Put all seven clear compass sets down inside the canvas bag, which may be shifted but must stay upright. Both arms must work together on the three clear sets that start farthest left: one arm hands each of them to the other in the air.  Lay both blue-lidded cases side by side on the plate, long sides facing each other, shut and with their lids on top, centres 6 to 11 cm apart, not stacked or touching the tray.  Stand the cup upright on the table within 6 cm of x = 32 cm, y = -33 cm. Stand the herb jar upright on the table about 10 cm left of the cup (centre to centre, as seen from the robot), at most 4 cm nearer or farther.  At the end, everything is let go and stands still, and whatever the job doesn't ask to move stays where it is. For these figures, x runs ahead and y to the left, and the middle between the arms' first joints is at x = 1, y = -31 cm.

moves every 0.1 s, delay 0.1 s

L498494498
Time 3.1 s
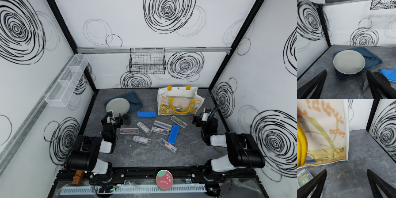C550 R597695378507538592599507490094 L437684374484514598599503516094

L496489496
L493478493
L491471491
L496475491496504503495
L501482493493507506495
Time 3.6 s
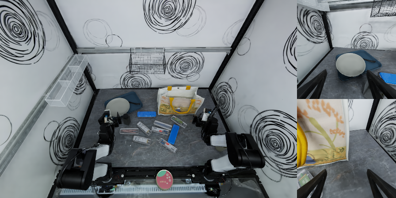C550 R597695378507538592599507490094 L434674370483510598598502517092

L510495497489512511490
L516505499487516515490
L522510500486519518490
L524508500487520519490
L526503500490521520490
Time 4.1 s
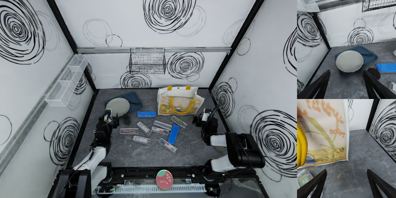C550 R597695378507538592599507490094 L438675368496522597598518500075

L526500500491522520490
L527500500491522520491
L527499499491523520495
L527499499492523520500
L527500498491523520500
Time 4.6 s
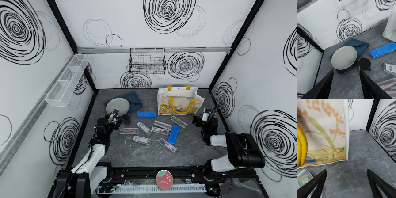C550 R597695378507538592599507490094 L446677368512536593589538474063

L527502497491523520500
L526504497490523520500
L526505496490522520500
L525505496490522520500
L525504496490522519500
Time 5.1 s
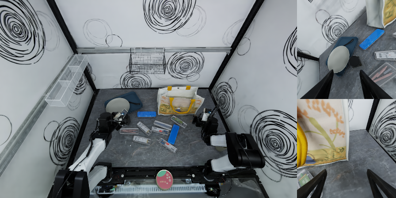C550 R597695378507538592599507490094 L455680367524551582568552448063

L523504496490522519500
L523505495490522519500
L523505494490522519500
L523505493490521519500
L521505494490521519500
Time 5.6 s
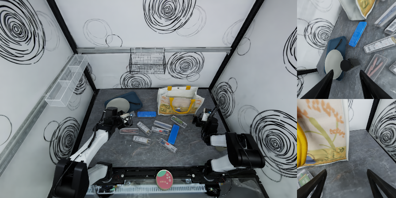C550 R597695378507538592599507490094 L465683366530569566535556425063

L519505494490520520500
L517506495490519520500
L516506494490519520500
L516506493490519520500
L515506493489519521500
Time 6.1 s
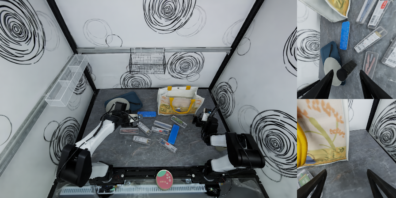C550 R597695378507538592599507490094 L473685365528581552506552415063

L515506493489519521500
L514506493489519521500
L513506491489519521500
L512506490488519521500
L512506490488519521500
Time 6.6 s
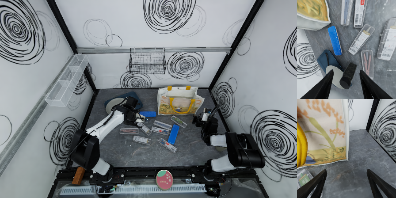C550 R597695378507538592599507490094 L481687364518592536474540412063

L511507490488519521500
L511507489488519521500
L510507489487519522500
L510506489487519522500
L507510489488518521500
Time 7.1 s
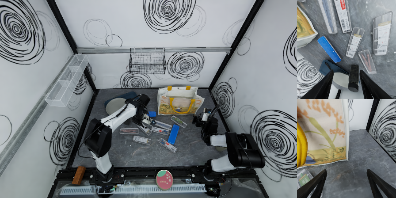C550 R597695378507538592599507490094 L489690364503597523446521418063

L504514488488517520500
L499518488490512516500
L496519490492508512500
L494517492494505508500
L495514493495504506500
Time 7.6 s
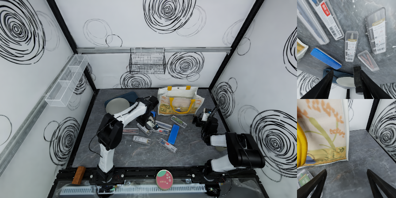C550 R597695378507538592599507490094 L492696362491598516433506426063

L496513493495503505500
L496514493495502504500
L496515493495502504500
L495516493496502504500
L496516493496501504500
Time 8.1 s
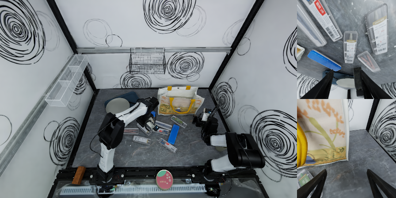C550 R597695378507538592599507490094 L492699362490598516432504427063

L496516494496501503500
L497512494496501503500
L497510494496501503500
L496508494496501503500
L496507493496501503500
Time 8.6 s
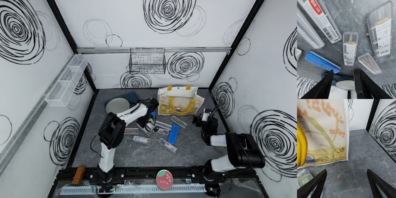C550 R597695378507538592599507490094 L492701362489598516432504427063

L496507493496501503500
L495507493496501503500
L496506493496501503500
L495506492496501503500
L496506493496501503500
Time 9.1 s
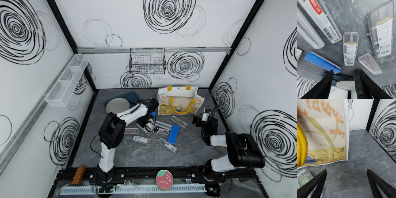C550 R597695378507538592599507490094 L492701362489598516432504427063

L496506493496501503500
L496505493496501503500
L496505493496501503500
L496505493496501503500
L496505493496501503500
L496505493496501503500
L496505493496501503500
L496504493496501503500
L497502495497501502500
L498500497
L499499498
hold
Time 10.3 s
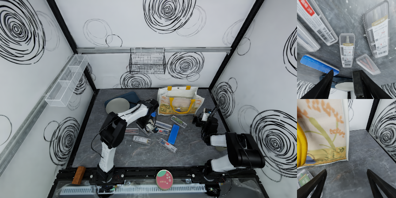C550 R597695378507538592599507490094 L491703361487598513431500428063

hold
L500502499
L500505499
L500505499
L501508500
L502509501
L503509502501499499500
L503509502
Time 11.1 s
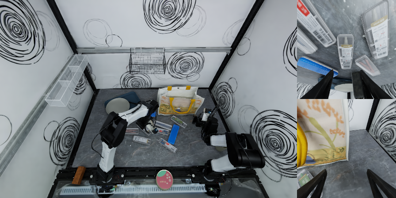C550 R597695378507538592599507490094 L491705360486598511431499428063

L504509503
L504509503
L504509503
L503510503
L503509503
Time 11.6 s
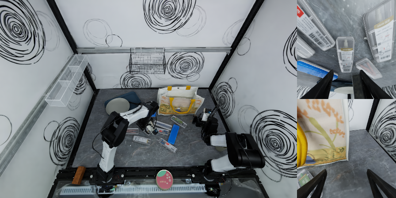C550 R597695378507538592599507490094 L491708360486598511431499428063

L503509503501498499500
L504509503
L504509503501498499500
L504509503502498499500
L503509503502498499500
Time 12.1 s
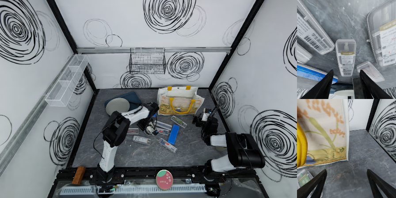C550 R597695378507538592599507490094 L491711360486598511431498428063

L502509503502498499500
L502509503502497499500
L502510503502497499500
L502509503501498499500
L502509503
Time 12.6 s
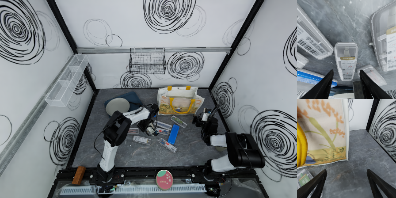C550 R597695378507538592599507490094 L492714360486598511431498428063

L502509503
L501508503502498498500
L501509503502498498500
L502510503
L503508504
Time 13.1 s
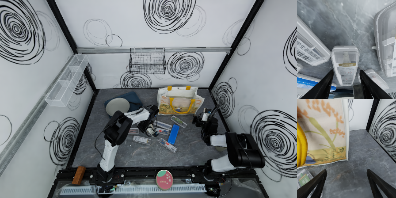C550 R597695378507538592599507490094 L491717360486598511431498428063

L503509504
L502510504
L502509503
L500500500500500500500
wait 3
L500500501500500500495
L500500501500500500495
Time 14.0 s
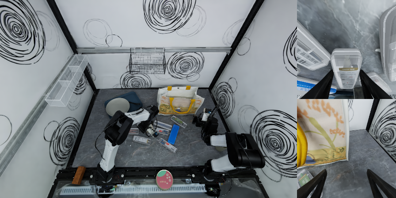C550 R597695378507538592599507490094 L492718360486598511431499428061

L500500501500500500490
L500500501500499500490
L499500501500499500490
L500500501500499500490
L500500501500499500490
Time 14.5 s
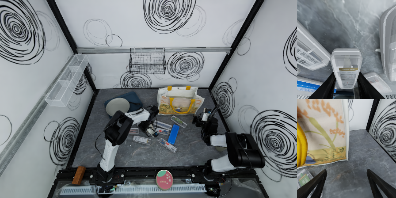C550 R597695378507538592599507490094 L492718360486598511431499428044

L500500500500500500490
L500500500500500500490
L500500500500499500495
L499500501500499500495
R497495498500497500495 L500494501500499500495
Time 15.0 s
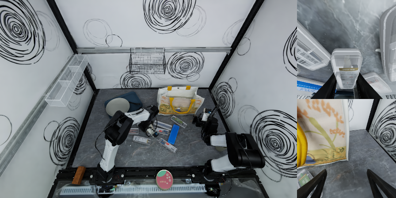C550 R597695378507538592599507490094 L492718360486598511431499428043

R494490496500493500495 L500487500500499500505
R488479492501487499490 L500474500
R482470489502482499490 L501461502
R476465486502476499490 L503449504501499497500
R472465484500473498490 L504441503501498495500
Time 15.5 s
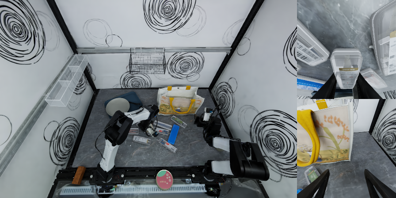C550 R594687375496535594600507502079 L491714360484598509431495428043

R469465483499470498493 L506440500499497490500
R466466481498469498500 L509441497496496486500
R466468479497468499500 L511447495493493481500
R465469477497468499500 L512452494490492478500
R464468476498468499500 L515453493489491476500
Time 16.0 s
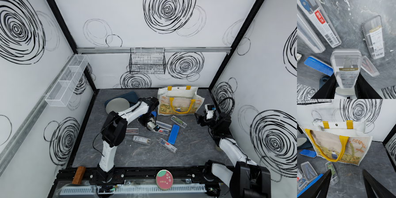C550 R585670370464534587593504537072 L495697360499600502435500424043

R461466475498468499500 L518452492488491474500
R458465474499468499500 L521450492488491472500
R455463473499468500500 L522451491488490472500
R453464471499469500500 L522450490488490471500
R450464470499468500500 L523449490488490471500
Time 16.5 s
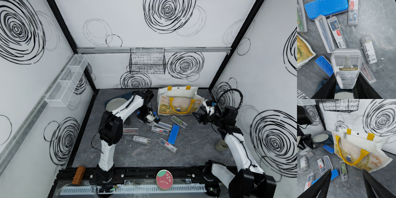C550 R574656364439534572577501564072 L500687360523597489443504418043

R450466471498469500500 L523447491488489471500
R452467471498470500500 L523445493488489470500
R453467470498470500500 L523443493488489470500
R455466470498471500500 L523443493488490469500
R456470472498473501500 L523441493489490469500
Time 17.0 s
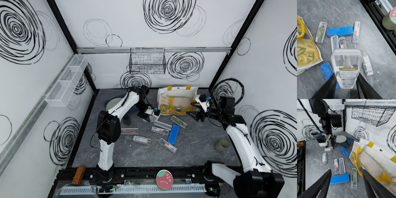C550 R556641358419535546549498587072 L506676358550584479454504411043

R457476474498476501500 L523439493489490469500
R460488480497481501500 L523437494489489469500
R463496486497486501500 L523437495490489468500
R471501493498492501500 L522438496490489468500
R478503498499497501500 L521440496490490468500
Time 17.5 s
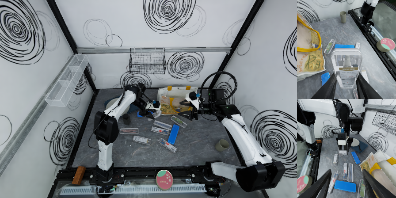C550 R541637352410536525526499597072 L512663357573563475467501406043

R488502502 L523447496491491472500
R494503502 L525454496493493475500
R498500501 L525464496497495481500
R498501499 L524470496500497486500
R498501498 L521474496503499489500
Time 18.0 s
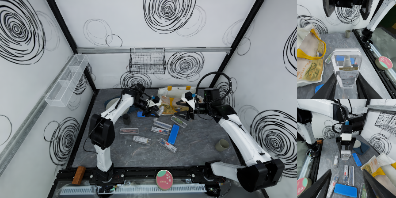C550 R538637353410535526527498596072 L519658355586547477477494403043

R498501498 L516475498504499490500
R498502497 L511476498504500491500
R498501497 L509477498505500492500
R498502497 L508478497505500493500
R498502497 L509480496505501494500
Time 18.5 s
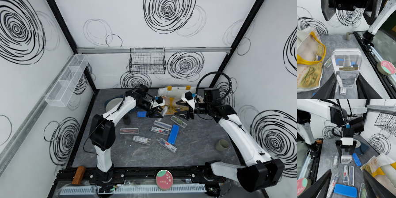C550 R538637353410535526527498596072 L524658355587545478478494403043

R498502497 L509481496505500495500
R498502497 L506480498506500495500
R498502497 L504480500506500495500
R498501497 L501480500506500495500
R499500498 L501480500505500495500
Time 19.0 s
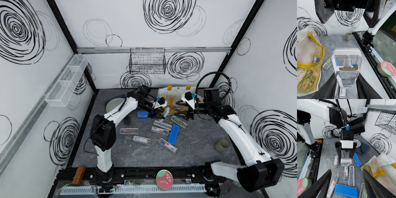C550 R538637353410535525527499596072 L526658354586545477477494403043

L501479501505500495500
L501479500505500495500
L501479500505500495500
L501479501505500495500
L501479500505500495500
L501479501505500495500
L501479501505500495500
L501479501505500495500
L501479500505500495500
L501479500505500495500
L501480500505500495500
L501480501505500495500
L501480501505500495500
L501480500506500495500
L501480500506500495500
L501480500505500495500
L501480500505500495500
L501481500505500495500
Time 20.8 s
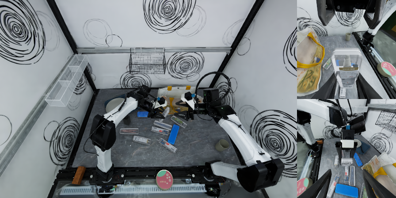C550 R538637352410535525527500596072 L526658354587545477478494403043

L501481500505500495500
L501481500505500495500
L501481500505500495500
L500481500505500495500
L500483500504500495500
L501487500503500496500
L501489499503500497500
L501489499503501497500
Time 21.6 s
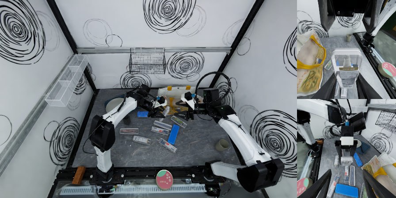C550 R538637352410535525527500596072 L526656354587544479478497403043

L500489499502500497500
L500489499502500497500
L500490499502500497500
L500490499503501497500
L500490499503501497500
R495502501 L500490499503501497500
R490505502 L500490499503501497500
R483509504500500500495 L500490499503501497500
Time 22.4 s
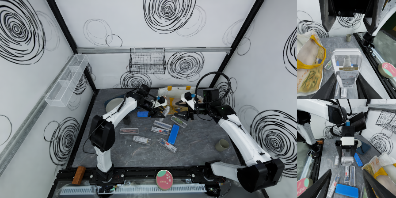C550 R536637352409535523525500597072 L526656354587544479478496402043

R481513507500501500495 L501490498503501497500
R484514510 L501490498502501497500
R487513513501504499500 L501493499502501497500
R489513515501504498500 L501496500
R490513514501504498500 L501497500
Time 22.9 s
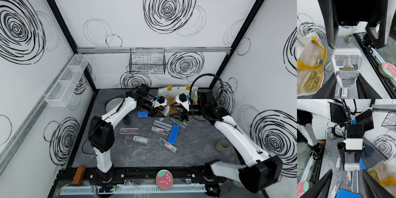C550 R530639351408533522523500597068 L526654354588543480478499402043

R491514514500504498500 L501497500
R493514512499504498500 L501497499
R493514512499504498500 L501497499
R493514512499503498500 L501497499
R494514512500503498500 L501497499
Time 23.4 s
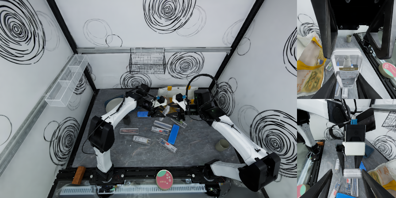C550 R526640352408533522523500597068 L526654354588543480478499402043

R497513512500503498500 L502497499
R499512510500503498500 L502497499
R499511509500503498500 L501497499
R500512509499503498500 L501497499
R499512509499503498500 L501497499
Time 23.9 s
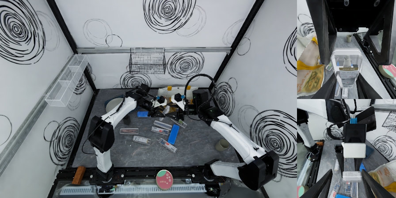C550 R525640353408533522524500597068 L526654354588543480478499402043

R500512509499503498500 L501497499
R500512509499503498500 L501497499
R500512508499503498500 L501497499
R500512508499503498500 L501497499
R500512508500502498500 L501498499
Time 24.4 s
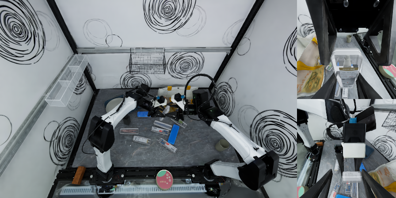C550 R525640353409533523524500597068 L526654354588542479478499403043

R500511508
R500511508
R500511508
R500511508
R500511508
R500511508
R500510507
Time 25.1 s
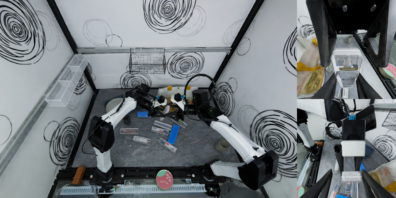C550 R525641353409534523524501597068 L526653354589542479477500403043

R500507505
R501502503
R500500502
hold
hold
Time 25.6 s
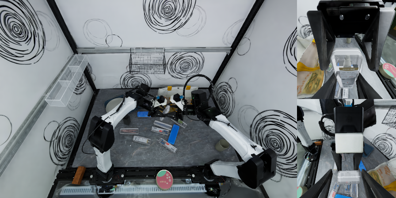C550 R525643354409535524526500597068 L526653354589541479477500403043

R500500501500501500495
R500500501500501500495
R500500501500500500490
R500501500500500500490
R500501500500500500490
R500500500500500500490
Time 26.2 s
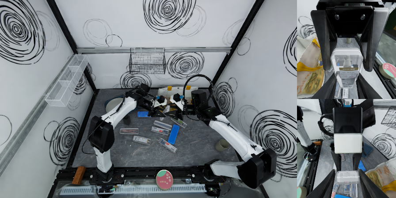C550 R525643355409535524526500597053 L526653354589541479477500403043

R500500500500500500490
R500500500500500500490
R500500499500500500490
R500500498499499500490
R500500498499499500490
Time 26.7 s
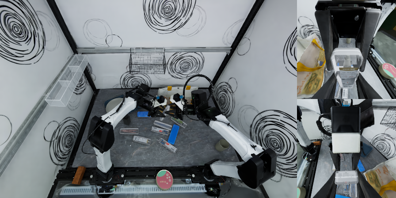C550 R525643355410535525527499596041 L526653354589541479477500403043

R500500498499499500495
R500500498499499500495
R500500498499499500495 L500501501500499501523
R500500498499499500505 L500501501500499501523
L499501501500499501515
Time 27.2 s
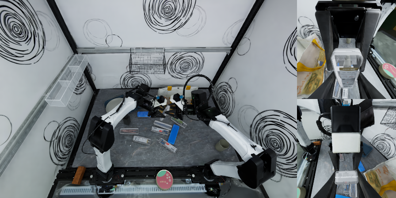C550 R525643355410535525527500596041 L526653354589541479477500403064

R500499498
R500499498
R500498499 L500502500
R505491498 L491498502
R510483497500500501500 L482494505
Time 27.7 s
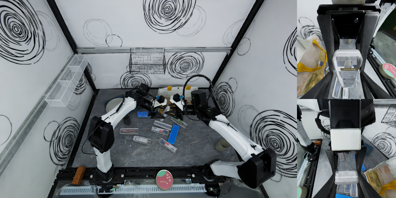C550 R525644355410536524526501596041 L526653354589541479477500403064

R517473499500504500500 L470493505500500504500
R522464502500507499500 L461490506501500505500
R524465506499513498500 L461500499502501511500
R525472509497517496500 L464515491501502516500
R526481512495522495500 L469530484502502523500
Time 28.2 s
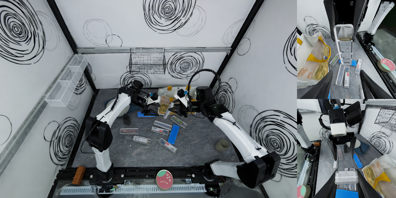C550 R532636357413538531535503594041 L514651356586547482478501402064

R526486517493526494500 L471537483504501527500
R527487520492528493500 L470540482506501530500
R528485522492529493500 L469544482505500531500
R528484523493530494500 L470546483505500532500
R529490525491531494500 L469547484505500533500
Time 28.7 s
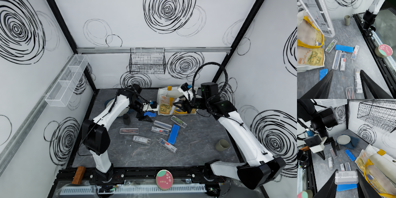C550 R539631363428548550560506580041 L506663350569571485477502403064

R529494525490531493500 L469546485506500533500
R529493525491531493500 L468544486507499533500
R528492523492531493500 L467543488507499532500
R529491521492531493500 L467542490508498532500
R529490521492531493500 L468541492508497532500
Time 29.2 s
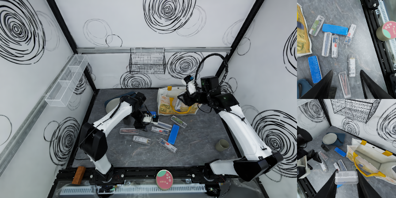C550 R547629372453561564583507555041 L498679342539592489474500403064

R530491521492531493500 L468540492509497532500
R530492520492531493500 L469540495508497529500
R530493517493529493500 L471538497508497526500
R525494511495523495500 L477528501507497520500
R522495507496520495500 L483525503506497514500
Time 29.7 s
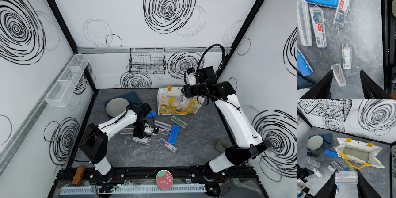C550 R554626381478570568596504527041 L490693337510599496474499403064

R519495505496518496500 L488522505504497510500
R517493506498516496500 L489523503503498509500
R515495506498514497500 L491521502502498508500
R514496503499512497500 L492519501501499507500
R512494503499511498500 L492518501500499507500
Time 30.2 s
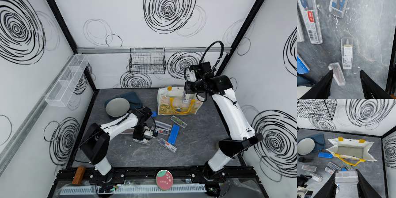C550 R558626383491574566599501512041 L488699337505600501475502403064

R511494503500510498500 L493518501499499507500
R510493504501509498500 L493519500499499507500
R510495503500509498500 L492520499498499507500
R509495503501508498500 L491519498498499506500
R508494502501507498500 L492516499498499506500
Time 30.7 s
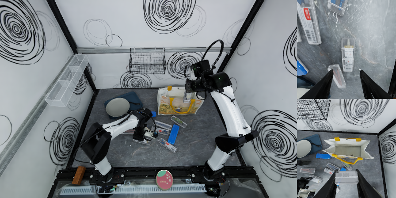C550 R560625385496576565600500505041 L488702338505600502475504403064

R507495501501505498500 L492513499498499506500
R505494501502504498500 L493511499498499506500
R505495501502504499500 L492511498498499507500
R505495502502504499500 L491511498497499507500
R504495502503504499500 L491511498497499507500
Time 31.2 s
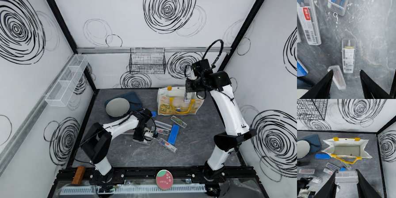C550 R561625384498577564600499504041 L489703338505600503476504403064

R504495502503504499500 L491511498497499507500
R504495502503504499500 L491510498497499507500
R504495502503504499500 L491510498497499507500
R504495502503503499500 L491510498497499507500
R504495502503503499500 L491510498498499506500
R504495502503503499500 L491510498498499506500
R504495502503503499500 L492508498498499506500
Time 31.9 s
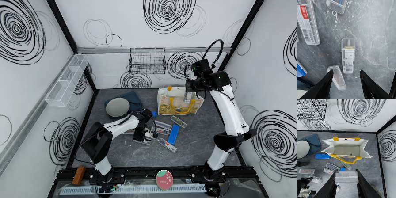C550 R561625384498577564600499504041 L488704338504600502476503403064

R504495502503503499500 L493507498498499505500
R504495502503503499500 L493507498498499505500
R503495502502502500500 L493507498498500505500
R502496501 L494506498498500505500
R501496501 L494506498498500505500
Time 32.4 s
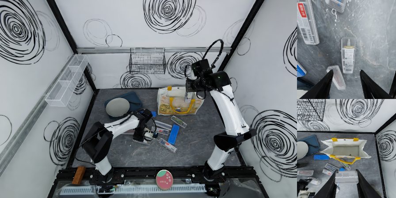C550 R561625385500576565600498502041 L488704338503600502476503403064

R501496501 L494506498498500505500
R501496501 L494505498498499504500
R501496501 L494505498498499504500
R501496501 L494505498498499504500
R501496501 L494505498498500504500
R501496501 L494505498498500504500
R501496501 L494505498498500504500
R501497500 L495504498499500504500
L495504497499500504500
L495504498499500504500
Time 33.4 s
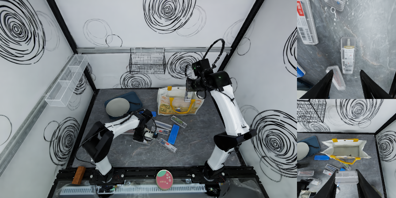C550 R561624385500575566600498502041 L488705338502600502476503403064

L495504498498500503500
L495504498498500503500
R500500510502500500500 L495507497498499503500
R500499519504500500500 L495510497498499503500
R499498533507500500500 L494513497498499503500
R497499544509499500500 L494515497498499503500
R498499544509498500500 L495513498
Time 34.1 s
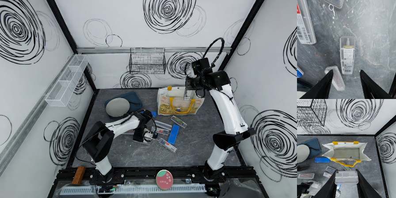C550 R561624391500572569600500500041 L487707337501600501476501403064

R497503545509498499500 L496513499
R497504546509497500500 L496513499
R496503541508496500500 L495513499
R496515538503496500500 L495513499
R495524533499496500500 L495514500500498502500
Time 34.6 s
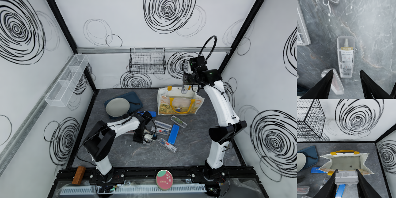C550 R561627406501567574600499500041 L487710337501600501476501403064

R494525526498496500500 L495513500
R495533520495496500500 L495513500
R496538515493497500500 L496512501
R497546513490497499500 L496513501
R496554513489497499500 L496513501
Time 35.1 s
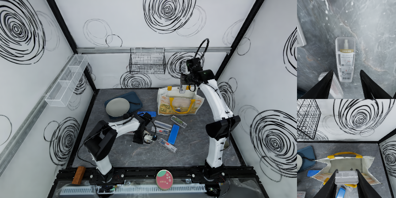C550 R561638413500571571600499501041 L487713337501600501477502403064

R496558513489497499500 L496514500
R497555511490497500500 L496513500
R497551511493497500500 L495513500
R497550511495498501500 L495514500
R497546510497498501500 L495513500
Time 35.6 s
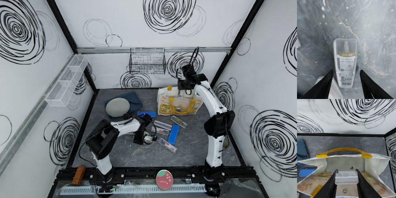C550 R561658416501579561600497501041 L487716337501600501477502403064

R497545511498497501500 L495514500
R497543512499498501500 L496514501
R498537511499498501500 L496513501
R497536509498498501500 L495512500
R498534508497498501500 L495513500
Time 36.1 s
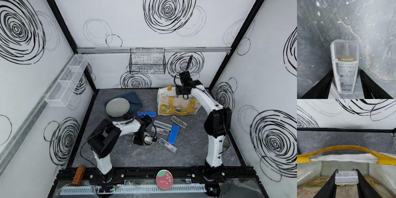C550 R560671418501580559600497501041 L487718337501600501477502403064

R498534506496498501500 L494514499
R499531504495498501500 L494515499
R499529501495498501500 L494515499
R499526500495498501500 L494515499
R499524499495498500500 L494515499
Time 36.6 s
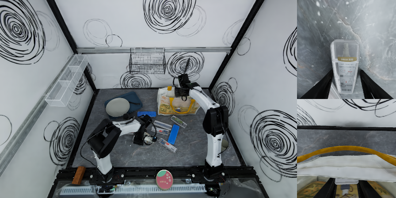C550 R560678420501582558600498501041 L487718337501600501477502403064

R499524499495498500500 L494515499
R500524499495498500500 L494515499
R500523498495498500500 L494515499
R500524498495498500500 L494515499
R500522497495498500500 L494515499
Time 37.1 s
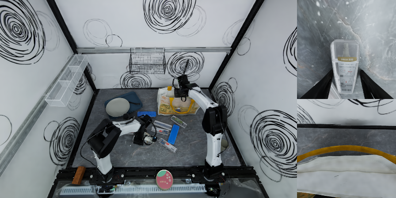C550 R560681421501582557600498501041 L487718337501600501477502403064

R500520497495498500500 L494515499
R500518497495498501500 L494515499
R500517497496498501500 L494515499
R500516497496498501500 L494515499
R500516497496498500500 L494515499
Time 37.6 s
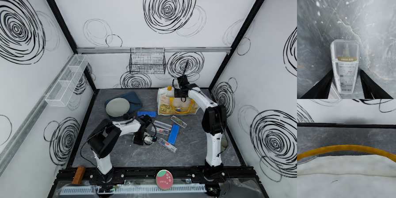C550 R560683421501583556600498502041 L487718337501600501477502403064

R500515497496498500500 L494515499
R500515497496498500500 L494515499
R499515497496498500500 L494515499
R499515497496498500500 L494515499
R500515497496498500500 L494515499
R499515497496498500500 L494515499
R500515497496498500500 L494515499
R499515497496498500500 L494515499
R499515497496498500500 L494515499
R499515497496498500500 L494515499
R499515497496498500500 L494515499
R499515497496498500500 L494515499
R500513497496498500500 L494515499
R500510497497498500500 L494515499
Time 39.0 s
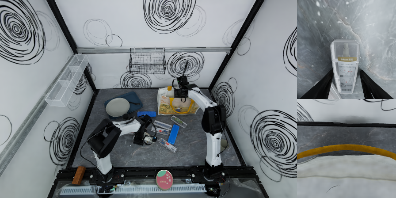C550 R560685421500584555600498502041 L487718337501600501477502403064

R501505497 L494515499
R501502497 L494515499
R501501498 L494515499
L494515499
L494515499
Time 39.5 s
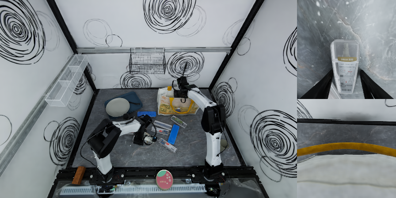C550 R560686420500585553600499503041 L487718337501600501477502403064

R501500499500500500514 L494515499499499503495
R501500499500500500513 L494515499499499503495
R501500499500500500509 L494515500499500503490
L495515501500500503490
L495515502500500503490
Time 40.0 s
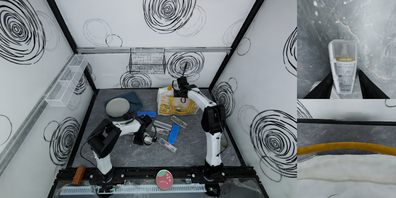C550 R560686420499584554600499503053 L487719336501600500477500403053

R501499498 L495515502500500503490
R501498499 L495515502500500503490
R500498499 L495515502500500503490
R500497500 L494515501500500503490
R500497500 L495514502500500503490
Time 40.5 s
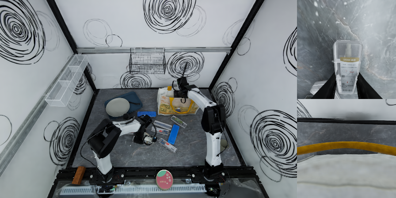C550 R560687420500585553600498503053 L487719336501600500477500403042

R500497500 L495515501500500503495
R500497500 L494515502500500503495
R500487498 L495508502500500503495
R500477496502499500500 L495502502500500503505
R500457493504499500500 L496488502
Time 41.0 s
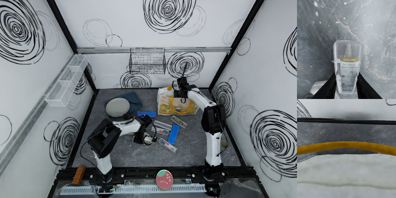C550 R560687420500585553600498503053 L487719336501600500477500403042

R500437490506500500500 L497475502
R500418483509500501500 L499460503
R501428485508500501500 L500464504
R502430477508500500500 L499459502501499500500
R500441467506499500500 L499459500499499498500
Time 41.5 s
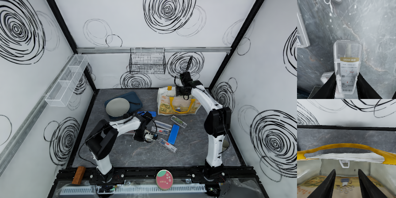C550 R561668417498581559600500503053 L488710338502600501477502403042

R499445454505497500500 L502454501497500495500
R496452448507493501519 L508454504497500489500
R495461447507490503519 L510459504495500485500
R493473457507489503510 L509468501494501485500
R490480462508486505500 L512469501494502483500
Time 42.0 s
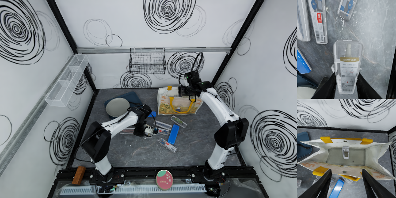C550 R562653398493578563600501510071 L490696341512599499480502402042

R486483463510483507500 L516467503494503481500
R485484465510483507500 L517467504495503481500
R484477466513481508500 L520463506495503478500
R483473467515478509500 L521462506494503475500
R483476468515476510500 L523459507493503473500
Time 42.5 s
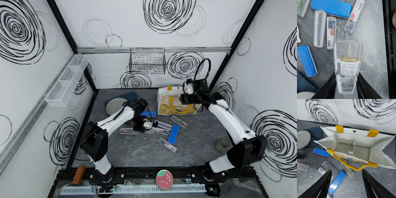C550 R559651383475571566595506529071 L495686344533594494480501402042

R482476470515474511500 L525458508493503471500
R482476474515474511500 L527458507492504470500
R480477475515473511500 L528460507491504470500
R479477474515472511500 L527460507491504470500
R479476472515471511500 L527458508491503469500
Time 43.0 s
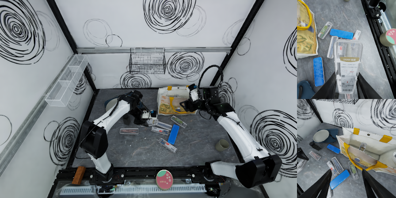C550 R556647372449558564583512555071 L502672350561578488480501402042

R479476470515471511500 L527456508491503469500
R479476469516471511500 L527455509492503468500
R480477467515471511500 L526454510492503468500
R481478467515471511500 L525454510492502468500
R482478466515471511500 L527459510494502472500
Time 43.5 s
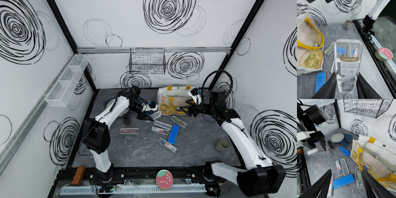C550 R551642363425542552561511579071 L510660353582553481478499402042

R482479464515471511500 L529465509495502475500
R480481466514472511500 L532478505497502483500
R480483469513475510500 L533488502498502488500
R483487476510481508500 L526495499498502493500
R483491483507487506500 L519500500498501496500
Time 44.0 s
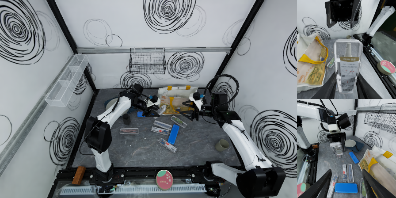C550 R546639354410527534536504593071 L520653354590538479477500403042

R482494488505490505500 L513501502499500497500
R482495490504492504500 L510504502
R484495492503494503500 L509506501
R489494494502496503500 L508504501
R490495495500497502500 L505501502
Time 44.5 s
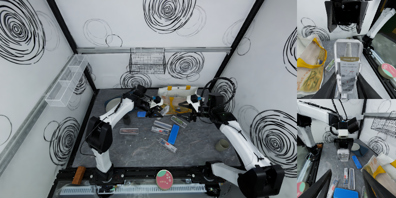C550 R541639352407523527528499596071 L523654354591537479478498403042

R491497497 L503500503
R489499497 L502501503
R489501499 L502501502
R492502500 L502501502
R495501500 L502501502
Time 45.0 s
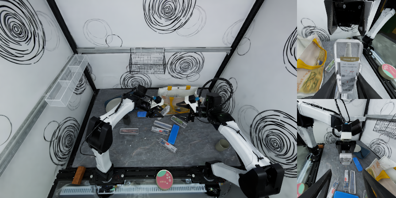C550 R538638351406522526526498597071 L524654354591536479478499402042

R497501500 L502501502
R497501499 L502501502
R497501499 L502501502
R497501498 L502501502
R497501498 L502501502
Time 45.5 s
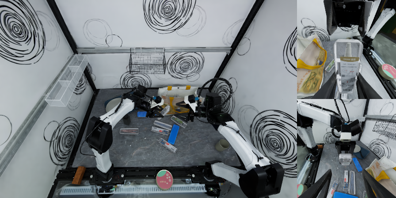C550 R538638352406521526527498596071 L524654354591536479478499402042

R497501498 L502502502
R497501498 L502502501
R497501498 L501502500
R498501499
hold
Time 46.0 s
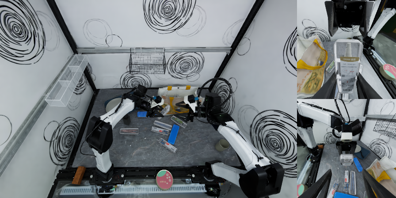C550 R538638352406522526526499597071 L524654355591536480478500402042

hold
hold
hold
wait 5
R495501501
R490502502
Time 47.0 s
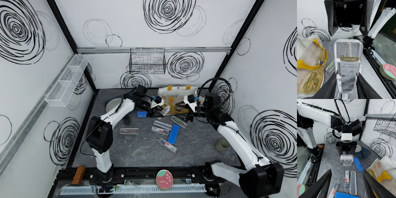C550 R537639352406522525526500597071 L524655355591536479478499402042

R483503504500500500495
R481503506501501501495
R484501508
R487500509502502501500
R490498509502502501500
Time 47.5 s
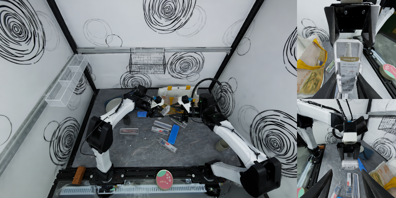C550 R530641352405522524525502597067 L524654355591536479478499402042

R490498507502502501500
R491497506502502501500
R493497505503502500500
R494498505
R493499505
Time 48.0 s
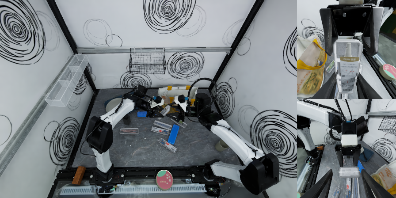C550 R526641353406523524525502597067 L524654355591536479478499403042

R494498505
R497497504
R499496504
R500495503
R500495502
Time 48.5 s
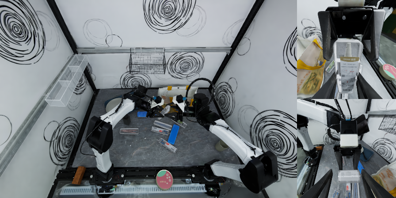C550 R525642354406523525526501597067 L524654355591536479478499403042

R500496502
R500496502
R500496502
R500496502
R500496502
R500496502
R500497501
R500498501
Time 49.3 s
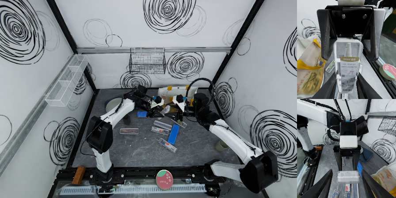C550 R525642354406522526526500596067 L524654355591536479478499403042

R500498501
R500498501
R500498501
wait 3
R500498500
R500498500
R500498500
R500498500
R500498500
R500498500
R500498500
R500498500500500501495
R500498500500500501495
R500498500500499501490
R500499500500499500490
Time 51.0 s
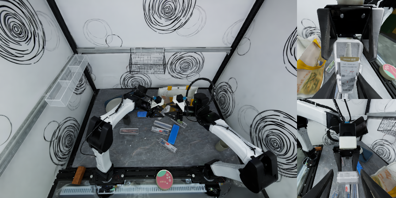C550 R525641355406522526527500596060 L524654355591536479478499403042

R500500499500499500490
R501499499500499500490
R501499499500499500490
R501499499500499500490
R500499499500499500490
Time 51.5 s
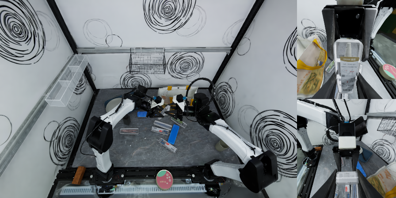C550 R525641355406522527527500596041 L524654354591536479477499403042

R500499498500499500490
R500499498500499500495
R500499498500499500495
R500499498500499500495 L500500501500500501523
R500499498500499500505 L500500501500500501523
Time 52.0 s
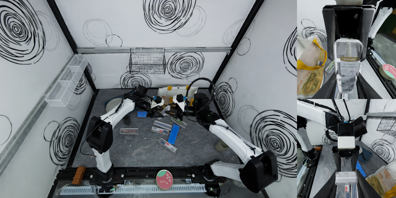C550 R525641355406522527527500596041 L524654354591536479477499403049

R500499498 L500500501500500501515
R500498498
R500498498
R500498499 L500498500
R505490498 L491495502
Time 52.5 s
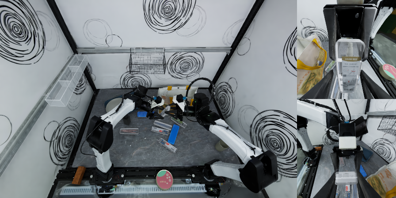C550 R525642355406522526527501596041 L524655354591536478477499403064

R511484498 L481491505
R516478499500503499500 L468489507502499502500
R520477500499506498500 L458489508502499503500
R518480499498506498500 L458492504501499503500
R517486502497509497500 L458498498501500505500
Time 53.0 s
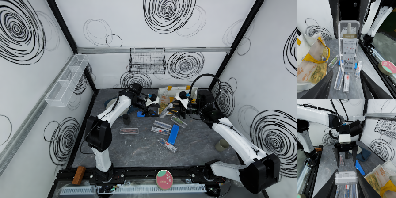C550 R529634355407523529530502595041 L513652359591538482480501402064

R515493507495512495500 L457505493501500507500
R515496510494515494500 L454507493503499509500
R513497509495512495500 L464505493503499508500
R513498511495514495500 L463507492504499510500
R514499512494515495500 L461509490505498512500
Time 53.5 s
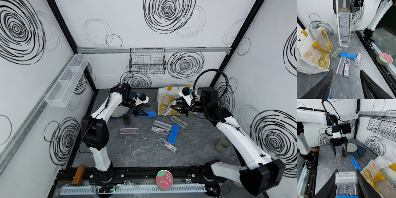C550 R533632358412529537540505591041 L500655359589544485483502402064

R515498515493517495500 L453511490506497514500
R513498513494515496500 L460508489505497512500
R513500514494515496500 L461509488504498512500
R514502516493517495500 L460513487503499513500
R515502518492518494500 L454517488503498515500
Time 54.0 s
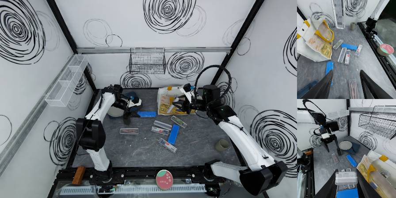C550 R537630362421536549555507583041 L486659359584554493487506401064

R512501515494515495500 L463513488502498513500
R511502514493515495500 L465515486501499513500
R511503514493516495500 L465518486500499513500
R513502516492517494500 L459524487500498514500
R511502513494514496500 L466519488499498512500
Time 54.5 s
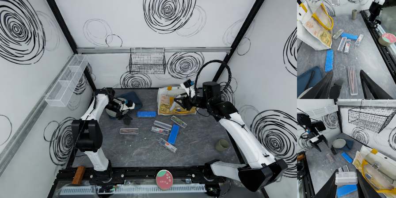C550 R540628367432544559568509572041 L472667359576565497491506401064

R513502513494515495500 L467519488500499513500
R513503513493516495500 L467521489500499513500
R513500515493517494500 L462526489500498514500
R512501513494515496500 L468521491500499513500
R513502512494515495500 L468521492500499513500
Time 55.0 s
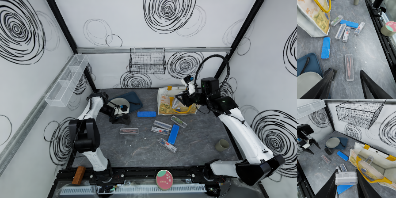C550 R543627371444552565579509560041 L460677357568573499495503400064

R514503513493516495500 L466523493500499514500
R514500515493518494500 L461529492499498515500
R513502512495515495500 L468523492499499512500
R515503512494517494500 L472527493498499512500
R517502514492519494500 L475533493498499512500
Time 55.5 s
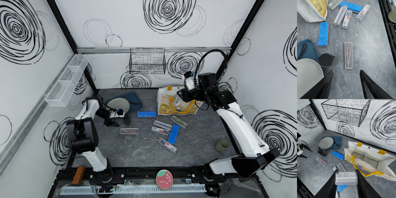C550 R546626375458559569588509547041 L450685357559581502498504400064

R516500515493519494500 L477533492497499511500
R517501515493519494500 L485534493497499509500
R518505511492519493500 L492530496498500507500
R517504511493518493500 L498528495498500506500
R515505509494515494500 L499522496497500505500
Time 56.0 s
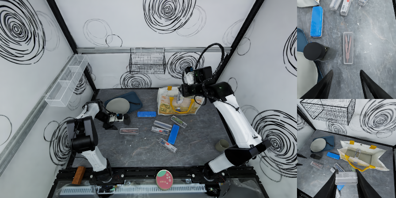C550 R549624381474566571595506529041 L446697356553585502499503400064

R515505508494515494500 L501518496497499505500
R515504507494515494500 L501515495497499504500
R514503508495514494500 L502514493496499503500
R514505507494513494500 L501513493496499503500
R512506504495511495500 L501511494496499503500
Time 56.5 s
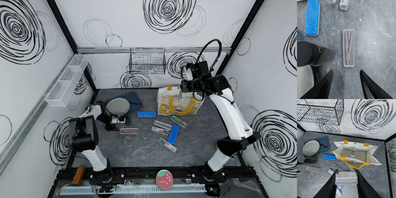C550 R552623385487571569599503516041 L448701357552586502498504400064

R512506504495511495500 L499509493496499503500
R512506504495511495500 L498506492496499503500
R511504505496510495500 L497505492496499503500
R509506503497508495500 L498505491495499502500
R508508500497506496500 L498504491495499502500
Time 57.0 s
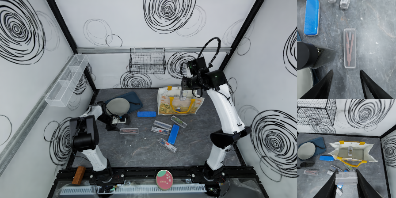C550 R554623387494574567600501507041 L448703357551586503498505400064

R506507499498505496500 L498504491495499502500
R505505501499504497500 L498504491495499502500
R504504502499504497500 L498504491495499502500
R504503502500503498500 L498504491495499502500
R504503503500503498500 L498504491495499502500
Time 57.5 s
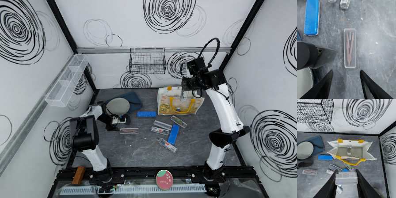C550 R555623386496575566600500506041 L448703357551586503499504400064

R504504503500503497500 L498504491496499502500
R504504503500503497500 L498503492496500502500
R504504503500503497500 L499501494497500501500
R504504503500503498500 L499500496
R504504502500503498500 L500499496
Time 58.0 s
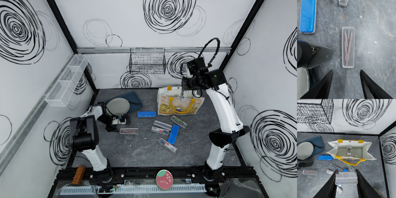C550 R555623386497575566600500505041 L448704356550587501499502400064

R503504502500503498500 L500500496
R503504502500502498500 L500499496
R502503502 L500499497
R502503502 L500499496
R502502502 L500499497
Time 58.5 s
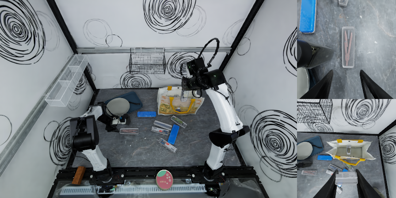C550 R555624386497575566600499505041 L448704356550587501499502400064

R502502502 L500499496
R502502502 L500499496
R502502502 L500499496
R502502502 L500499496
R502502502 L500499496
R502501502 L500499497
R501499502
R501497501
R500497501
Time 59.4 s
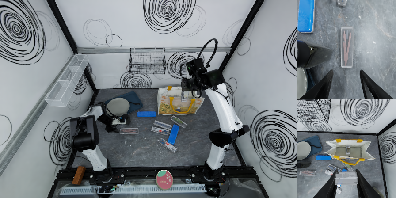C550 R556625387499576566600498504041 L448704355550587500499500400064

R500498500
R500498500
R500497509503501501500 L501502501
R499495518505501502500 L503505501
R499495532508501502500 L504507500
R498495545510501503500 L505510501
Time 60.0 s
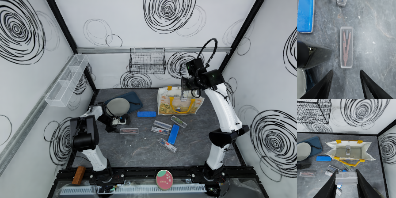C550 R555624389499574568600499504041 L448704354550587499499499400064

R499496543510500502500 L504509502
R499500545509499502500 L504509504
R497503544509498503500 L505510504502499500500
R496503540507498503500 L504509504
R496515536503498503500 L504510505
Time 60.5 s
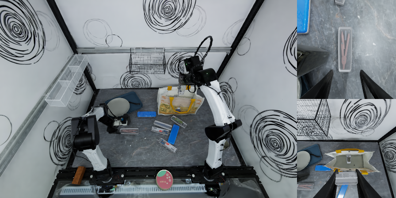C550 R555627404498568574600501501041 L450707353550587498499498400064

R495525531499498503500 L504510505
R496526524498497502500 L504509505502499500500
R496534519495497502500 L504509504
R496541517492497502500 L504508505
R496545516490498502500 L504509505
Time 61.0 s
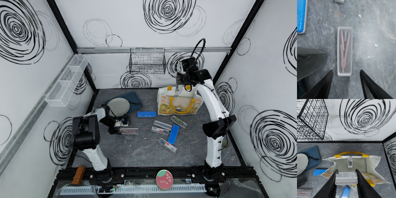C550 R553637412497571570600503502041 L451709353549587498500498400064

R496548516491498502500 L503510505
R496551514491498503500 L502511505
R497547511492498503500 L501510505
R497542513496499504500 L501511504
R496542514498499504500 L501511505503499500500
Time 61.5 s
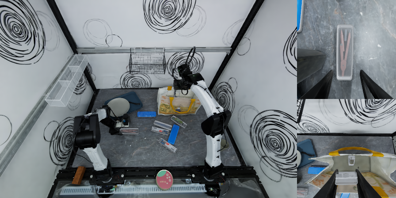C550 R552655415496579561600503503041 L452712353549587498500498400064

R497539513498500504500 L501510504
R497534513500500504500 L501510505
R497531515501500504500 L500511506
R498532512500500504500 L500510505
R498531511499500503500 L500510505
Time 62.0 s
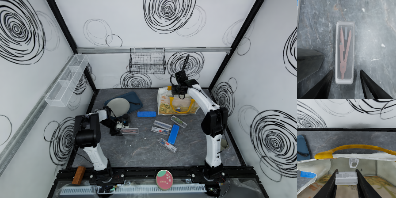C550 R551671417495582558600504504041 L452716353549587499501498400064

R498528510499500503500 L501509505
R499527509498500503500 L501509505
R500525507497500503500 L501508504
R500522506497500502500 L500507504
R501520505497500502500 L500509503
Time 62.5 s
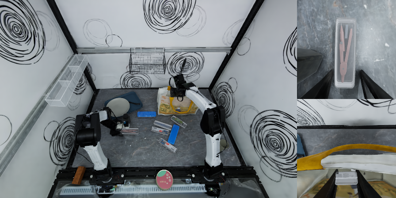C550 R550679419494582557600505504041 L452717354549587500501499400064

R501519503497500502500 L500510503
R501519502496500502500 L500511503
R501519502496500502500 L500511502
R501519503496500501500 L499511501
R502518503496500501500 L499511500
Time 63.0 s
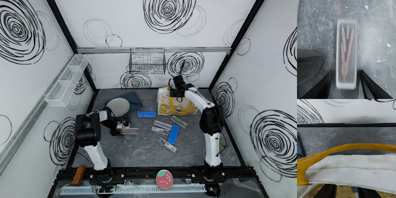C550 R550682420493583555600505504041 L452717355550587501501500400064

R502514502497500502500 L499511500
R502510502 L499511500
R502507502 L499511500
R502507502 L499511500
R502508501 L499511500
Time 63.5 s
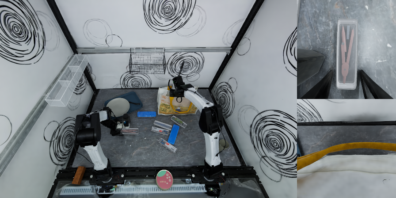C550 R550684420493584554600506504041 L452717355550586501501501400064

R502508501 L499511500
R502508501 L499511500
R502508501 L499511500
R502508500 L499511500
R502507500 L499511500
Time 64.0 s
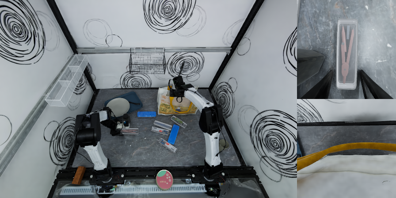C550 R550685420492584554600507504041 L452717355550586501501501400064

R502506500 L499511500
R501504500 L499511500
R502503500 L499511500
R501503500 L499511500
R502503500 L499511500
R502503500 L499511500
R501503500 L499511500
R501503500 L499511500
R502503500 L499511500
R501503500 L499511500
R502503500 L499511500
R502503500 L499511500
R502503500 L499511500
R501503500 L499511500
R501503500 L499511500
R502503500499500499514 L499511500500500501495
R502503500499500499513 L499511500500500501495
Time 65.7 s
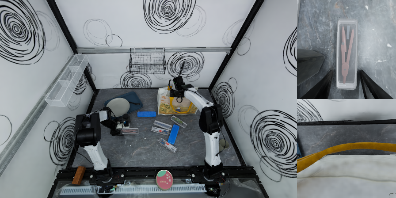C550 R550685420492584553600507504044 L452717355550586501501501400063

R502502500499500499509 L499511499500500501490
R501502500 L498511499500500501490
L498511499500501502490
L497511499500501502490
L497511499500501502490
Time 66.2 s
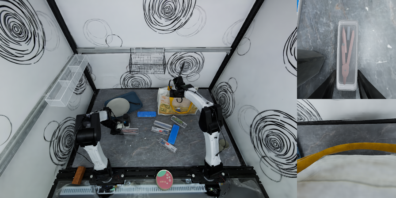C550 R550686420492584553600507504053 L453717355551586502502501400046

L497511499500501502490
L497511499500501503490
L497511499500501503490
R500498500 L497511499499501503495
R500497500 L497511499500501503495
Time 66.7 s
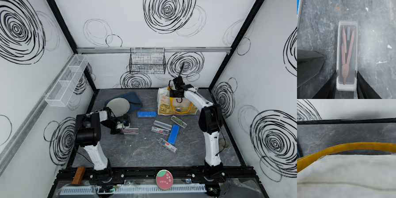C550 R550687420492585553600507504053 L453717355552586502502501400041

R501489498501500499500 L494505499500501503495
R502480496502500498500 L492499499500501503505
R504461493504500496500 L488487499
R506443490507500494500 L485475499
R507427482509500494500 L482461501
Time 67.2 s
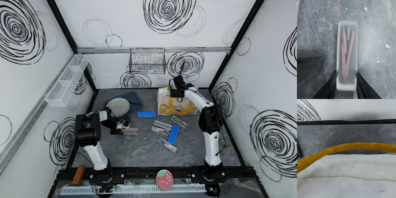C550 R552682420495585553600504502053 L452717353550586499502497400041

R507416472510500494500 L482449504503501501500
R504431475508499496500 L488458504504501500500
R505438469508498498500 L497459499503501496500
R507449463507497500500 L505459495502501493500
R506462459507494502510 L517453496503501487500
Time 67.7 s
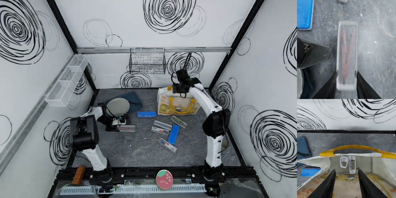C550 R554660413498580561600501502053 L447704353550587498502497400041

R503466460509491505510 L526448499506500483500
R499472471510490507506 L529453499506499482500
R496477479512488510510 L534455498506499480500
R494481484513487512509 L539455498506499478500
R495484484513486512505 L540455499506498478500
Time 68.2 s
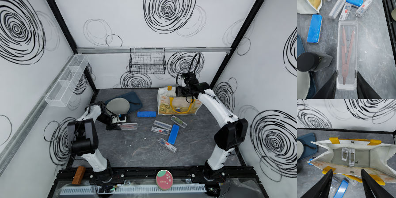C550 R556655399487576564599506512071 L455691352563578500502499400041

R493479485515485513500 L541454498506497477500
R491475484517484514500 L541454497505497476500
R491475484517485514500 L539457496504497477500
R491476483517484514500 L539457496504497476500
R490476483518484514500 L540455497505497476500
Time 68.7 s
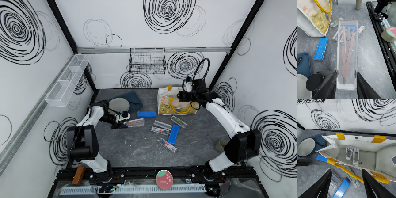C550 R557653393469565569595518526071 L469679349578563503504501400041

R490478482517484514500 L538456499506496476500
R490477480517483514500 L539454501506497475500
R490475479518482515500 L539454503506497474500
R491476480517483513500 L535456504506498476500
R490476476518482514500 L537458508505501475500
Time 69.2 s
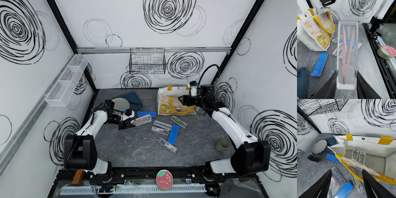C550 R557652386450551570587528541071 L482669347590544506507500400041

R490476473520480515500 L540458513505505474500
R491478477517483512500 L531465513505505479500
R491476475518482513500 L531471518504509479500
R490474472520481515500 L532478523502513479500
R491478465520479517500 L538485524502515481500
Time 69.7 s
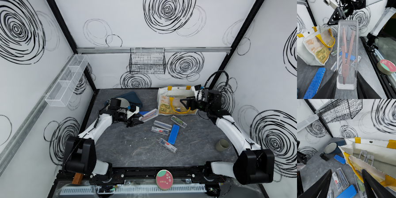C550 R557650379433532567574534558071 L494663351597525501502494400041

R492476463521478518500 L542482522505516482500
R490473462522476517500 L540477515509512486500
R489472460523476515500 L537477511511509490500
R485472457524475511500 L530479506511506494500
R482473456525475507500 L524482506511504496500
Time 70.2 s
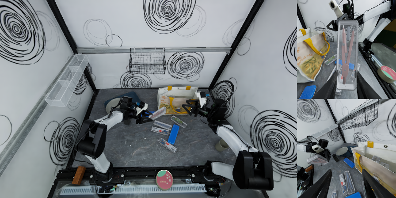C550 R557648369416506554552535578071 L509665354598515486487490401041

R479476455525475502500 L514485508510501497500
R478482456525475499500 L508487509510500497500
R476488459522477497500 L504487509509499496500
R474494462519479496500 L503487509509500496500
R479498470514485497500 L503487508509500496500
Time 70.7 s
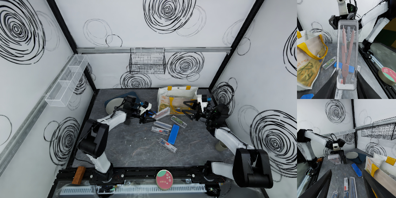C550 R549641357405493529528512595071 L512664354598515485486491401041

R482501478510489498500 L502489507509500497500
R483503485507493498500 L503488507509500497500
R483505488505494498500 L502489507509500497500
R485504490504496499500 L502488507508500496500
R490503494503498499500 L502488507508500496500
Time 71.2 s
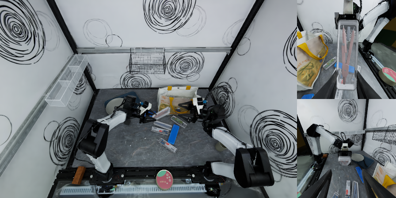C550 R543641352402493518518503598071 L512664354598516485486491401041

R491502497 L503488506509500496500
R491502499 L502489506509501497500
R490501499 L502490506508501497500
R490500500 L502490506508500497500
R493499500 L502489506508500496500
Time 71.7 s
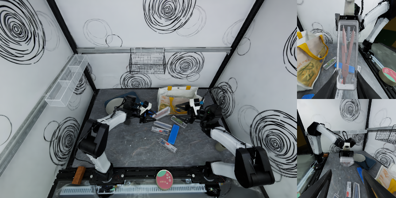C550 R539642352402494516516503599071 L512664354598516485486491401041

R496498500 L502488506509500496500
R498498499 L502489506509501496500
R498497498 L502489505508501497500
R498497497 L502490505508501497500
R498497497 L502489505508501497500
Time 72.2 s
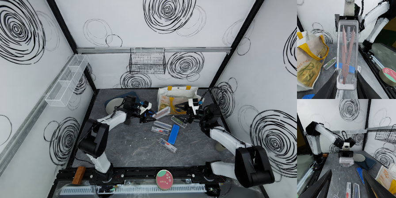C550 R539642353402494517517503598071 L512664355598516485487491401041

R498497497 L502489505509501497500
R498497497 L502488505509501496500
R498497497 L502488506509500496500
R498497497 L502488506509500496500
R498497497 L502488506509501496500
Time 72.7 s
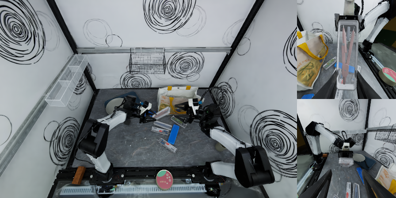C550 R538642353402494517517503598071 L513664355598515485486491401041

R499497497 L502489505508501497500
R500497497 L502489505508501497500
R500497498 L502489505508501497500
R500497498 L502488506509501496500
R500497498 L502488506509501496500
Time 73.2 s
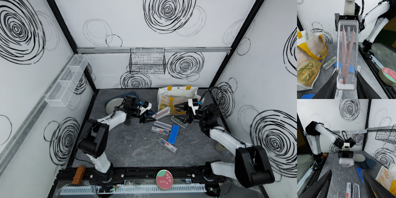C550 R538642353402494517517502598071 L512664354598516485486491401041

R500497497 L502488506509500496500
R500497497 L502488506509500496500
R500497497 L502488506509501496500
R500497498 L502489505509501496500
R500497498 L502489505509501497500
R500498498 L502489505508501497500
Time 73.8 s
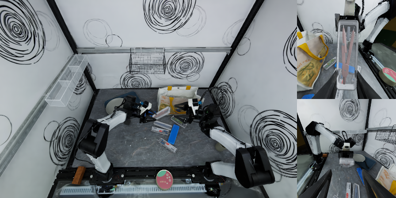C550 R538642352402494517517502598071 L513664355598516485486491401041

R500498498 L502489505508501497500
R500498498 L502488506509500496500
R500498498 L502488506509500496500
R500499499 L502488506509500496500
R500499499 L502489505509501497500
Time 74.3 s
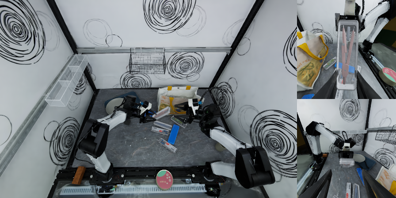C550 R538642352402494517517502598071 L513664355598515485486492401041

L502489505508501497500
L502489505508501497500
L502488506509500496500
L502488506509500496500
L502488506509501496500
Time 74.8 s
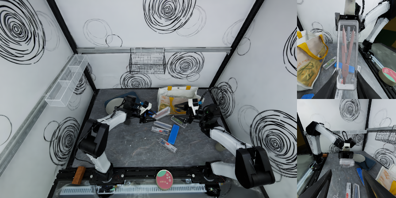C550 R538642352402494517517502598071 L512664355598516485486491401041

L502489505508501497500
L502489505508501497500
L502489505508501497500
L502488506509501496500
L502488506509500496500
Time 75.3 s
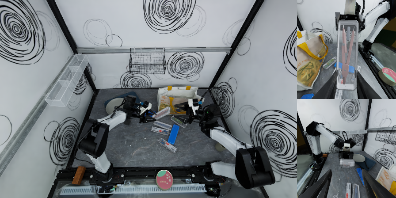C550 R538642352402494517517501599071 L512664354598516485486491401041

L502488506509500496500
R495501500 L502488506509501496500
R490502501 L502489505509501496500
R483502503 L502489505509501497500
R481503506 L502489505508501497500
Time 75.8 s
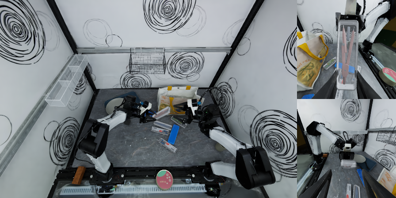C550 R535641351401493516516500599071 L512664355598516485486491401041

R483504509 L502489505508501497500
R486506510498502500500 L502488506509500496500
R489507510497502500500 L502488506509500496500
R489505509 L502488506509500496500
R490503508 L502489505509501496500
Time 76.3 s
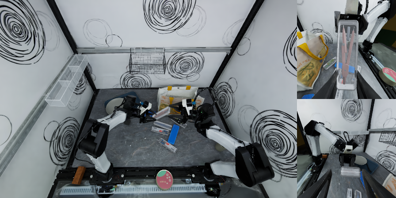C550 R529642352401493516516500599071 L513664355598515485486491401041

R492502507 L502489505508501497500
R493504507 L502489505508501497500
R492505507 L502489505508501497500
R493505506 L502488506509501496500
R495505506 L502488506509501496500
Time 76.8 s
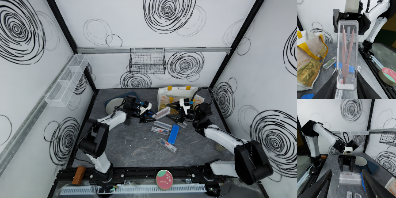C550 R526641353402492516516500599071 L512664354598516485486491401041

R498505506 L502488506509501496500
R499505505 L502488506509500496500
R499505505 L502488506509501496500
R499505504 L502488506509501496500
R499505504 L502488505509501496500
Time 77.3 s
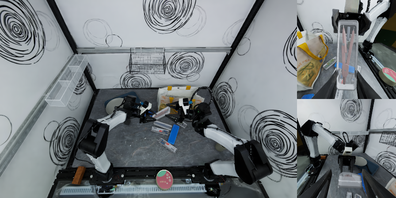C550 R526641353402492517517500599071 L512664354598516485486491401041

R499505504 L502488505509501496500
R499505504 L502488505509501496500
R499505504 L502488505509501496500
R499504503 L502488506509500496500
R500502502 L502489505508501497500
L502490504506501497500
L501492503505501498500
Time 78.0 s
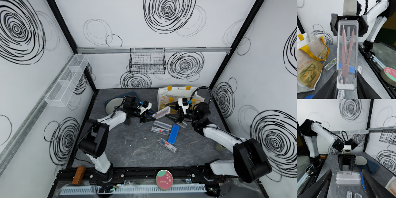C550 R525642354402493517517501599071 L513663355598515486486495401041

L501494502504500498500
L501494502504500498500
L501494502504500498500
L501495501503500499500
L500495501
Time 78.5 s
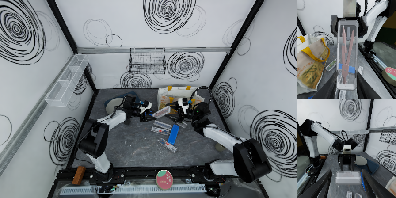C550 R525642354402493517517501599071 L513662356598514486486497401041

L500496501
L500495501
L501495501
L501496501
L500495501
L500495501
L500495501
R499500500500500500495 L500495501
R499500500500500500495 L500495501
R500500500500500500490 L500495501
R500500500500500500490 L501495501
R500500500501500500490 L501495501
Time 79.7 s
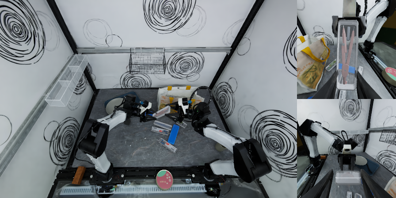C550 R525642354402493517517502599059 L513662356598514486486497401041

R500500500500500500490 L500495501
R500500500500500500490 L500495501
R500500500500500500490 L500495501
R500500499501500500490 L500495501
R500500498501500500490 L500495501
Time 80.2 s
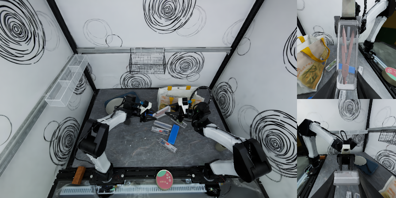C550 R526642355402493518518502598045 L513662355598514486486497401041

R500500498501499500495 L500495501
R499500497501499500495 L500495501
R500500497501499500495 L500495501502500499527
R500500498501499500505 L500495501502500499527
R500500498 L500495501502500499518
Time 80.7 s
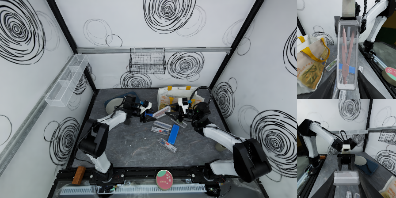C550 R525642355402493518517502598045 L513662355598514486486497401067

L500495501
L500495501
L500496501
R506494498500500500500 L491494503
R512489498500501499500 L482494504
R519482499498504498500 L469495508501500501500
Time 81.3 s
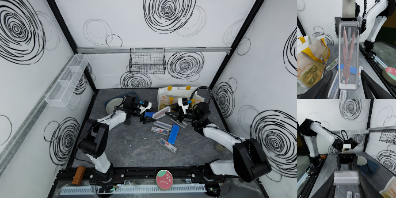C550 R526643354402494517517503599045 L512661357598514487487499401067

R524475501498507497500 L461499508500501504500
R524475505495511495500 L463509509499501510510
R523483509491514492500 L468523507495501515510
R521494514487517490500 L475534504493500521506
R521501518484520489500 L480539506493499525500
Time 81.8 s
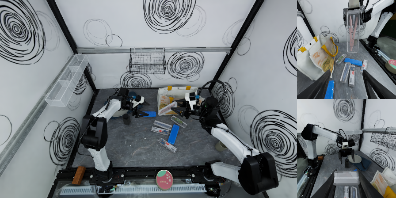C550 R535632357405500530530504595045 L499660366596525491490505401077

R521504519483522488500 L483539510495499528500
R522504519483523488500 L483539515495498530500
R524502518485523487500 L482541519495497530500
R525501518485523487500 L481542519495496531500
R526501517486523487500 L481542518495496531500
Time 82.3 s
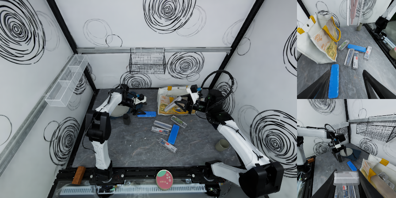C550 R542630365417519552555514583045 L495670376584554496492504400077

R526503518485524488500 L481542518495495531500
R526507519484524488500 L481541518495495531500
R526507519484524488500 L482541518494495531500
R526505519484524488500 L481541518494494531500
R525503517484524488500 L480541517494494532500
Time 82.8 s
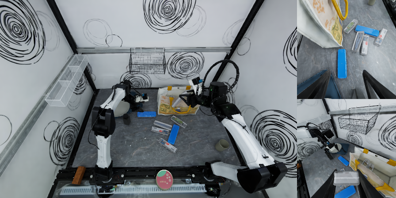C550 R550627373438539568577514562045 L491681387562578502496506400077

R524502515484523489500 L481543513494494529500
R525502514484524489500 L483545510494495527500
R526503513484524489500 L488548503493496521500
R525503512485523489500 L492548500494496516500
R520505506488518492500 L494538497495497511500
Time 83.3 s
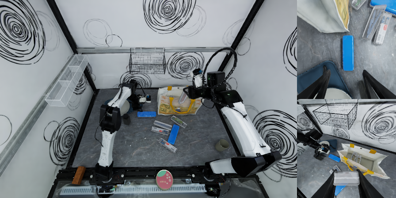C550 R557624381463557573592510538045 L488695394539592503500503400077

R520505505489518492500 L497532496496498507500
R519504504489518493500 L498530495495498505500
R516500506491516494500 L498530493495498504500
R515501505492515494500 L498527492494499504500
R514503502492513495500 L498522491494499503500
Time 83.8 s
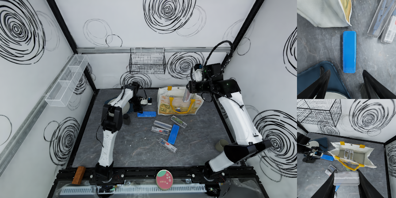C550 R562623385482567572598505520045 L488700394536593504501504400077

R512502502493512495500 L498518492495499503500
R511502502493511496500 L497516492495499503500
R509502500494509497500 L497516491494499503500
R508503500494508497500 L497516490494500503500
R508503500494509496500 L497516490494500503500
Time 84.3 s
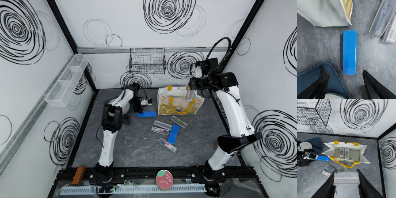C550 R566623388493573568600501509045 L489701395536593505501505400077

R507502501496508497500 L497516490494500503500
R505503499497506498500 L497516490494500503500
R504505496497504498500 L497516490494500503500
R502502497498503499500 L497515491494500503500
L497511492495500503500
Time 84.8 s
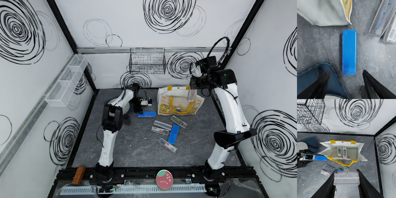C550 R567623388498575566600498505045 L488703394535594503501503400077

L498506494497499502500
R500502500 L498501496
L498500496
L499498497
L499498498
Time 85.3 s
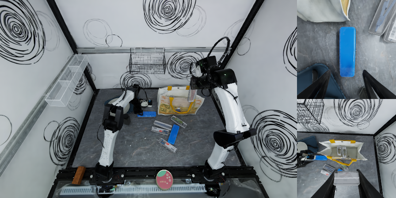C550 R567623388498576565600498504045 L488705393534594501501501400077

L499498498
L499498498
L499498498
L499498498
L499498498
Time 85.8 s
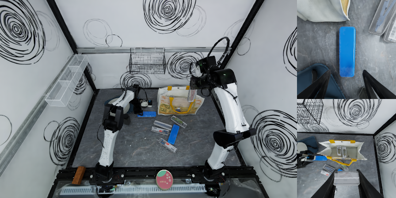C550 R567623388499576565600498503045 L488705393533594501501500400077

L499497499
L499496499
L500496499
L500496499
L500496499
L500496499
L500496499
L499496499
L499496499
L499496500
L500496500
L500496500
R500500511503500500500 L501499501
R499500521505500500500 L502502501
R499502535508500499500 L502504501
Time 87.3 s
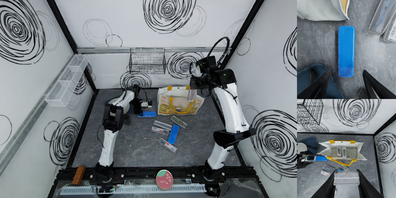C550 R567623389499574567600499503045 L488706393533594500502499400077

R500503546510500499500 L503507501
R502502547511500499500 L503507503
R503507547510500498500 L504508504
R505512545508501497500 L504508505
R504513539506500497500 L504509505
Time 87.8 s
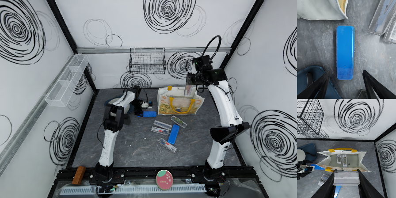C550 R565627404499569572600498503045 L489708392533594500502499400077

R505523532501500497500 L503510504
R506531524497500497500 L503512504
R507538519494501496500 L503514503
R507542516493500496500 L503515503
R507544515493500496500 L502516503
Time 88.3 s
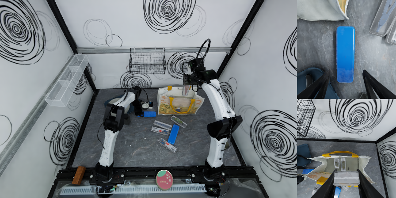C550 R566640413502573569600495503045 L490709392533594501502500400077

R508545513493500497500 L501517503
R507530511496500498500 L500516503
R507530511497500498500 L500516503
R506533511498500498500 L500517503
R506539511498500498500 L500518503
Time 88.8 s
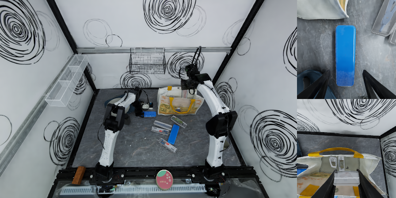C550 R567656416504578562600492503045 L490712392533594501502500400077

R507543511498500498500 L500519502
R507542513499500498500 L500519502
R507537513 L500518502
R507535513500500499500 L500518503
R507530511 L500517503
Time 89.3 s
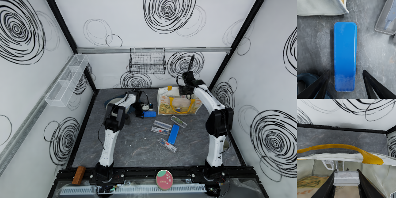C550 R567673418506582557599490503045 L490715392533594501502500400077

R507526510500500499500 L500517503
R506521508 L500516502
R505518507499500499500 L500515502
R505519505498500500500 L500515502
R505522503497500500500 L500514502
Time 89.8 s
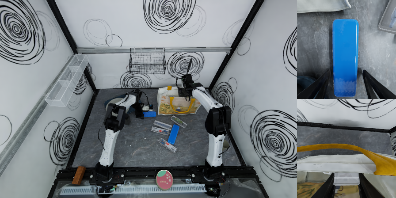C550 R568678420507581558599490503045 L490717392533594501502500400077

R504525502496500500500 L500514502
R504527501495500500500 L500514501
R503527500494499500500 L500513501
R504528498493499500500 L499513501
R503529497493499500500 L499513501
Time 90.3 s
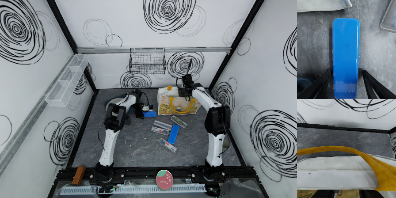C550 R569680422508581558599489502045 L490718393533594501502501400077

R503526497494499500500 L500513501
R502519497495499500500 L500513501
R502509498 L499513501
R502504499 L500513501
R502504499 L500513501
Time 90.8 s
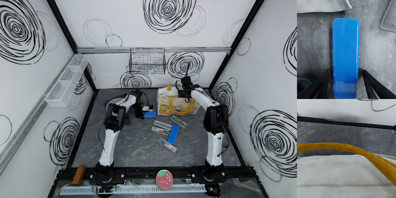C550 R570686421508583554599489502045 L490718393533594501502501400077

R502504499 L500513501
R502504499 L500513501
R502504499 L499513501
R502504499 L499513501
R501504499 L500513501
R500504499 L500513501
R500503499 L500513501
R500503499 L500513501
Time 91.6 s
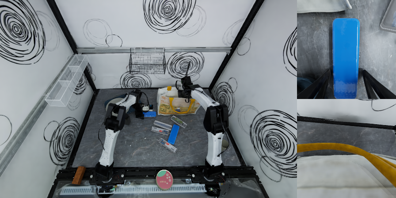C550 R570686421508584554599489503045 L490718393533594501502501400077

R500503499 L500513501
R500502499 L500513501
R500502499 L500513501
R500502499 L500513501
R500502499 L500513501
R500502499 L500513501
R500502499 L500513501
R500502499 L500513501
L500513501
L500513501
L499513501
R500500499500500500514 L499513501499500500495
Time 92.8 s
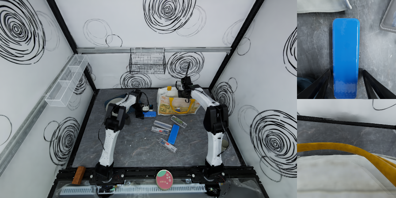C550 R570687421507584554599489503045 L490718393533594501502501400077

R500501499500500500512 L500513501499501500495
R500501499500500500508 L500513501499501500490
L500513501499501500490
L499513501499500501490
R502500499 L499513500499500501490
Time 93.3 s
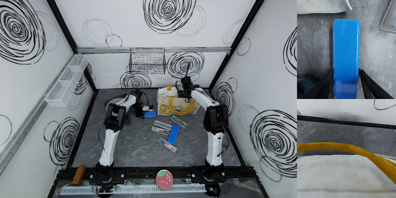C550 R569687421506584554599491504057 L490718393534594501502501400062

R502500499 L499513500499501501490
L498513500499501501490
L498513500499501501490
L497513500499500502490
L497513500499500502490
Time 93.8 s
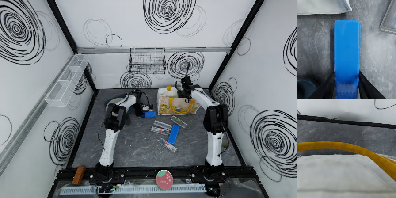C550 R569687421506584553599490504057 L491718393535594501502501400050

L497513500499501502495
R501498500 L497513500499501502495
R501488499501501500500 L496507500499501502495
R500478497502501502500 L495500500499500502505
R498458493504501504500 L493487500
R497438489506500506500 L492474501
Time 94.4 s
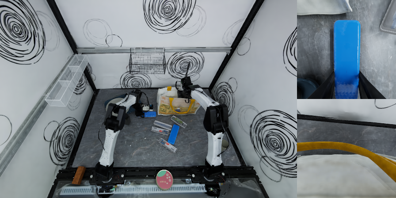C550 R569687420506585553599490504057 L491718393535594501502500400050

R495419482509500507500 L490459500
R495427486509501507500 L492461503
R494428480509501507500 L491453503
R495438468506499506500 L485445503503496499500
R496443454504497505500 L481433505504493498500
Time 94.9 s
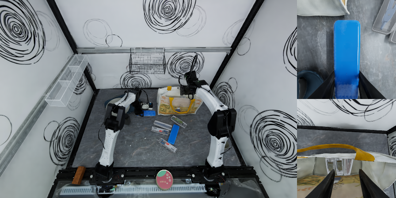C550 R569666415502580559600495503057 L488711392532595497503496400050

R498450447504493505500 L477431506505489498500
R499460446504490504500 L476433506506486498500
R500472449503488503500 L476440504505484499500
R499484466502490502500 L483455502503488499500
R501489468501488502500 L483458503503487499500
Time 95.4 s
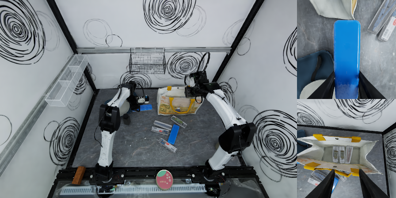C550 R570652396494577563599498512057 L481694393532595504517499402050

R504491465502486502500 L480456504504485499500
R506490456503484502500 L476450504505483499500
R505493455505481503500 L472448506506480499500
R503498458506479503500 L471451507507479499500
R501505467505480503500 L474460505506481499500
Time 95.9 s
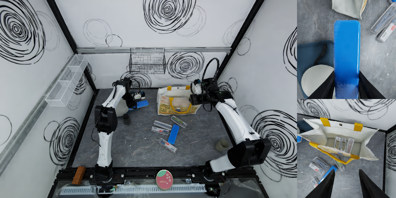C550 R575653380484578561596499527057 L473685394530595510536498407050

R499515476505480503500 L476471504504481500500
R498521482506479503500 L477480503503482500500
R499526482507479503500 L475486502502481500500
R496513489508483503500 L480486503503486500500
R495511491509483504500 L480485506505486500500
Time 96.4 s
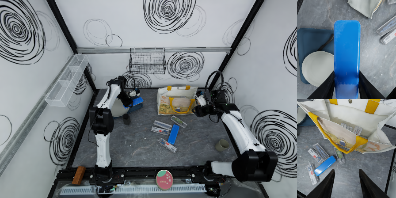C550 R579667370472579555590502544057 L465684394526596512555496417050

R496512491510482504500 L480483508506485500500
R499522486509481504500 L477485507506483500500
R499516489508485503500 L480483508506486500500
R496515490508484503500 L479484508506485500500
R496516490509482503500 L479484509506485501500
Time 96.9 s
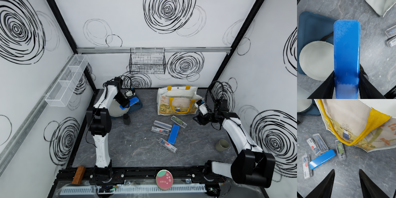C550 R581678365462576552582502557057 L458685395522596515569496427050

R498524487509481504500 L476485508506483501500
R498517490507485503500 L480484508506486501500
R492520495507485503500 L477484508506484501500
R489524499507485503500 L474485509506482501500
R489524499505488504500 L475485508506483501500
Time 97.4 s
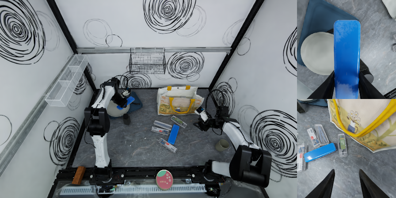C550 R582690360453574549572500569057 L451687395518597517581496441050

R484525506504491504500 L470486508506479501500
R480522515505493504500 L467487509506477502500
R479519518505495503500 L463487509505474502500
R480515516504497504500 L460488510505472503500
R487504513504499503500 L459489510505471503500
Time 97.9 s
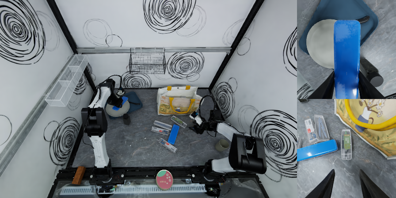C550 R577702362448573545566500575057 L440689396511598518594496465050

R493498510503501503500 L460492509504471503500
R495497505502501503500 L463498508504473503500
R496498502 L466504508503475503500
R495499499 L474513508503481502500
R495498499 L480517508503487502500
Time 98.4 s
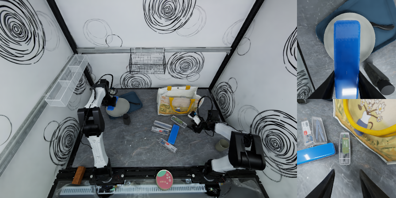C550 R576702365449570549566497575057 L428691397502598520600499496050

R495499499498500502500 L485520508503491502500
R495499499498500502500 L489513509503494502500
R495499499498500502500 L491510510504496502500
R496499499498500503500 L492508510504497502500
R496498499498500503500 L492509508504498502500
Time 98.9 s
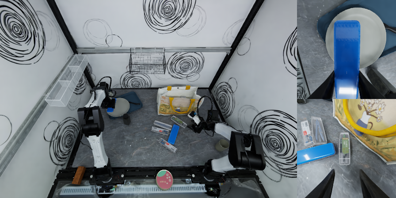C550 R576702365449571549567497574057 L426697397501598520600499502050

R495498499498499503500 L492509507503499501500
R495498499498499503500 L492509508503499501500
R495498499498499503500 L492506508504499502500
R495498499499499503500 L492507508503499502500
R495498499499499503500 L493507507503499502500
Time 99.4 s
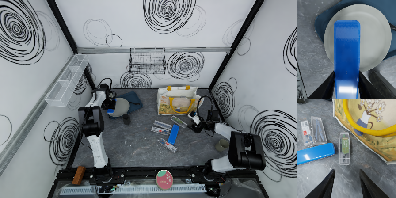C550 R576702365449571549567497574057 L426701397500598520600499503050

R496498499499499503500 L493503508503499502500
R496498499499499503500 L493502507503499501500
R495498499499499503500 L494501506503499501500
R495498499499499503500 L494500506503499501500
R496498499499499503500 L493500505
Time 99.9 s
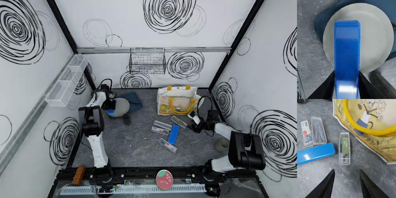C550 R576702365449571549567497574057 L426702398500598520600499503050

R496498499499499503500 L493499506502499502500
R496498499 L493498506502499502500
R495498499499499503500 L493498506502499502500
R495497499 L493498506502499501500
R496497499 L493498506502499501500
R496497499 L494498506503499501500
R496498499 L493498506503499502500
R496498499 L493498506502499502500
R496498499 L493498506502499502500
R496498499 L493498506502499501500
R496497499 L494498506
R497498499 L493498506502499501500
R498498500 L493498506502499502500
R498498500 L493497506502499502500
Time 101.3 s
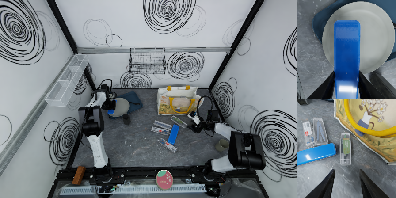C550 R576702364447570548566498575057 L426702398500598521600499503050

R498498500 L493497506502499502500
R499498501 L493497506502499501500
R499498501 L494497506503499501500
R499498501 L493498506
R499498501 L493497506502499502500
R499498501 L493498506502499502500
R497500502 L493497506502499502500
R495502504 L493497506
R494503506 L493497506
R494504508 L494498506
R497503508 L494497506
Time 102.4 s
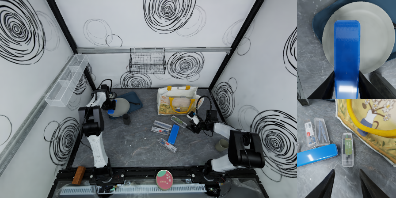C550 R573704364446570546566502576057 L426703398500598521600499503050

R497503509 L494497506
R497503508 L494497506
R498504508 L494497506
R498505507502500498500 L494496506
R499506508502500497500 L494496506503499501500
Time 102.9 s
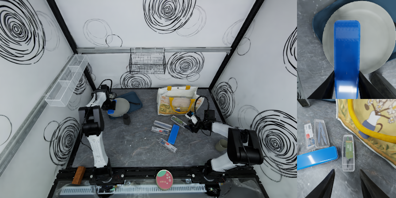C550 R571705366444569546565502576057 L426703398500598520600499503050

R499505507502501497500 L495497506
R499504508502501497500 L495497506
R499504509502501497500 L495497506
R499505509502501498500 L495497506
R499505509502501498500 L495497505
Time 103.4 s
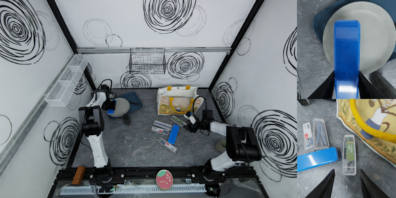C550 R569708366444570544564503577057 L425703398500598521600499503050

R500504511503501497500 L495497505
R500503510503501497500 L496497504
R502504509503501497500 L497497504
R503505508504502497500 L497497504
R503505507503502497500 L497497504
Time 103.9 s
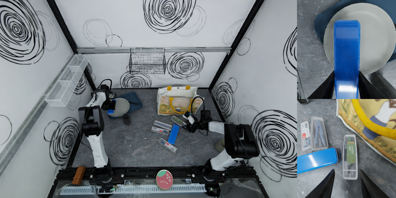C550 R568710368444570544564503577057 L425703398500598521600500503050

R503507506503502497500 L497497504
R503510503502501498500 L497497504
R503511501 L497497504
R503512500 L497498503
R503512499 L498498503
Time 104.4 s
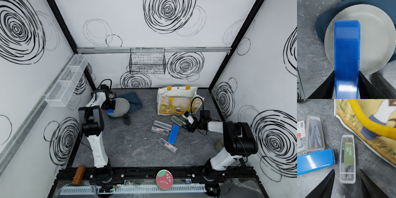C550 R568712369444569545564501577057 L425702399499598522600500503050

R503511499 L499498502
R503512499 L499498502
R503512499 L499498502
R503512499 L499498502
R503511499 L499498502
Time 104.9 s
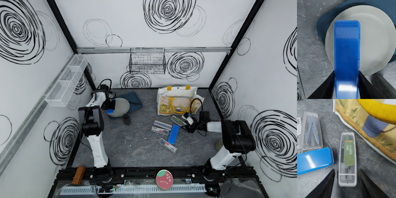C550 R568715369444569545564501577057 L424702399499598522600500503050

R503511499 L499498502
R503509499 L499498502
R503507499 L499498502
R503507498 L500498502
R503507497 L500498502
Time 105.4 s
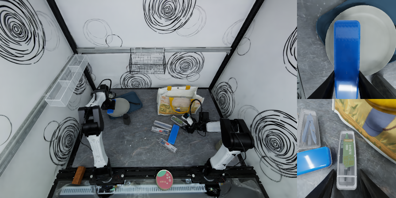C550 R568716370444569546564500577057 L424702399499598522600500504050

R503507496 L500498502
R503507496 L500498502
R503507496 L500498502
R503506496 L500498502
R503506496
R503507495
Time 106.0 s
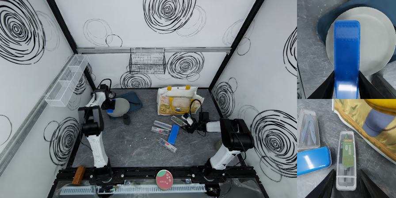C550 R568716370444569547564500577057 L424702399499597523600500504050

R503507496
R503507495
R503506496
R503507495
R503507496
R503507496
R503506496
R503506495
R503507495
R503507495
R503506495
R503507496
R503506496
R503506495
R503507495
R503507495499501498495
R503506496499501498495
R503507495499501498490
R503507495499501498490
R503507495499501498490
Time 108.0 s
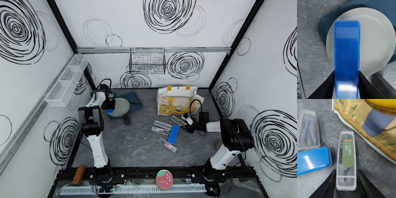C550 R568716370444568547564500577045 L424702399499597523600500504050

R503507496499501498490
R503506496499501498490
R503506496498501498490
R503506496498501498495
R503506496498501498495
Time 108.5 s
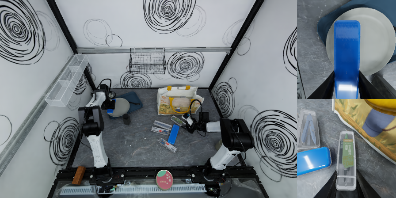C550 R568716370444568547564500577040 L424702399499597523600500504050

R502500496498501498495 L499504500
R502493496498501498505 L498508500
R502482493498501498500 L497514500
R503471490 L497519499
R507462486 L497522497
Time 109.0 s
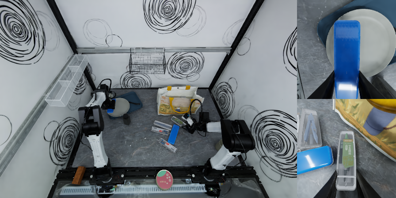C550 R568714367445570545564502577040 L424703401499597524600500504050

R510457483 L498524495
R513461477502502499500 L498521495
R514465471502503499500 L499517496
R508475466501507500500 L499512496
R503485461499510500500 L499509496
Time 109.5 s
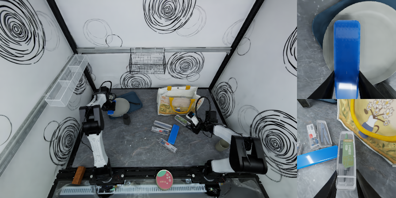C550 R573699360448569550568498573040 L423708401499597524600500504050

R498494462498517500500 L499508494
R495498466499522500500 L500508493
R494500469499527501500 L500508493
R498500473500531501500 L500508493
R502500476500534501500 L500508493
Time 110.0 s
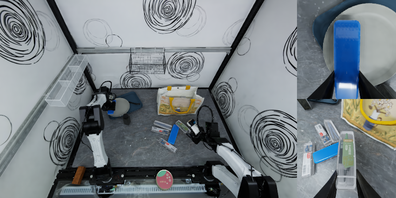C550 R568698343458569559580498560040 L423708401499597525600500504050

R505500476499536501500 L500508493
R508502476499538501500 L500508493
R511502477500541500500 L500508493
R515504477500543499500 L500508493
R519500480503546499500 L500507494
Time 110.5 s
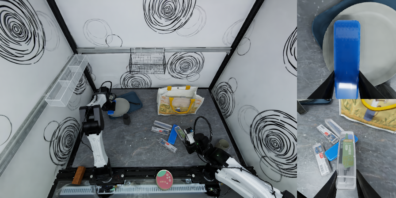C550 R560700328474573564592499539040 L423709400499597524600500504050

R519493484507548501500 L499504496
R515484488512547503500 L499501498
R511488492515542507500 L500500499
R508495493515537508500 L500500500
R507505499514528509500
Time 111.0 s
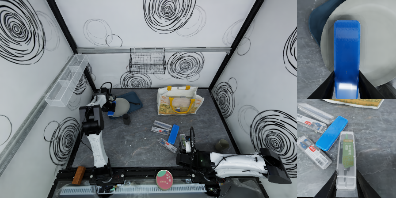C550 R561705317507575566599490500040 L423710399499597523600500504050

R506508504512520509500
R501508507511512510500
R501505508509506507500
R500505508509503504500
R498503508508501503500
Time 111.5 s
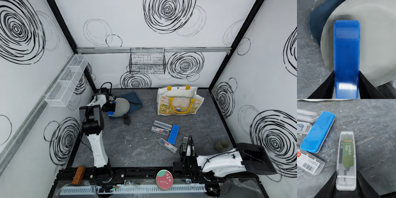C550 R563711316514573567598496483040 L423710399499597523600500504050

R500504508508501501500
R500502508508500501500
R500501508507499501500
R500499508507499501500
R501500507506499500500
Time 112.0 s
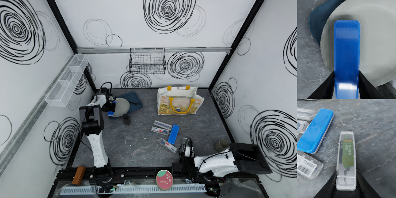C550 R563715317514571569598498482040 L423710399499597523600500504050

R502502506505499499500
R502502505505499499500
R502500504504499499500
R502499503503500499500
R503498502
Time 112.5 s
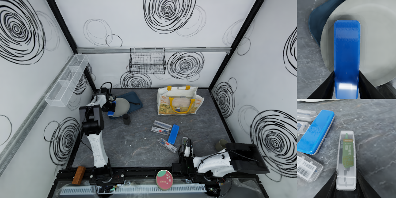C550 R562716318514570570598499482040 L423710399499597523600500504050

R503498502
R503498502
R503498502
R503498502
R503498502
R503498502
R503498502
R503498502
R503498502
R503498502
R502499502
R501499501
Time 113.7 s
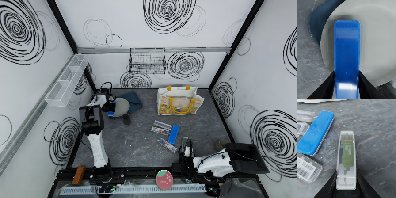C550 R563716318514569571598499482040 L423710399499597523600500504050

hold
hold
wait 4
R500499501500500500521 L500500500500500500515
R500499501500500500521 L500500500500500500515
R500499501500500500514 L500500500500500500511
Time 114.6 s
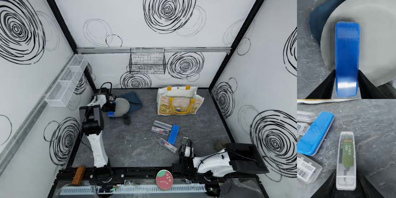C550 R563716318514568572598498482059 L423710399499597523600500504063

hold
hold
hold
R500490500 L500492500
R500480500 L500485500
R499469502498499501500 L500471498
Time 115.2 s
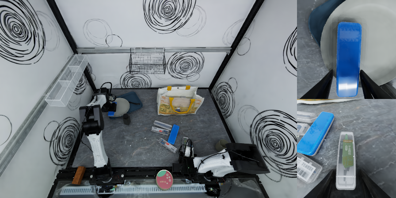C550 R563714318514568572598499482060 L423710399499597522600500504064

R498461503496499500500 L500458496
R501465507490499500507 L500450492
R504474508484498498507 L501443488
R506488509477497498500 L501444487
R500496507472493499500 L500450487
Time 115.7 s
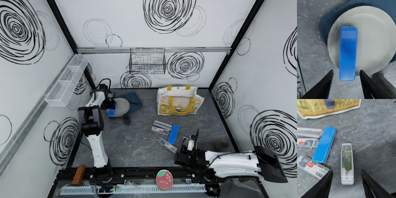C550 R565701323514575565597503475066 L423698399499598522600500504064

R494500507470491502500 L500466488
R488500508469489505500 L500478490
R484499509470489508500 L500484492
R483498510470489510500 L499484495
R482497511471489512500 L499483497
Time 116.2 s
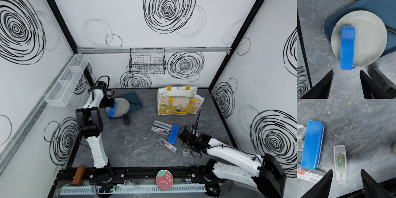C550 R569701329516593534596492474066 L423693396499598521600500504064

R483496512472490513500 L499483497
R483496512473491513500 L499483498
R485495512473492513500 L499483498
R486495511474493513500 L499483498
R488495511475495513500 L499483498
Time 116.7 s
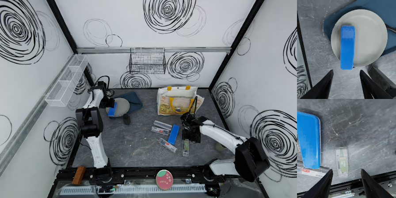C550 R569701337508600500597492479066 L423693396499598520600500504064

R488496505482495511500 L499483498
R489499502485496510500 L499483498
R490500501488497509500 L499484499
R490502504488498508500 L499488500
R490501505492499507500 L499494500
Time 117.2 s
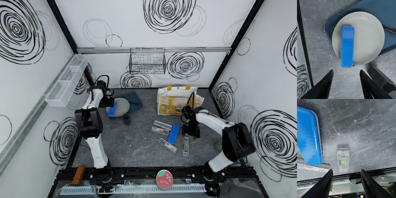C550 R569702339503598480598493483066 L423690396499597523600500504064

R490502504494500507500 L499499500
R490503503496500507500
R491505504497500507500
R491504504498500506500
R490502505499501506500
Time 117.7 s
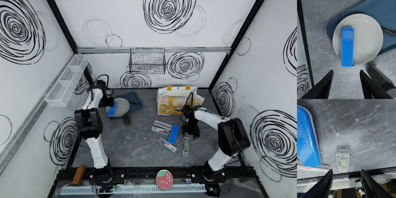C550 R569704339503597475599493484066 L423689396499597523600500504064

R490501505500501506500
R490501505500501506500
R490501505500501506500
R490501505500501505500
R490500505500501505500
R491500505500501505500
R491501505500501505500
R491501505500501505500
R490501505500501505500
R490500505500501505500
R490501505500501505500
R491500505500501505500
R491500505500501505500
R491500505500501505500
R490500505500501506500
R490500505500501506500
R491500505500501505500
R492500506500501504500
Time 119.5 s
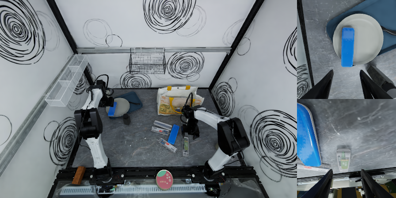C550 R568704339501597474599495484066 L423689396499597523600500504064

R493500506501500504500
R493500506501500504500
R493499505501500504500
R493499505501501504500
R493499505501501504500
R493502505501501504500
R493505504501502504500
R493505504501502504500
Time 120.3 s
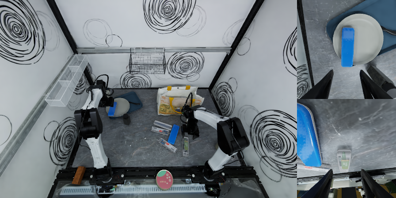C550 R568705339501597474599495484066 L423689396499597523600500504064

R493508503500502503500
R493510500499503503500
R494511499499503503500
R494511499499504503500
R493511500499504503500
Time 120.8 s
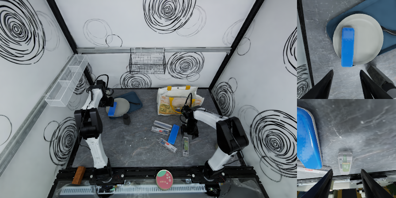C550 R568707340500597475599496484066 L423689396499597523600500504064

R493511500499504503500
R494512499499504503500
R494512499499504503500
R494511500499503503500
R494511500499503502500
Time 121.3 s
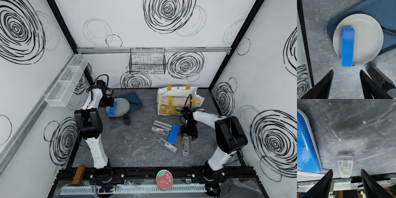C550 R567710340499597475598496482066 L423689396499597523600500504064

R494512500499503502500
R495511500499503503500
R495511499499502503500
R495511500500502503500
R494511500500502503500
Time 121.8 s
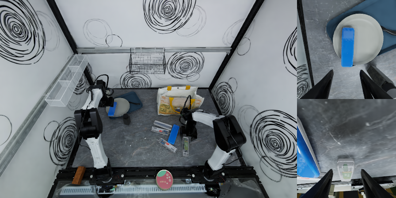C550 R567713340499597475598496481066 L423689396499597523600500504064

R494512500499502503500
R494512500499502502500
R495511499499502502500
R495511499499502503500
R495512499499502503500
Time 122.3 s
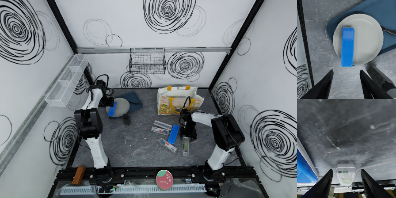C550 R567716340499597475598496481066 L423689396499597523600500504064

R495511499499502503500
R495512499499502503500
R495513499499502502500
R500500500500500500500
hold
R499499500
hold
R499500500500500500495
R499499500500500500495
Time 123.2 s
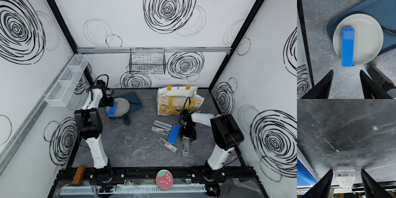C550 R567717340499597475598496481065 L423689396499597523600500504064

R499500500500500501490
R499500500500500501490
R499499500500501501490
R498499500500500501490
R498499499500500501490
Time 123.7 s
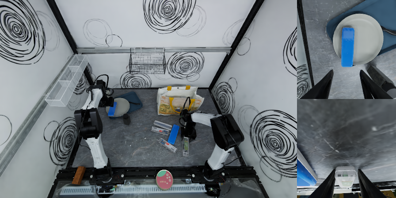C550 R568717340499597475598496481046 L423689396499597523600500504064

R498499499500500501490
R498499499500501501490
R498499499500501501490
R498499499500501501495
R498499499499500501495
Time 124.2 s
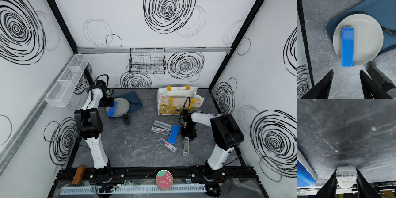C550 R568717340499597475598496481041 L423689396499597523600500504064

R498493499500500501495
R498486500500500501505
R498473500
R498461502
R497450505503500502500
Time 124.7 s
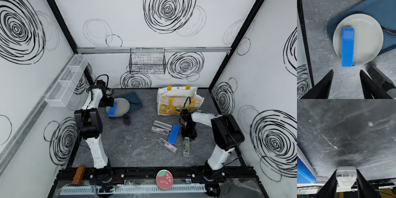C550 R568713340500597475598495481041 L423689396499597523600500504064

R498445504503500501500
R499444507507499500500
R500445511510498500500
R500445519516497499500
R499445525520496499500
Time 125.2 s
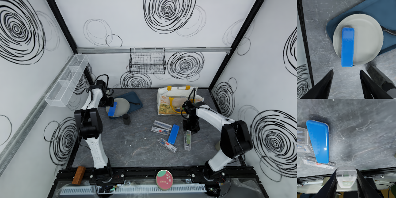C550 R567693346499599487598498481041 L423689396499597523600500504064

R498445529523495498500
R497445532525495498500
R497445534526495498500
R498444536527495498500
R498443537528494498500
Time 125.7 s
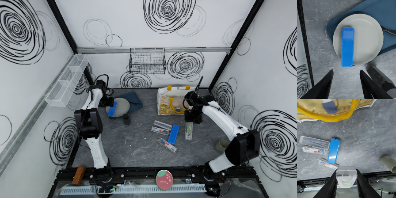C550 R567673357502599516599500486041 L423689396499597523600500504064

R497441538529494499500
R496440541531494499500
R494438543532494499500
R494436545533494499500
R493433546534494499500
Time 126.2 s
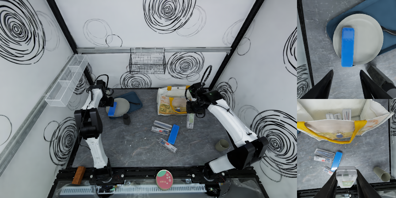C550 R567654369504589546600499492041 L423689396499597523600500504064

R493430546535494500500
R493427546536493500500
R494427544535494501500
R494427543535494501500
R495433537531495501500
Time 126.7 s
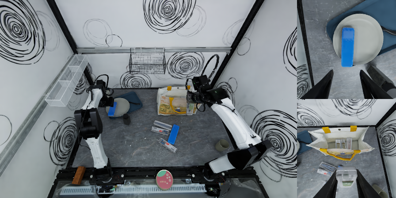C550 R566639380502573568600498499041 L423689396499597523600500504064

R496440532528496501500
R497451523522498502500
R497461517517499503500
R497467512514499503500
R497469511513499503500
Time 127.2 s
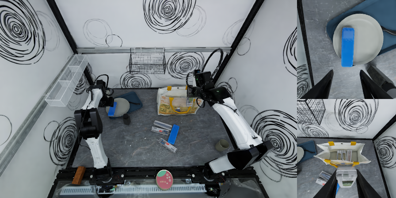C550 R565632386501563578600496502041 L423689396499597523600500504064

R498470510512499503500
R498471509512500504500
R498471509512500504500
R497471509512500504500
R498472509512500504500
R498472509512500504500
R497472508511500504500
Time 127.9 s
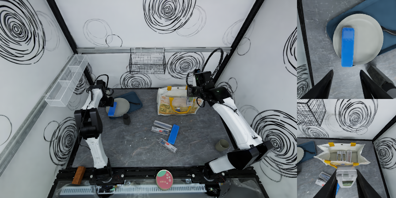C550 R565631386501562578600496502041 L423689396499597523600500504064

R498473508511500504500
R498473508511500504500
R498473508511500504500
R498473508511500504500
R498473508511500504500
R498474507510499504500
R498477505509499503500
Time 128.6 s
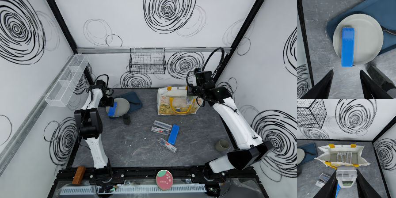C550 R565628388500559581600497501041 L423689396499597523600500504064

R498484503506499502500
R497490501504499501500
R497493501503499501500
R497494501
R498494501
R498494501
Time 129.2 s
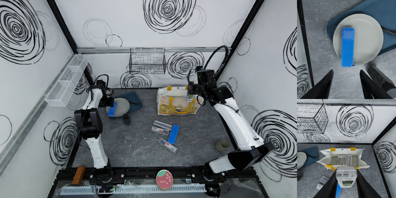C550 R565626388500556583600499501041 L423689396499597523600501504064

R498495501
R499494511505499501500
R500494520507499501500
R501495534510499501500
R501499545511498501500
R498505548510497500500
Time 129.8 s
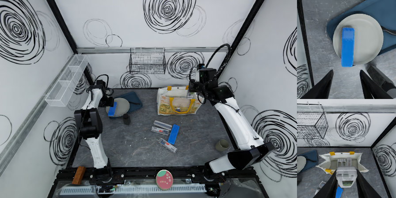C550 R567622394501548588600499499041 L423689396499597523600500504064

R496515549507496500500
R495521547505496500500
R495522540503496500500
R494533532498496500500
R493541524494496500500
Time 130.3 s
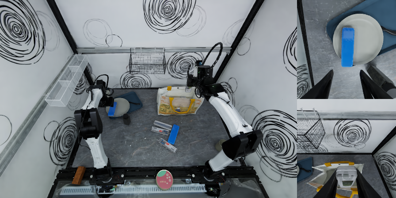C550 R569627409501543590600499500041 L423689396499597523600501504064

R493546520491497500500
R493555517487497500500
R494560515485498500500
R495562512483498501500
R496549507487498501500
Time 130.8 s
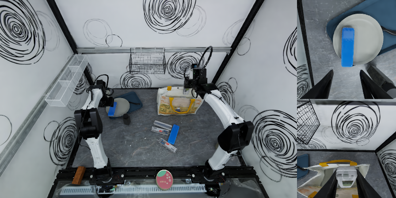C550 R568642415500553585600498501041 L423689396499597523600501504064

R496549505486498501500
R495549505485499501500
R495556506482499501500
R495562507480499501500
R496562505480499502500
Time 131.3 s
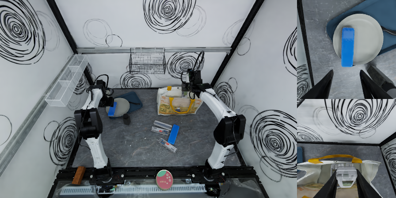C550 R567657418500566575600497503041 L423689396499597523600501504064

R497552503482499502500
R496547502484500502500
R496542501487500502500
R496540499488500502500
R496535498489500502500
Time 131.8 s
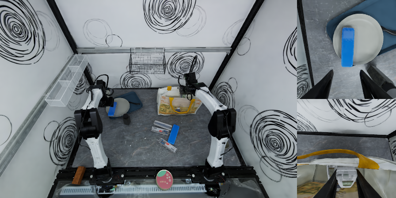C550 R567671420501577564600496503041 L423689396499597523600501504064

R496532499491500502500
R497528499492500503500
R497526499493500503500
R497526499493500502500
R497526499494500502500
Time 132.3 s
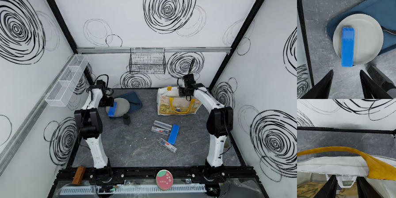C550 R567677421500580560600497503041 L423689396499597523600501504064

R496523498494500502500
R496522498494500502500
R496524498494500502500
R496524498494500502500
R497522498495500502500
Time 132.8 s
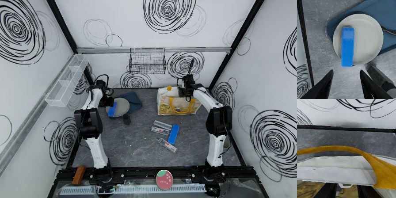C550 R567679421501581559600497503041 L423689396499597523600501504064

R497520498495500502500
R497519498495500502500
R497519498495500502500
R497519498495500502500
R497519498495500502500
R497519498495500502500
R497517498496500502500
R498510498
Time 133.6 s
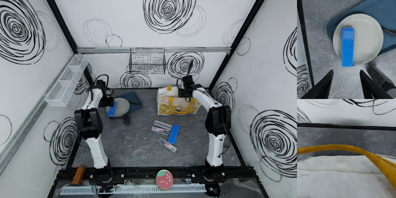C550 R567683421499583556600498504041 L423689396499597523600501504064

R499504498
R500502498
R500502498
R500502498
R500502498
R500502498
R500502498
R500502498
R500502498
R500502498
hold
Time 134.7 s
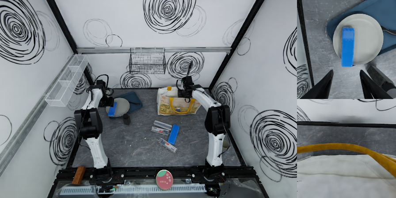C550 R567684420499583555600499503041 L423689396499597523600501504064

hold
hold
R500498500500500500514
R500498500501500500513
R500497501501500500509
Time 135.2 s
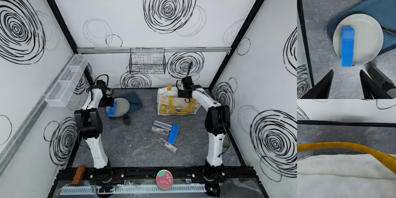C550 R567685420499583555600499503053 L423689396499597523600501504064

R500498500
R500497500
R500497500
R499488498
R499478497502500500500
R499460494504500500500
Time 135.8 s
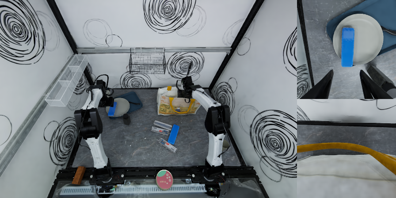C550 R567685420499583555600499503053 L423689396499597523600501504064

R499440491506500500500
R499423483509500500500
R498412474510500500500
R498433476508500500500
R494446469504498499500
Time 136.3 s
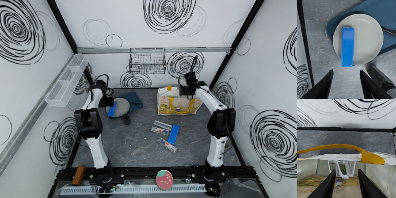C550 R567664416498579562600500503053 L423689396499597523600501504064

R491459461499497497500
R486471453494494495505
R482473449492491493505
R486476457494492494500
R486483458492490493500
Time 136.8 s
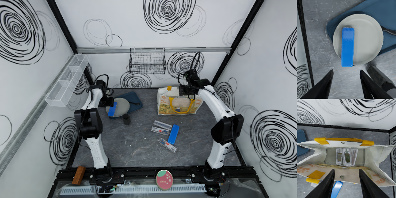C550 R560656402496582557599498511057 L423689396499597523600501504064

R485491457490488491500
R486492461490488491500
R484497459490487491500
R485502458489487491500
R486505459489487491500
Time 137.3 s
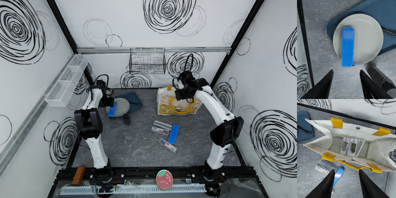C550 R552657390495589545597493524057 L423689396499597523600501504064

R486510457489487491500
R487515457488487491500
R488518457488487491500
R487517458488486492500
R486517457488486492500
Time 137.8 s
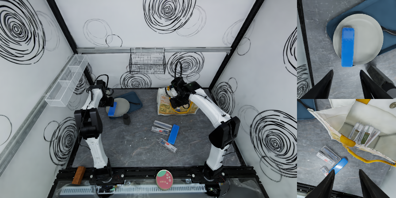C550 R544667376498596529590490541057 L423689396499597523600501504064

R486516458489486492500
R485516457489486492500
R485517457488486493500
R486517458488486493500
R487519458487486492500
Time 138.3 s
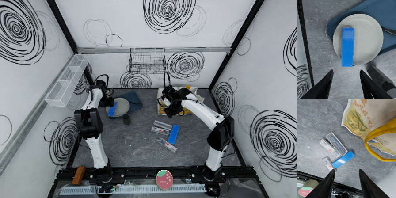C550 R536674364501598518583489555057 L423689396499597523600501504064

R487522458486486492500
R487524458485486491500
R487528458484486490500
R487530458483486490500
R488528458484486490500
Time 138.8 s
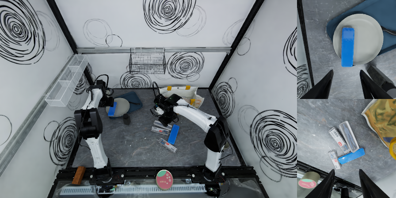C550 R528683352506600506572492568057 L423689396499597523600501504064

R490529459484487490500
R492529462485488490500
R495528466486490490500
R499527473488492491500
R503523479490494492500
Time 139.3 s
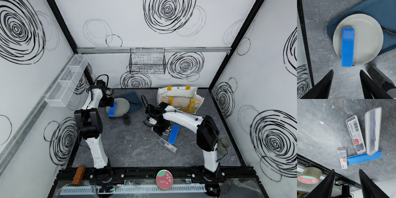C550 R521694341513599494563496578057 L423689396499597523600501504064

R505520484491495493500
R504517487493495494500
R504515487493495495500
R505513488494496495500
R505511489494496495500
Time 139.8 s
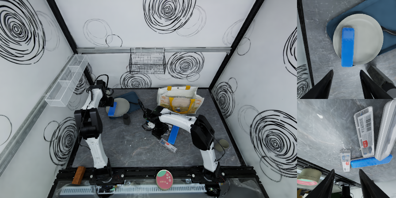C550 R521700339516598490561498579057 L423689396499597523600501504064

R506511490495497495500
R506512490495497495500
R507511490495497495500
R506508490495497495500
R506505490495497495500
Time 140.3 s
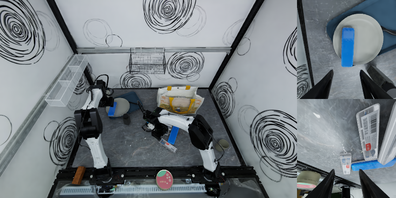C550 R520704339517598490561498579057 L423689396499597523600501504064

R507503490495497495500
R507502490495497495500
R507501490495497495500
R507501490495497495500
R507501490495497495500
R506501490495497495500
R506501490495497496500
R506500491496497496500
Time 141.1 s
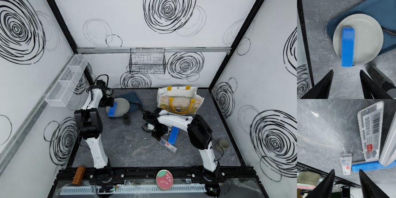C550 R521705339518598488561498579057 L423689396499597523600501504064

R506498492496497497500
R506498492497497497500
R506498492497498497500
R506498492497498497500
R506498492497498497500
R506498493497498497500
R506498493497498497500
R506498493497498497500
R506498493497498497500
R506498493497498497500
R506498493497498497500
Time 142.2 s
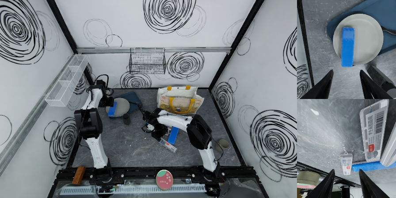C550 R521705338519597488560498580057 L423689396499597523600501504064

R504498494497498497500
R503499496
R502499498
hold
hold
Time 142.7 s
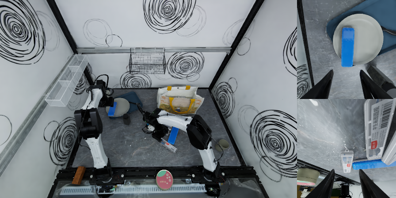C550 R522704337521597486559499581057 L423689396499597523600501504064

hold
R500503499
R501506499
R501506499
R501508498500501500500
R502510498
R501511499
R501511499
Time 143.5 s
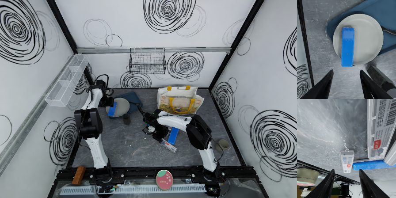C550 R523706335523596485559499581057 L423689396499597523600501504064

R500510500
R500510500
R499510500
R499510500
R499510500
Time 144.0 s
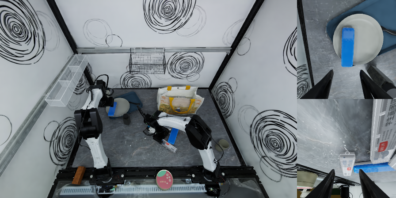C550 R524709335523596485559499581057 L423689396499597523600501504064

R499510500
R498511501
R498511501
R499512501
R499513500
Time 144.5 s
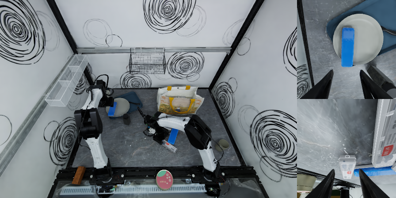C550 R524712335522596485559499581057 L423689396499597523600501504064

R499512500
R499512501
R499513501
R499512500
R499512500
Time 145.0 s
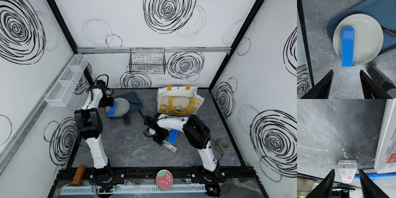C550 R524715335522596485559499581057 L423689396499597523600501504064

R499512500
R499512500
R499513500
R499513500
R500500500500500500500
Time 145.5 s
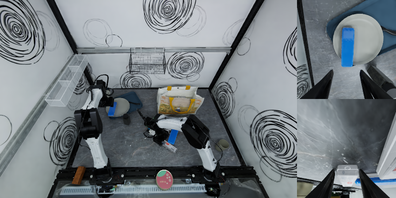C550 R524717335522596485559499581057 L423689396499597523600501504064

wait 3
R500500500500500500495
R500500500500500500495
R500500500500500500490
R500500500500500500490
R500500500500500500490
R500500500500500500490
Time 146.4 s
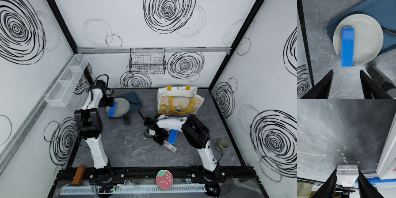C550 R524717335522596485559499581043 L423689396499597523600501504064

R500500500500500500490
R500500500500500500490
R500500500500500500495
R500500500500500500495
R500494500500500500495
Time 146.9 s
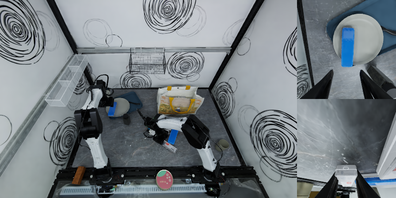C550 R524717335522596485558499581038 L423689396499597523600501504064

R500488500500500500505
R500475500
R499463501
R500451503502501502500
R502443504503502503500
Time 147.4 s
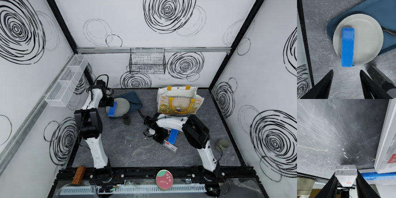C550 R524712335524596484558499581038 L423689396499597523600501504064

R507439509507504505500
R512439515511507506500
R518442522515510507500
R521445528519513509500
R521447533522515510500
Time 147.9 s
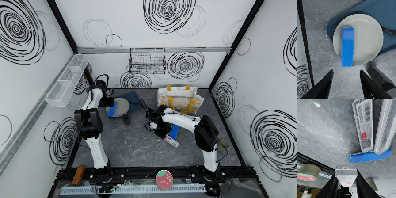C550 R527693340515599493563496577038 L423689396499597523600501504064

R521448535523515511500
R520450536524516511500
R520452537524516511500
R519452538525516511500
R518450539526516512500
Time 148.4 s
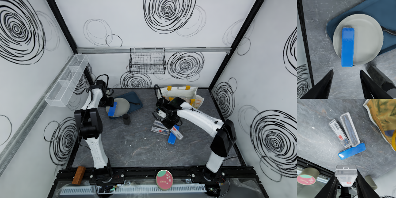C550 R535676350504599514576488564038 L423689396499597523600501504064

R517447541527517513500
R516445542527517514500
R516442543528517514500
R516440544529517514500
R517438544530517515500
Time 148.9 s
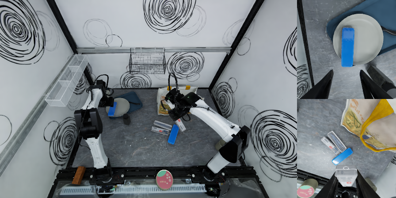C550 R542662361498593536587484546038 L423689396499597523600501504064

R517436544530517515500
R518434544531517515500
R517432544532517516500
R518431543532517516500
R519428543533518516500
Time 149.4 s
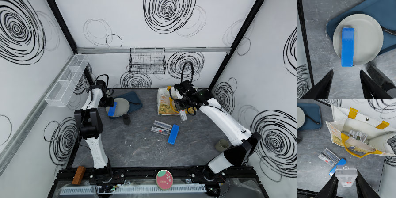C550 R549648373495581558595486527038 L423689396499597523600501504064

R519427541532517516500
R519427539532517516500
R516433533529514514500
R514438527526513513500
R510448518522509511500
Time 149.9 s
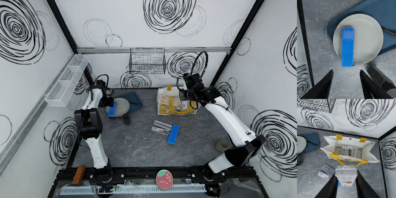C550 R555635385498566575599492510038 L423689396499597523600501504064

R508455513518507509500
R507461509516506507500
R506464507514505507500
R506464507514505507500
R506465506514505507500
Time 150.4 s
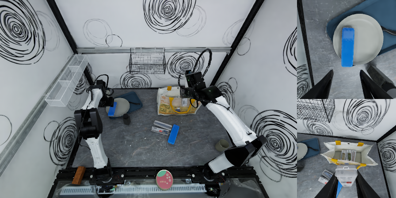C550 R555633386498564577599493508038 L423689396499597523600501504064

R506464506514505507500
R506465506514505507500
R506465506513505506500
R506465506513505506500
R506465506513505506500
R506466506513505506500
R506467505513505506500
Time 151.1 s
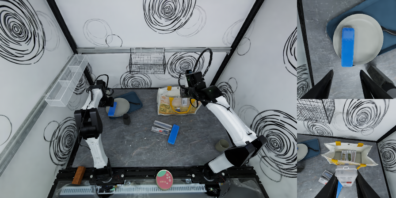C550 R555632386498563578600494507038 L423689396499597523600501504064

R506469505512504506500
R505471504511503505500
R505473504510503505500
R504474504510503505500
R504474504510503505500
R504474504510503505500
R504474504510503505500
R504474504510503505500
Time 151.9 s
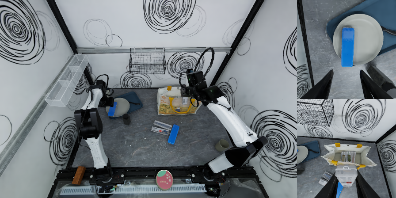C550 R556630387498561579600495506038 L423689396499597523600501504064

R503476503509502504500
R502482503507502503500
R500491503504501502500
R500499503
R499501502
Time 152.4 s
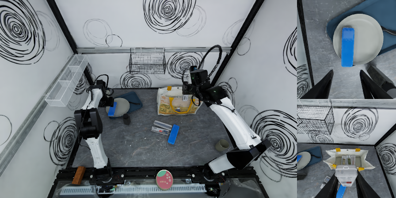C550 R557624387498554584600499504038 L423689396499597523600501504064

R499502502
R499502502
R499502501
R498501511502500500500
R497500521504500500500
R495500535507500500500
R492502547508500499500
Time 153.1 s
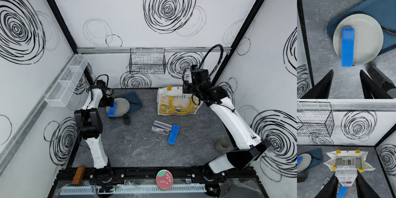C550 R557622390498550587600501502038 L423689396499597523600501504064

R490505549507499498500
R489511549506499498500
R490515548505499498500
R491514540504498498500
R492526533499498498500
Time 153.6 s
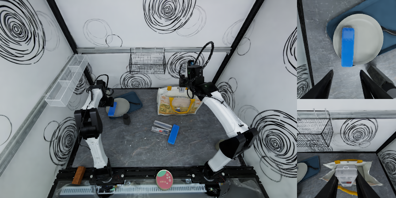C550 R555625407500544590600500500038 L423689396499597523600501504064

R492537525494498498500
R492541521492497499500
R492549517488497499500
R493554514486497499500
R494559511484497499500
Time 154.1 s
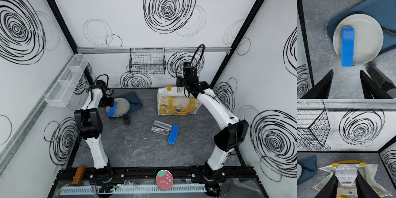C550 R555636413501550587600499500038 L423689396499597523600501504064

R494549507486497499500
R495552506484498500500
R495555506482498500500
R495560507480498500500
R496566506478498499500
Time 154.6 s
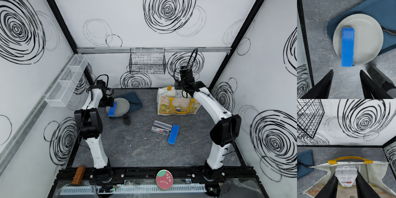C550 R554649417500561579600499501038 L423689396499597523600501504064

R496569503477498499500
R496562501479498499500
R496558499481498500500
R497552498483498500500
R497548497485498500500
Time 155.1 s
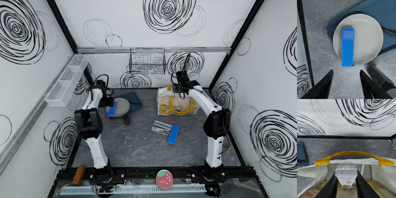C550 R554666420501575566600498501038 L423689396499597523600501504064

R497542497487498500500
R497538496488498500500
R497535497490499500500
R497533497491499500500
R498533497491499500500
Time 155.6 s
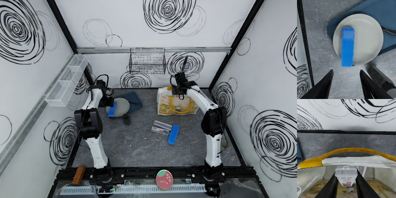C550 R554672420500579561600498502038 L423689396499597523600501504064

R498533497491499500500
R498531497491499500500
R498531496491499500500
R498531496492498500500
R498529496492498500500
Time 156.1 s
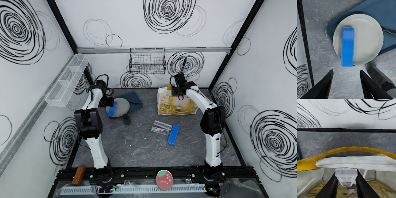C550 R554675421500580560600499501038 L423689396499597523600501504064

R499528496492499499500
R498528496493499499500
R498527496493499499500
R498525496493499499500
R498525496493499499500
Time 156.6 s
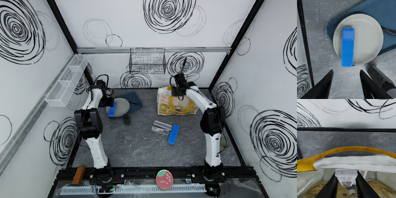C550 R554676421500581559600499501038 L423689396499597523600501504064

R498525496493499499500
R498525496493499499500
R498525496493499499500
R499523496494499499500
R499515495495499500500
R499506496
R499502496
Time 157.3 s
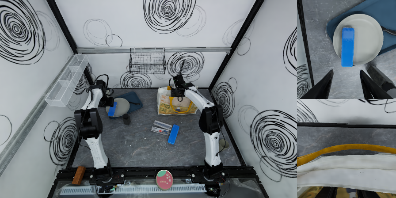C550 R553682421501583555600498502038 L423689396499597523600501504064

R499502497
R500502497
R500501497
R499502497
R500501498
R500502497
R500502498
R500501498
R500501498
R500502498
R500501498
R500501498
R500501498
R500502498499499500514
R500502498499499500511
R500501498499499500507
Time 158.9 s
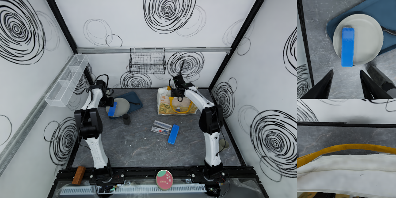C550 R553682420500584555600498502049 L423689396499597523600501504064

R500501498
R500501498
R500501498
R501492497500500500500
R501482497502500500500
R502462494504500500500
R503444492506500500500
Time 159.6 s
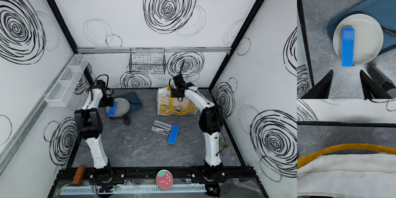C550 R553681420500584554600498502049 L423689396499597523600501504064

R504430483508500500500
R507421473509500500500
R506427460507497498500
R501436454505494497500
R491457451500489495512
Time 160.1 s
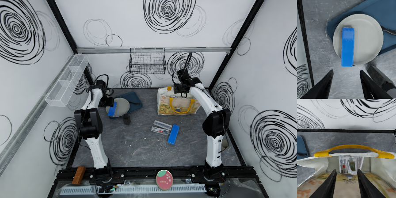C550 R555657413498579561600500503049 L423689396499597523600501504064

R483478450495484492512
R477496451491479490508
R475504451488477489500
R474504450488475489500
R474499450489474490500
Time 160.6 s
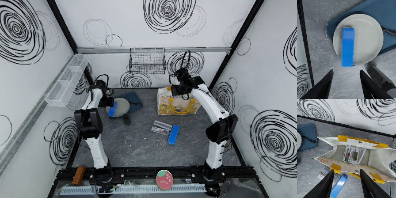C550 R546654397493585553596492525061 L423689396499597523600501504064

R473497452490474491500
R473496455491474491500
R474507461491474491500
R476520467489475491500
R484522477491481492500
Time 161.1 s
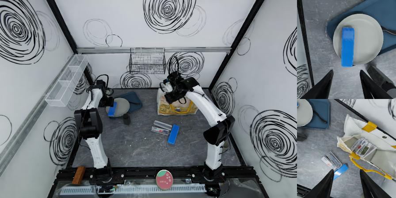C550 R534655383488591540583487554061 L423689396499597523600501504064

R485532484490483492500
R484540486489483491500
R484542486489484492500
R482546485488482491500
R481545485488482492500
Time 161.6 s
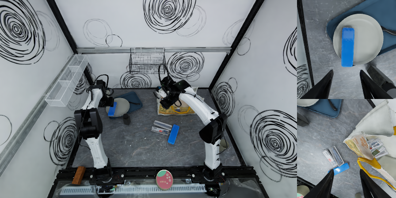C550 R528667380490595528571487569061 L423689396499597523600501504064

R482540487490483493500
R481541487489482493500
R481541486489481492500
R483538487490483493500
R484538487490483493500
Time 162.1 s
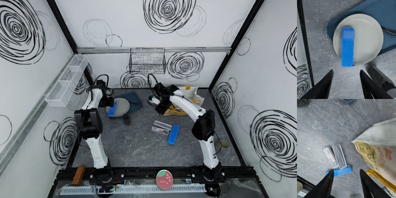C550 R521684378495599515555491583061 L423689396499597523600501504064

R486536487490485494500
R487531489491486495500
R491530488492489495500
R494525489493491496500
R496521490494493497500
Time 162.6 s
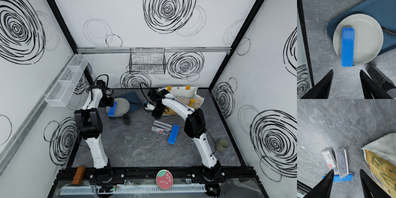C550 R516696376499600507544495590061 L423689396499597523600501504064

R497519491495495497500
R497518491495495497500
R498514491496496498500
R498512491496496498500
R499512491496497498500
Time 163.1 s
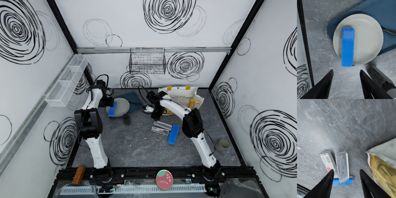C550 R515700377500600505542495591061 L423689396499597523600501504064

R501515490495497498500
R501517490495497497500
R501517489495497497500
R501515489495497497500
R502512489495497497500
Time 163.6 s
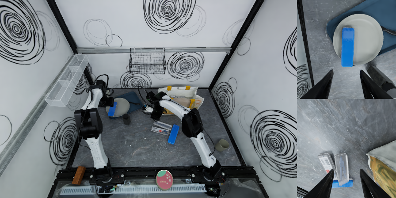C550 R515703377500600505542496591061 L423689396499597523600501504064

R502510489495497497500
R502510488495497497500
R502509488496497498500
R502508489496497498500
R502507488496497498500
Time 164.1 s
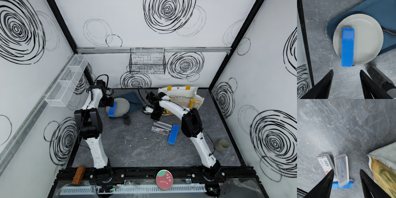C550 R515704377501600504541496591061 L423689396499597523600501504064

R501504490496497498500
R501504489496497498500
R501504489496497498500
R501504489496497498500
R501504489496497498500
R501504489496497498500
R502504490496498498500
R502504492497499498500
R503504494497500498500
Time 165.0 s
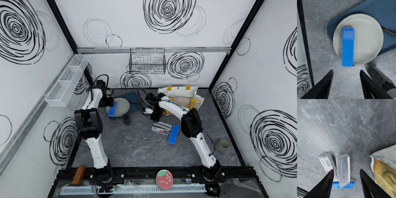C550 R515704375501600502539497592061 L423689396499597523600501504064

R503504496
R503504496
R502503497
R502503498
R502502498
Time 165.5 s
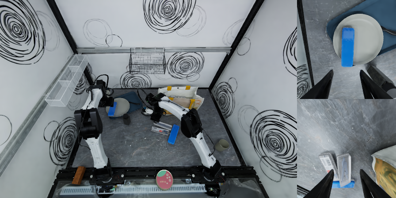C550 R515705374502600501539498592061 L423689396499597523600501504064

R501502498
R501502498
R501502498
R501502499
R501505498499500500500
R501508498500500501500
R501508499
R500506500
R497501503503499503500
R497501503503499503500
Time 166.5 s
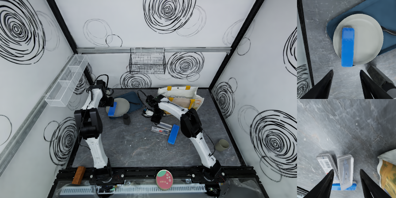C550 R516709373504600499539500592061 L423689396499597523600501504064

R498502502503499504500
R497500503503499504500
R497497503504500504500
R496494505504500505500
R496495505504500505500
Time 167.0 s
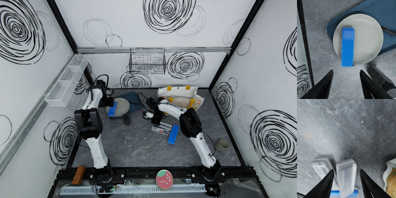C550 R516715372503600498538501592061 L423689396499597523600501504064

R496493505504500505500
R497493505504500504500
R497493505504500504500
R497492505504500503500
R498494505504500503500
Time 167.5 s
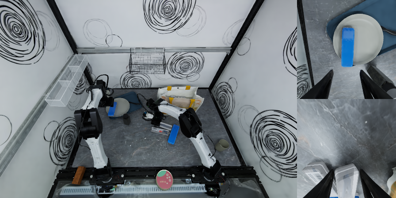C550 R516717372502600498538501592061 L423689396499597523600501504064

R498496505504500503500
R498498504503500503500
R498501504503500503500
R499504503503500502500
R499505504503500502500
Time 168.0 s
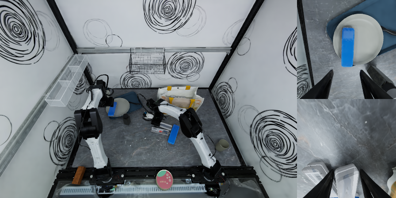C550 R516717372501600499538500592061 L423689396499597523600501504064

R500500500500500500500
hold
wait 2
R499500501501500501495
R499500501501500501495
R499500501501500501490
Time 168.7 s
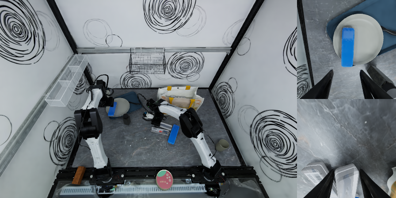C550 R516717372501600500538500592057 L423689396499597523600501504064

R499500501500500500490
R500500500500500500490
R500500500500500500490
R500500500500500500490
R500500500500500500490
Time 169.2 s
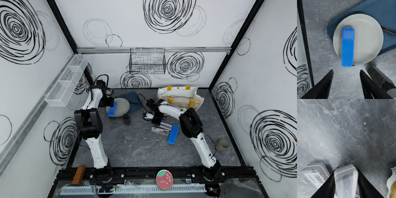C550 R516717372501600500538500592045 L423689396499597523600501504064

R500500500500500500495
R500500500500500500495
R500493500500500500495
R500486500500500500505
R500472500
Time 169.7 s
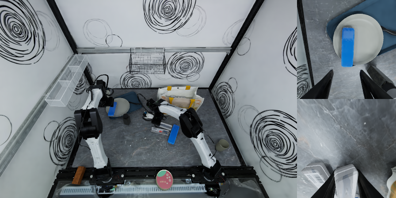C550 R516717372501600500538500592045 L423689396499597523600501504064

R499459501
R502449501502501501500 L508498496500501500500
R507445500503503502500 L516497492499502500500
R509455497502503501500 L516497491
R512451501505506504500 L526492487500503500509
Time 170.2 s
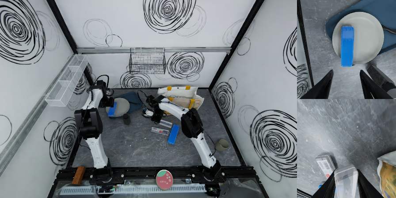C550 R516707372501600499538500592045 L425690395499598521600501502064

R514448505509509506500 L533487483501503500508
R516447507510511507500 L537486480501503500505
R520449509512513508500 L539485481501503500500
R521454511513514508500 L538487480501503500500
R522459510513515508500 L538490478500502500500
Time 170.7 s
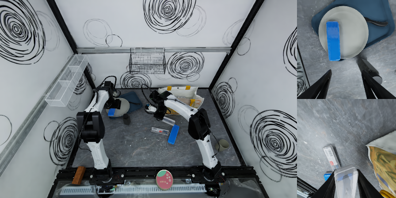C550 R521693373495600507546496589045 L440687389501598522600500495072

R516466511512513507500 L528492481
R515465513513513507500 L529491482500501500500
R517463514514514508500 L531491480499501501500
R521460514515515508500 L535491476499502501500
R518463513513513507500 L529492480
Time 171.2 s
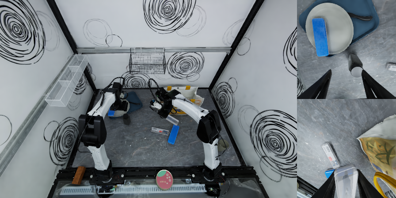C550 R527685374491598517557492581045 L454684382502598521600501490072

R517460514514513508500 L528493479499501500500
R517462513514514508500 L528495479498500501500
R521460512515515509500 L534496475498501501500
R518464512514513507500 L528496479
R518461514515514508500 L527498479499501501500
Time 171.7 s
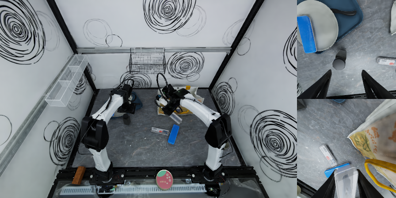C550 R533675376487595528568488572045 L469682376503598520599500484072

R518461514515514508500 L527500479499501501500
R521459514515516509500 L532502476499501501500
R518463513514514508500 L527501480
R518461513515514508500 L526501481500501500500
R519461512515514508500 L527501482500500501500
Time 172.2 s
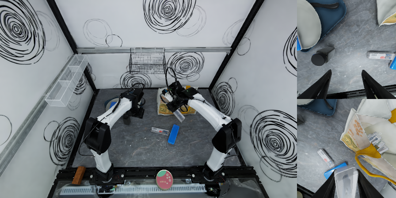C550 R538666379485590540577486562045 L481684369504598519598500479072

R522459513516516509500 L533503479500501501500
R520462512515514508500 L528503483
R520460513515514508500 L527505484500501501500
R520459513516514508500 L527507485500500501500
R523457514517516509500 L534509483499501501500
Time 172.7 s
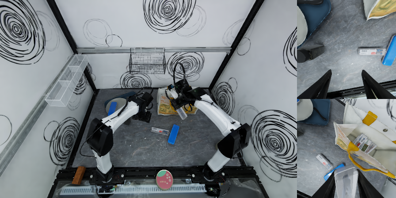C550 R544658381485585550585486550045 L492684362504598519597500475072

R520460512516514508500 L529509486
R520458511516514509500 L531511488499501501500
R521457512516515509500 L532509489500501501500
R524455513517516510500 L539507487501501501500
R521459511516514508500 L533506489
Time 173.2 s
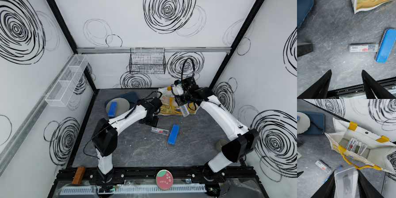C550 R551649383487578561593488536045 L508687353505598517595500469072

R521456511517514509500 L532507489500501501500
R522454511518515509500 L531508488500501501500
R525451512519517510500 L536509486500501501500
R522456510517515508500 L529509487
R521454509517514508500 L530509486499502502500
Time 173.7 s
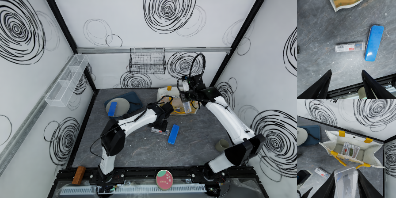C550 R556642385490571570597490523045 L520689348507598517594499465072

R521453510517514509500 L531509486499501502500
R524448511519515510500 L536510484499502502500
R521449509519513509500 L527510485499501503500
R519447507519512508500 L526514483499502503500
R517449506518511508500 L523516485499501504500
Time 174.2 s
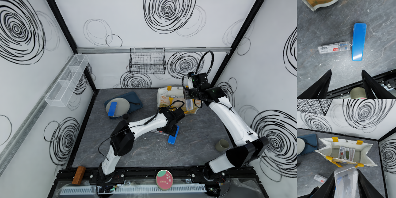C550 R561637387495566575599494513045 L534691342509598516592498460072

R516451507518511508500 L525518487499501503500
R515457506516509507500 L519522490500501503500
R512460504515508505500 L512523491500500503500
R510463503514506505500 L508522495
R509463502513506504500 L506522497
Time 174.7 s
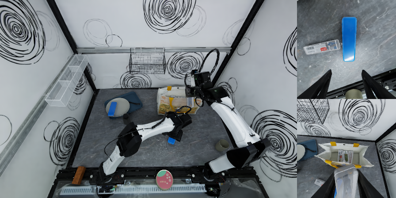C550 R563634388497563578600496507045 L541696338508599515591499458072

R509464502513505505500 L504522499500499503500
R508464502513505504500 L501522499500500504500
R508465502513505504500 L499522499500500504500
R508465501512505504500 L498521499500500503500
R509465502512505504500 L498522499500500503500
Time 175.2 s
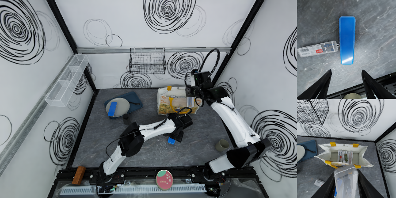C550 R563633388497562578600496507045 L542700338508599515591499459072

R509465502512505504500 L498521499500500503500
R508467501512505504500 L499517499
R508469501512505504500 L498515499500500503500
R508469501512505504500 L497514498500500504500
R509469501511505504500 L497514498500500504500
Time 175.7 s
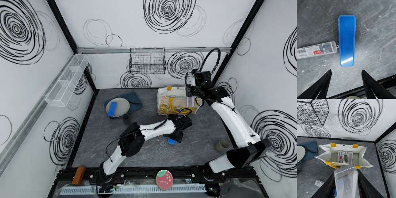C550 R563632389497562579600496507045 L543702338509598515591498459072

R509469501511505504500 L496514498500500504500
R509469501511505504500 L496514498500500504500
R508469501511504504500 L496514498500500504500
R508469501511504504500 L496513498500500504500
R507471501511504504500 L497513498500500504500
R506473501510504503500 L497512498500500504500
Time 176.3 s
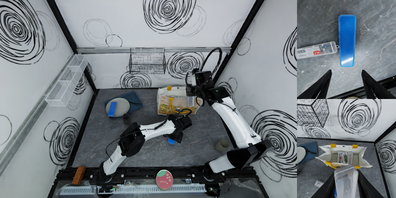C550 R564630388497560580600497506045 L542703338508599515591499459072

R506476502509504503500 L497510498500500503500
R506477502509503503500 L498508498
R505477502509503503500 L498508498
R505478502508503503500 L498507498
R505478501508503503500 L498507499
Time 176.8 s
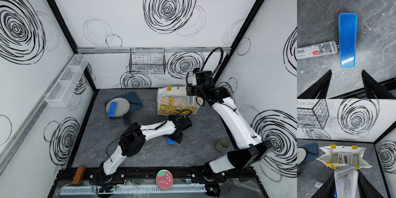C550 R564630389498559580600497505045 L542703338508599515591499459072

R505478501508503503500 L498507499
R505478501508503503500 L498507499
R505478501508503502500 L498507498
R505478501508503502500 L498507498
R505480501508503502500 L498507498
R504482501507502502500 L498507498
R504484501506502502500 L498507499
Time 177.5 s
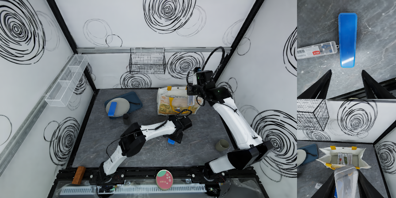C550 R564628389498557582600497504045 L542704338507599515591500458072

R504486501505502502500 L498507499
R503487501505502502500 L498507499
R503487501505502502500 L498506499
R504486507508502502500 L499509498
R505486513511502502500 L499512498
R506486525518502502500 L500514498
R506489534522501501500 L501515498
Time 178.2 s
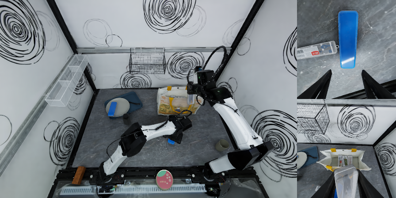C550 R565627391498552585600499503045 L542706338506599515591501458072

R506487542526501501500 L503515498
R505481548531500501500 L503515498
R503485548529499501500 L503514498
R501495547524499501500 L503514498500499500500
R498512538514498500500 L502514499
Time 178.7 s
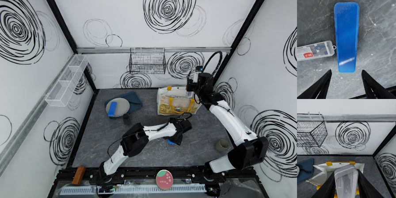C550 R568628405500530595600500500045 L543711337506599515591501458072

R498524529505498500500 L501513499
R498526520501498500500 L500512499
R499531516496499500500 L501511499
R499539513492499499500 L501511499
R499545512489499499500 L500511499
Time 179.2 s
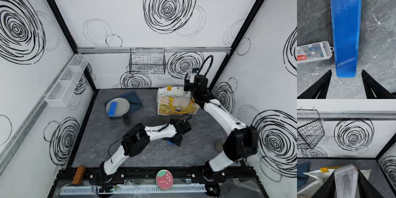C550 R568639413499531595600499501045 L543714337506599515591500459072

R500551512485499499500 L500513499
R500554512481500500500 L499514499
R500541509484500500500 L500512499
R500536509483500501500 L500512499
R500533508482500501500 L500512499
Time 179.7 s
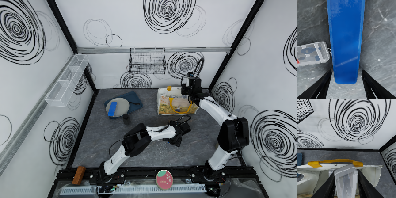C550 R567656417499549587600498502045 L543718337506599515591501459072

R501526507486500501500 L500510499
R501532503486500501500 L499511499
R501534500488500501500 L499513499
R500531502489500501500 L499515499
R500525502491500501500 L499515499
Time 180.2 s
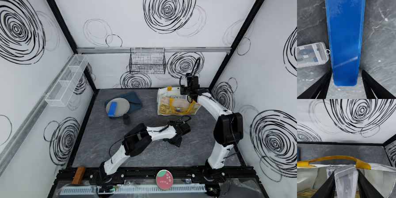C550 R567664420499561579600498502045 L543718337506599515591500459072

R500523501493500501500 L499515499
R500525499493500501500 L499515499
R500527498493500500500 L499515499
R500530498492500500500 L499515498
R500531498492500500500 L499515499
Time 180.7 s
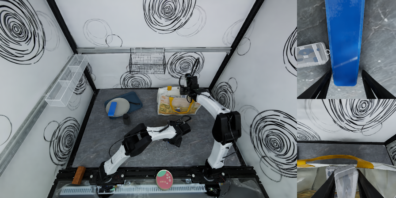C550 R567666421500562579600498502045 L544718337507599515591500459072

R500532498492500500500 L499515499
R500532497492500500500 L499515498
R501529497492500500500 L498515498
R501527497493500501500 L498515498
R501523496494500501500 L498515498
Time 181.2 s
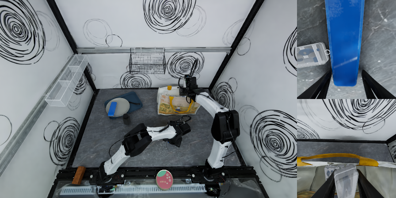C550 R567670421500564577600498502045 L544718337507599516591500459072

R501520496494500501500 L498515498
R501520496495500500500 L498515498
R501520496495500500500 L499515498
R501520497495500500500 L498515498
R501520497495500500500 L498515498
R501519497495500500500 L498515498
R501519497495500500500 L498515498
R501520497495500500500 L498515498
R501519497495500500500 L498515498
R501519497495500500500 L499515498
R501519497495500500500 L498515498
R501519497495500500500 L498515498
R501519497495500500500 L498515498
R501519497495500500500 L498515498
R501515497496500500500 L498515498
R501509497 L498515498
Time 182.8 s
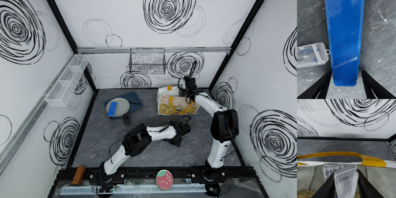C550 R567674421499567574600498502045 L544718337507599516591500459072

R501504498 L498515498
R501502498 L498515498
R501502498 L498515498
R501502498 L498515498
R501502498 L498515498
R501502499 L498515498
R501502499 L498515498
L498515498
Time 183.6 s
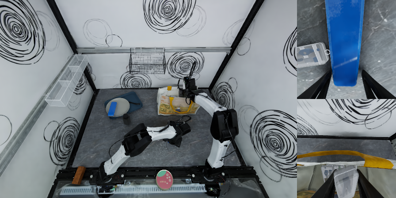C550 R567675421499567574600499502045 L544718337507599516591500459072

L498515498
R501500499500500500514 L498515498499499501495
R501500499500500500511 L498515498499499501495
R501499500500500500508 L498515498499499501490
R500498500 L498515497498500502490
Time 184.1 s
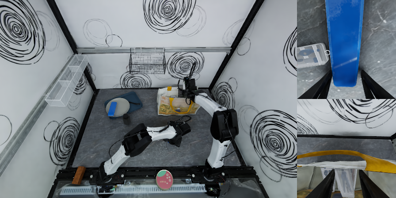C550 R567675420499568573600499503057 L544718338507598517591500459065

R500497501 L497515497498500502490
R500497501 L497515496497500502490
R500497501 L497515495497500502490
R500497501 L496515495497500502490
R500497501 L496515494497500502490
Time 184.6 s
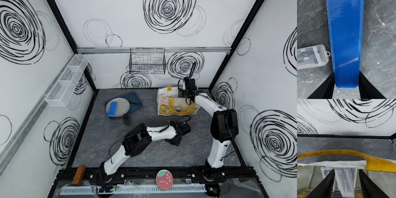C550 R567675420499568573600499503057 L544718338507598518591500459049

R500496501 L496515494496500502490
R500496501 L496515494496500502495
R500497501 L496515494496500502495
R500497501 L496509494496500502495
R500497501 L496502494496500502505
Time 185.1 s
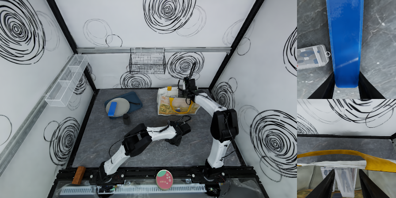C550 R567675420499568573600499503057 L544718338507598518591500459049

R500497501 L497489494496500502500
R500497501 L498475495497500502500
R500497501 L498461496497500502500
R500497501 L499450499
R500497501 L498458499
R499487498502500500500 L489457502498499499500
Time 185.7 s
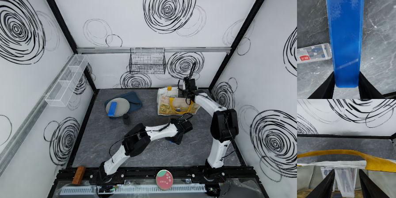C550 R567675420499568573600499503057 L545709338505598517591502459049

R499478496504500500500 L479453507498498499500
R498467489506500500500 L471448514498497498500
R498456483507500500500 L467445520499496496500
R499449478508501500500 L466449521500496496500
R496450474507500500500 L464457518499497497500
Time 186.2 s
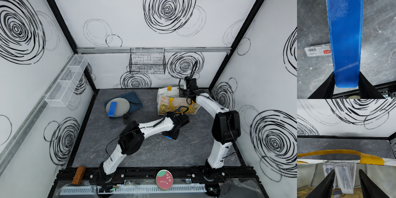C550 R568668417499565576600499502057 L535698345503599515594502465049

R493459469505499499500 L461466515498497499500
R491467466502498498500 L460470514497498499500
R494477473 L470474509
R491482472498497497507 L471472509499499498500
R490487469496495496507 L470470509499499498500
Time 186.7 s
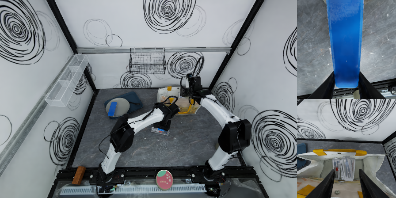C550 R565656408497561579600499505059 L522691352502599514596503471049

R486488464495493494500 L464468512499498498500
R489489470496494495500 L470471510499498498500
R487491469495492494500 L469470510499498498500
R486496468493490492500 L469470509499499498500
R482497464492488491500 L466467512499499497500
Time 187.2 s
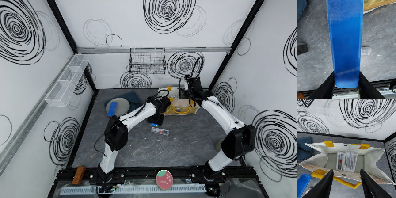C550 R560654399494567574599495513063 L510687358499599512597504476049

R485494470494490493500 L473467511500499496500
R485492472495489493500 L472466513501499495500
R484493472495488493500 L472468513501499495500
R479493470494486493500 L467468515501498496500
R477496471494485493500 L461473519501497496500
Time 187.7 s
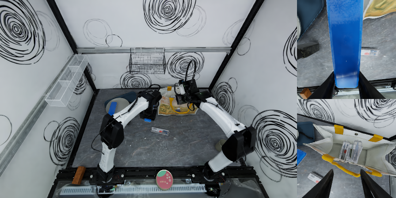C550 R553658389491576564595488527063 L497682365499600509598503482049

R477498475493485493500 L461477519502497496500
R478502477493485492500 L462482517501498496500
R477506480492485492500 L463486516501498496500
R477514482491485491500 L463490516501499497500
R477520484490485491500 L464494517501499497500
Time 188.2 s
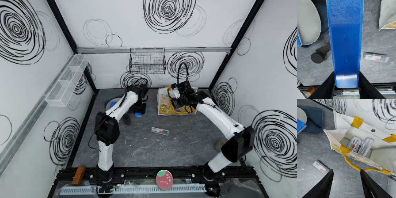C550 R544661381488583555587483545063 L478681375498600509600503491049

R484515487492488493500 L476494511501500497500
R483512487492488494500 L476498512501500497500
R482510487493488494500 L475502514500499497500
R477513485492486493500 L469505519500498497500
R482512487493488494500 L474505516
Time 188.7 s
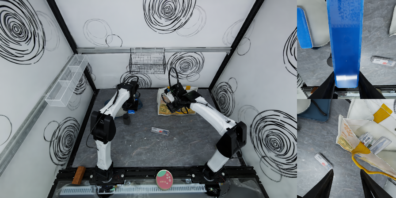C550 R538667378488588546580482557063 L467681380498600508600502495049

R483513486492488493500 L475506518500499498500
R483513486492488493500 L475504520501499498500
R478514485491486493500 L471504524502499497500
R483512486492488494500 L476501521502499497500
R482515484491487493500 L476504521502499497500
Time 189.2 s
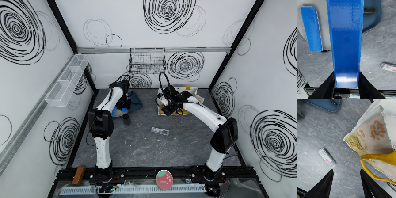C550 R530674374489593536570482569063 L454687386497600505600503501049

R481517482490486492500 L477507522502499497500
R479516483490485492500 L479508521502499497500
R475522479488483491500 L480516519502499497500
R474524477487481489500 L484522516503499497500
R481518480489485491500 L493516513503501497500
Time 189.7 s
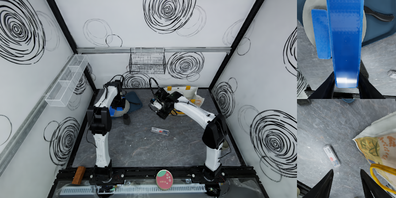C550 R522681370493597524557484581063 L444693392497600505600503505049

R480520478488484491500 L498520508502501497500
R480521476486483490500 L502522506502502497500
R484516480489486492500 L502518504502501497500
R484523478488486491500 L502512504502501497500
R489524477488487490500 L502506506503501497500
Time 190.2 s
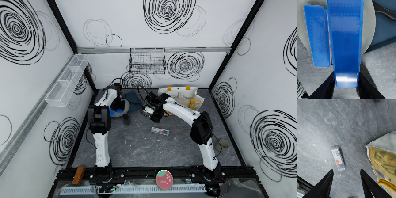C550 R513690366498599513541489590063 L443701392497600505600503504049

R490520482489489492500 L502504505502501497500
R493522484490491493500 L502503503
R498519484491493493500 L502501503
R499516487493494494500 L502501502
R499515488494495495500 L502501501
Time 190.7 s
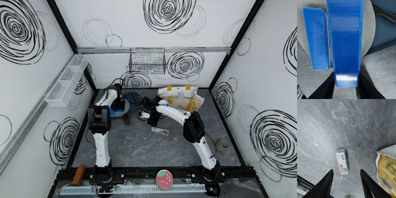C550 R509699363504600505534494594063 L443702393497600506600503504049

R499512489494495496500 L502500501
R500510490495496497500 L502500501
R500511491495496497500 L502500501
R500511491495497497500 L502500501
R501513491495497496500 L502500501
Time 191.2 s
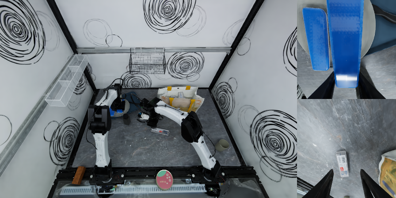C550 R509702363505600504532495595063 L443702393497600506600503504049

R501513491495497496500 L502500501
R501510491496497497500 L502500501
R501506491496497498500
R501504491496497498500
R502504489496497497500
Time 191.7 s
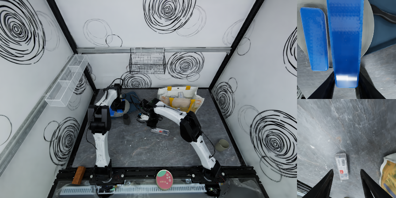C550 R508704363506600503531495595063 L444702393499600506600501504049

R503504489496498497500
R503504489496498497500
R503504489495498497500
R503504489496498497500
R503504489496498497500
R503504489496498497500
R503503489495498497500
R503503489496498497500
R503503489496498497500
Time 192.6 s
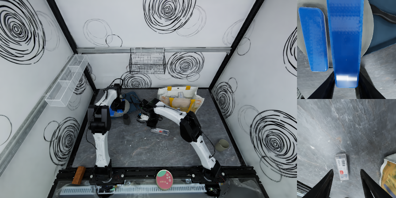C550 R508704363506600503531495595063 L444702393500600506600500503049

R503503490496498497500
R503503491496498497500
R504503491496498497500
R504503491496498497500
R504503491496498497500
R504503491496498497500
R504503491496498497500
R503503492496498497500
R502503494497499498500
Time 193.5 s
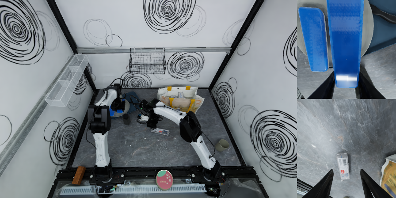C550 R509705361507600501530497595063 L444702394500600506600500503049

R501502497
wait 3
R499501499
R500504499500499500500
R500507498500498500500
R500510497
R499509498
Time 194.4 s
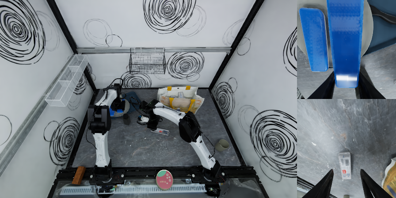C550 R510707360510600498529499596063 L444702394500600506600500503049

R498508499502498501500
R497507500502497502500
R497506500502498502500
R497504501502498502500
R496503501503498502500
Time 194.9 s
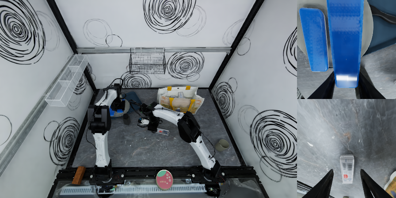C550 R510711358510599498526500596063 L444702394500600506600500503049

R497503501502498502500
R497503501502498502500
R497504502503499502500
R498504502502499502500
R498504502
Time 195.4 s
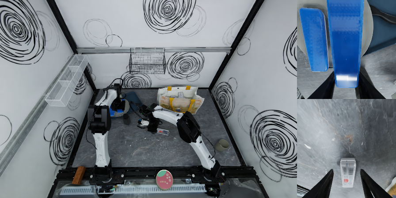C550 R510714357511599498525500597063 L444702394500600506600500503049

R497504503503500502500
R497504503502500502500
R498506502
R497506503
R498507502
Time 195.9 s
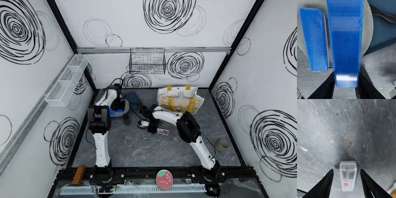C550 R510716358509600499525499597063 L444702394500600506600500503049

R498508502
R499510501
R499510501
R499512501
R499513501
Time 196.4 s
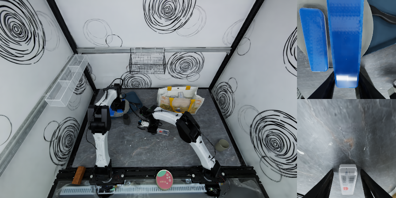C550 R510717358509600499524499597063 L444702394500600506600500503049

R499514501
R500500500
R500500500
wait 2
R499501501500500501495
R499501501500500501495
R499501501501500500490
R499501501501500500490
R499501501501500500490
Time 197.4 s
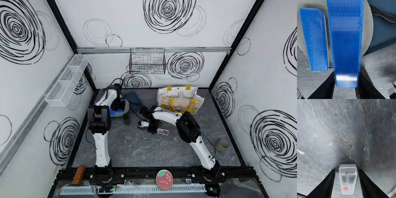C550 R510717358509600499524499597051 L444702394500600506600500503049

R499500501501500500490
R499500501501500500490
R499501501501500500490
R499501502501500500490
R499501502501500500490
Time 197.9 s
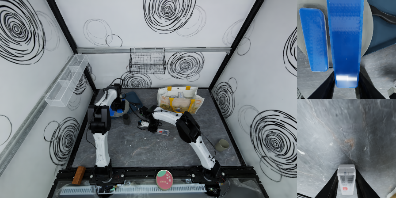C550 R510717358509600499524499597035 L444702394500600506600500503049

R500501502501500500490
R499500502501500500495
R500501502500500500495
R499494502500500500495 L501504499
R500487502501500500505 L502508499
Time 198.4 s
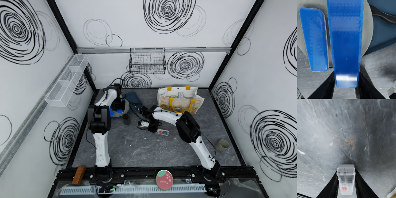C550 R510717358509600499524499597034 L444702394500600506600500503049

R500473501 L503514498
R500460501 L504520496
R502448503502502502500 L504524494
R505442503503503503500 L504523494
R507452501503503502500 L504518496
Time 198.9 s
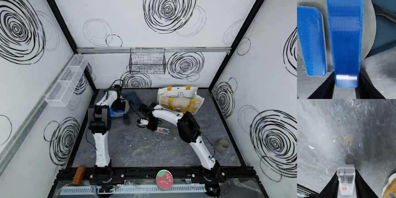C550 R509709358509600499524499597034 L444706394500600507600500503049

R512448505506507505500 L503514496
R516445509510511508500 L503512496
R515452510510511507500 L503511495
R519451514512514509500 L503510494
R520454517514517511500 L503509494
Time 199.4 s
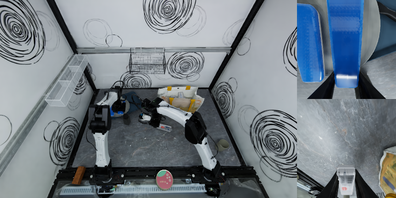C550 R512695360503600504531495595034 L444708395500600508600500504049

R518465514512515509500 L503508493
R519459518515517511500 L503508493
R518455521517518512500 L503508492
R516461518515515510500 L503508492
R518456520516516511500 L503508492
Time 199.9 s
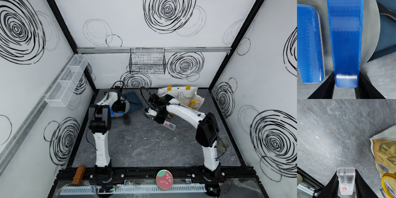C550 R521683363495599516549488587034 L444708395500600509600500504049

R519455522517518512500 L503507493
R517462518515516510500 L503507493
R519457520517517512500 L502506494
R520454521518518513500 L502505494
R518460518516516511500 L502505494
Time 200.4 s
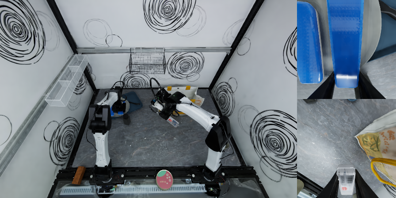C550 R527674367490595528562484577034 L444709394500600508600500504049

R520455521517518512500 L502505494
R521454522518519513500 L502504495
R518461518516516511500 L502504495
R520456520517518512500 L502503496
R521451521519519513500 L501503497
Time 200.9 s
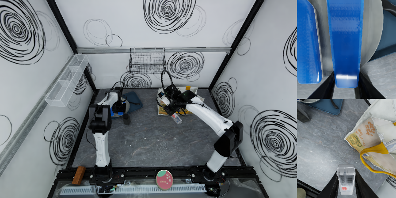C550 R534663371487590542576482562034 L444710394500600507600500504049

R518457519517516511500 L501503497
R522453520519518512500 L501502497
R524450520519519513500 L501502498
R520456518517517512500 L501502498
R523452519519518513500 L501502498
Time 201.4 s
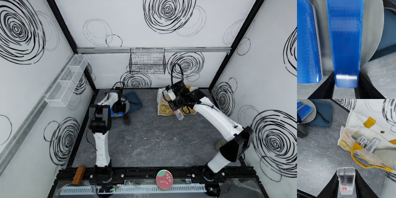C550 R540653376487582555587483546034 L444710394500600507600500504049

R523448520520519513500 L501502498
R520452518519517512500 L501502498
R523448519520518513500 L500502498
R523445519521518513500 L500502498
R522445518520517513500
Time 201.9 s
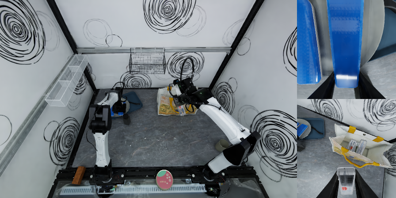C550 R547645380491575566595486529034 L445710393500600507600500504049

R521444517521517513500
R519445515520515512500
R518447514520514511500
R517448512519512511500
R515451511518511510500
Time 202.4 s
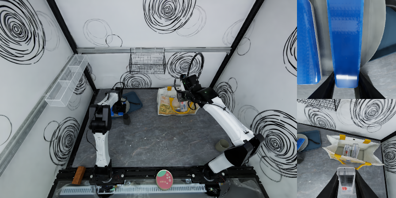C550 R551639384495568573598490516034 L445710393500600506600500504049

R512454508516509509500
R512455507516509508500
R512456507516508508500
R513457507516509508500
R514455508516509508500
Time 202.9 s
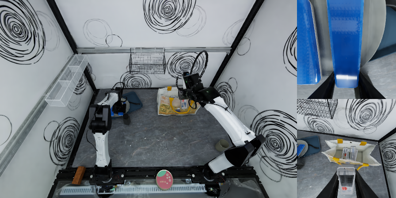C550 R553636385497565576599492510034 L445710393500600506600500504049

R513455507516508508500
R511457506515507508500
R510461505514506507500
R509463503514506507500
R509463503514506506500
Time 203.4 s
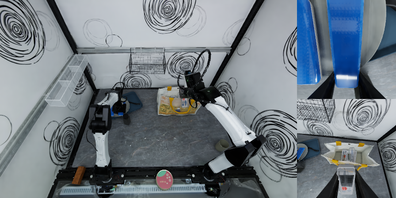C550 R554634386498563577600494508034 L445710393500600506600500504049

R509463503514505506500
R508464503513505506500
R508465503513505506500
R508466503512505506500
R508466503512505506500
R508466503512505506500
R508466503512505506500
R508466503512505505500
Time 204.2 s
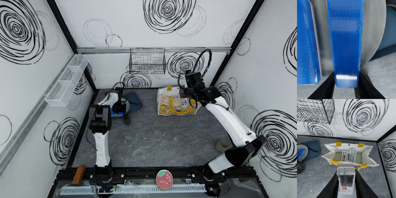C550 R555632387498562578600495506034 L445710393500600506600500504049

R507468502512504505500
R505475502509503504500
R503484502506502503500
R503489503504502502500
R502491503504501501500
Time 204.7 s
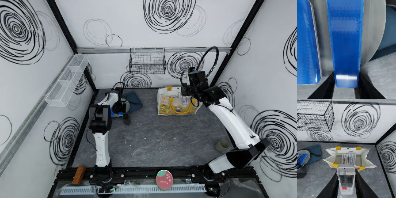C550 R556627386498557582600498504034 L445710393500600506600500504049

R502491503504501501500
R502491503504501501500
R502491503504501501500
R502491502504501501500
R502492502503501501500
R501494501
R501495500
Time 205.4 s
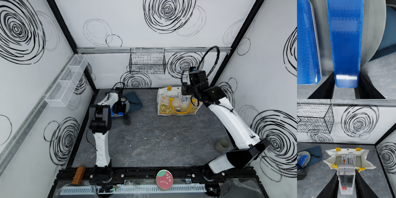C550 R556626387499555583600498503034 L445710393500600506600500504049

R501495500
R501495500
R501495500 L500499500500500500516
R501495500 L500499500500500500516
R501495500 L500499500500500500511
R500495500
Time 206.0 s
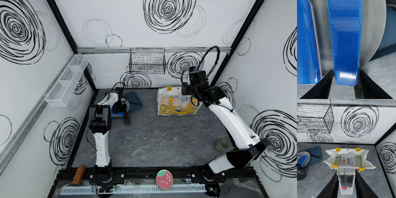C550 R556626387499555584600498503034 L445710393500600506600500504064

R500496500
R500497499
R499498506504500500500 L500490500
R498498513507500500500 L500482500
R497498523511500500500 L501467498
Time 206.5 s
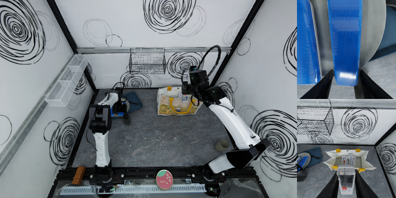C550 R556623389498551586600500502034 L445710393500600506600500504064

R496502531514500500500 L501454497
R495504530513499499500 L500453495
R494503534514499499500 L501447490504502500521
R492502537515499499500 L502444484505504500521
R492506538514499498500 L503446483505505499513
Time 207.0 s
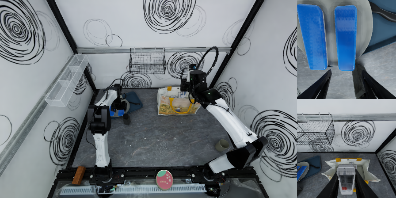C550 R556621398498535594600502501034 L445698391500600507600500504084

R491522538509499498500 L505448479508509499509
R491532537505499497500 L506452475509513498509
R492531529503499498500 L506463478508512498505
R493539522497498498500 L508471480509513497500
R494546516492498498500 L509480481510515497500
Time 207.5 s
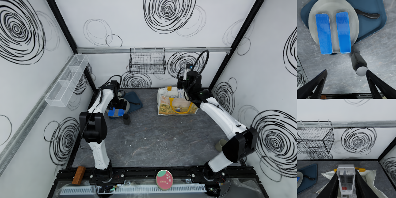C550 R555627409500526596600501500034 L446682384502599516600499493093

R494551514490498498500 L510485480510515497500
R494562513485497498500 L511486484513516496500
R493569512482497498500 L511488487516517496500
R494567510481497499500 L511492489516516496500
R494569509477497499500 L512496488517518495500
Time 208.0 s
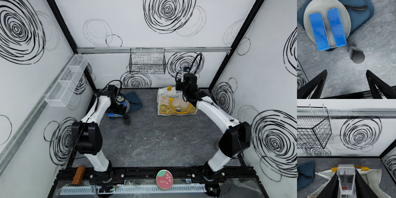C550 R554640413500536593600499500034 L448682372507597523597498477093

R494569508474497499500 L514498489519519495500
R494554506479498500500 L512496494516516495500
R495552503478498500500 L512497499516515496500
R495552501478498500500 L513498505516514496500
R496544501481498500500 L511500503513511496500
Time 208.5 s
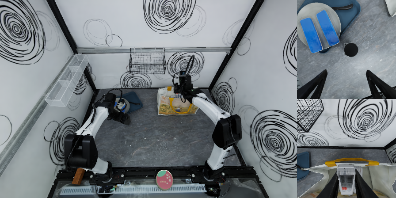C550 R554654418500555584600499501034 L451686366515593533592499461093

R496548499482498500500 L509498506511509497500
R497548496483498499500 L508494511510506497500
R496545498485498500500 L508495510509505497500
R496538498488498500500 L507495507507504497500
R496535498490499500500 L506494506506504498500
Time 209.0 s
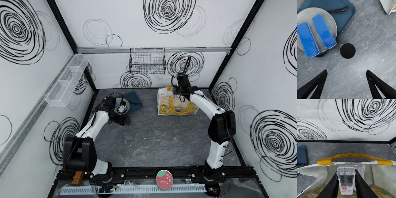C550 R554664419500565576600498502034 L453688366518591536590499456093

R496531497491499500500 L505492505506503498500
R496530498491499500500 L505492505506503498500
R496532498491499500500 L505492504505503498500
R497531498492499500500 L505492504505503498500
R497531497492499500500 L505491504505503498500
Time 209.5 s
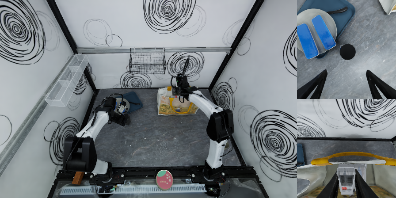C550 R554668419500567574600498502034 L453689366519591537589500455093

R497530497492498500500 L505491504505503498500
R497530497492498500500 L505491504505502498500
R497529497492499500500 L505491504505502498500
R497528497493499500500 L505491504505502498500
R497526496493499500500 L505491504505502498500
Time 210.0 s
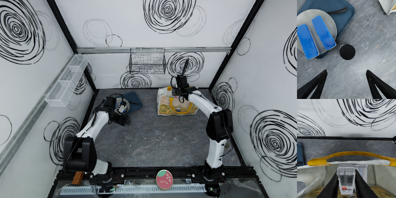C550 R554669419500568573600499502034 L453689366519591537589500455093

R497525496493499500500 L504491503504502498500
R497525496493499500500 L504492503504502498500
R497525496493499500500 L503495502503502498500
R497525496493498500500 L502497502
R497525496493498500500 L502497501
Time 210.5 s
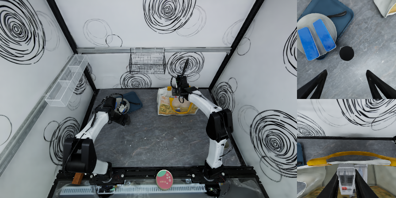C550 R553670419499568573600499502034 L454687367520590539589500454093

R498523496494499499500 L501497501
R499520496494499499500 L501497501
R499519496495499499500 L501497501
R499519496495499499500 L501497501
R499519496495499499500 L501497501
R499519496495499499500 L501497501
R499519496495499499500 L501497501
R499518496495499499500 L500498501
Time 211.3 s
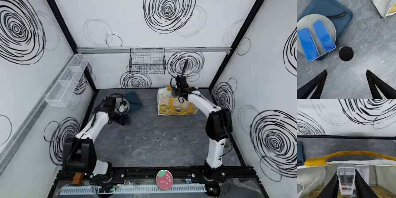C550 R553672419499570572600499502034 L454687367521589540588500453093

R499514496496499499500 L500499500
R500507497
R500503497
R500502497
R500502497
R500502498
R500501498
R500501498
R500501498499500500514
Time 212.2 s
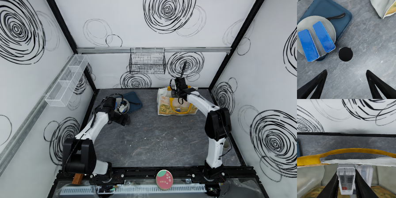C550 R553675419499572570600499503036 L454687367522589540588500453093

R500501498499500500514
R500501498499500500510
R500501498
R500501498
R500501498
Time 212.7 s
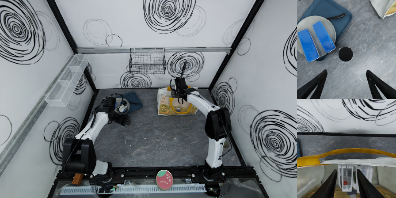C550 R553675419499572570600499503047 L454687367522589540588500453093

R501491496501500500500 L501506504
R502481494503500500500 L502513508
R503467488505500500500 L504522512
R505454483507500500500 L505529515
R506446481508500501500 L505531514
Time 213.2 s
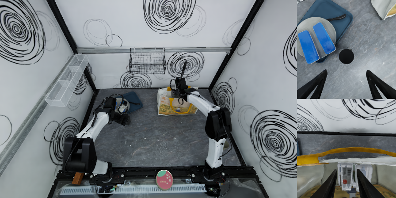C550 R554673417499572569600499503047 L455690369522588541588500452093

R509445475508501501500 L505529515
R511452469506502500500 L505527515
R512461464504503499500 L505527516
R516470461502505499540 L504525513
R518476458501507500540 L503522512
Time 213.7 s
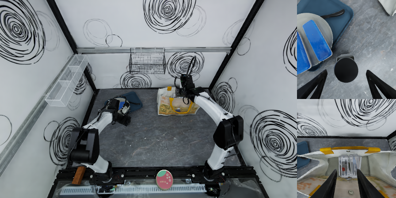C550 R557657407499567574600500501065 L457700374523589540587500451093

R522481456499509500528 L502520511
R524486456498510501507 L502517508499497501500
R526489457498511501500 L501516505498497501500
R528494456497512501500 L500514504498497501500
R523494467498510501500 L498513503498497502500
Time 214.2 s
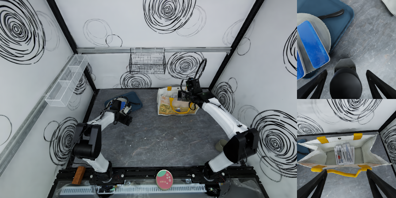C550 R565654390505570571600501491092 L459703376524588542587500451093

R524495467498510501500 L497512502497497502500
R526496465498511501500 L497511500497498502500
R531498459497512501500 L497511500497497502500
R526495467498510500500 L497510500497498502500
R525497468498510500500 L497510500497497502500
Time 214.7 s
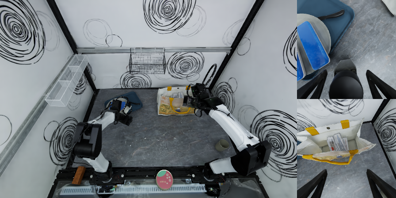C550 R573654378511574566598503481092 L459703377523588542587500451093

R526503466497511500500 L497511500497498502500
R530509460496512501500 L497510500497498502500
R525504468498510500500 L497511500497498502500
R524504469498510500500 L497511500497498502500
R523507468498510500500 L497511500497498502500
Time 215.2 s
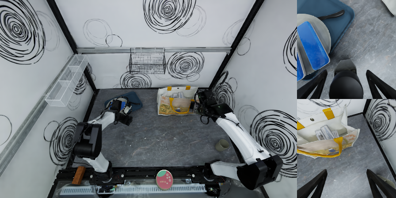C550 R581657366516577562595504470092 L459703377523588542587500451093

R527514462496511500500 L497510500497498502500
R523509469498509500500 L497510500497498502500
R523508469498509500500 L497508500497498501500
R523510469498509500500 L497506500498498501500
R526515463496510500500 L497505500498498501500
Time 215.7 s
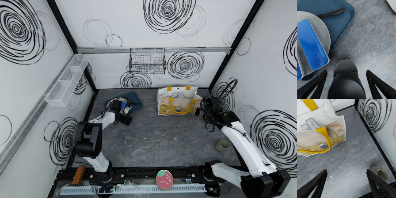C550 R589663355522580556591503460092 L459704377523588541587500451093

R520511470497508500500 L498505500
R519511469497508500500 L498506500
R520513468497508501500 L498505500
R524517462496509501500 L498505500498498501500
R518512469497507501500 L497506500498498501500
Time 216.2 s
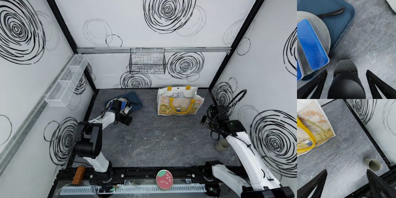C550 R599669342527583549585503448092 L459704377523588541587500451093

R516512470496506501500 L497505500498498501500
R517514469495505501500 L498505500
R521518463494506501500 L498505500
R515514469496504500500 L498505500
R513514471496502500500 L497505500498498501500
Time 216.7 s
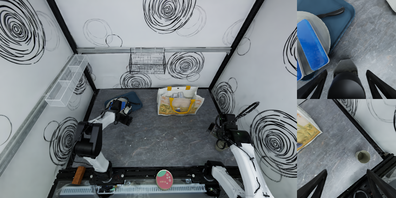C550 R608674330532585542577503436092 L459704377523588541587500451093

R514516471495502501500 L497505500498498501500
R518519468494503501500 L498505500
R511515475495500501500 L498505500
R506514483496497500500 L498505500
R505514490497496500500 L497505500498498501500
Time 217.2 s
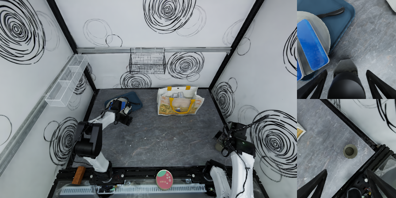C550 R614680320534587535571501429092 L459704377523588541587500451093

R507514491498497500500 L497505500498498501500
R507511494 L498505500
R506507498501496498500 L498504500
R504503501501496498500 L498504500
R503502503502496498500 L498504500
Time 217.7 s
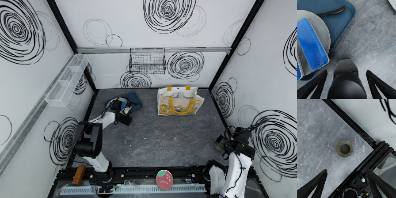C550 R617685316533589531570499428092 L459705377523588541588500452093

R504503504502497498500 L498504500
R504506504501497498500 L498504500
R504506504501497498500 L498503500
R504505505501498498500
R504503504
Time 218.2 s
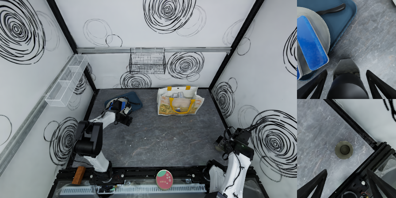C550 R618688317533589532570499429092 L458706377522589540588500453093

R503501504
R502499503
R502499502
hold
hold
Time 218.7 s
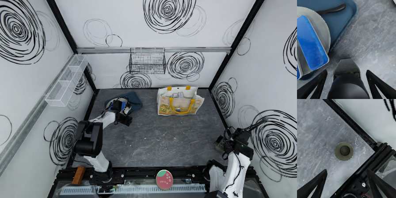C550 R618688317533589532570499429092 L458706377521589540588500453093

L500499501500500500495
L501499501500500500495
L500499501500500500490
L500499501500500500490
L500499501500500500490
L501499501500500500490
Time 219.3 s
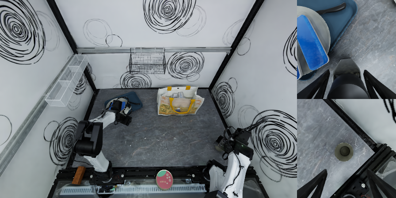C550 R618688318534588532571499430092 L458706376521589540588500453078

L500499501500500500490
L500498501501500500490
L500498501501500500490
L500498501501500500490
L500498501501500500490
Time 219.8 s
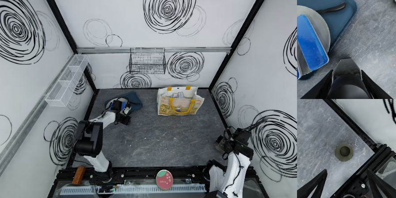C550 R618688318534588533572499430092 L458706376521589540588500453059

L500498501501500500490
L500498501501500500490
L500498501501500500490
L500498501501500500490
L500498501501500500490
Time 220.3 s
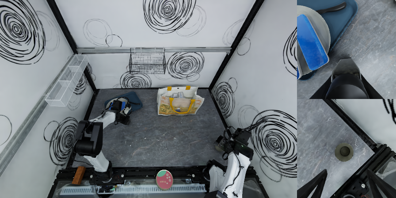C550 R618688318534588533572499430092 L458706376521589540588500453043

L501498501501500500490
L501498501501500500495
L500498501501500500495
R501507504 L500492501501500500495
R503513509 L500485501500500500505
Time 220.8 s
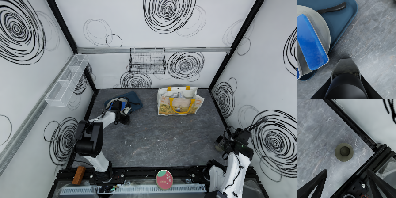C550 R618688318534588533572499430092 L458706376521589540588500453043

R507524515 L500472501
R510529520 L500458501
R513531522 L504447502503501499500
R516529523503501497500 L508442500504501499500
R517522522505501496500 L520453493503501499500
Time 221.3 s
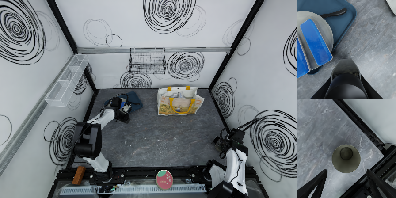C550 R620702322530591530572499431092 L458696377520590539588500453043

R517517520505501496500 L531465485501502499500
R514507516505501496500 L526478486
R511501513504501496500 L527485486
R508499510504500497500 L529487489502499499500
R506502506 L536486489503500499500
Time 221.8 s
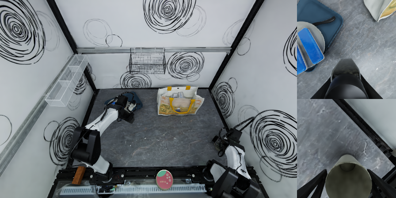C550 R623707326532589532572499431092 L470691371521591537587500450043

R504503503 L529487492504500498500
R502502502 L528489492503499498500
R501500502 L528490492504498498500
L536491489504499498500
L540499488504500497500
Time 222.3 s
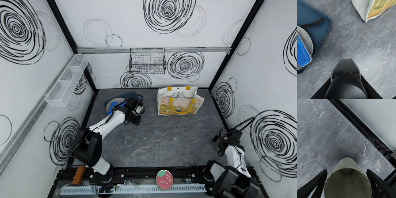C550 R624708327533589533572500430092 L484691365522591535584500446043

L536506491504499497500
L523507498504497498500
L512516502503496499500
L506521506503496499500
L504524505502497499500
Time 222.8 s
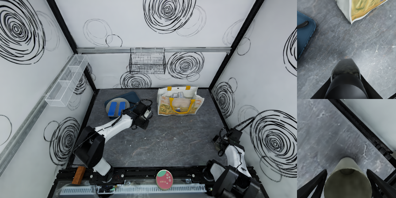C550 R624708327533589533572500430092 L494695361524590536584500446043

L504517505
L505512507503499498500
L505509507504500498500
L504510506504500498500
L503511505
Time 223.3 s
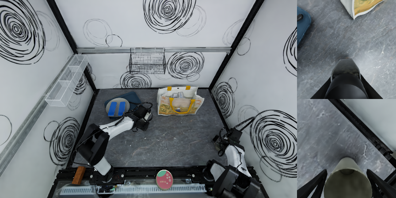C550 R624708327533589533572500430092 L494701361524590537585499447043

L503510505
L504506506
L503506505
L503507505
L502506504
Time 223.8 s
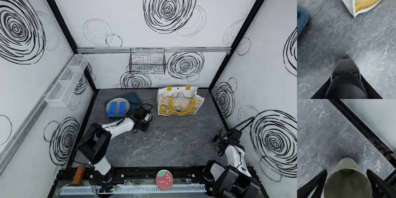C550 R624708327533589533572499430092 L494704361524590537585499447043

L502505503
L502502503
L502501503
L502501503
L501501503
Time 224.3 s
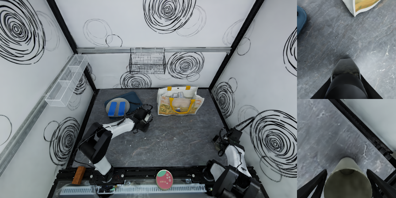C550 R624708327533589533572499430092 L494705361524589538585500447043

L501501502
L501501502
L501502502
L501501502
L501501502
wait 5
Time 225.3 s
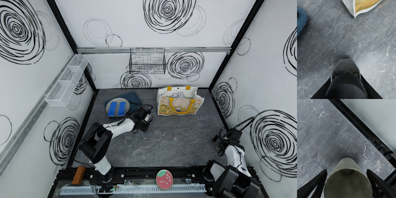C550 R624708327533589533572499430092 L495705362524589539585500447043

hold
R500500501500500500495 L500501500500500500529
R500500501500500500495 L499501500500500501529
R501500500500501500490 L499501498499500501519
R501499501500501499490 L498503497
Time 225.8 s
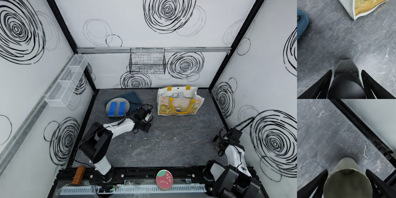C550 R624708327532589532572499430085 L495705363525588540585500447071

R501499501500500499490 L497503496
R500499501500500499490 L497503496
R501499501500500499490 L497503496
R501499501500501499490 L497503496
R501499501500501499490 L497503496
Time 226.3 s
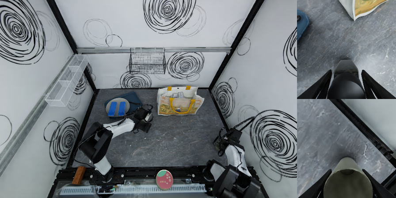C550 R624708327532589532572499430067 L495705363525588540585500447071

R501499501500501499490 L497503496
R501499500500501499490 L497503496
R501499501501500500490 L497503497
R500499501501501500490 L498502497
R500499501501501500495 L499501498
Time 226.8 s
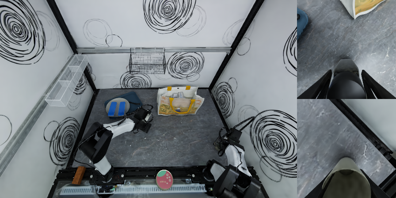C550 R624708327533589532572499430058 L495705362524589539585500447071

R500499501501501500495
R500493500501501500495 L497492496
R500486500501500500505 L495483492
R500473500 L491465486
R501460502 L488446482
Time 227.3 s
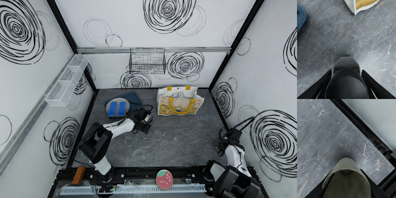C550 R624706327532589532572499430058 L493704360523590537585500447071

R497455503501499500500 L485432482503500498500
R491457500499498501500 L482428482503499498500
R479471500498494502500 L474441487502497499522
R471481501497491502500 L467455490502496500522
R470489500497491502500 L464469494501496500513
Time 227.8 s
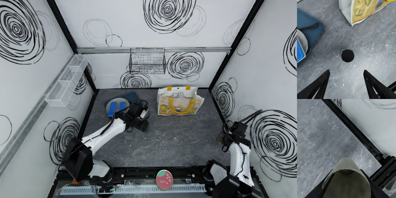C550 R620691331531588537577500436058 L487680355525587542586500449092

R469493502498491501500 L462474499503496499500
R468493506499490500500 L462474503505497498500
R465494509500489499500 L461473506507497496500
R477495506500494499500 L474479503506499497500
R479494507501495499500 L475482503506500496500
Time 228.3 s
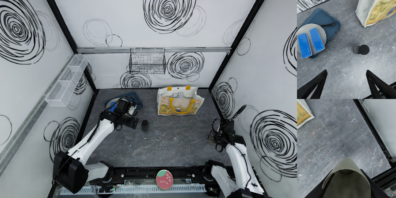C550 R605691334521589540589499454058 L469673358520585549591502459093

R477494509501494499500 L473483503506500496500
R468494512501490499500 L464481505507498496500
R477494510502493499500 L474485502506499497500
R477494511502493499500 L477485501506501497500
R474494514503492499500 L476486502506501496500
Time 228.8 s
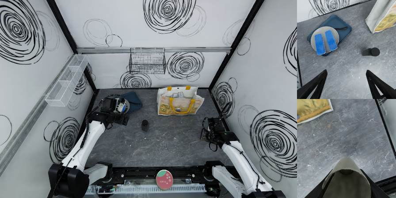C550 R594691336515590541594499467058 L457668360519581556594502465093

R467493517504489499500 L470484504506499496500
R463492520504488500500 L475483503507500496500
R463492521505488500500 L484483503507502497500
R463492522505488500500 L489482503507503497500
R462492522505488500500 L495483502506504498500
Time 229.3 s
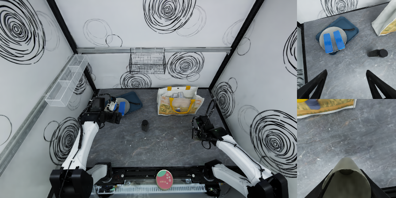C550 R578692340506591542599498489058 L445666362517579559596500472093

R461491523505487501500 L500484502506504498500
R461491523505487501500 L504484501506504498500
R460491523505486501500 L504484502505503498500
R457492522505484501500 L503485502505503498500
R457492521504484502500 L503485502505503499500
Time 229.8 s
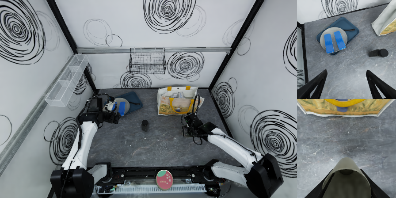C550 R562692347498590543600498508058 L444666362518578559596500471093

R456493521504483502500 L503485502505503499500
R454493521504482502500 L502485502505502499500
R455493520504482502500 L502485502505502499500
R453493519503481502500 L503485502505502499500
R453493519503481502500 L502485502505502499500
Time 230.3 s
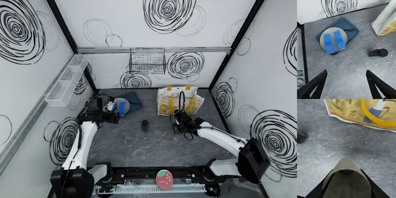C550 R546693353488590542596499529058 L444666362519578559595500470093

R453493518503481502500 L502485502505502499500
R453495518503480502500 L502485502505502499500
R453495518502480502500 L503485502505502499500
R456496517502481502500 L503485502505502499500
R457503515502482502500 L502487501505502499500
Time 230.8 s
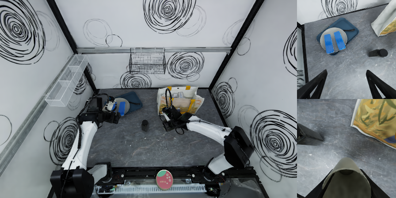C550 R529693359479590539587499550058 L444665362519578560595500470093

R460510512502483502500 L502488501504502499500
R471509509502487502500 L502489501504502499500
R480514507502491502500 L502490501504502499500
R486513506503494502500 L502490501504502499500
R488516506503495502500 L502490501504502499500
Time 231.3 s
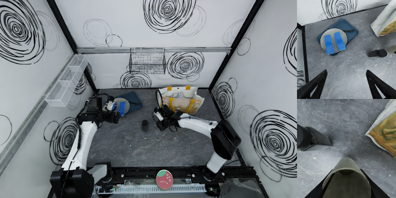C550 R520698362473589536579499561058 L445664362519578560595500470093

R492517502501496501500 L502490501504501499500
R496518500500497501500 L501490501504501499500
R497516499 L501491501503501499500
R497515499 L501492502503501499500
R497515500 L501493502503501499500
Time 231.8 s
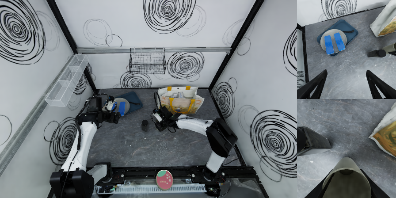C550 R519703363472589536578499562058 L445664362520577561595500469093

R497514500 L501493502
R498512500 L501493502
R499511499 L501493502
R499512499 L501493502
R499510499 L500493502
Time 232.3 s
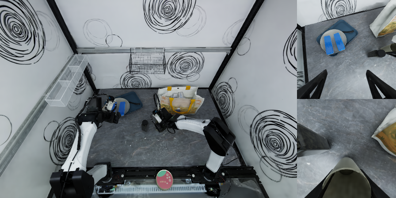C550 R518706363471588537578499563058 L445663362520577561595499469093

R499509498 L500494502
R499507498 L500496502
R500506498 L500498501
R500506498 L500498502
R500506497 L500498502
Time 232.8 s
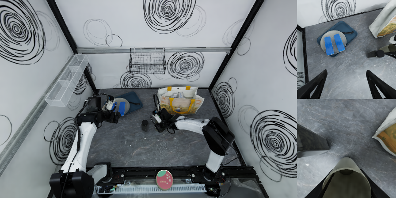C550 R518707363471588537578499563058 L445662362521576562595500469093

R500506497 L500498502
R500506497 L500498502
R500506497 L500498502
R500506497 L500498502
R500506497 L500498501
R500505498 L500499501
R500503498
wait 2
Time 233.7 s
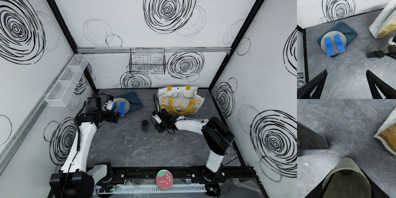C550 R518708363471588536577500563058 L445662362521575563595500469093

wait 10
R500501499500500499530
R500501499500500499530
R500501500500500499519
hold
R502500502
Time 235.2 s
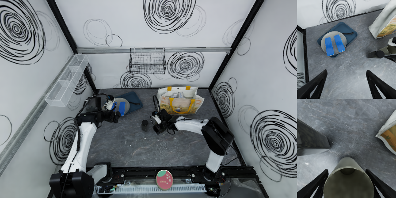C550 R518709362471589536577500564086 L445662362521575563595500469093

R502500502
R505491498
R508483495
R513465489
R517447484
R522432483
R525428482502502501500
R535435488502505501507
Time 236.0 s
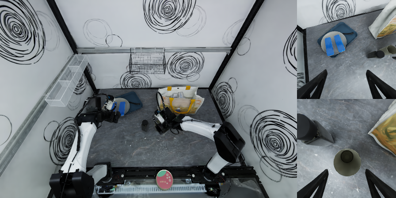C550 R523693357470588537577500564086 L445662362521575563595500469093

R545443493503508501507
R552457499503510500500
R553467503504511500500
R550475503504510500500
R537485500503507500500
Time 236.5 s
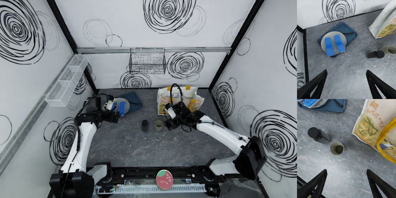C550 R539677357471585545584499555092 L445662362521575563595500469093

R536486500503507500500
R538485501504508501500
R544481503505509502500
R535482502505507501500
R533481502505506501500
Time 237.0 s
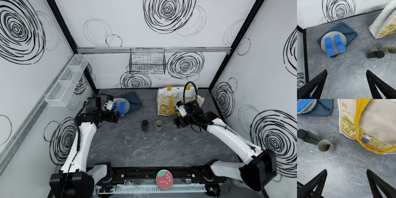C550 R554672359476582552590498544092 L445662362521575563595500469093

R535483501504507501500
R544482502504509502500
R535484501504507501500
R529484499504505501500
R525486498504504501500
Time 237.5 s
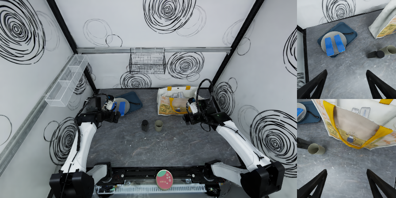C550 R567667361479579558593498536092 L445662362521575563595500469093

R527486499504505502500
R526486499504505501500
R519488498503503501500
R512490497
R510490498502501501500
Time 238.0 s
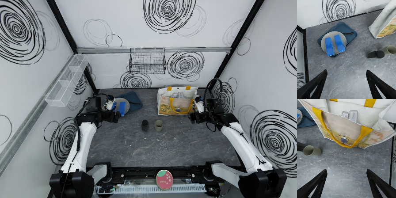C550 R575665362482577561595499530092 L445662362521575563595500469093

R510488498503502501500
R511487499503502501500
R511486499503503501500
R512486499504503501500
R511485499504503500500
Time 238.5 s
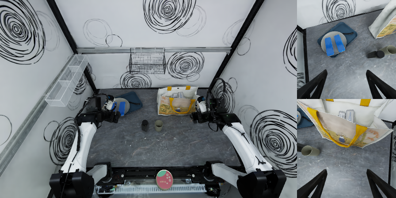C550 R579665362482577562596500528092 L445662362521575563595500469093

R509485499504502500500
R506486499504501500500
R504487499503501500500
R504487498503501500500
R503487498503501500500
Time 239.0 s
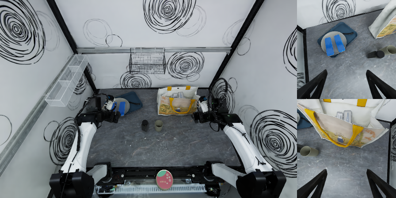C550 R580665362482577562596500528092 L445662362521575563595500469093

R503487499503501500500
R504487499503501500500
R504486499503501500500
R504487499503501500500
R503486499503501500500
R503486499503501500500
R504486499503501500500
R504486499504501500500
R503486500504501500500
R503486500504502500500
R504486500504502500500
R504486500504502500500
R504486500504502500500
R504486500504502500500
R504486500504502500500
R504486500504502500500
R504486500504502500500
R504486500504502500500
R503487500503502500500
R503490501
R503494501
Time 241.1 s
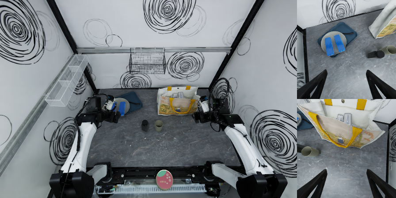C550 R580662362482574564596499528092 L445662362521575563595500469093

R503498500
R502499499
R502498500
R502498500
R502498500
R502498500
R502498500
R502498500
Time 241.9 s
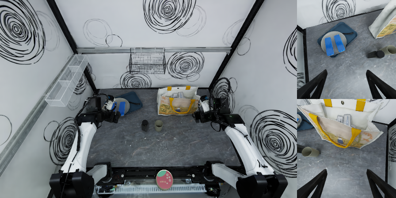C550 R580662361483575564596499527092 L445662362521575563595500469093

hold
hold
hold
hold
hold
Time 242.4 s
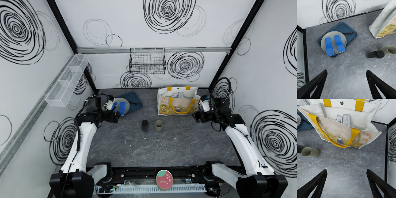C550 R581662361483575564596499527092 L445662362521575563595500469093

hold
hold
hold
hold
hold
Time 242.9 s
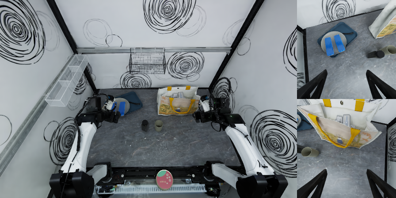C550 R581662361483575564596499527092 L445662362521575563595500469093

done
